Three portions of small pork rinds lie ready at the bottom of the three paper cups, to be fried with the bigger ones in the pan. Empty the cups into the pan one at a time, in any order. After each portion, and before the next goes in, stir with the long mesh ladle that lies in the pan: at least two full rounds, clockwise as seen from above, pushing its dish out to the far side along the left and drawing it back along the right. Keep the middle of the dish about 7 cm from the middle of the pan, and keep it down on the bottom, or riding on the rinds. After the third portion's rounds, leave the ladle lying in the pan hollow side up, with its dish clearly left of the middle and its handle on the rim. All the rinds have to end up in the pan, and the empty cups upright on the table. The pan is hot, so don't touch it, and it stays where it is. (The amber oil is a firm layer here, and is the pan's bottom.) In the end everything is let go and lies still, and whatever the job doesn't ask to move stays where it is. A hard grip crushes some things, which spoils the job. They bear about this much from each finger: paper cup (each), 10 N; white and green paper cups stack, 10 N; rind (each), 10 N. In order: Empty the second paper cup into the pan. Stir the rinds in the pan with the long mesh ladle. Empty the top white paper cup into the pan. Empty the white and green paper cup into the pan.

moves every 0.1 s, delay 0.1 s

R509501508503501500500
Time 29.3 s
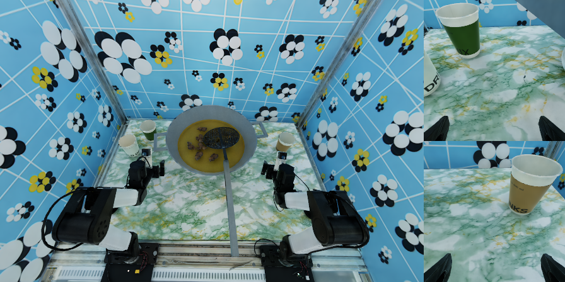C552 R587691366516541590599496484094 L433692369504542591600501496094

R518501517505501500500
R527501526508502500500
R530495534511502500500
R519486529512500500500
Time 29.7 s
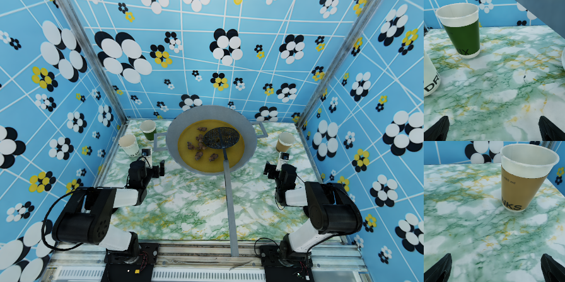C552 R593696368519541589598497481094 L433692369504542591600501496094

R516483528513499500500
R515485525512499499500
R518489526511500499500
R513491519509500499500
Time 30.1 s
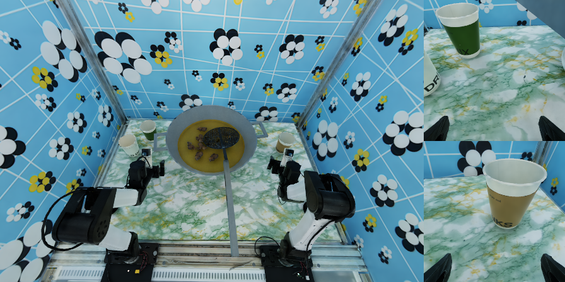C552 R599694376520534592598499480094 L433692369504542591600501496094

R510490516508499499500
R509490515508499499500
R510492516507500499500
R509494514506500500500
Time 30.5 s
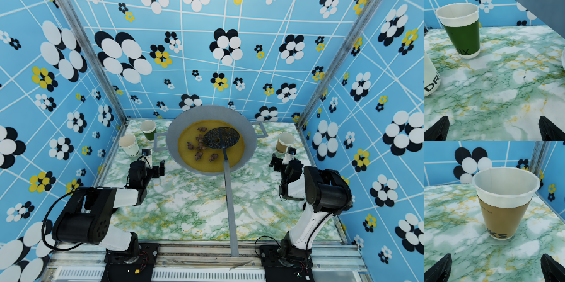C552 R602694379520529594598499479094 L433692369504542591600501496094

R508494512505500500500
R509494511505500500500
R509495511505500499500
R508496511505500499500
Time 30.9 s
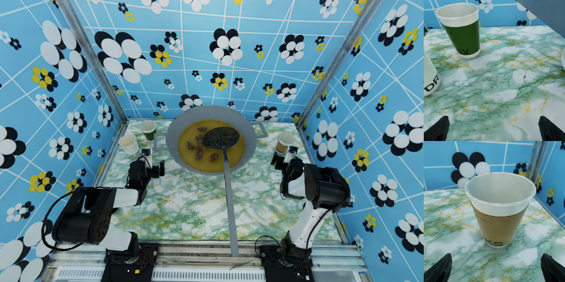C552 R605693382520526594598500479094 L433692369504542591600501496094

R506496509504500500500
R504495507503500500500
R503495505503500500500
R503495505
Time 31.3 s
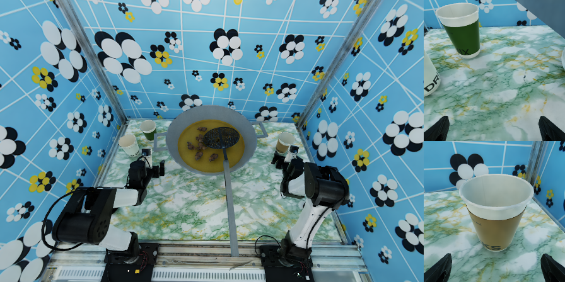C552 R606694383520525595598500479094 L433692369504542591600501496094

R503495505
R503496505
R502497504
R501499502
hold
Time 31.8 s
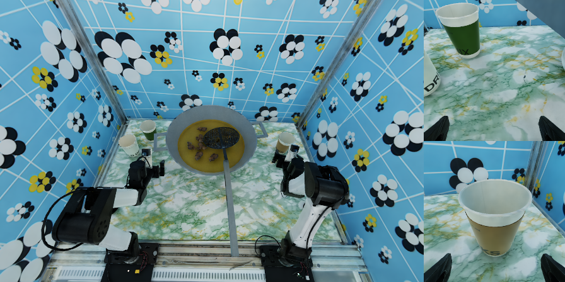C552 R606693384520523595598500479094 L433692369504542591600501496094

hold
hold
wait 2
R503502510
R505504521
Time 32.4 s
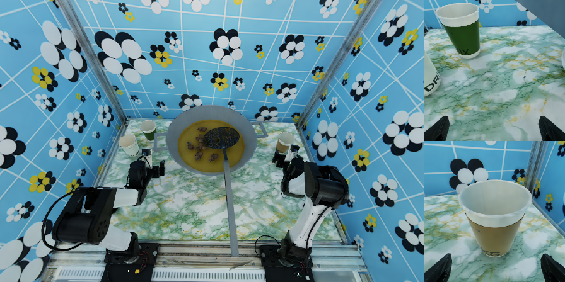C552 R606692384520522595598500479094 L433692369504542591600501496094

R507505529
R506509530
R506511529496500501500
R506513529496500501500
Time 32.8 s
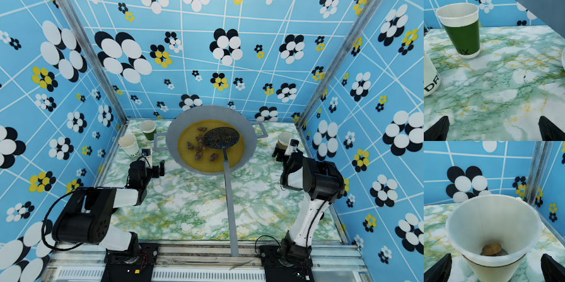C552 R609691394521519596598500479094 L433692369504542591600501496094

R505513525495500501500
R504514521495500501500
R502513512495500501495
R501512506495500501495
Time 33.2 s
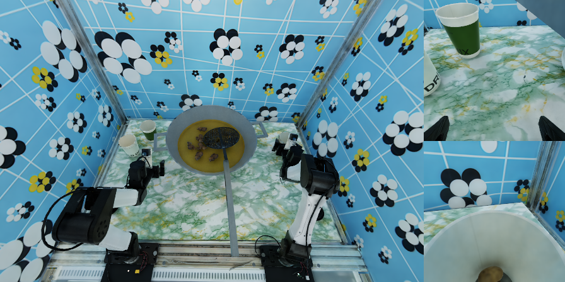C552 R611692404521518596598500479093 L433692369504542591600501496094

R500511500495500501495
R499510499496500501495
R499509499496500501495
R499508499497500501495
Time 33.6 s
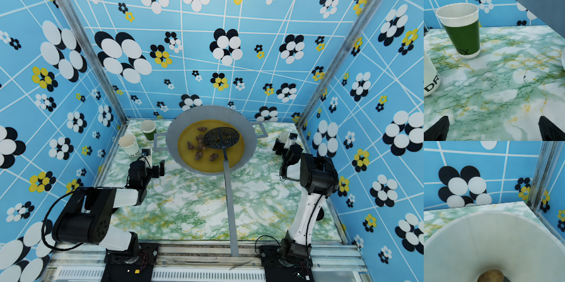C552 R611693405521520596598500479086 L433692369504542591600501496094

R499507499497500501495
R499506499497500500495
R500505500498500500495
R500503500499500500495
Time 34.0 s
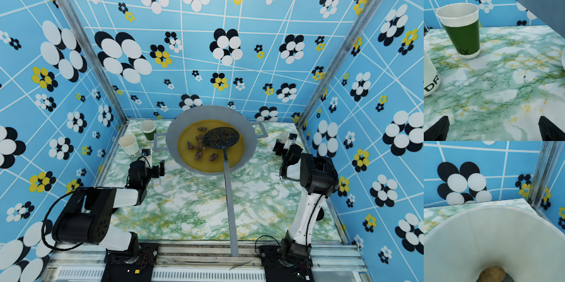C552 R611695404520522595598500479080 L433692369504542591600501496094

R500494500500500500495
R500486500
R500472500
R499459500
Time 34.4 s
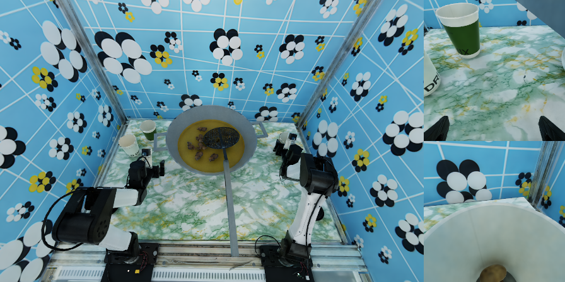C552 R611695404520523595598500479077 L433692369504542591600501496094

R499445500
R500434501503500499500
R500447501504500499500
R499466500
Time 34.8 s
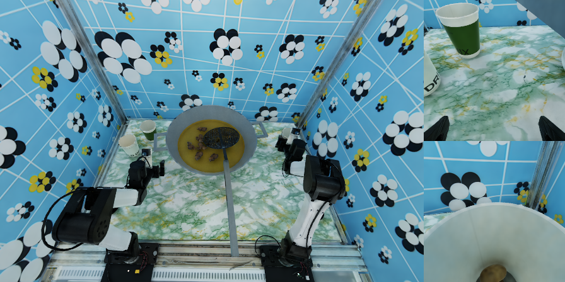C552 R611681405520524595598500479077 L433692369504542591600501496094

R499485498
R499492498
R499488499
R499486499
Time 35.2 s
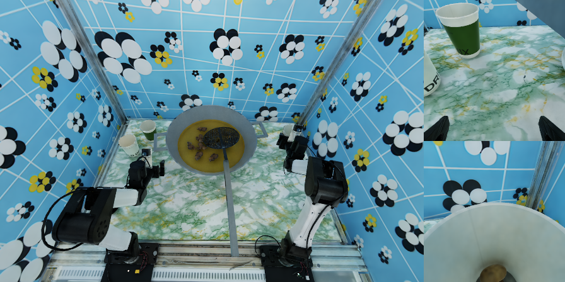C552 R611681405520525595598500479077 L433692369504542591600501496094

R499486499503500499500
R499486499503500499500
R500488499
R500494499
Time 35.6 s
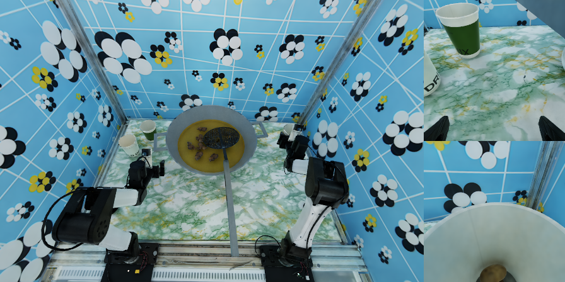C552 R611677405521523595598500479077 L433692369504542591600501496094

hold
R500503500
R500503500
R500502500
R500502500
R500503500
R500502500
R500502500
R500502500
R500502500
R494489499498498494500
R488476497496495489500
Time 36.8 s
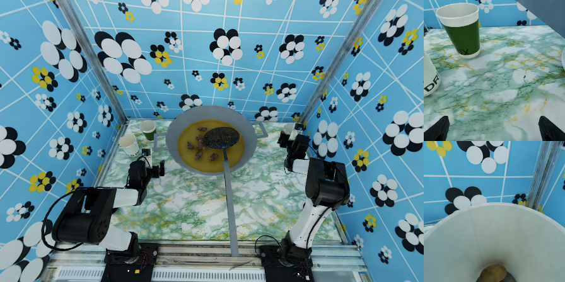C552 R611677405521523595598500479077 L433692369504542591600501496094

R482464496495493484500
R476453497495491481500
R472453499494490479500
R472457500493491478500
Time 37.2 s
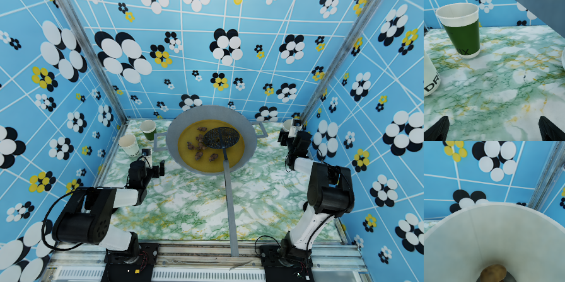C552 R607667403518523596598486485077 L433692369504542591600501496094

R470464499491491478500
R469468497491492478500
R467471497491493477500
R465472497492494477500
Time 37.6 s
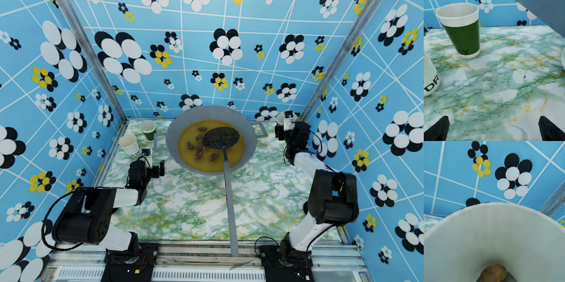C552 R597655404513525596594465496077 L433692369504542591600501496094

R463474497492494477500
R463475497493495477500
R462478497494496477500
R462480496495496476500
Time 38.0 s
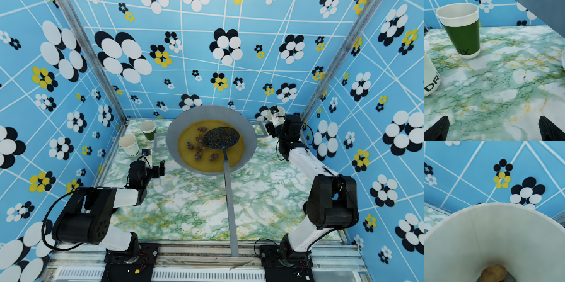C552 R583648404511529595584446507077 L433692369504542591600501496094

R461483496495497477500
R462485497496497477500
R462487498497497478500
R462492499497498478500
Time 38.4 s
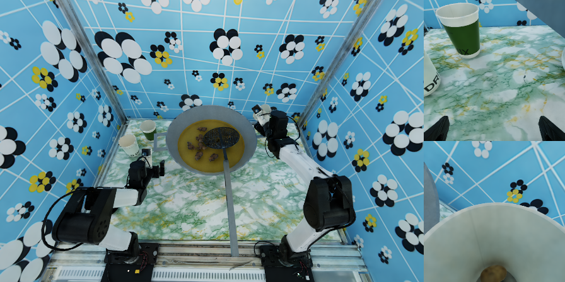C552 R569644404510530595570430515076 L433692369504542591600501496094

R462499500496498478500
R461505502495498478500
R461510502495498478500
R461511502495498478500
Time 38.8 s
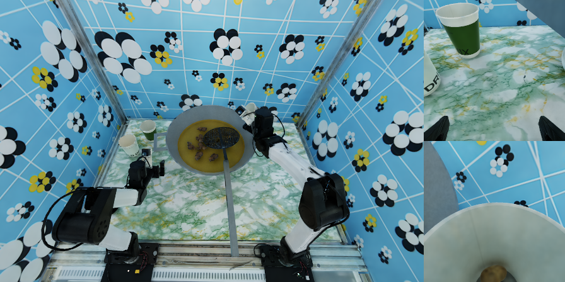C552 R554642403511529595553418519076 L433692369504542591600501496094

R461510502495499478500
R460508502496499478500
R461509502497499478500
R461511501496498478500
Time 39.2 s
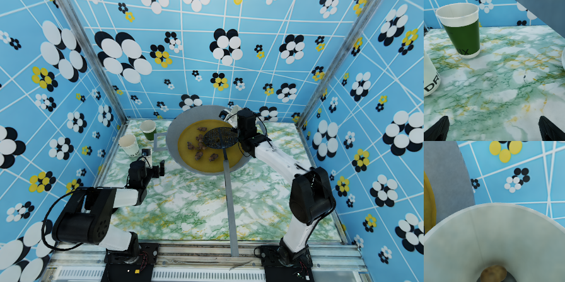C552 R540645404512530595535410524076 L433692369504542591600501496094

R461512502496498478500
R460511502496498477500
R460511501496498477500
R460512500496498476500
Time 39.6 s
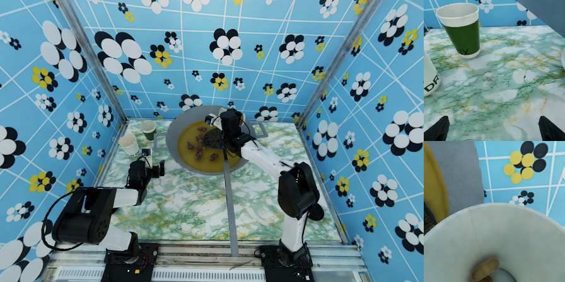C552 R525647404513529595516405527076 L433692369504542591600501496094

R460513500496498474500
R460514500496498473500
R461514499496498471500
R462514498496497469500
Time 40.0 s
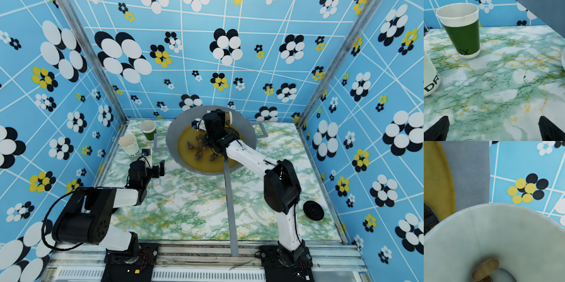C552 R511649405514528595493405529076 L433692369504542591600501496094

R466512498496497468500
R470511498496497468500
R481509499496499475500
R485509499497500476500
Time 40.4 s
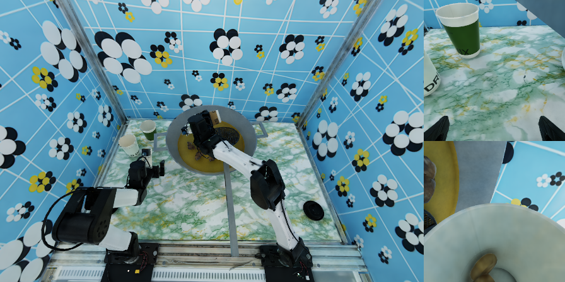C552 R499651405516525595467410529076 L433692369504542591600501496094

R486509498497500478500
R485509498497499479500
R487511497497499482500
R488511497497499484500
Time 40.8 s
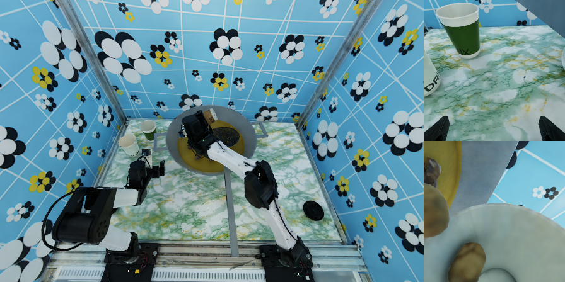C552 R494651405518523596452417529076 L433692369504542591600501496094

R490510498497500485500
R489509499497500486500
R489510498497500486500
R489512497497499485500
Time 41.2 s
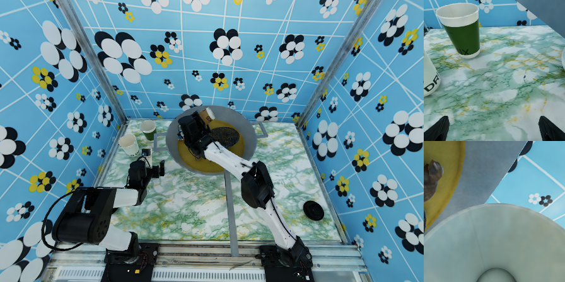C552 R491651405519521596443423528076 L433692369504542591600501496094

R490513497497499486500
R493512498497500489500
R495510499498501493500
R496509498498501495500
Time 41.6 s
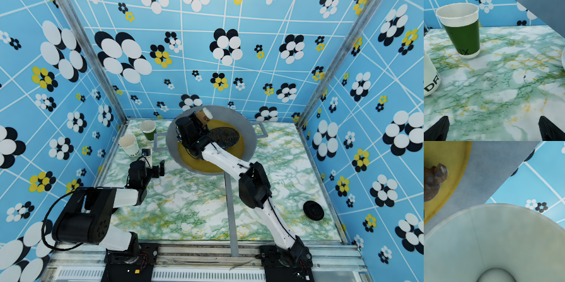C552 R489652405519521596436429528076 L433692369504542591600501496094

R497509498498501496500
R497510498498501496500
R497510498498501496500
R497510498498501496500
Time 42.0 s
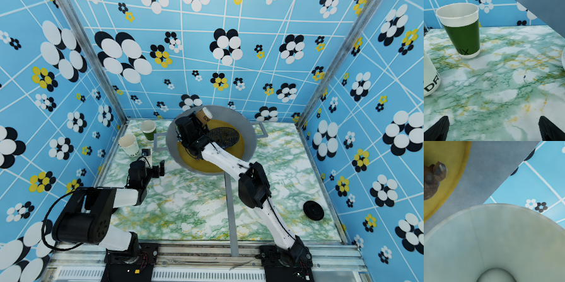C552 R489652405520521596435429529076 L433692369504542591600501496094

R498508498498500497500
R499504499
hold
hold
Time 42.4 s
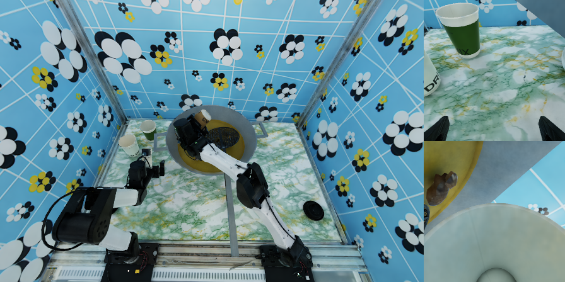C552 R488655404521522595433432530076 L433692369504542591600501496094

R501498501
R501498501
R501498501
R501498500
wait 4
R510495501502501509500
R519491502504502517500
R532488501504503523500
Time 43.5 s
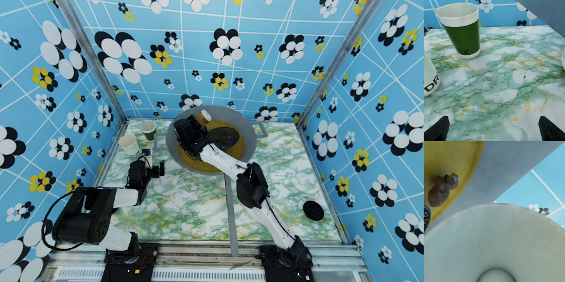C552 R489657404521523595434432531076 L433692369504542591600501496094

R541475502506504528500
R547465503508505531500
R547463502509505532500
R544470500508504531500
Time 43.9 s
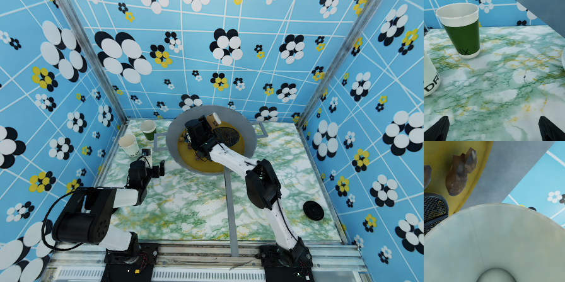C552 R502656404522526594449421533076 L433692369504542591600501496094

R541477499507503530500
R541481500506503529500
R541481500506503529500
R542480500506503529500
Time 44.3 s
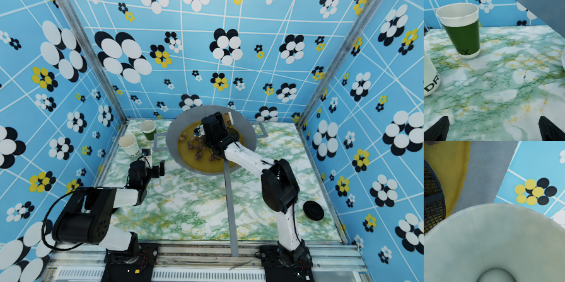C552 R517653404522527594471410533076 L433692369504542591600501496094

R542479499507503530500
R541479499507503530500
R541481498507503529500
R540482498507502529500
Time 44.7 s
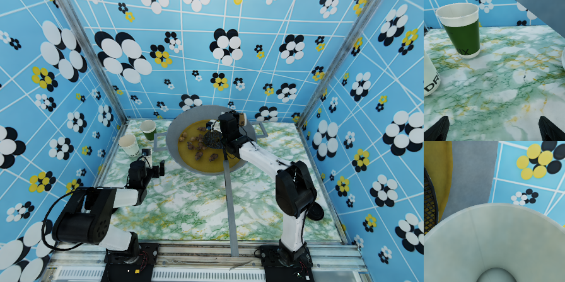C552 R532650404522529593495405530076 L433692369504542591600501496094

R540484498507502529500
R540484499507502530500
R539484499507502530500
R539484498507502530500
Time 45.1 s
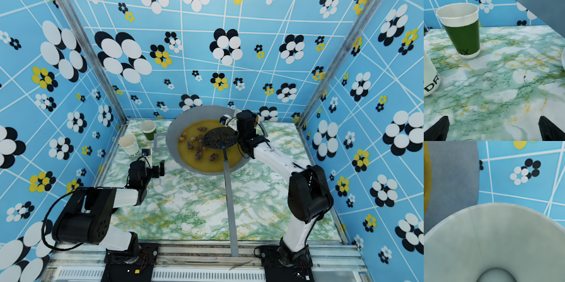C552 R548648404521530593519406526076 L433692369504542591600501496094

R538485497507502530500
R538487497507502530500
R537488498508502530500
R537490498508502530500
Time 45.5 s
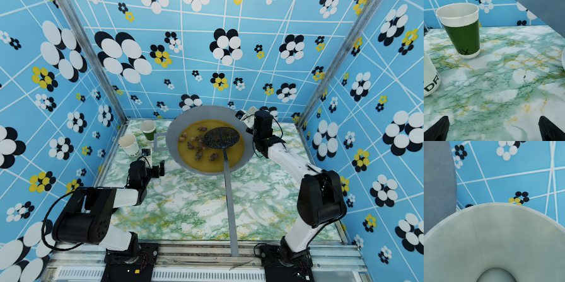C552 R563647404520531593544412520076 L433692369504542591600501496094

R537491498509502530500
R536492498509502531500
R536492499510503531500
R535494499511503531500
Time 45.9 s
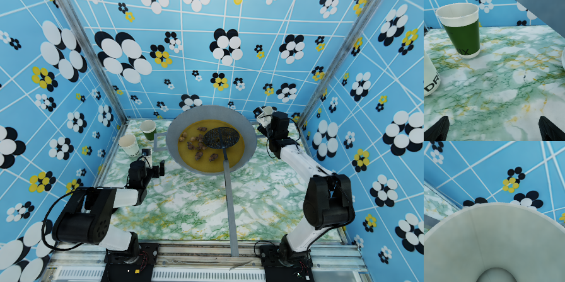C552 R578648404519532593566426512076 L433692369504542591600501496094

R534496499512503531500
R533501499513503531500
R531503501514503531500
R528510503514504530500
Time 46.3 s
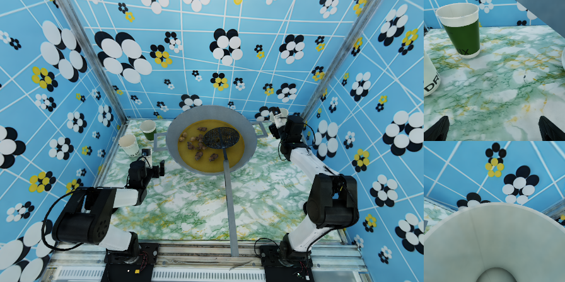C552 R593651403518530594584445501076 L433692369504542591600501496094

R525518504513504529500
R521530505511504527500
R520536505510504526500
R517536505510504523500
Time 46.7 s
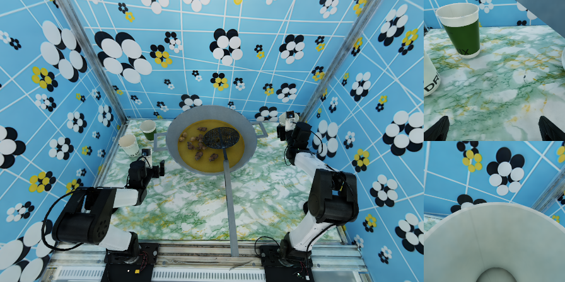C552 R603659404519525595594468489076 L433692369504542591600501496094

R515534504511504522500
R513533503511504520500
R511534503511503518500
R510535502509503515500
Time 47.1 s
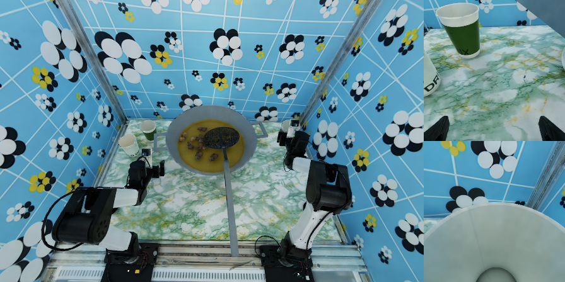C552 R609673405521524595597487482076 L433692369504542591600501496094

R507533501508502512500
R504522500507501509500
R502517499506500506500
R501513499504499504500
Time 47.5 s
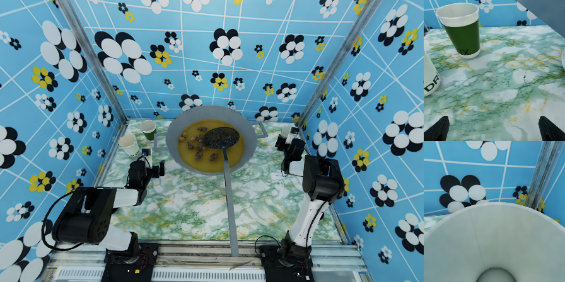C552 R611685405522523595597497478076 L433692369504542591600501496094

R501515498503499502500
R500518497
R500515497
R500514496500498502500
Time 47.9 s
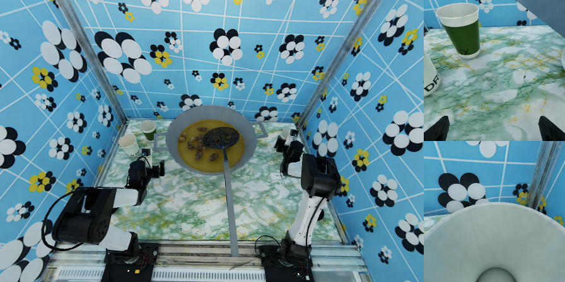C552 R611689406522521595597499477076 L433692369504542591600501496094

R500512496
R499512496499499502500
R499515496498499502500
R499515496498499502500
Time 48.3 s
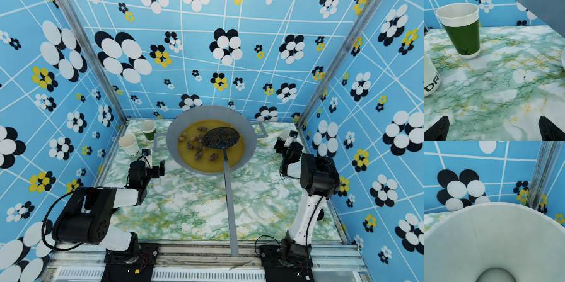C552 R611690405522521595597499478076 L433692369504542591600501496094

R499515496
R498515496
R498512496499499502518
R499508496500499502518
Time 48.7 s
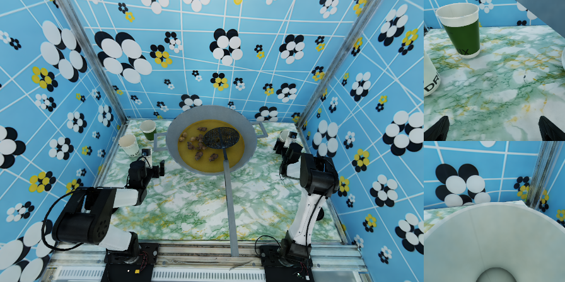C552 R611693405522522595597499478080 L433692369504542591600501496094

R499507496500498502511
R498507496
R499507496
R499508496
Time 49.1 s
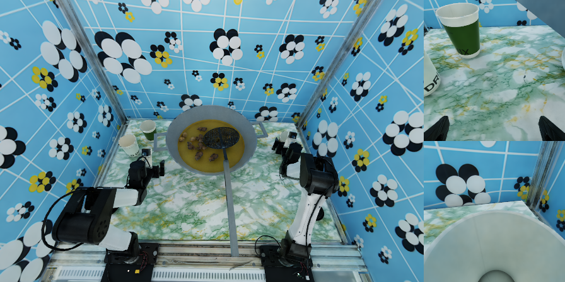C552 R611693405522522595598499478093 L433692369504542591600501496094

R499507497
R499505498
R499503499
hold
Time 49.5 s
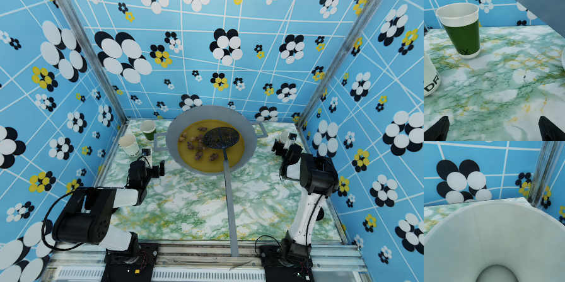C552 R611695404520523595598500479093 L433692369504542591600501496094

hold
hold
hold
R498500485
R496500471
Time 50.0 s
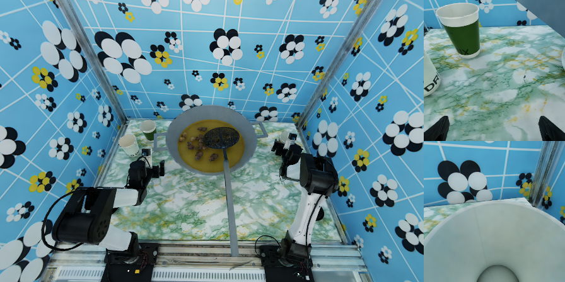C552 R611695404520523595598501479093 L433692369504542591600501496094

R493496460
R492477462504501499500
R489457469508500498500
R486451472508499498500
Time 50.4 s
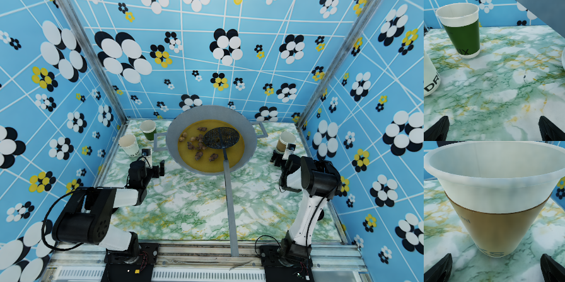C552 R608701388520531593598501479093 L433692369504542591600501496094

R483453473506498498500
R480459472503498499500
R476464472500497500500
R475470471497497500500
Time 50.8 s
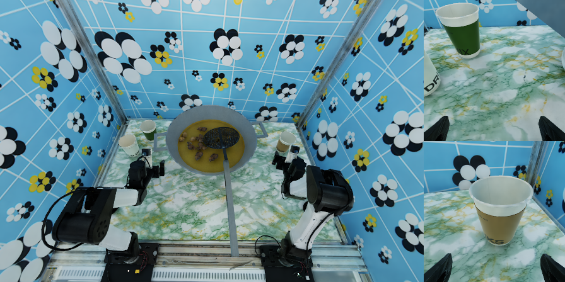C552 R604690379519526595598501480093 L433692369504542591600501496094

R475474470495498501494
R475478469493498501494
R475481468491498501489
R476484468490498501489
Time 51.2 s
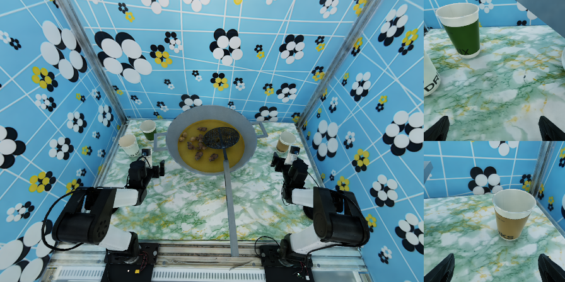C552 R595678371514526595599502485087 L433692369504542591600501496094

R476487467489499501489
R475490466487499501489
R475492466486499501489
R476492466486499501489
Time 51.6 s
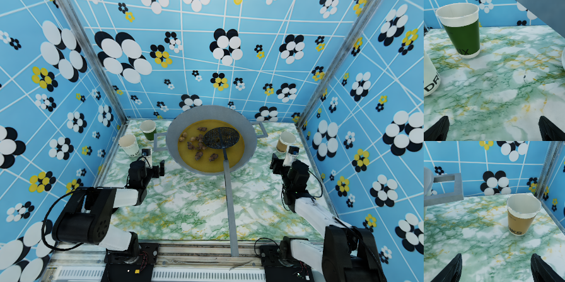C552 R587669362510530595599502489070 L433692369504542591600501496094

R477488468487500500492
R476482470489500500500
R476479470490500500500
R476479470490501499500
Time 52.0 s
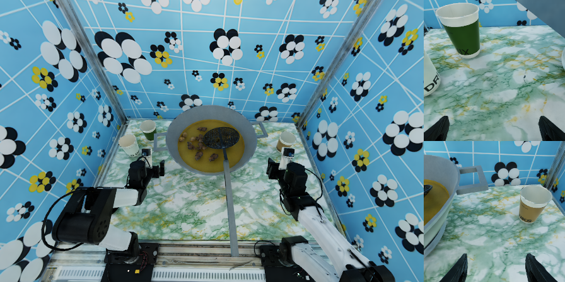C552 R577665354505538592600503493061 L433692369504542591600501496094

R476480470489502499500
R476480471490502499500
R477481471490503499500
R478481471491503498500
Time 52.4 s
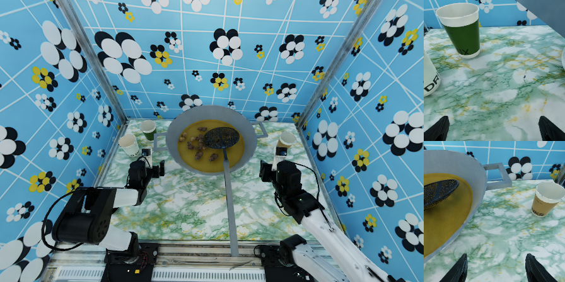C552 R564658347500546589600504498061 L433692369504542591600501496094

R478480472492504498500
R478481474492504497500
R478483475493504497500
R478483476493505497500
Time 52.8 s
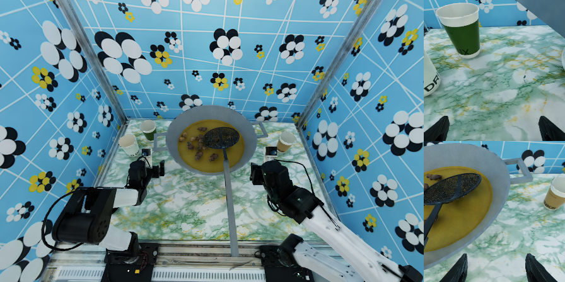C552 R552652340496553585600505502061 L433692369504542591600501496094

R478484477494505497500
R478483478494505497500
R478486478494504497500
R478487478495504497500
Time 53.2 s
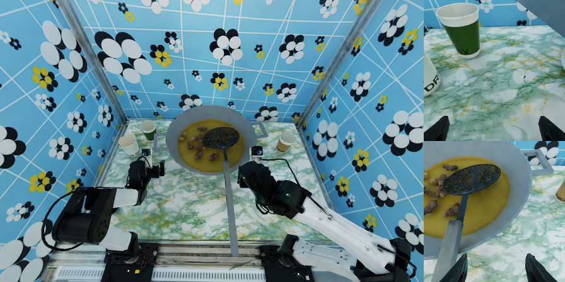C552 R538649335495560580600504503061 L433692369504542591600501496094

R491489483497504497500
R493491485498504497500
R495491487498504496500
R489490487498502496500
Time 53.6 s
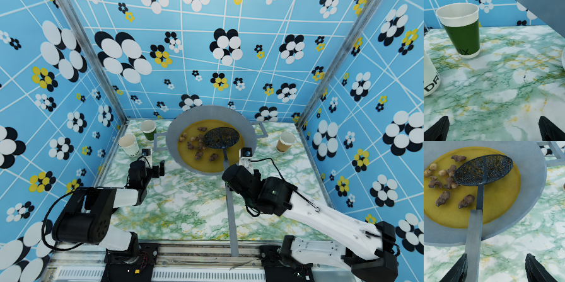C552 R530649330496565576600504503061 L433692369504542591600501496094

R495490490500502497500
R499491491500502497500
R501490492501502497500
R498489493501501497500
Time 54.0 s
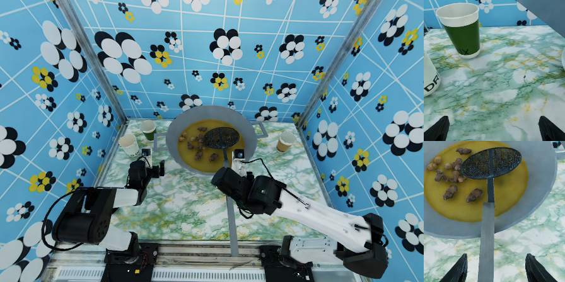C552 R524649328496568574600503502061 L433692369504542591600501496094

R499490493501501496500
R501490494501501496500
R501489494502501497500
R501490494502501497500
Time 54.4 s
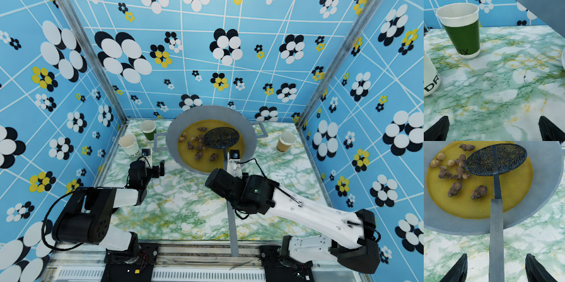C552 R521650327497569572600503502061 L433692369504542591600501496094

R501489494502500497500
R503489496502500496500
R506488497503501496500
R508488498503501497500
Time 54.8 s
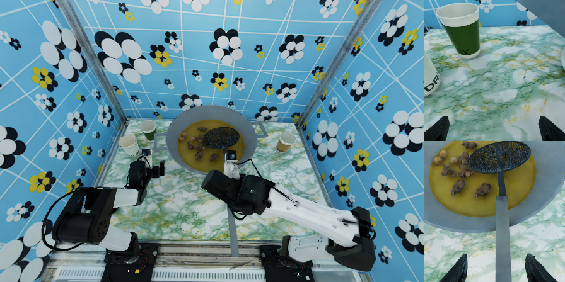C552 R519650326497570572600503502061 L433692369504542591600501496094

R508489498503500497500
R509488498503500497500
R509488498503500497500
R508489498503500497500
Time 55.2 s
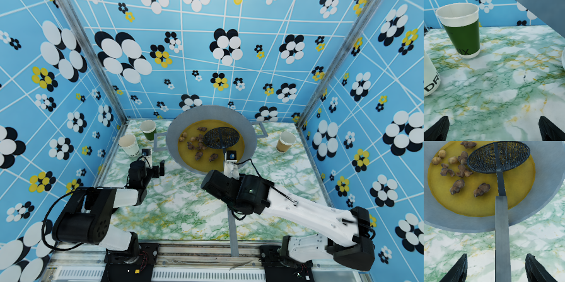C552 R519650326498570572600502502061 L433692369504542591600501496094

R506491498
R505494499
R503495499
R501497500
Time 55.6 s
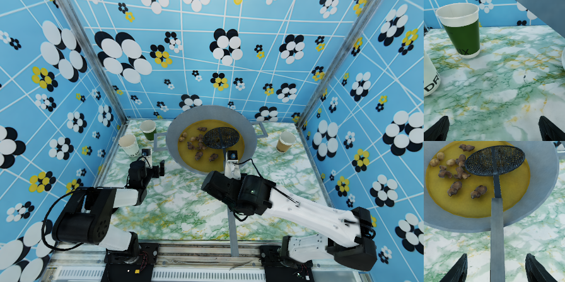C552 R520648325499568573600499502061 L433692369504542591600501496094

hold
hold
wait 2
R499513500496500501494
R499525501493501501494
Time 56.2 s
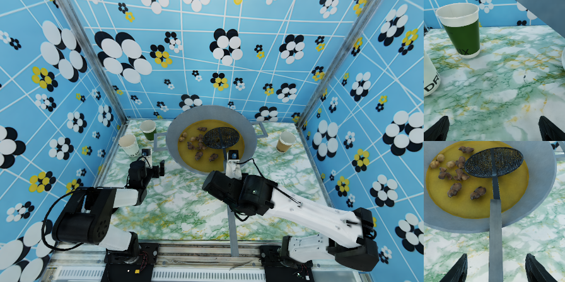C552 R521647325499568573600499502060 L433692369504542591600501496094

R499538501491501500492
R499547500489500500495
R498545500491500500489
R496539500492500501489
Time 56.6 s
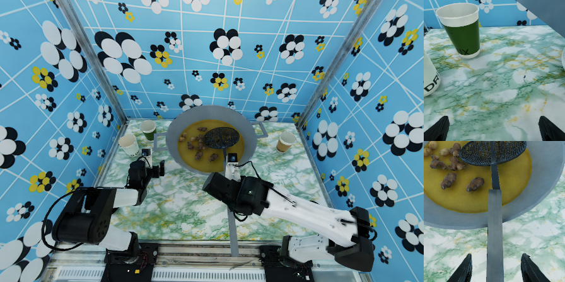C552 R521655325500572569600498501049 L433692369504542591600501496094

R495527500495500502489
R496519501496500502489
R497514501496500501489
R499513500496500500489
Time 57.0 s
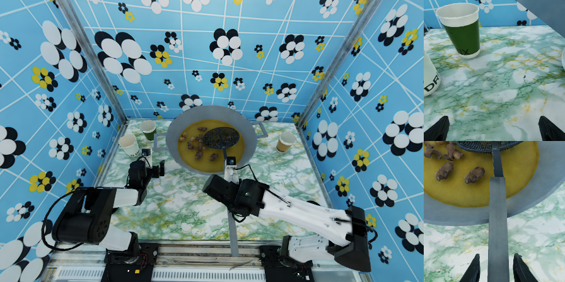C552 R521660325499574568600500502033 L433692369504542591600501496094

R500513500496500499489
R500512500497500499489
R499511499497500499489
R499511499497500500489
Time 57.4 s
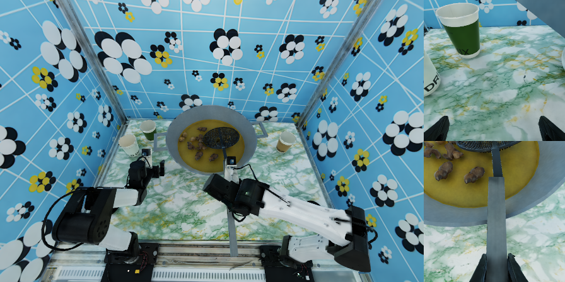C552 R521661325499574567600500501021 L433692369504542591600501496094

R499510499497500500494
R499510499497500500494
R499510499497500499494
R499510499497500499504
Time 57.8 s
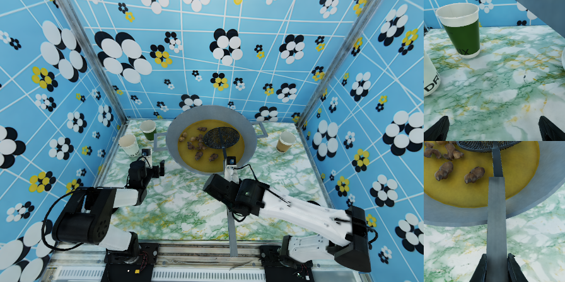C552 R521661325499574567600500502021 L433692369504542591600501496094

R499510499
R499510499497500499500
R499510499497500499500
R499510499497500499500
R499496502491500499500
R499483504486500499500
R502474506483499499500
R508468504484497498500
R518477497488494497500
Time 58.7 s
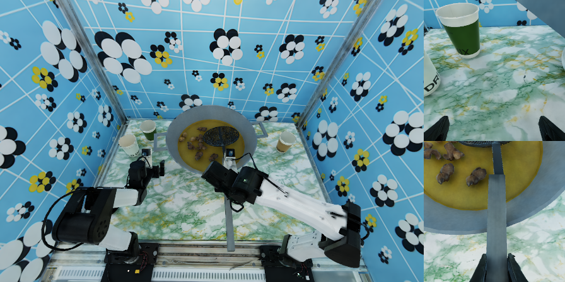C552 R519656329498581559600502499021 L433692369504542591600501496094

R524487493492493496500
R521495490495494496500
R522495490497494497500
R522495490498494498500
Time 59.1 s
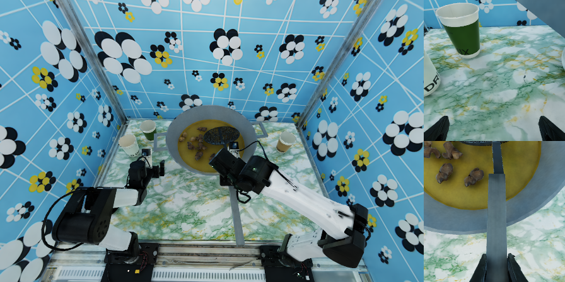C552 R523653330496584554600502504021 L433692369504542591600501496094

R523494490498495498500
R521493491498496499500
R519493493499497499500
R518494493499497498500
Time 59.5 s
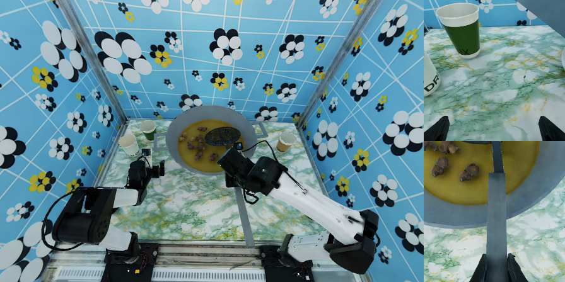C552 R527653329494585552600501509021 L433692369504542591600501496094

R518494493499497498500
R518493494
R516493494
R514494494
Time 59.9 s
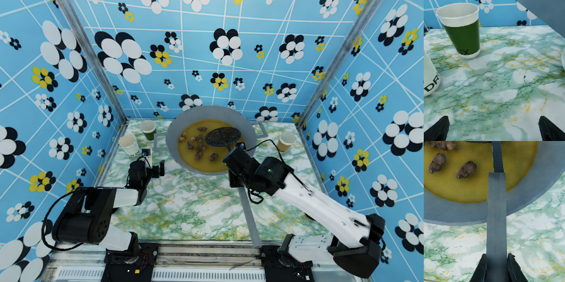C552 R530653329493586551599501512021 L433692369504542591600501496094

R512494494
R511494494
R510494494
R510494494
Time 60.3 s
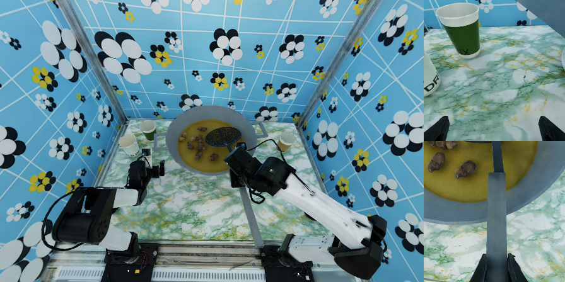C552 R531652329493586551599501513021 L433692369504542591600501496094

R509494495
R507495497
R504496500
R501497502
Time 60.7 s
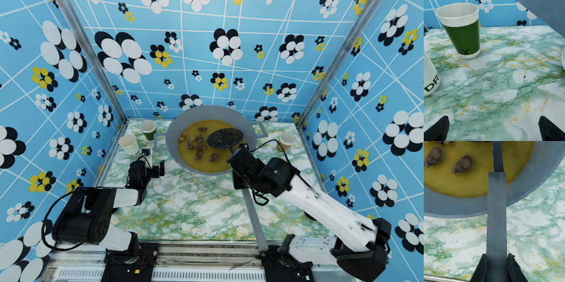C552 R533652327494587550599500513021 L433692369504542591600501496094

R500497503
R500497503
R500497503
R500497503
R500497503
R500497502
R500497503
R500497502
R500497502
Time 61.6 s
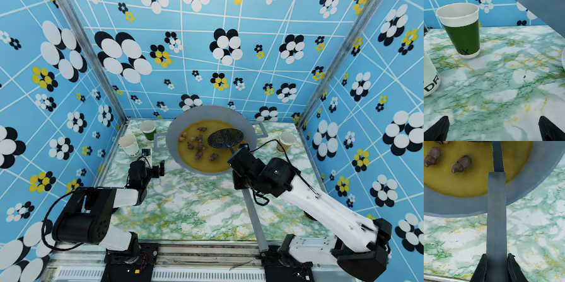C552 R533652326494587550599500513021 L433692369504542591600501496094

R499498503
R499498503
R499498503
R499498503
R499498503
R499498503
R498499503
R498499502
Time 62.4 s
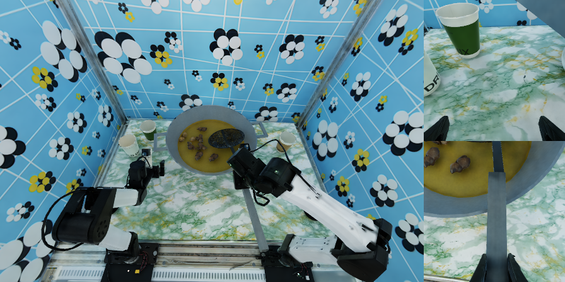C552 R533651326495587550599499512021 L433692369504542591600501496094

R498499502
R498509500506499502500
R498519497510499502500
R499525495512499503500
R498523494512499503500
R496515496509500503500
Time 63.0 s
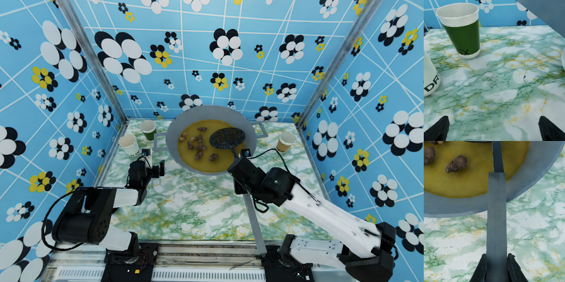C552 R535657326495582556599498512021 L433692369504542591600501496094

R495510498507500503500
R495504500505500503514
R496502500504499503512
R496503498501498502508
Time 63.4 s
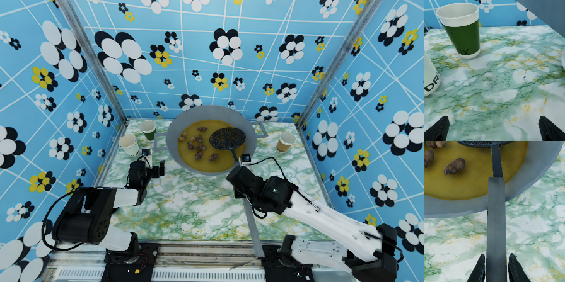C552 R535658326495577564600499510029 L433692369504542591600501496094

R497512492496496500500
R497517489493495499500
R497518488493495498500
R497522488494495498500
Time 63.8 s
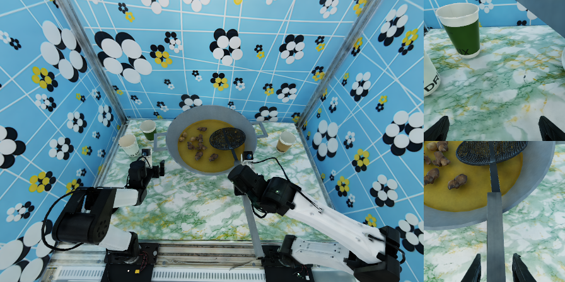C552 R535657328495574567600500508033 L433692369504542591600501496094

R497523489496495499500
R497517492497496500500
R496508496498497502500
R494502497499498502494
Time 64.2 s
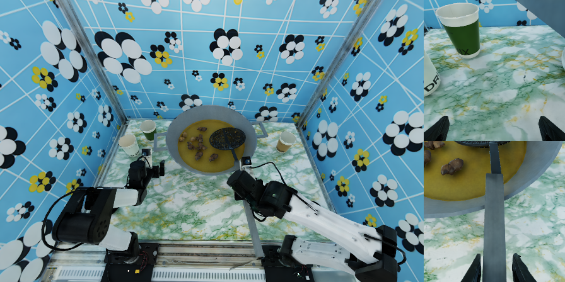C552 R535662326495576565599498510033 L433692369504542591600501496094

R495502497498498502494
R497503496498498501489
R498503497498498501489
R498503497498498500489
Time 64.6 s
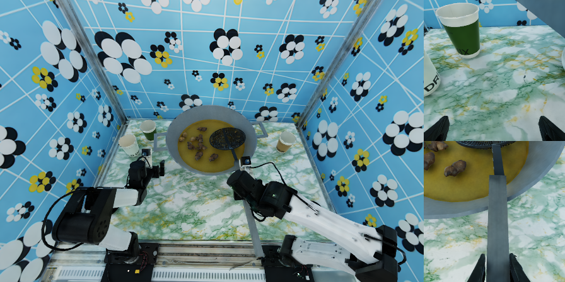C552 R534662326494575565599499510023 L433692369504542591600501496094

R498503497498498500489
R499502498498499500494
R499502498498499500494
R499502498498499500494
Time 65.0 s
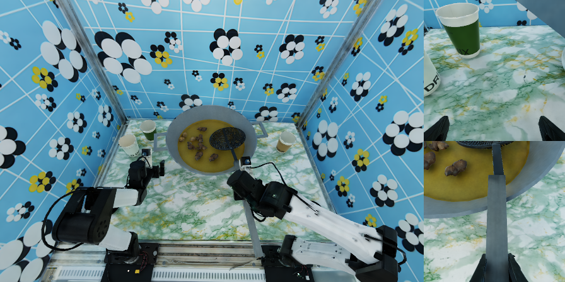C552 R534662326493576565599500511021 L433692369504542591600501496094

R499502498499499500504
R499491500495499499500
R499481502491499499500
R498468505487499498500
R498461506485498498500
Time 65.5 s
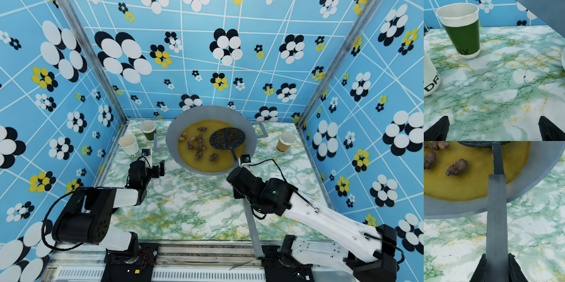C552 R534659326493579561599501510021 L433692369504542591600501496094

R500472503488497497500
R502485499493497497500
R503495496497497498500
R503497497
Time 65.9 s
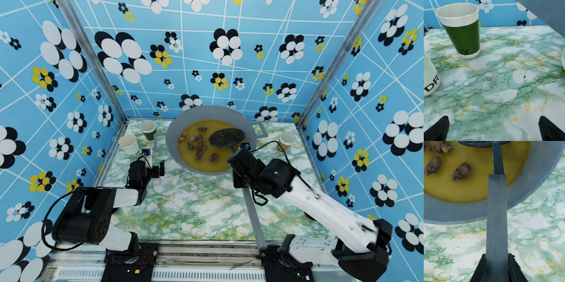C552 R533652328494585553599501510021 L433692369504542591600501496094

R502496498
R502496499
R501495500
R500496501
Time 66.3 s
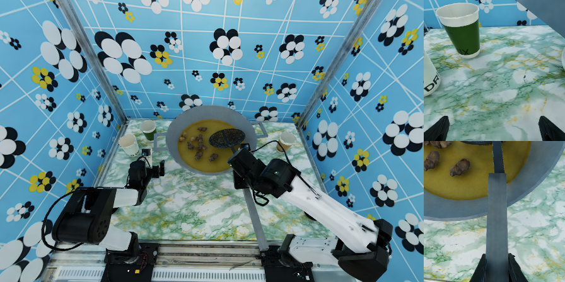C552 R534652327494586551599500512021 L433692369504542591600501496094

R500496502
R499497503
R499498503
R499498503
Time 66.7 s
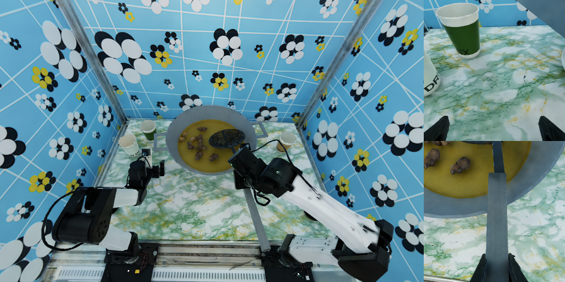C552 R534651327494586550599500512021 L433692369504542591600501496094

R499499503
R499499503
R498499502
R498499502
R499499503
R499499503
R496499496
R494500488
R490500475
R488500465
R485500462
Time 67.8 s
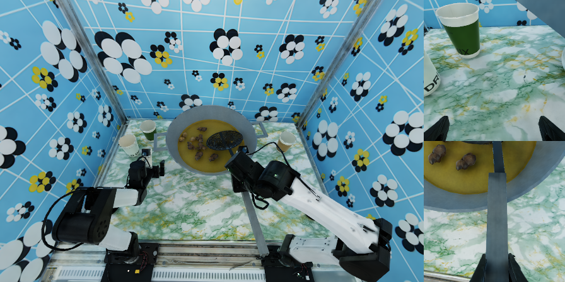C552 R530651322492586550599500514021 L433692369504542591600501496094

R484499464501504500500
R479499471502505499500
R474498478502506498500
R469499487502505498500
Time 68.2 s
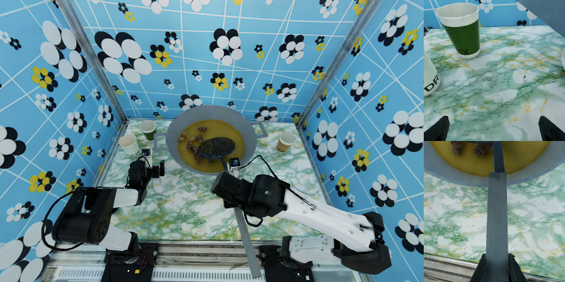C552 R521651311491586550599502515021 L433692369504542591600501496094

R466499493502504498500
R465499501502503498500
R464499507
R467500516
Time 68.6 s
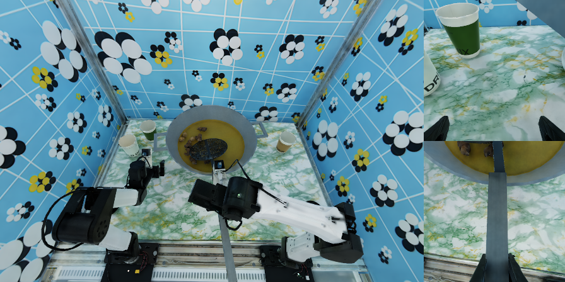C552 R508651310493586550599502511021 L433692369504542591600501496094

R470500523502499497500
R478500532502499497500
R482500538502498497500
R493500543502498496500
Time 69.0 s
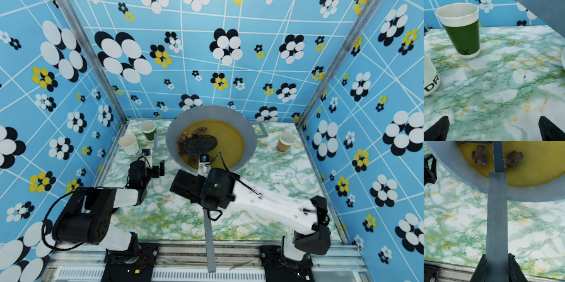C552 R497651317493586550599503510021 L433692369504542591600501496094

R497500547502497497500
R498501547503496498500
R506500546503497499500
R515499543503497499500
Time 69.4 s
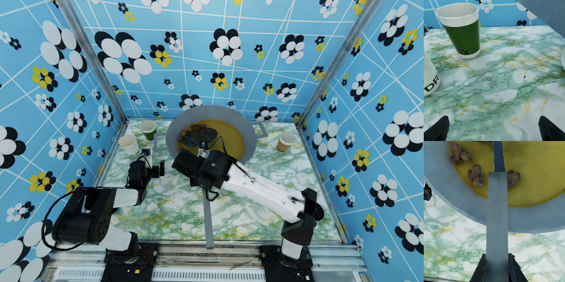C552 R498652330495587549600501509021 L433692369504542591600501496094

R519498540503497499500
R528499540505498499500
R535502540506500500500
R538501535506501501500
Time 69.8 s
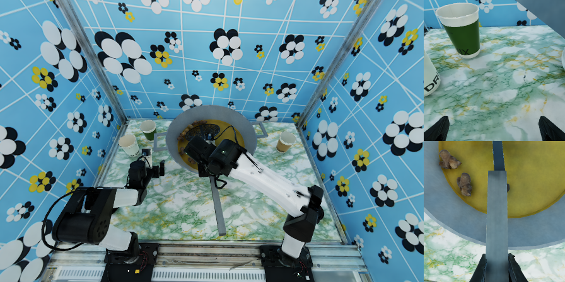C552 R505652338494589546599499514021 L433692369504542591600501496094

R543495519506502501500
R549494513507504500500
R553495507507506499500
R553493496507508499500
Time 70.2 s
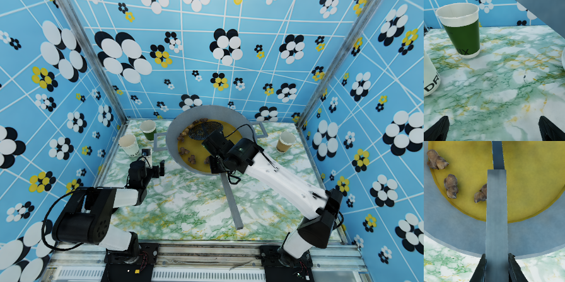C552 R514654341489589545598502519021 L433692369504542591600501496094

R549491483506507499500
R542491475506506499500
R532491468505505499500
R524492464505505499500
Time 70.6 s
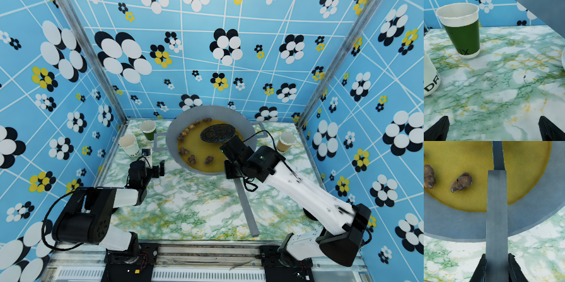C552 R527653335491588547599502516021 L433692369504542591600501496094

R518493461505505499500
R507494460505505499500
R500495461505506499500
R495496464505507499500
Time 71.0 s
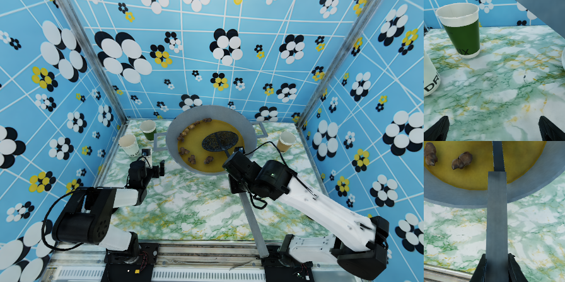C552 R528652321490588547598501518021 L433692369504542591600501496094

R488497471504508500500
R482497478504508500500
R476496483504508499500
R470496490504507499500
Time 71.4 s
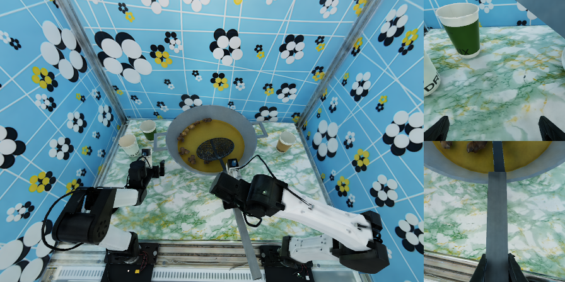C552 R521652311491587548599501517021 L433692369504542591600501496094

R466495495504505500500
R465495505504504500500
R465496512504503500500
R467496520504502499500
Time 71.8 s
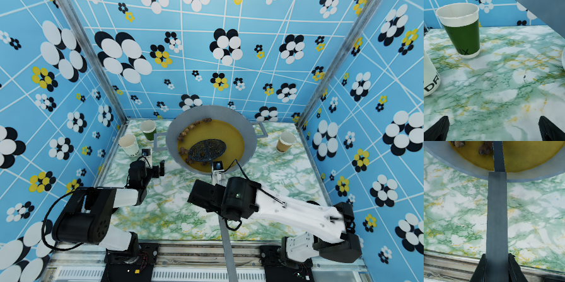C552 R508652309493587548599501513021 L433692369504542591600501496094

R470496527504502499500
R476496535504500499500
R481497539504499498500
R490496543503498498500
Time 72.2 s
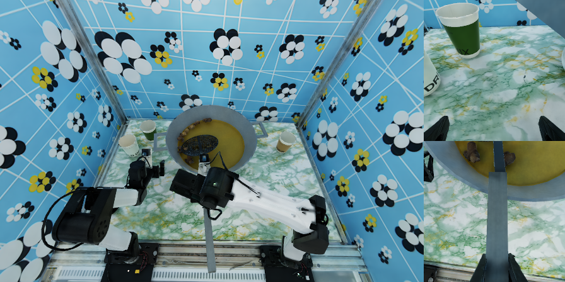C552 R497652317494587549599502510021 L433692369504542591600501496094

R495496546503498498500
R502498549504498499500
R506499550504497499500
R512499547505497500500
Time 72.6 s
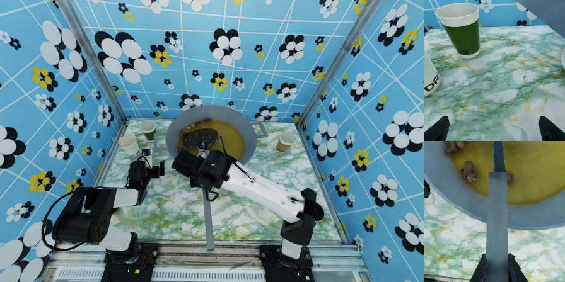C552 R498652329496588548600500510021 L433692369504542591600501496094

R517499545505498501500
R525499536505498501500
R531498532505498501500
R538499530506501501500 L489500499501500500500
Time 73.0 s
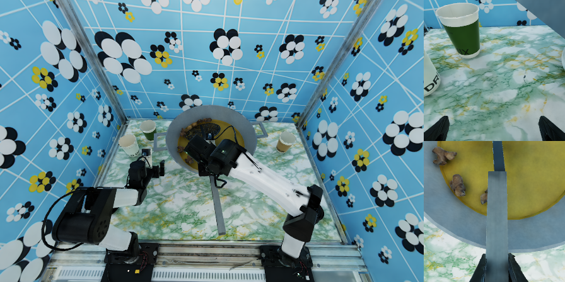C552 R505652338494588546599500514021 L433692369504542591600501496094

R544498523506502501500 L478501498503500500500
R547498514507504501500 L467501499504499500500
R552496507507506500500 L465502500506501500500
R552494495506507498500 L468501504507503500500
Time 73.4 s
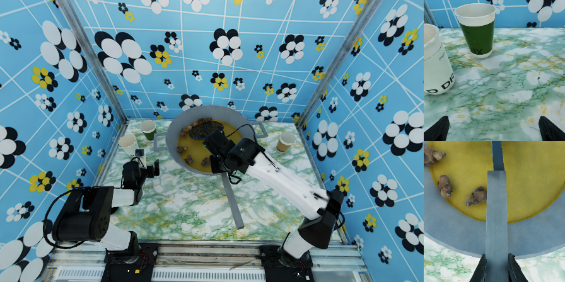C552 R515653341489588546598502519021 L424692369500541591600500500094

R550493484505507498500 L469499506509504500500
R541492473505506498500 L470496508510504501500
R536493466505505498500 L470492511511504501500
R527493477505506498500 L483488511510505502500
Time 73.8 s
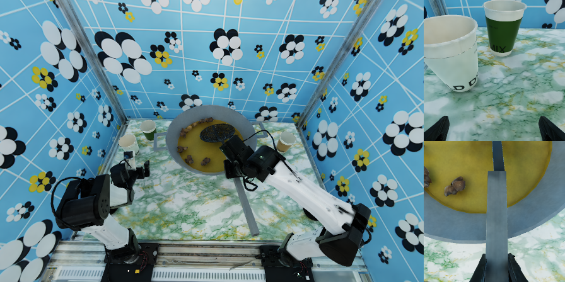C552 R527653335490588547599502517021 L411696369498538593600498503094

R518494476504505499500 L484486512510505502500
R512495478504505499500 L485488511510505502500
R510496476504505499500 L481492510508504502500
R511496482504505499500 L487493507506503502500
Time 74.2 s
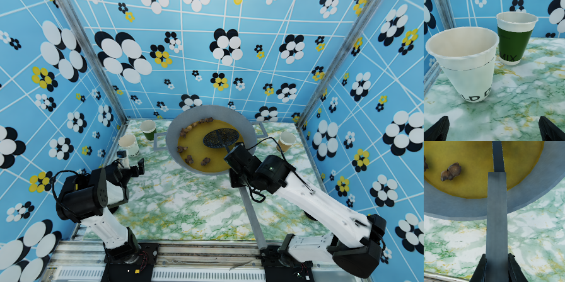C552 R529652327491587548599501517021 L404694372499531595600498502094

R510496485504506499500 L492492506506503502500
R508497488504506499500 L493493506506503502500
R507497489504506499500 L490496505505502501500
R508497490504505499500 L491496504504502501500
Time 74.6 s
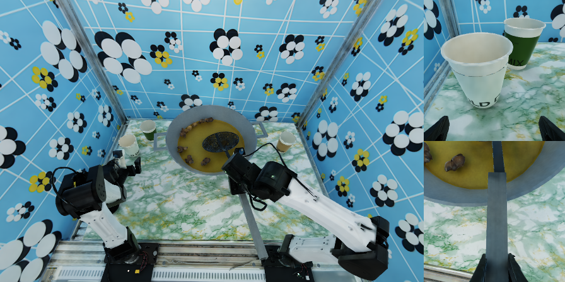C552 R528652322491587548599502516021 L400694373499527596600498501094

R509497491504505499500 L493495504504502501500
R509497491504504499500 L493496504504502501500
R508497491504504498500 L493497504503502501500
R508497492504504498500 L493498504503502501500
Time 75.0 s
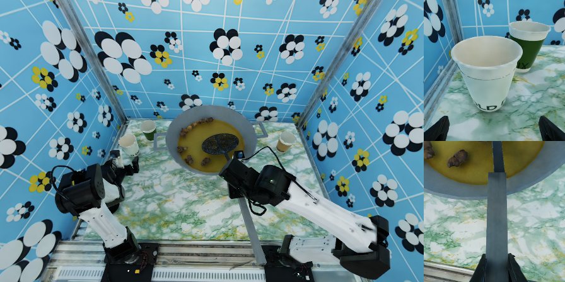C552 R527652319491587548599502515021 L397693374499525597600498501094

R509497495504504498500 L496497503503502501500
R510497498504504499500 L498498502
R511497500504504499500 L499498501
R511497500504504498500 L499498501
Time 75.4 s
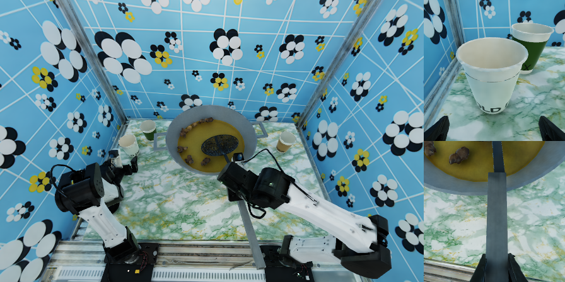C552 R527652317491587548599502515021 L396693375500523597600498501094

R511497500504504498500
R511497500504504498500
R511497501504504498500
R510497503504503498500
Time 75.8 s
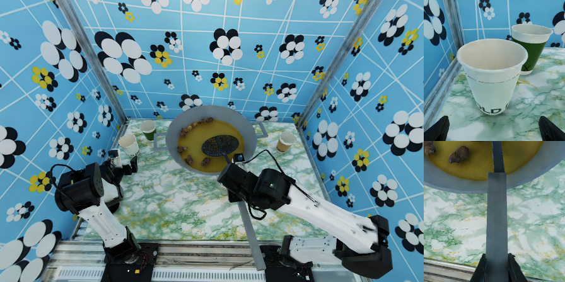C552 R527652316491587548599502515021 L396693375501522597600498500094

R507497504503503499500
R504498504503502499500
R502499504
R501499503
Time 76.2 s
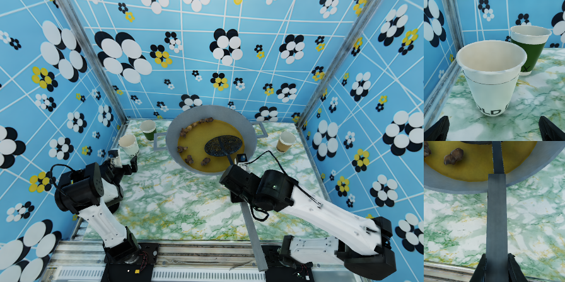C552 R529652316493586550599500513021 L396692375501522598600498499094

R500499502
hold
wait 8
L499502511
L498502522
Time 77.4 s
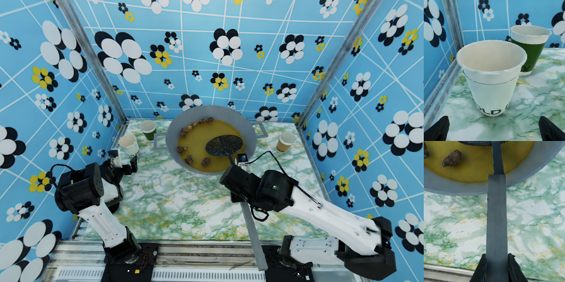C552 R530651316494586551599499512021 L396692375501522598600499499094

L498503531
L500505533
L502508532497499498500
L501510532496498498500
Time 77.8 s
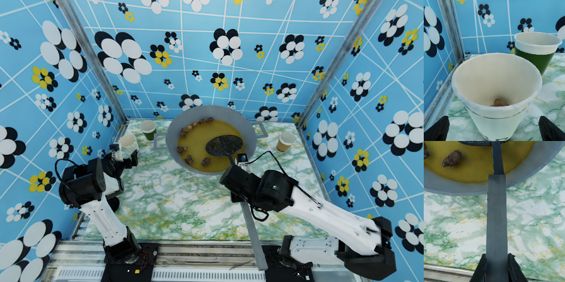C552 R530651316494586551599500512021 L395691387502519598600501498094

L501510528496498498500
L501510524496498497500
L501511514496498497495
L502510508496498497495
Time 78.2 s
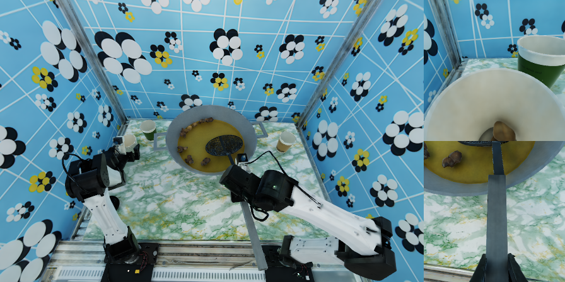C552 R530651317494586551599500512021 L395692395502519598600502498094

L502509502497498497495
L503507501497499497495
L503505501498499497495
L503504501498499497495
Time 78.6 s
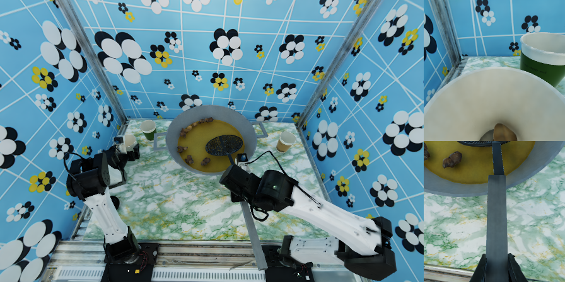C552 R530651317494586551599500512021 L394693396501521598600501499086

L503504501498499498495
L502504501498499498495
L501502501499499499495
L500501500500500499495
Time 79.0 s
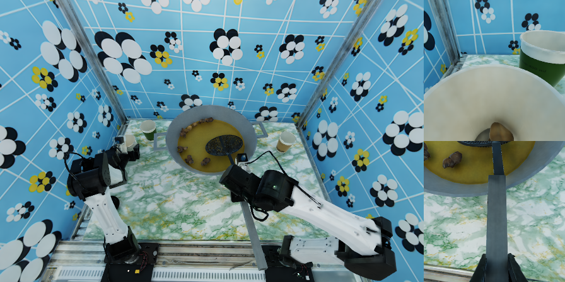C552 R530651317494586551599500512021 L395694396501522597600499499079

L500493500500500500495
L500486500
L500473500
L500459499
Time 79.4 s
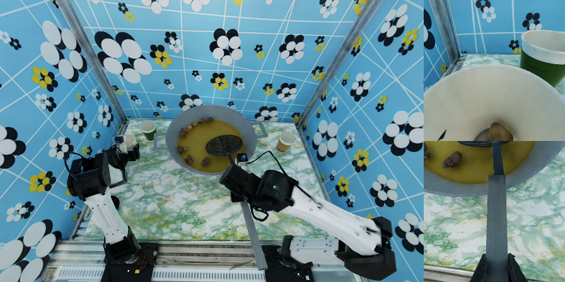C552 R530651317494586551599500512021 L395694396500523597600498500077

L500446500502500501509
L500438501503500501500
L500455500
L501475499
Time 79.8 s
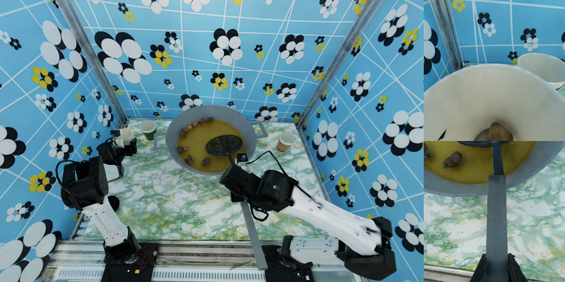C552 R530651317494586551599500512021 L395681397500522597600499500077

L501492498
L501496498
L501492498
L500490499
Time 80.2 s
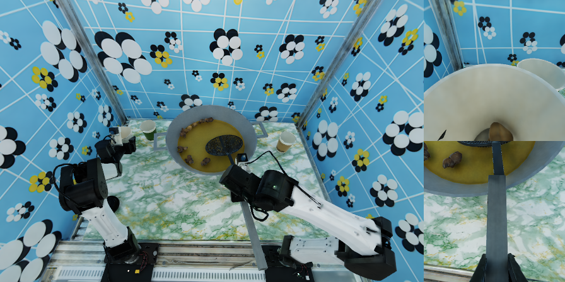C552 R530651317494586551599500512021 L395679396500525597600498500077

L500489499503501502500
L500489499503500502500
L500490499
L500493499
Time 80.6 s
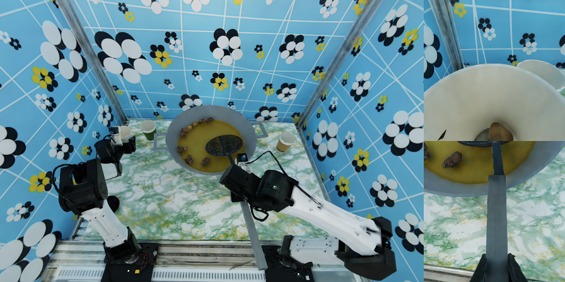C552 R530651317494586552599500512021 L395678396500524597600498500077

L500498499
L500501500
hold
hold
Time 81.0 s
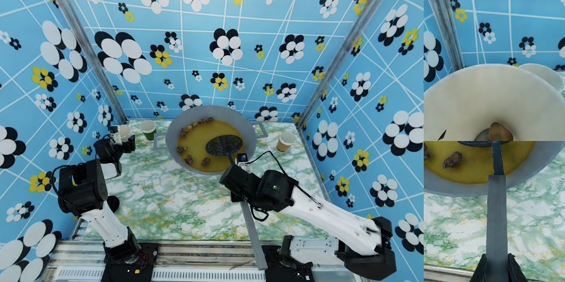C552 R530651317494586552599500512021 L395676396500522597600498500077

hold
L500503499
L500503499
L500503500
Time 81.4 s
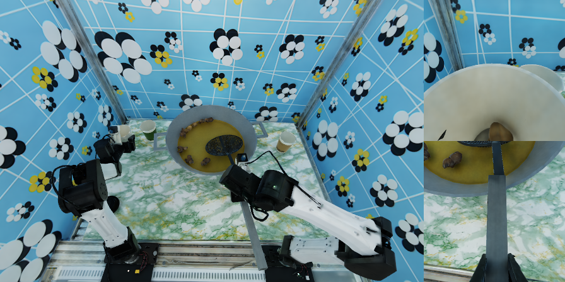C552 R530651317494586552599500512021 L395676396500522598600499500077

L500502500
hold
L509491501498501506500
L517480501497502512500
L525470501496503518500
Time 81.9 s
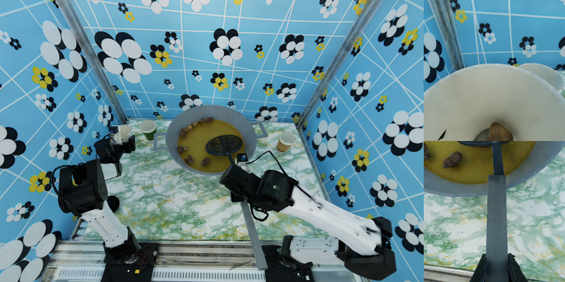C552 R530651317494586552599500512021 L396676396500523597600502500077

L527462501496502521500
L525463502495501522500
L522467502494500523500
L522471502493500523500
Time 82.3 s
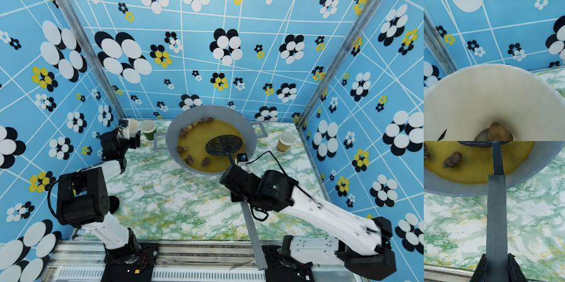C552 R530651317494586552599500512021 L407664397500523597598522495077

L522473500492500524500
L524473500492500524500
L524472500492500525500
L526474500492499526500
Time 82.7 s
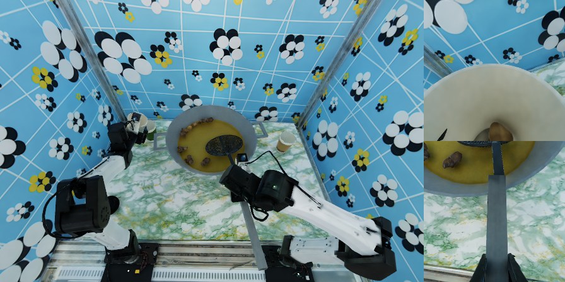C552 R530651317494586552599500512021 L416655398497527596590544490077

L527477499492499527500
L527482498492499528500
L527485498493499528500
L526487498493498529500
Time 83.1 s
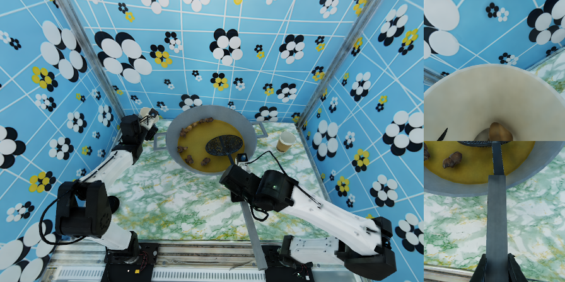C552 R530651317494586552599500512021 L429649399493530595574565485077

L526488499494498529500
L526491500494498529500
L525496502493498528500
L524504504492497529500
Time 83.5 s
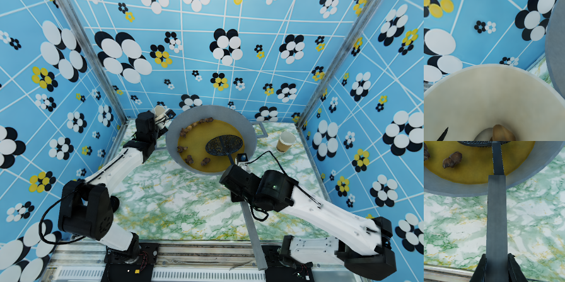C552 R530651317494586552599500512021 L441644398488529595553583481077

L524508504491497529500
L524509503491497529500
L524507503491498529500
L523506503492498529500
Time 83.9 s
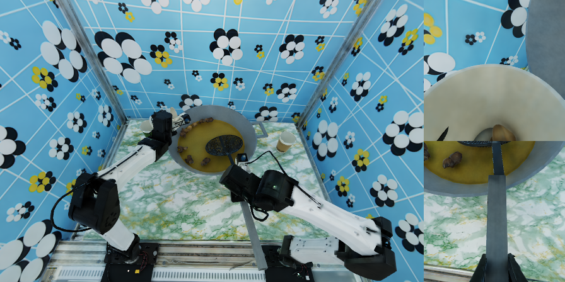C552 R530651317494586552599500512021 L452646399481530593528593475077

L523507503492498528500
L523508503491497529500
L523509503491497529500
L521509502491497529500
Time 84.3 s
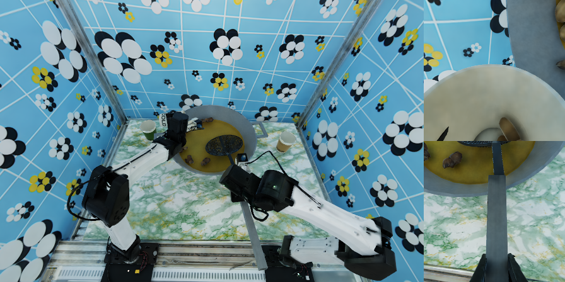C552 R530651317494586552599500512021 L462648399475529592502595470077

L520509501491497529500
L519509502490497529500
L518508502491497528500
L510506501493497521500
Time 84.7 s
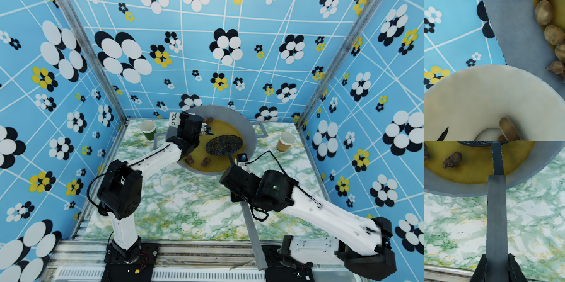C552 R530651317494586552599500512021 L471650400468527591476590464077

L508507500493497520500
L507506501493497519500
L509505502493498518500
L508506501494499514500
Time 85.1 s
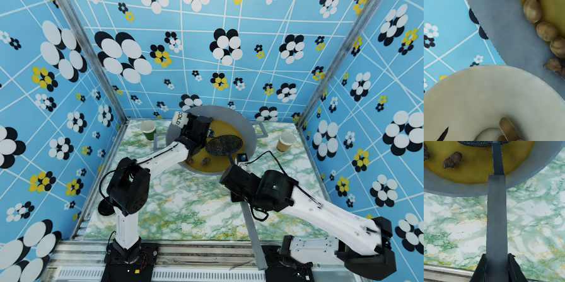C552 R530651317494586552599500512021 L475651400463525589460583460077

L506506500495498512500
L505506501495498512500
L507506502495498512500
L509506501495498513500
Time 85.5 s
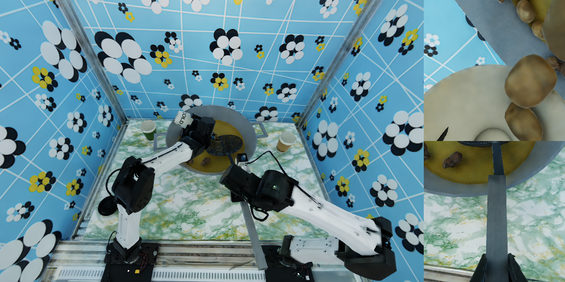C552 R530651317494586552599500512021 L477652400460523589451576458077

L509507501495498513500
L505506501495498510500
L502506501496498507500
L499504501497498504500
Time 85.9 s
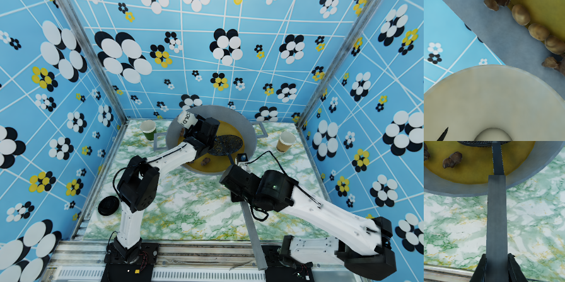C552 R530651317494586552599500512021 L480652400458522588444570456077

L499505501498498503500
L500505501498499502500
L500505501498499502500
L500505501
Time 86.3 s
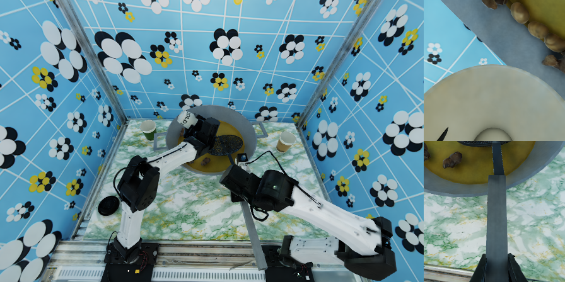C552 R530651317494586551599500512021 L480652400458522588443569455077

L500504500
L499503500
hold
hold
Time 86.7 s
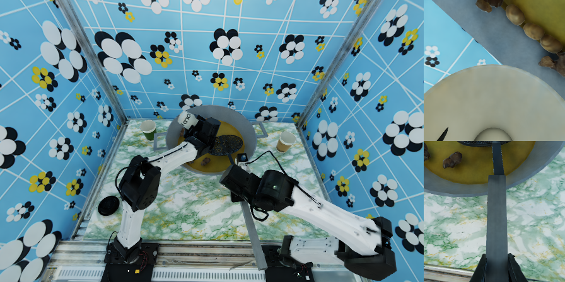C552 R530651317494586551599500512021 L480653400457523587442567454077

hold
L494501492499500492500
L489503483497500483500
R494500493 L482499474497500476500
R487499487 L477490467497501471500
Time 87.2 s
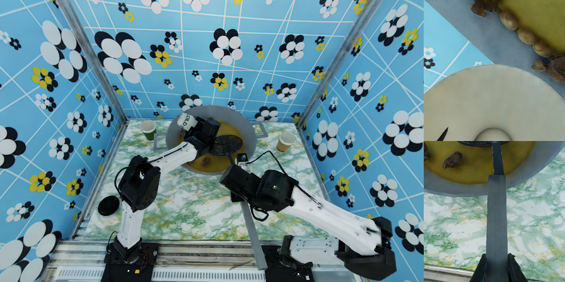C552 R530651317494586551599500512021 L479656398458527586446569452077

R477499481 L472482464499501468500
R469500478 L470481465499500467500
R466502484501502497500 L472487464498501467500
R465503489501503497500 L475492465497502468500
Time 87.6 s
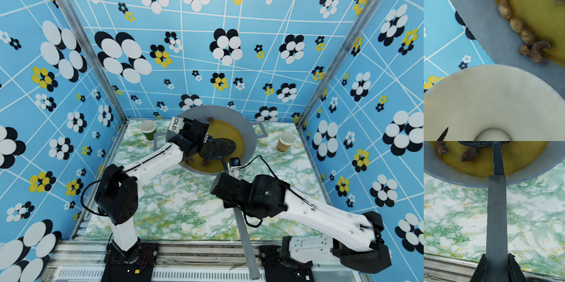C552 R520650311490586550599503514021 L470650389466539586467581451077

R466504499502503496500 L477497464496502468500
R466504505502503496500 L478497464496502468500
R467504513502502496500 L479497465496503468500
R468504518503501496500 L480498465497503467500
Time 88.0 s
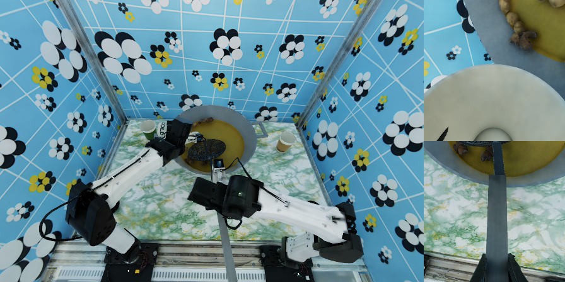C552 R507650310491586549599504512021 L461647379478549584492585448077

R474504526503500495500 L481500466497504467500
R478504532502500495500 L484502466497505467500
R484504539502499495500 L487504468497505468500
R489505542502498494500 L489504469497506467500
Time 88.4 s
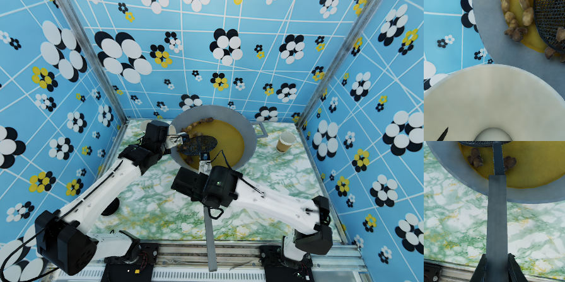C552 R497650317491586550599505510021 L451645370492555583517583447077

R498506544502498494500 L492506472498507467500
R504506545502498494500 L493507473499507467500
R510507547503498495500 L496509476500508467500
R514508549504499496500 L499508479501509467500
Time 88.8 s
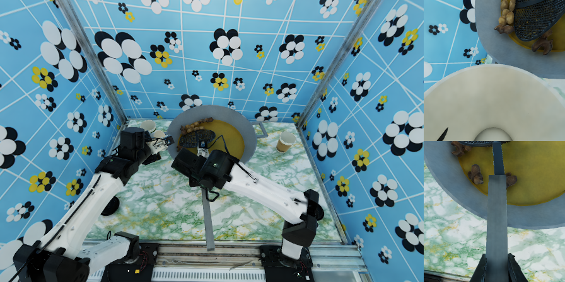C552 R497649329491587549599504511021 L443648362507558581540573445077

R522508543503499496500 L500507483503509466500
R528508537503499495500 L502507486504509466500
R537508533503500496500 L503508488506509466500
R543508534504502496500 L503508489507510467500
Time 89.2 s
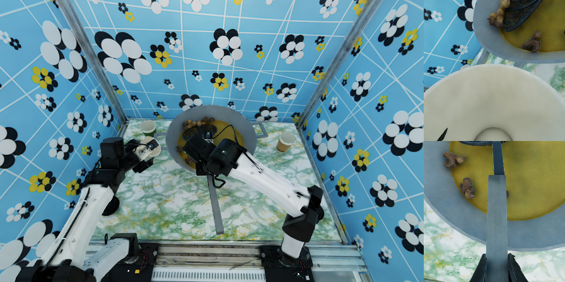C552 R502649337490588547599504515021 L436654357523555580560557444077

R547510530505504496500 L503508491508510467500
R551511527506506495500 L503507492509510468500
R554511519506509494500 L503508494510510468500
R557509512506511494500 L502512496511510469500
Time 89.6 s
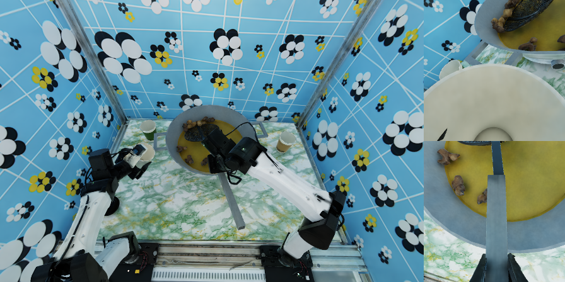C552 R511649339484587546597507522021 L431662355538545581575536445077

R557507497505512493500 L502515499511510471500
R553504481504509493500 L503513500512510475500
R545502474503507494500 L503506501513509479500
R534502467502506495500 L504508500512508485500
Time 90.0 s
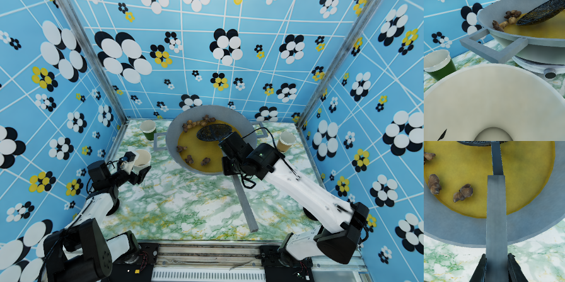C552 R524651337487586549598505517021 L428674355550531581582513445077

R525503463502506495500 L504513499510507488500
R517505460502505494500 L505519498508506491500
R508505460502505495500 L505522495505505494500
R503504461502505496500 L506522493504504497500
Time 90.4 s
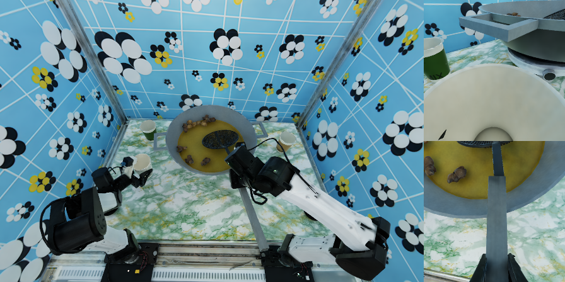C552 R529650325488586550599504517021 L427685357555524580583500444077

R495505465502506496500 L506515492503504498500
R490505469502506496500 L507512491502504498500
R482505477502507495500 L507504492503504499500
R473504484502506495500 L506501492503504499500
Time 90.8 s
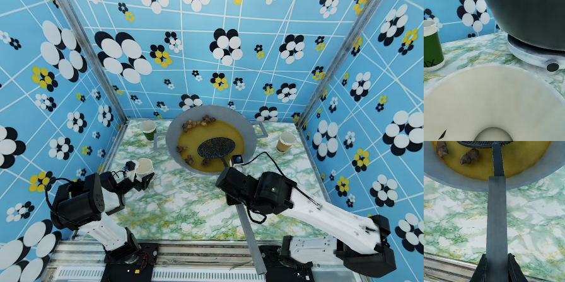C552 R523650313488586550598504517021 L428693356555524580583497444077

R471504489502506495500 L507499492503504499500
R468504496502504496500 L507498491503504499518
R466503503502503496500 L507497491502504499518
R467503508502502496500 L507497491502504498510
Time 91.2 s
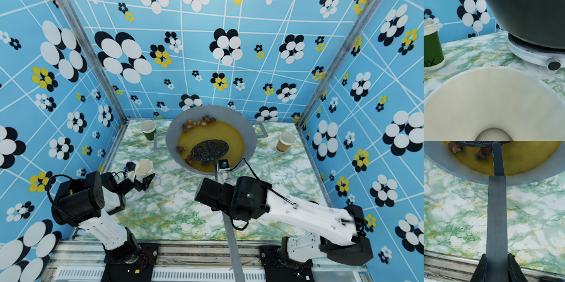C552 R511650310491586550599503513021 L427694357555523580583498444089

R469504517502501496500 L502497479502501498500
R472505524502500496500 L496496467502498498500
R476504528502500495500 L493495462501496499500
R482505536502499495500 L485487466504496501500
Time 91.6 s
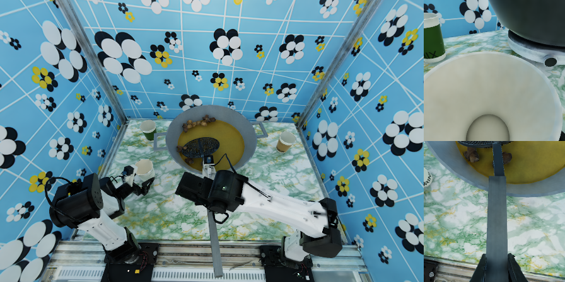C552 R500650314491586550599504511021 L426695351552524582585495447094

R489506541502498495500 L480487468505498501500
R494506542502498495500 L480493468503499499500
R502506541502499494500 L479496477503499498500
R506506540502499494500 L478495488505499499500
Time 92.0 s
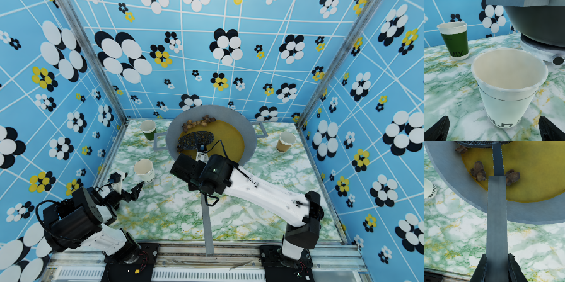C552 R495650326490586550599505511021 L415691343543521588590500456094

R508506531502499495500 L481494497506500501500
R517505532502500495500 L478492507507497502500
R525506535502500495500 L476490514508493503500
R529506536502500495500 L473488517508490503500
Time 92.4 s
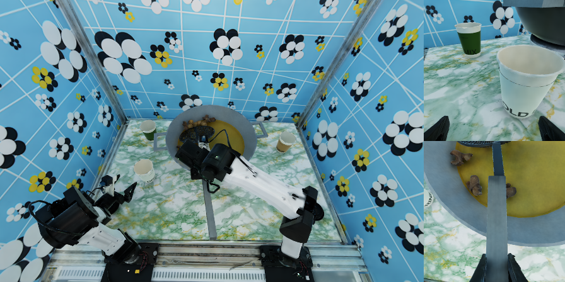C552 R497650334490587549599504513021 L407691343538518591592500461094

R539507536503501495500 L474487527507490504500
R546510536504503495500 L477486537507491504500
R548512536506506495500 L482489540506492503500
R553513529506508494500 L488494541504494501500
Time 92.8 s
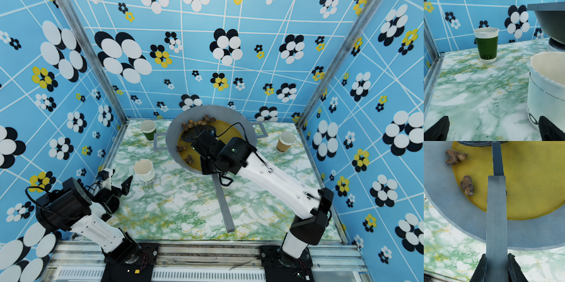C552 R505648337485588545598507520021 L400690351530514594595503469094

R556512521506510493500 L492497541502495500500
R557510514506510493500 L495498541502497500500
R555507498505510493500 L498501541500499500500
R556506487504511492500 L500503541499500499500
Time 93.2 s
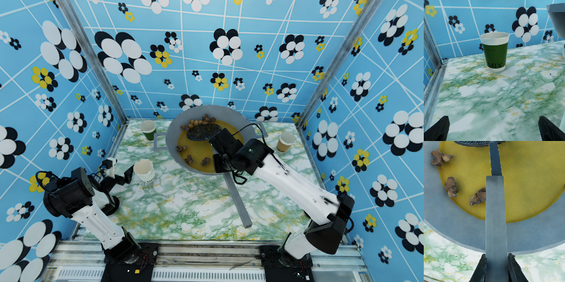C552 R516650340483587547597507521022 L398690365529512595595505470094

R552504480504510492500 L501504539498501498500
R540503470503508493500 L505506539495503497500
R530504463502507494500 L507508539494504497500
R523505461501506494500 L509508537493504497500
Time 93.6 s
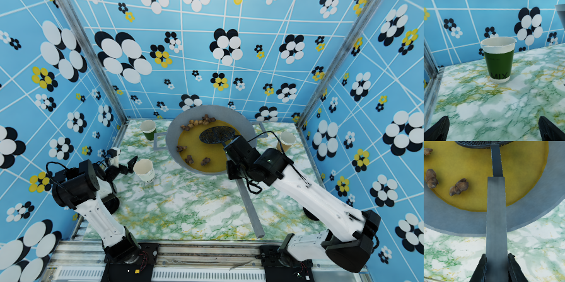C552 R527650333487586550598505517021 L399689379532512594594506467094

R512506459500505495500 L512510537492505497500
R504506461500505495500 L513511535491506496500
R499506464501505495500 L512511534492506497500
R503507475501506495500 L509511522493504497500
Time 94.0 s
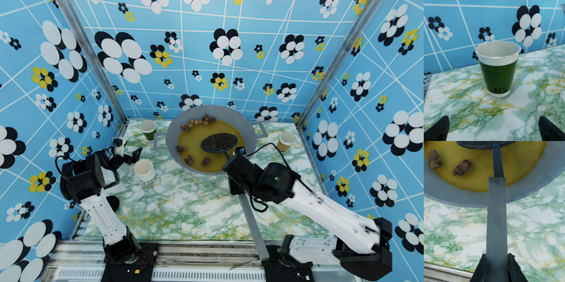C552 R527649320488586550598504517021 L403689393538515591592504461094

R501506483501506495500 L508511516493503498500
R500506489501506495500 L508510513494503498500
R498505490502505494500 L508507515495503499500
R497505492501504494500 L508505513496503500500
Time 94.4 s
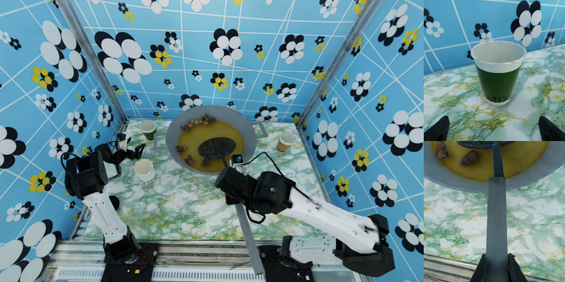C552 R523650314488586550599505515021 L405691399542518589591500458094

R498504493501503494500 L507506510496503500500
R498504494501502495500 L505506508497502500500
R499504493501502495500 L505506508497502500500
R499504494501501495500 L505505507498502500500
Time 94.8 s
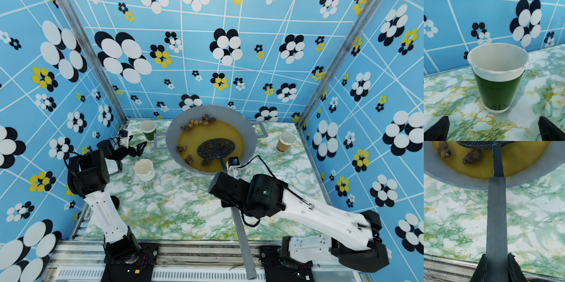C552 R521650312490586551599505512021 L406691403544520588590498456094

R498504494501501494500 L506504508498503500500
R499504495501501494500 L505503507
R501504496501500494500 L504503504
R503504497501500495500 L504504501
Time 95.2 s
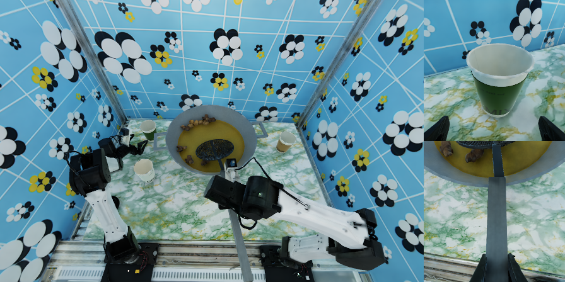C552 R519650310490586551599504511021 L407691405545521587589497455094

R504504498501500495500 L504504500
R504504498501500495500 L504503500
R504504498501500495500 L504503500
R504504498501500495500 L503502500
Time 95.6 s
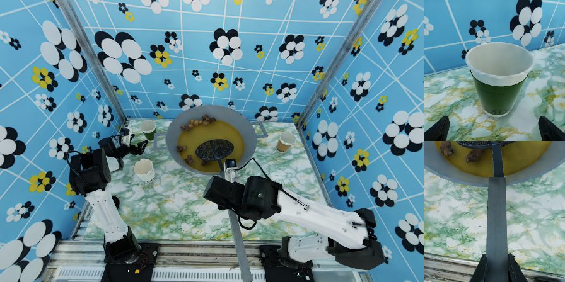C552 R518650310490586551599504511021 L407692405545521587589497454094

R504504499501500495500 L502501500
R505504500501500496500
R505503500500500496500
R505502500
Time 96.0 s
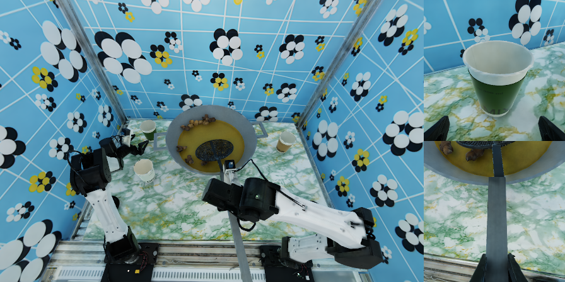C552 R518650310492585551599502512021 L408692405546522586589497454094

R505502500
R505502501
R504502501
R504502501
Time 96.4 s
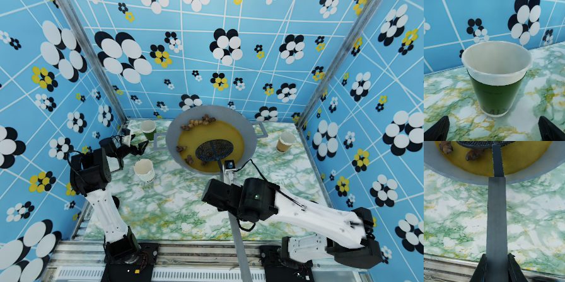C552 R518650310492585551599501513021 L408692405546522586588497453094

R503502501
R503502501
R502501500
R502501500
R502501500
R502501500
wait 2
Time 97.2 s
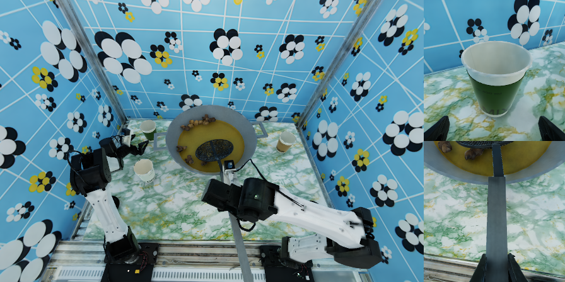C552 R518651309493586551599500513021 L408692405546522586588497453094

hold
L506502509
L511504518
L516506527
L517507529
L514507530498497500500
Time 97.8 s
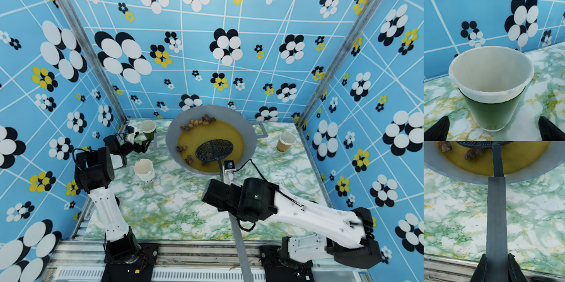C552 R518651309493586551599500513021 L413693411549521585587499450094

L510506530498496499500
L507506527498496499500
L506507524497496499500
L502507515497496499495
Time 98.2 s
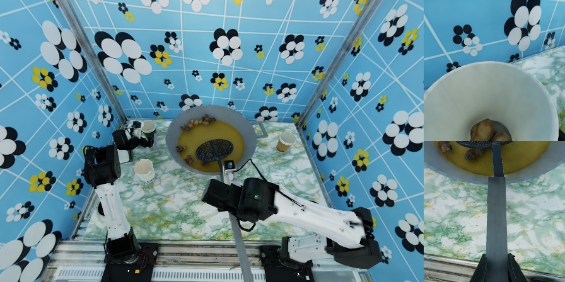C552 R519651309493586551599500513021 L418693420549520585587500450094

L500506509497496499495
L497506504497496499495
L496505502497496499495
L497504502498497499495
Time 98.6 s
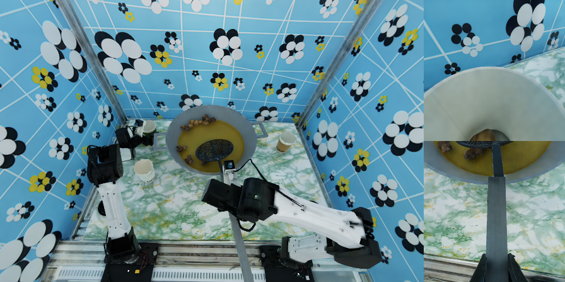C552 R519651309493586551599500513021 L419694423548521585587500451088

L497504502498497499495
L498503502498497499495
L498503502499498499495
L499502501499499499495
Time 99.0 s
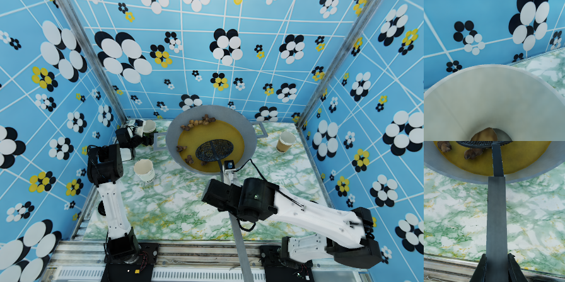C552 R519651309493586551599500513021 L418695423547522586588499452081

L499501500500499499495
L500493500500500500495
L500485500
L500472500
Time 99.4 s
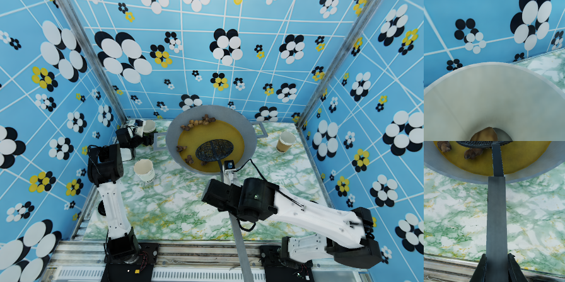C552 R519651309493586551599500513021 L418695423546522586588498453076

L500458499
L500444499501500500509
L500431500504500501500
L500440501505500501500
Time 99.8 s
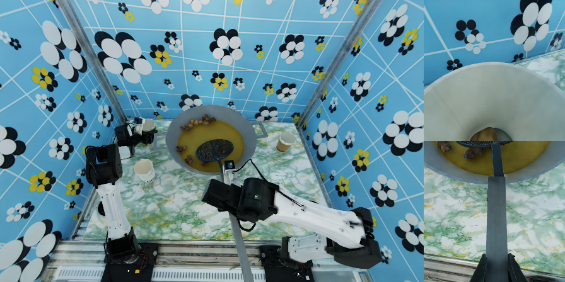C552 R519651309493586551599500513021 L418691423546525585588495454076

L500457500504500501500
L501475498
L501484497
L501482498503501501500
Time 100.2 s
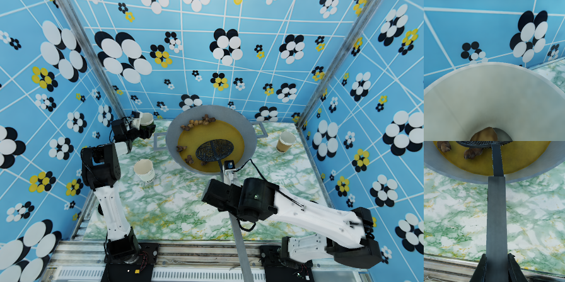C552 R519651309493586551599500513021 L418682424546524586589496454077

L501480498504501501500
L501480499504501501500
L501482499504501501500
L501489499
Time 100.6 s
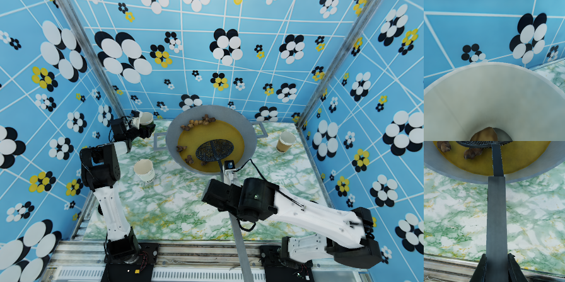C552 R519651309493586551599500513021 L418679424545523586589497454077

L501497499
hold
L501502499
L501502499
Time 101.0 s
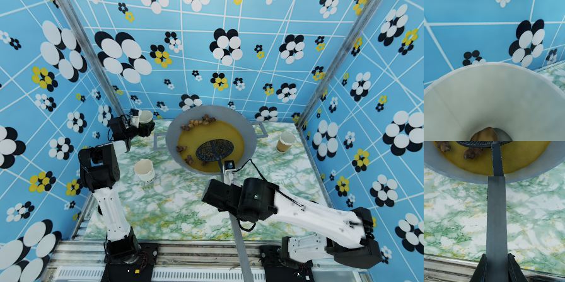C552 R519651309494586551599500513021 L418677424546522586589498454077

L500502500
L500502500
L500502500
L500502500
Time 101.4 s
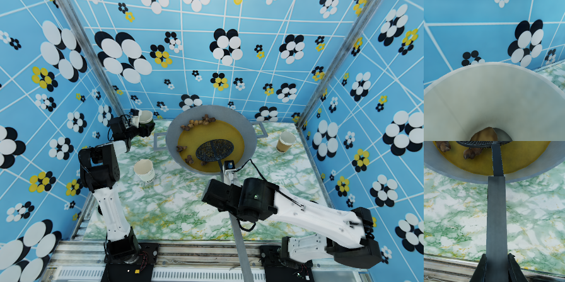C552 R519651309494586551599500513021 L418677424546522586588497453077

L500502500
L500503500
L500503500
L500503500
L500503500
L500503500
L503492503498502508500
L507480506498503516500
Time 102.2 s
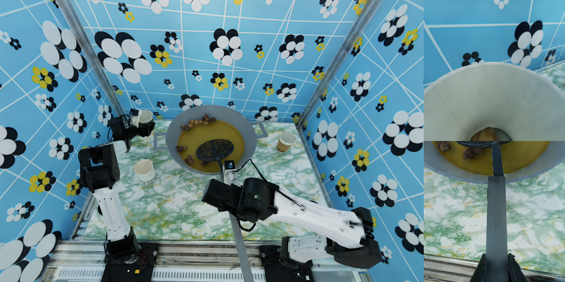C552 R519651309494586551599500513021 L418677424546522586588498453077

L511468508498505523500
L514457509499505527500
L516456505499505529500
L515462502497504530500
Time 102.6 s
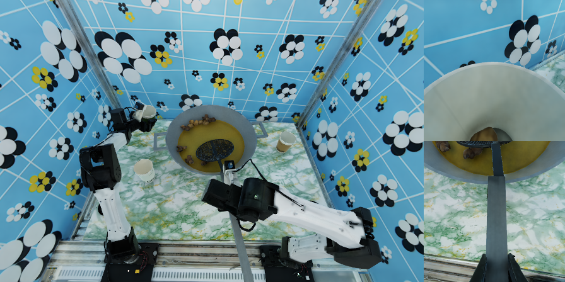C552 R519651309494586551599500513021 L423668427546530583584515448077

L518472498495502530500
L519478496494501530500
L523482493495500530500
L525480491497500531500
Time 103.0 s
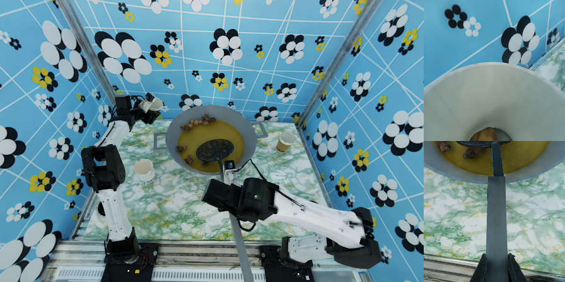C552 R519651309494586551599500513021 L431658429541542581574537444077

L526480490498499531500
L526478490500498531500
L525477490501497531500
L525477489502497531500
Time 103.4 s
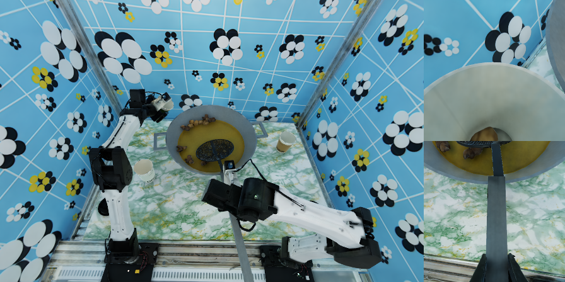C552 R519651309494586551599500513021 L443655428531552579558556441077

L525479489503496532500
L524480489503496532500
L524482489504496532500
L523483490505496531500
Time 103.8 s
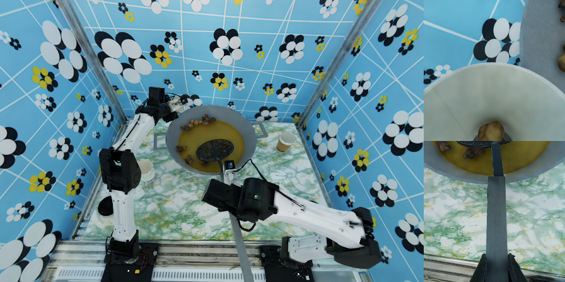C552 R519651309494586551599500513021 L457653425517557580538571441077

L522489491505495531500
L522493492504495531500
L522495493505494531500
L523501496504494531500
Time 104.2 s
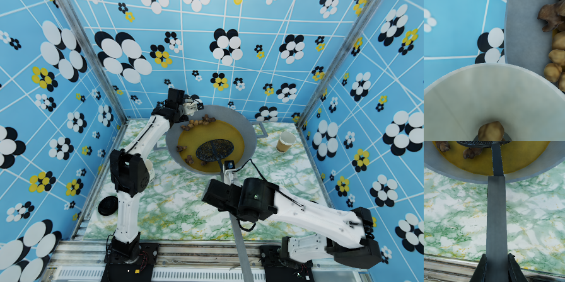C552 R519651309494586551599500513021 L470649422503554584516583446077

L522511497503494532500
L522515498503494532500
L521513498503494532500
L521506499505494532500
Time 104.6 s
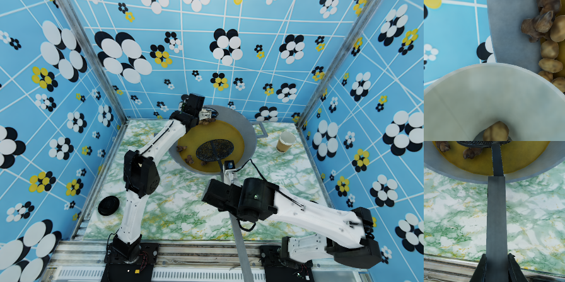C552 R519651309494586551599500513021 L482652419489550586491586449077

L520500500506494531500
L517499499506494530500
L508499500504494523500
L505499500504494522500
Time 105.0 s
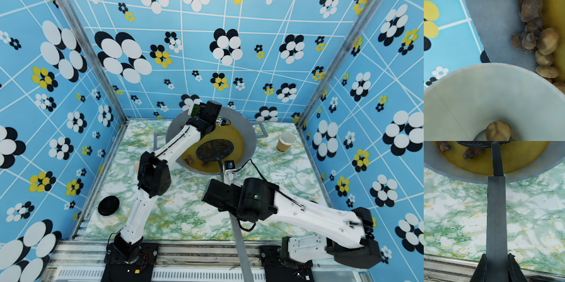C552 R519651309494586551599500513021 L492653418477540589467583454077

L505498500503494520500
L506498500503495519500
L504500501503495515500
L504503499502496514500
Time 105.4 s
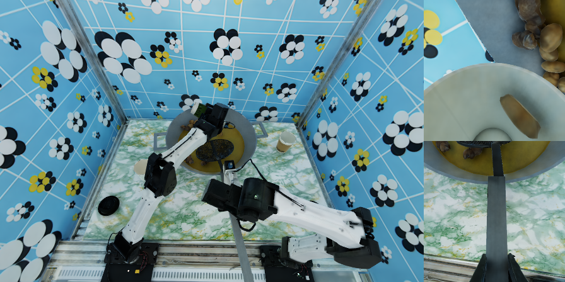C552 R519651309494586551599500513021 L495653418470533590454578456077

L504502500502496513500
L504503500502496513500
L505503500501496513500
L506503499501496512500
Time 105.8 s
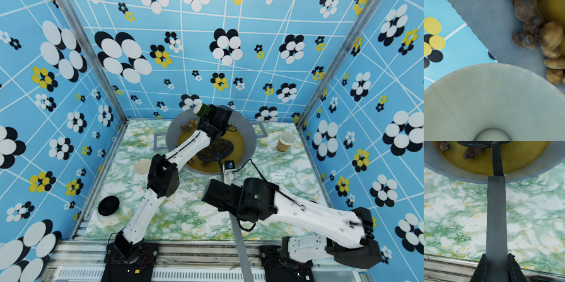C552 R519651309494586551599500513021 L498653417467528590446573458077

L505503500501496511500
L501503499501496508500
L498503500501496506500
L497503500501496504500
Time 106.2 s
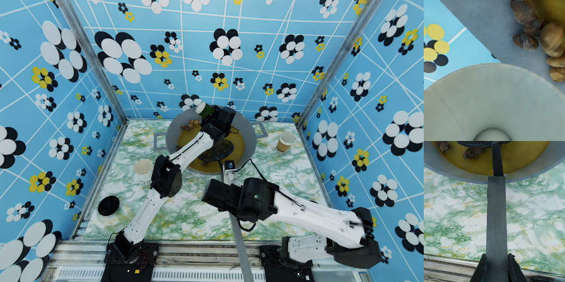C552 R519651309494586551599500513021 L500652417465524590441569459077

L496505500500496503500
L497506500500496503500
L498506500500497502500
L498505499
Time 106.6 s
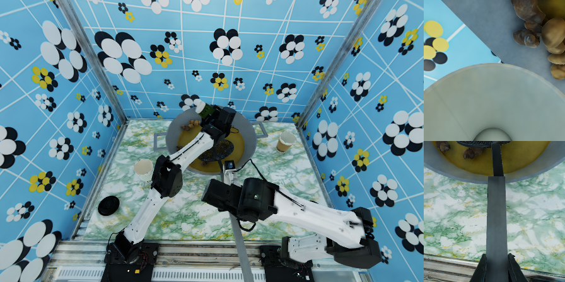C552 R519651309494586551599500513021 L499653417462523590440568458077

L499502499
hold
hold
hold
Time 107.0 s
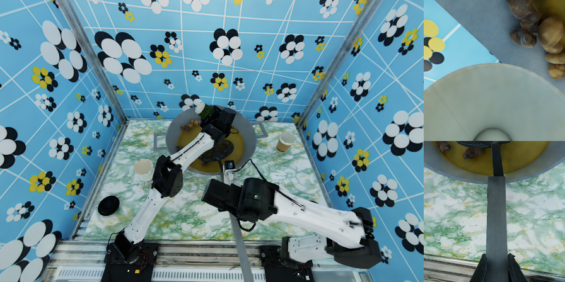C552 R519651309494586551599500513021 L499653417461522589440568457077

hold
hold
hold
hold
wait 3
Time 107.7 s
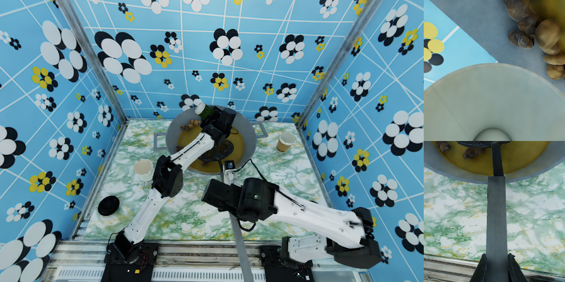C552 R519651309494586551599500513021 L499654417461522589440567457077

hold
L494500501499501492500
L487501502498502483500
R489500498 L478498503497502476500
R479499497 L469488503497502472500
R465499500 L460473503499501468500
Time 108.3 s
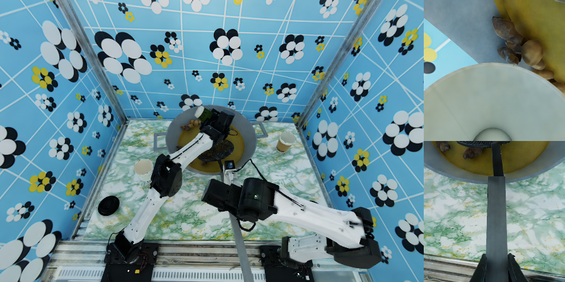C552 R519651309494586551599500512021 L497660418465531589447571454077

R455500503 L458468502499501466500
R450501511 L461470501499501466500
R447501516501497503500 L465477501498502466500
R451499524501496504500 L467484500497502467500
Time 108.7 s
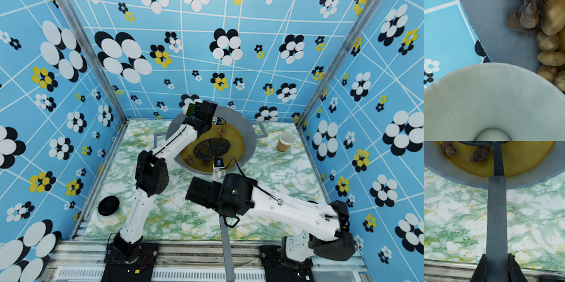C552 R509651312499586551600496508021 L483653420474541587471583452077

R455498531501495504500 L468487500496503468500
R463498539501495504500 L468486500496503468500
R469498543501495504500 L468483499497503467500
R478498545501494504500 L468482498498503467500
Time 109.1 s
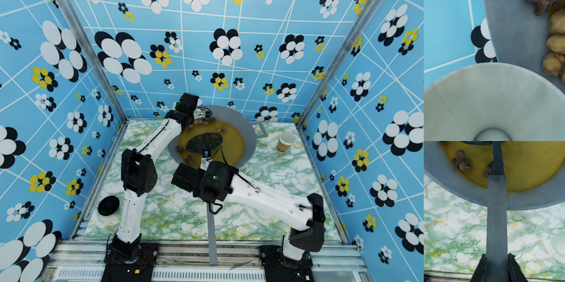C552 R501651321500587550600496507021 L470653422486551585496585448077

R485498546502494504500 L469482497498503467500
R494498544502493504500 L471483498499503467500
R501498543503493504500 L472483499499503467500
R508497539503494504500 L472484499500504466500
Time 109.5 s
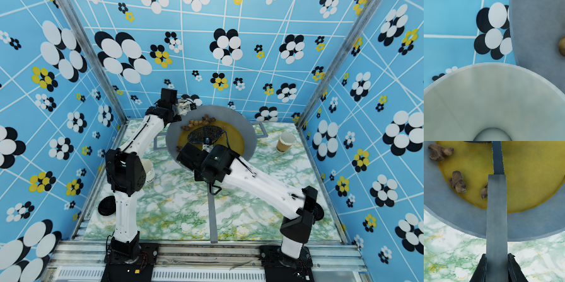C552 R502652334499587549600497507021 L456652424500557582521580444077

R515497534503494503500 L473483500501504466500
R524495525503494504500 L473484500502503466500
R532494522504496504500 L474482500503503466500
R538495516505498503500 L476483500504504467500
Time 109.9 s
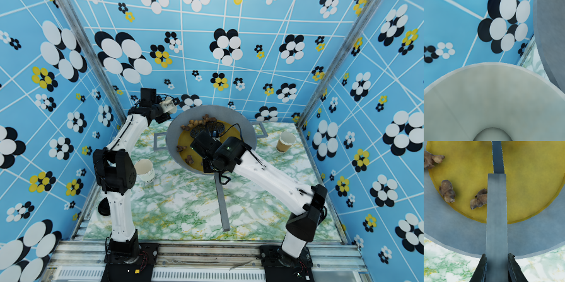C552 R509652341495588547599499512021 L443655425515558580545568442077

R541496512506500501500 L477483500505504467500
R542496503506503500500 L477485501506503467500
R541494494506503501500 L478488502506503467500
R532493482505502501500 L481492502507502467500
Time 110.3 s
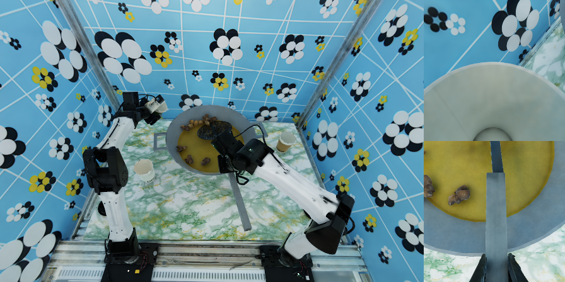C552 R523653340494588547599499514021 L431658426529552580565551444077

R526493474505501502500 L482497502507502468500
R512491469505500503500 L485508501507501468500
R505492465505500503500 L487514501507501469500
R494492462505500503500 L490522500507500471500
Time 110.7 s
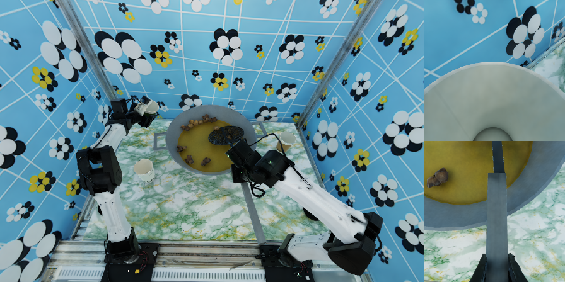C552 R533653330496588547599497512021 L423662426539539583580531448077

R487492463505500504500 L492527500506500473500
R478493465504501505500 L494529499506499476500
R471493468504502505500 L495528499506499479500
R462493476505502505500 L496523499505500484500
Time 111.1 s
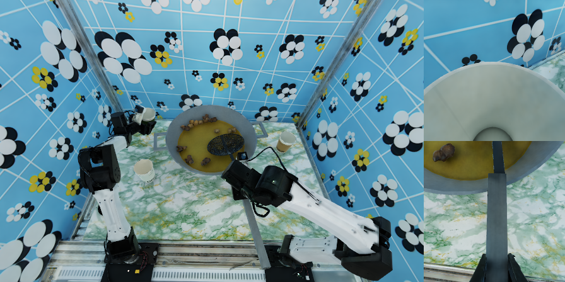C552 R531653316497588548599496513021 L420675425544528585587510452077

R454492482505502505500 L497519500505501489500
R449492487504501506500 L497516500504501492500
R445492496504500506500 L497518499503501495500
R443492503504499507500 L497522498501501497500
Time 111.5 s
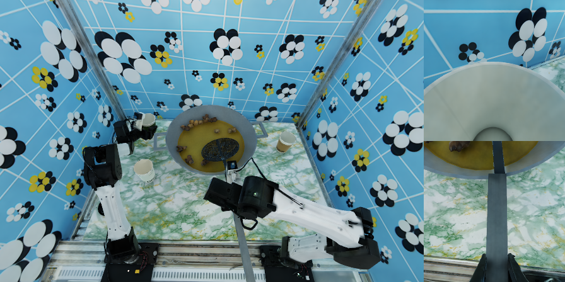C552 R521653309499587548599495511021 L420684424545522587589501454077

R442492508504499506500 L497525497
R444493517504497506500 L498522497499502499500
R448494525503496505500 L498519497
R452494530503496505500 L498515498499502499500
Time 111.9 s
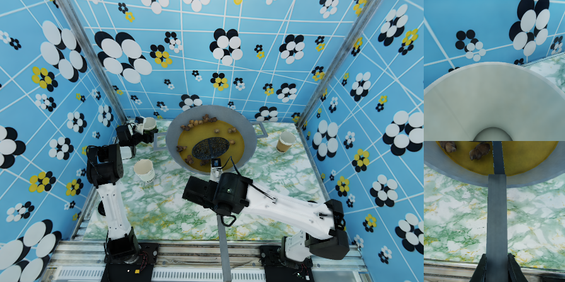C552 R508652312500587549600496508021 L420691424545522587589499454077

R460494538503496505500 L498512498
R468495543503495504500 L497511498
R474496545503494504500 L497510498
R484496547503494504500 L498507498500502499518
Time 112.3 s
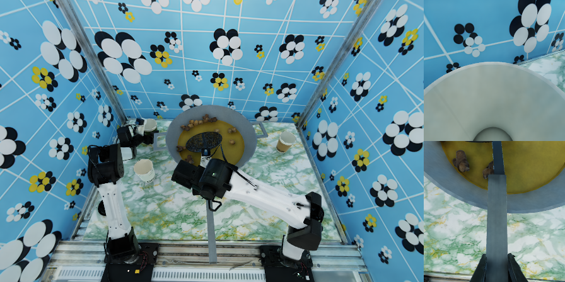C552 R501652323500587549600497507021 L420693424545523586589499454077

R491496547503494504500 L498506498500502499518
R496496545503494504500 L498505498500502499511
R504495541504494504500 L493505489
R511496536504494504500 L489505481
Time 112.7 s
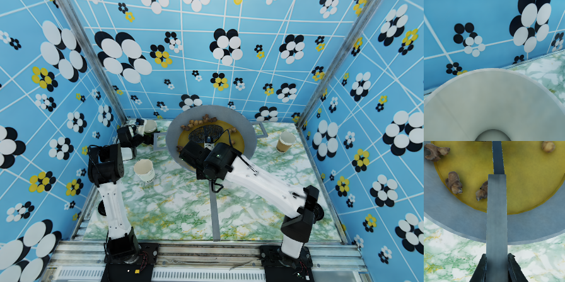C552 R504652336500588548600496507021 L420694424545522586589499454094

R516496532504494504500 L486504475
R525493520504494505500 L485494474
R532492517505496505500 L487481475505502501500
R536494515506499504500 L488470477507502503500
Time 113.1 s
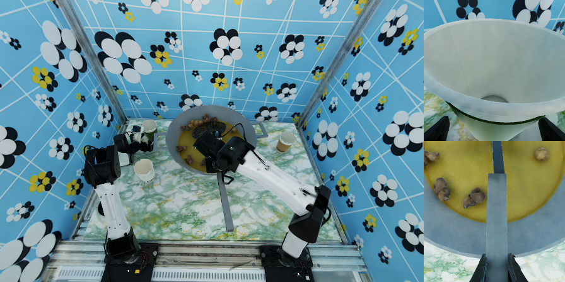C552 R512653341496589546599498513021 L415702415545527585589492455094

R537494506506501503500 L488466478508503503500
R537493498507503502500 L488467478508503503500
R535492490506502502500 L488472477507503503500
R525490479506500502500 L493477484506503503500
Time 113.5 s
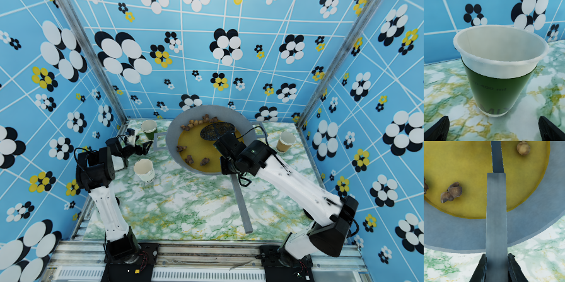C552 R525653339495588546599499513021 L410698407545525586589493456094

R517490472506500502500 L498479492505503503500
R511491467505500503500 L502480499505503503500
R499492463505500503500 L503482499505503503500
R489492462504500504500 L503483499504503502500
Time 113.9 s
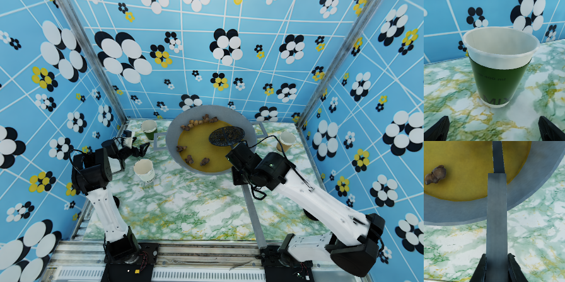C552 R534653328497588548599497512021 L408697405545524586589494455094

R482493463504500504500 L503483500504503502500
R472493469505501505500 L502484500504502502500
R466493474505502505500 L501490500
R461493477505502505500 L500497500
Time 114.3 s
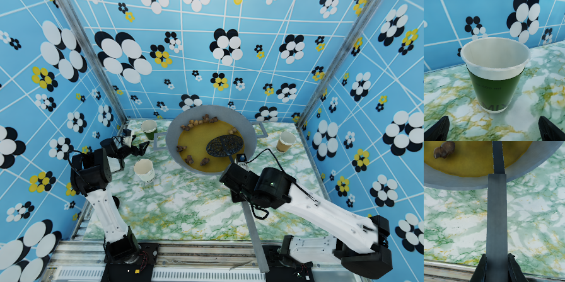C552 R530653314497588547599496513021 L409693405546522586588497453094

R452492487505502505500
R446492494505501506500 L499502500
R443491498504500506500 L499502500
R443492508504499506500 L499502500
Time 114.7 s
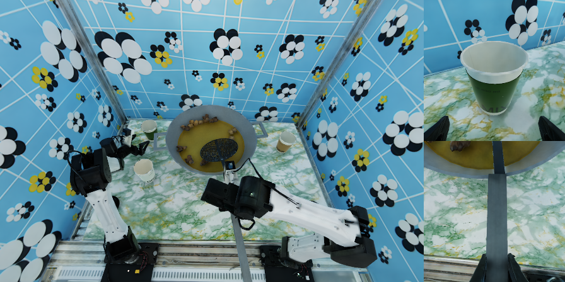C552 R519653309500588548599495510021 L409692405547522586588498453094

R444492515504498506500 L499502500
R448493519504497506500 L499502500
R459494516504496505500
R467494518504496505500
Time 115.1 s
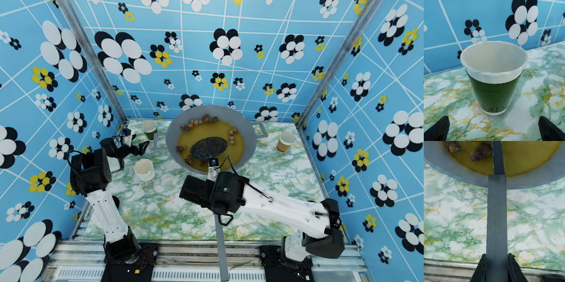C552 R506652312499587549600496508021 L409692405547522586588498453094

R473494520503496505500
R474494523503496504500
R474495521503496504500
R475496518503495504500
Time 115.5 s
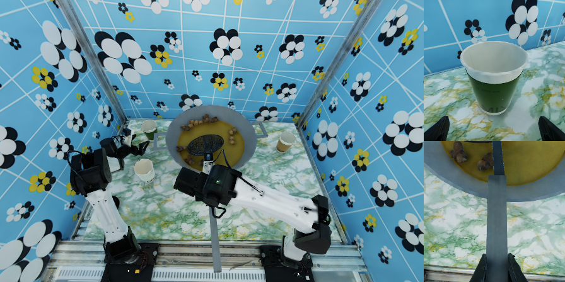C552 R503652317500587549600496508021 L409692405547522586588498453094

R477496515503495504500
R478496514503495504500
R477497514503495505500
R477497513503495505500
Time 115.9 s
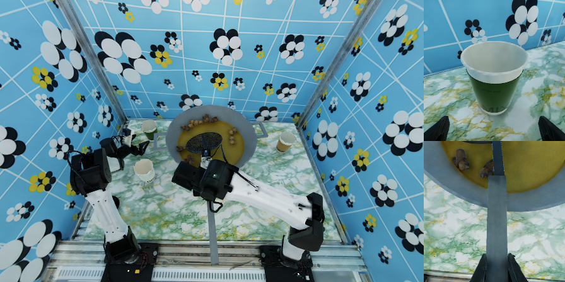C552 R501652321500587549600496508021 L409692405546522586588498453094

R477497513503495505500
R477497511502496505500
R478497508502496505500
R480497506502496505500
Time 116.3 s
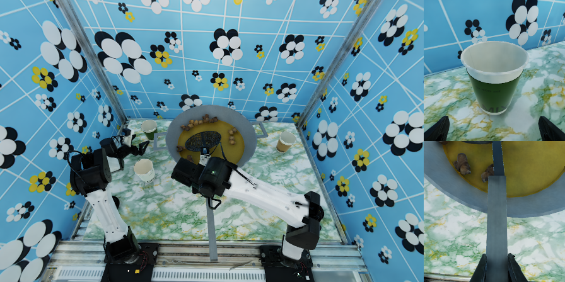C552 R500652323500587549600496508021 L409692405546522586588498453094

R481497505502496505500
R481497505502496505500
R481497505502496505500
R483498504502496505500
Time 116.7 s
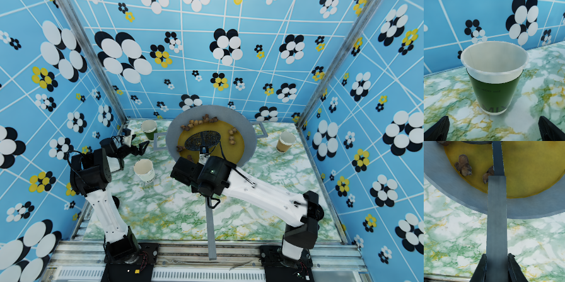C552 R499652323499587550600496509021 L409692405546522586588498453094

R485498503502496504500
R489497502502497504500
R493498501501499502500
R497498500
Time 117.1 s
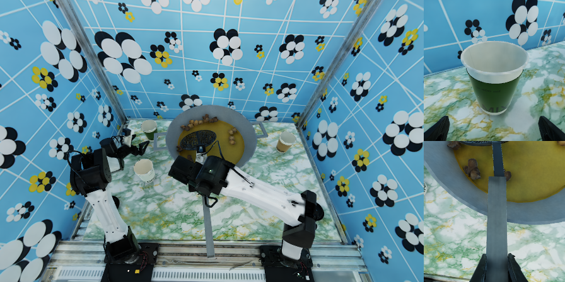C552 R496652325495586551599499512021 L409692405546522586588498453094

hold
hold
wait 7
R500511497505500501500
R498523494510500502500
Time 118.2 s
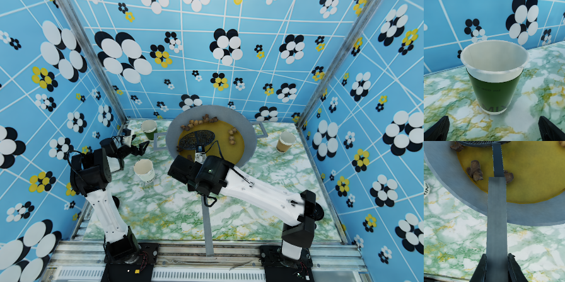C552 R495652325495586551599499512021 L409692405546522586588498453094

R498529494512500502500
R498527495512500502500
R498518499508500503500
R499512500506500502500
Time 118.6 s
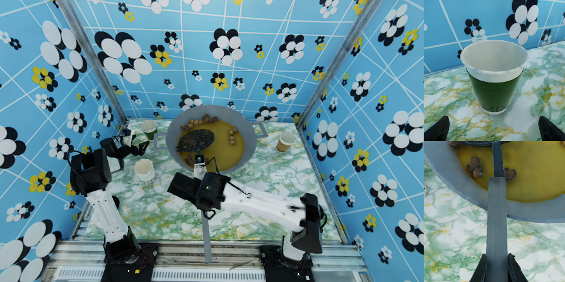C552 R495660322494580560599498511021 L409692405546522586588498453094

R501505500503499501500
R502503499
R502503499502499500535
R502503499502499500535
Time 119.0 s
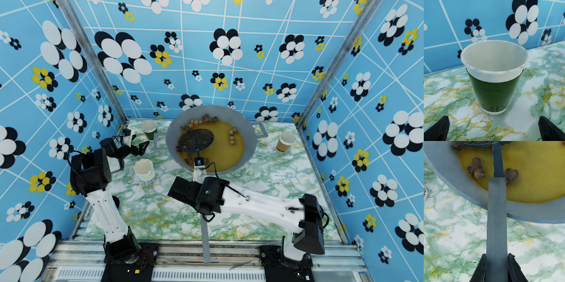C552 R494661323493577563599500511028 L409692405546522586588498453094

R505505498500499499521
R510508497499499496500
R511509497498499495500
R508507497498500496500
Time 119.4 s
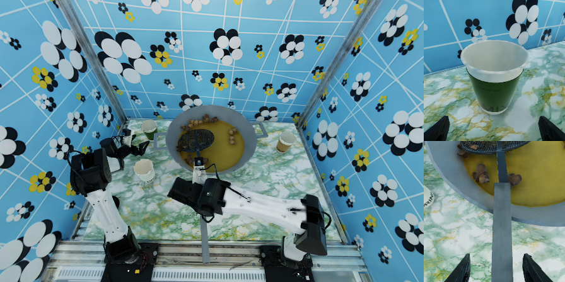C552 R493661323490575565599503511055 L409692405546522586588498453094

R506493495502500497500
R505480493505500498500
R504467490509500500500
R503456491511501502500
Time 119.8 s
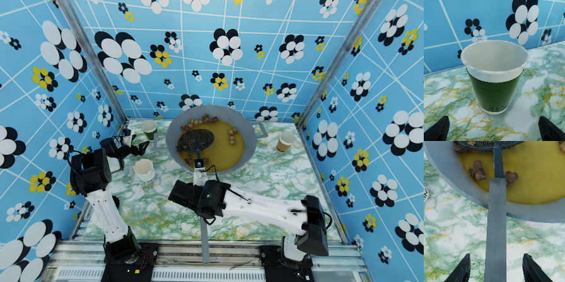C552 R494660321493575566599498513055 L409692405546522586588498453094

R504450492513502503500
R505450493513503503500
R506466496510503502500
R506481499506503501500
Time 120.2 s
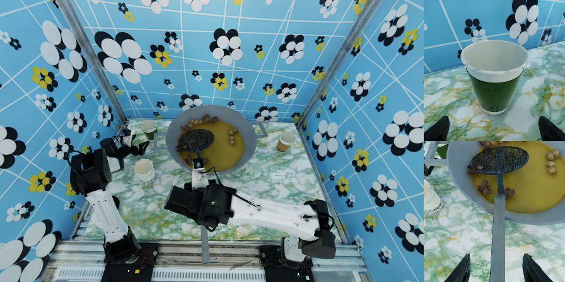C552 R493646318489566574599500514055 L409692405546522586588498453094

R506492502503503500500
R503495502
R501496501
R501497501
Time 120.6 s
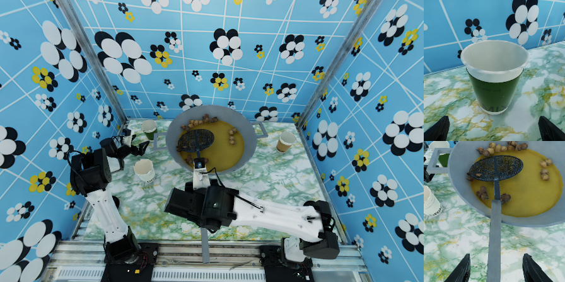C552 R495644318491564577599499513055 L409692405546522586588498453094

R500497501
R499498500
R499498500
hold
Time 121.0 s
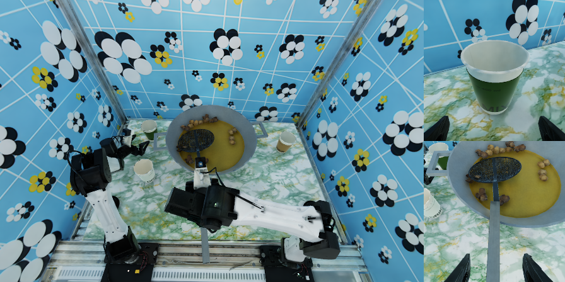C552 R495643318491563577599500512055 L409692405546522586588498453094

R499502500
R499503500
R499502500
R499502500
R499502500
R499502500
R499502500
R499502500
R499502500
R499502500
R499502500
R499502500
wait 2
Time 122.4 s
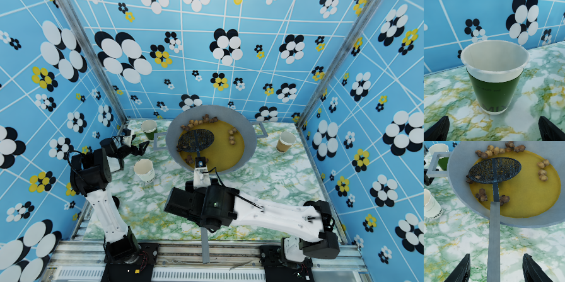C552 R495642318491563577599500512055 L409692405546522586588498453094

hold
hold
hold
hold
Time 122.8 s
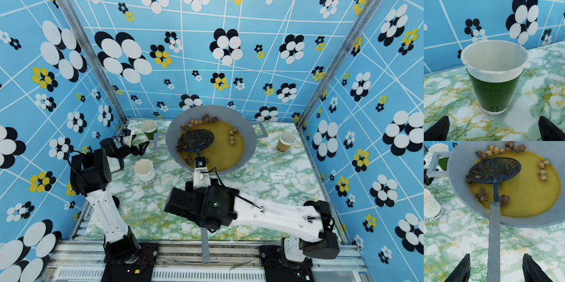C552 R495643318491563577599500512055 L409692405546522586588498453094

done
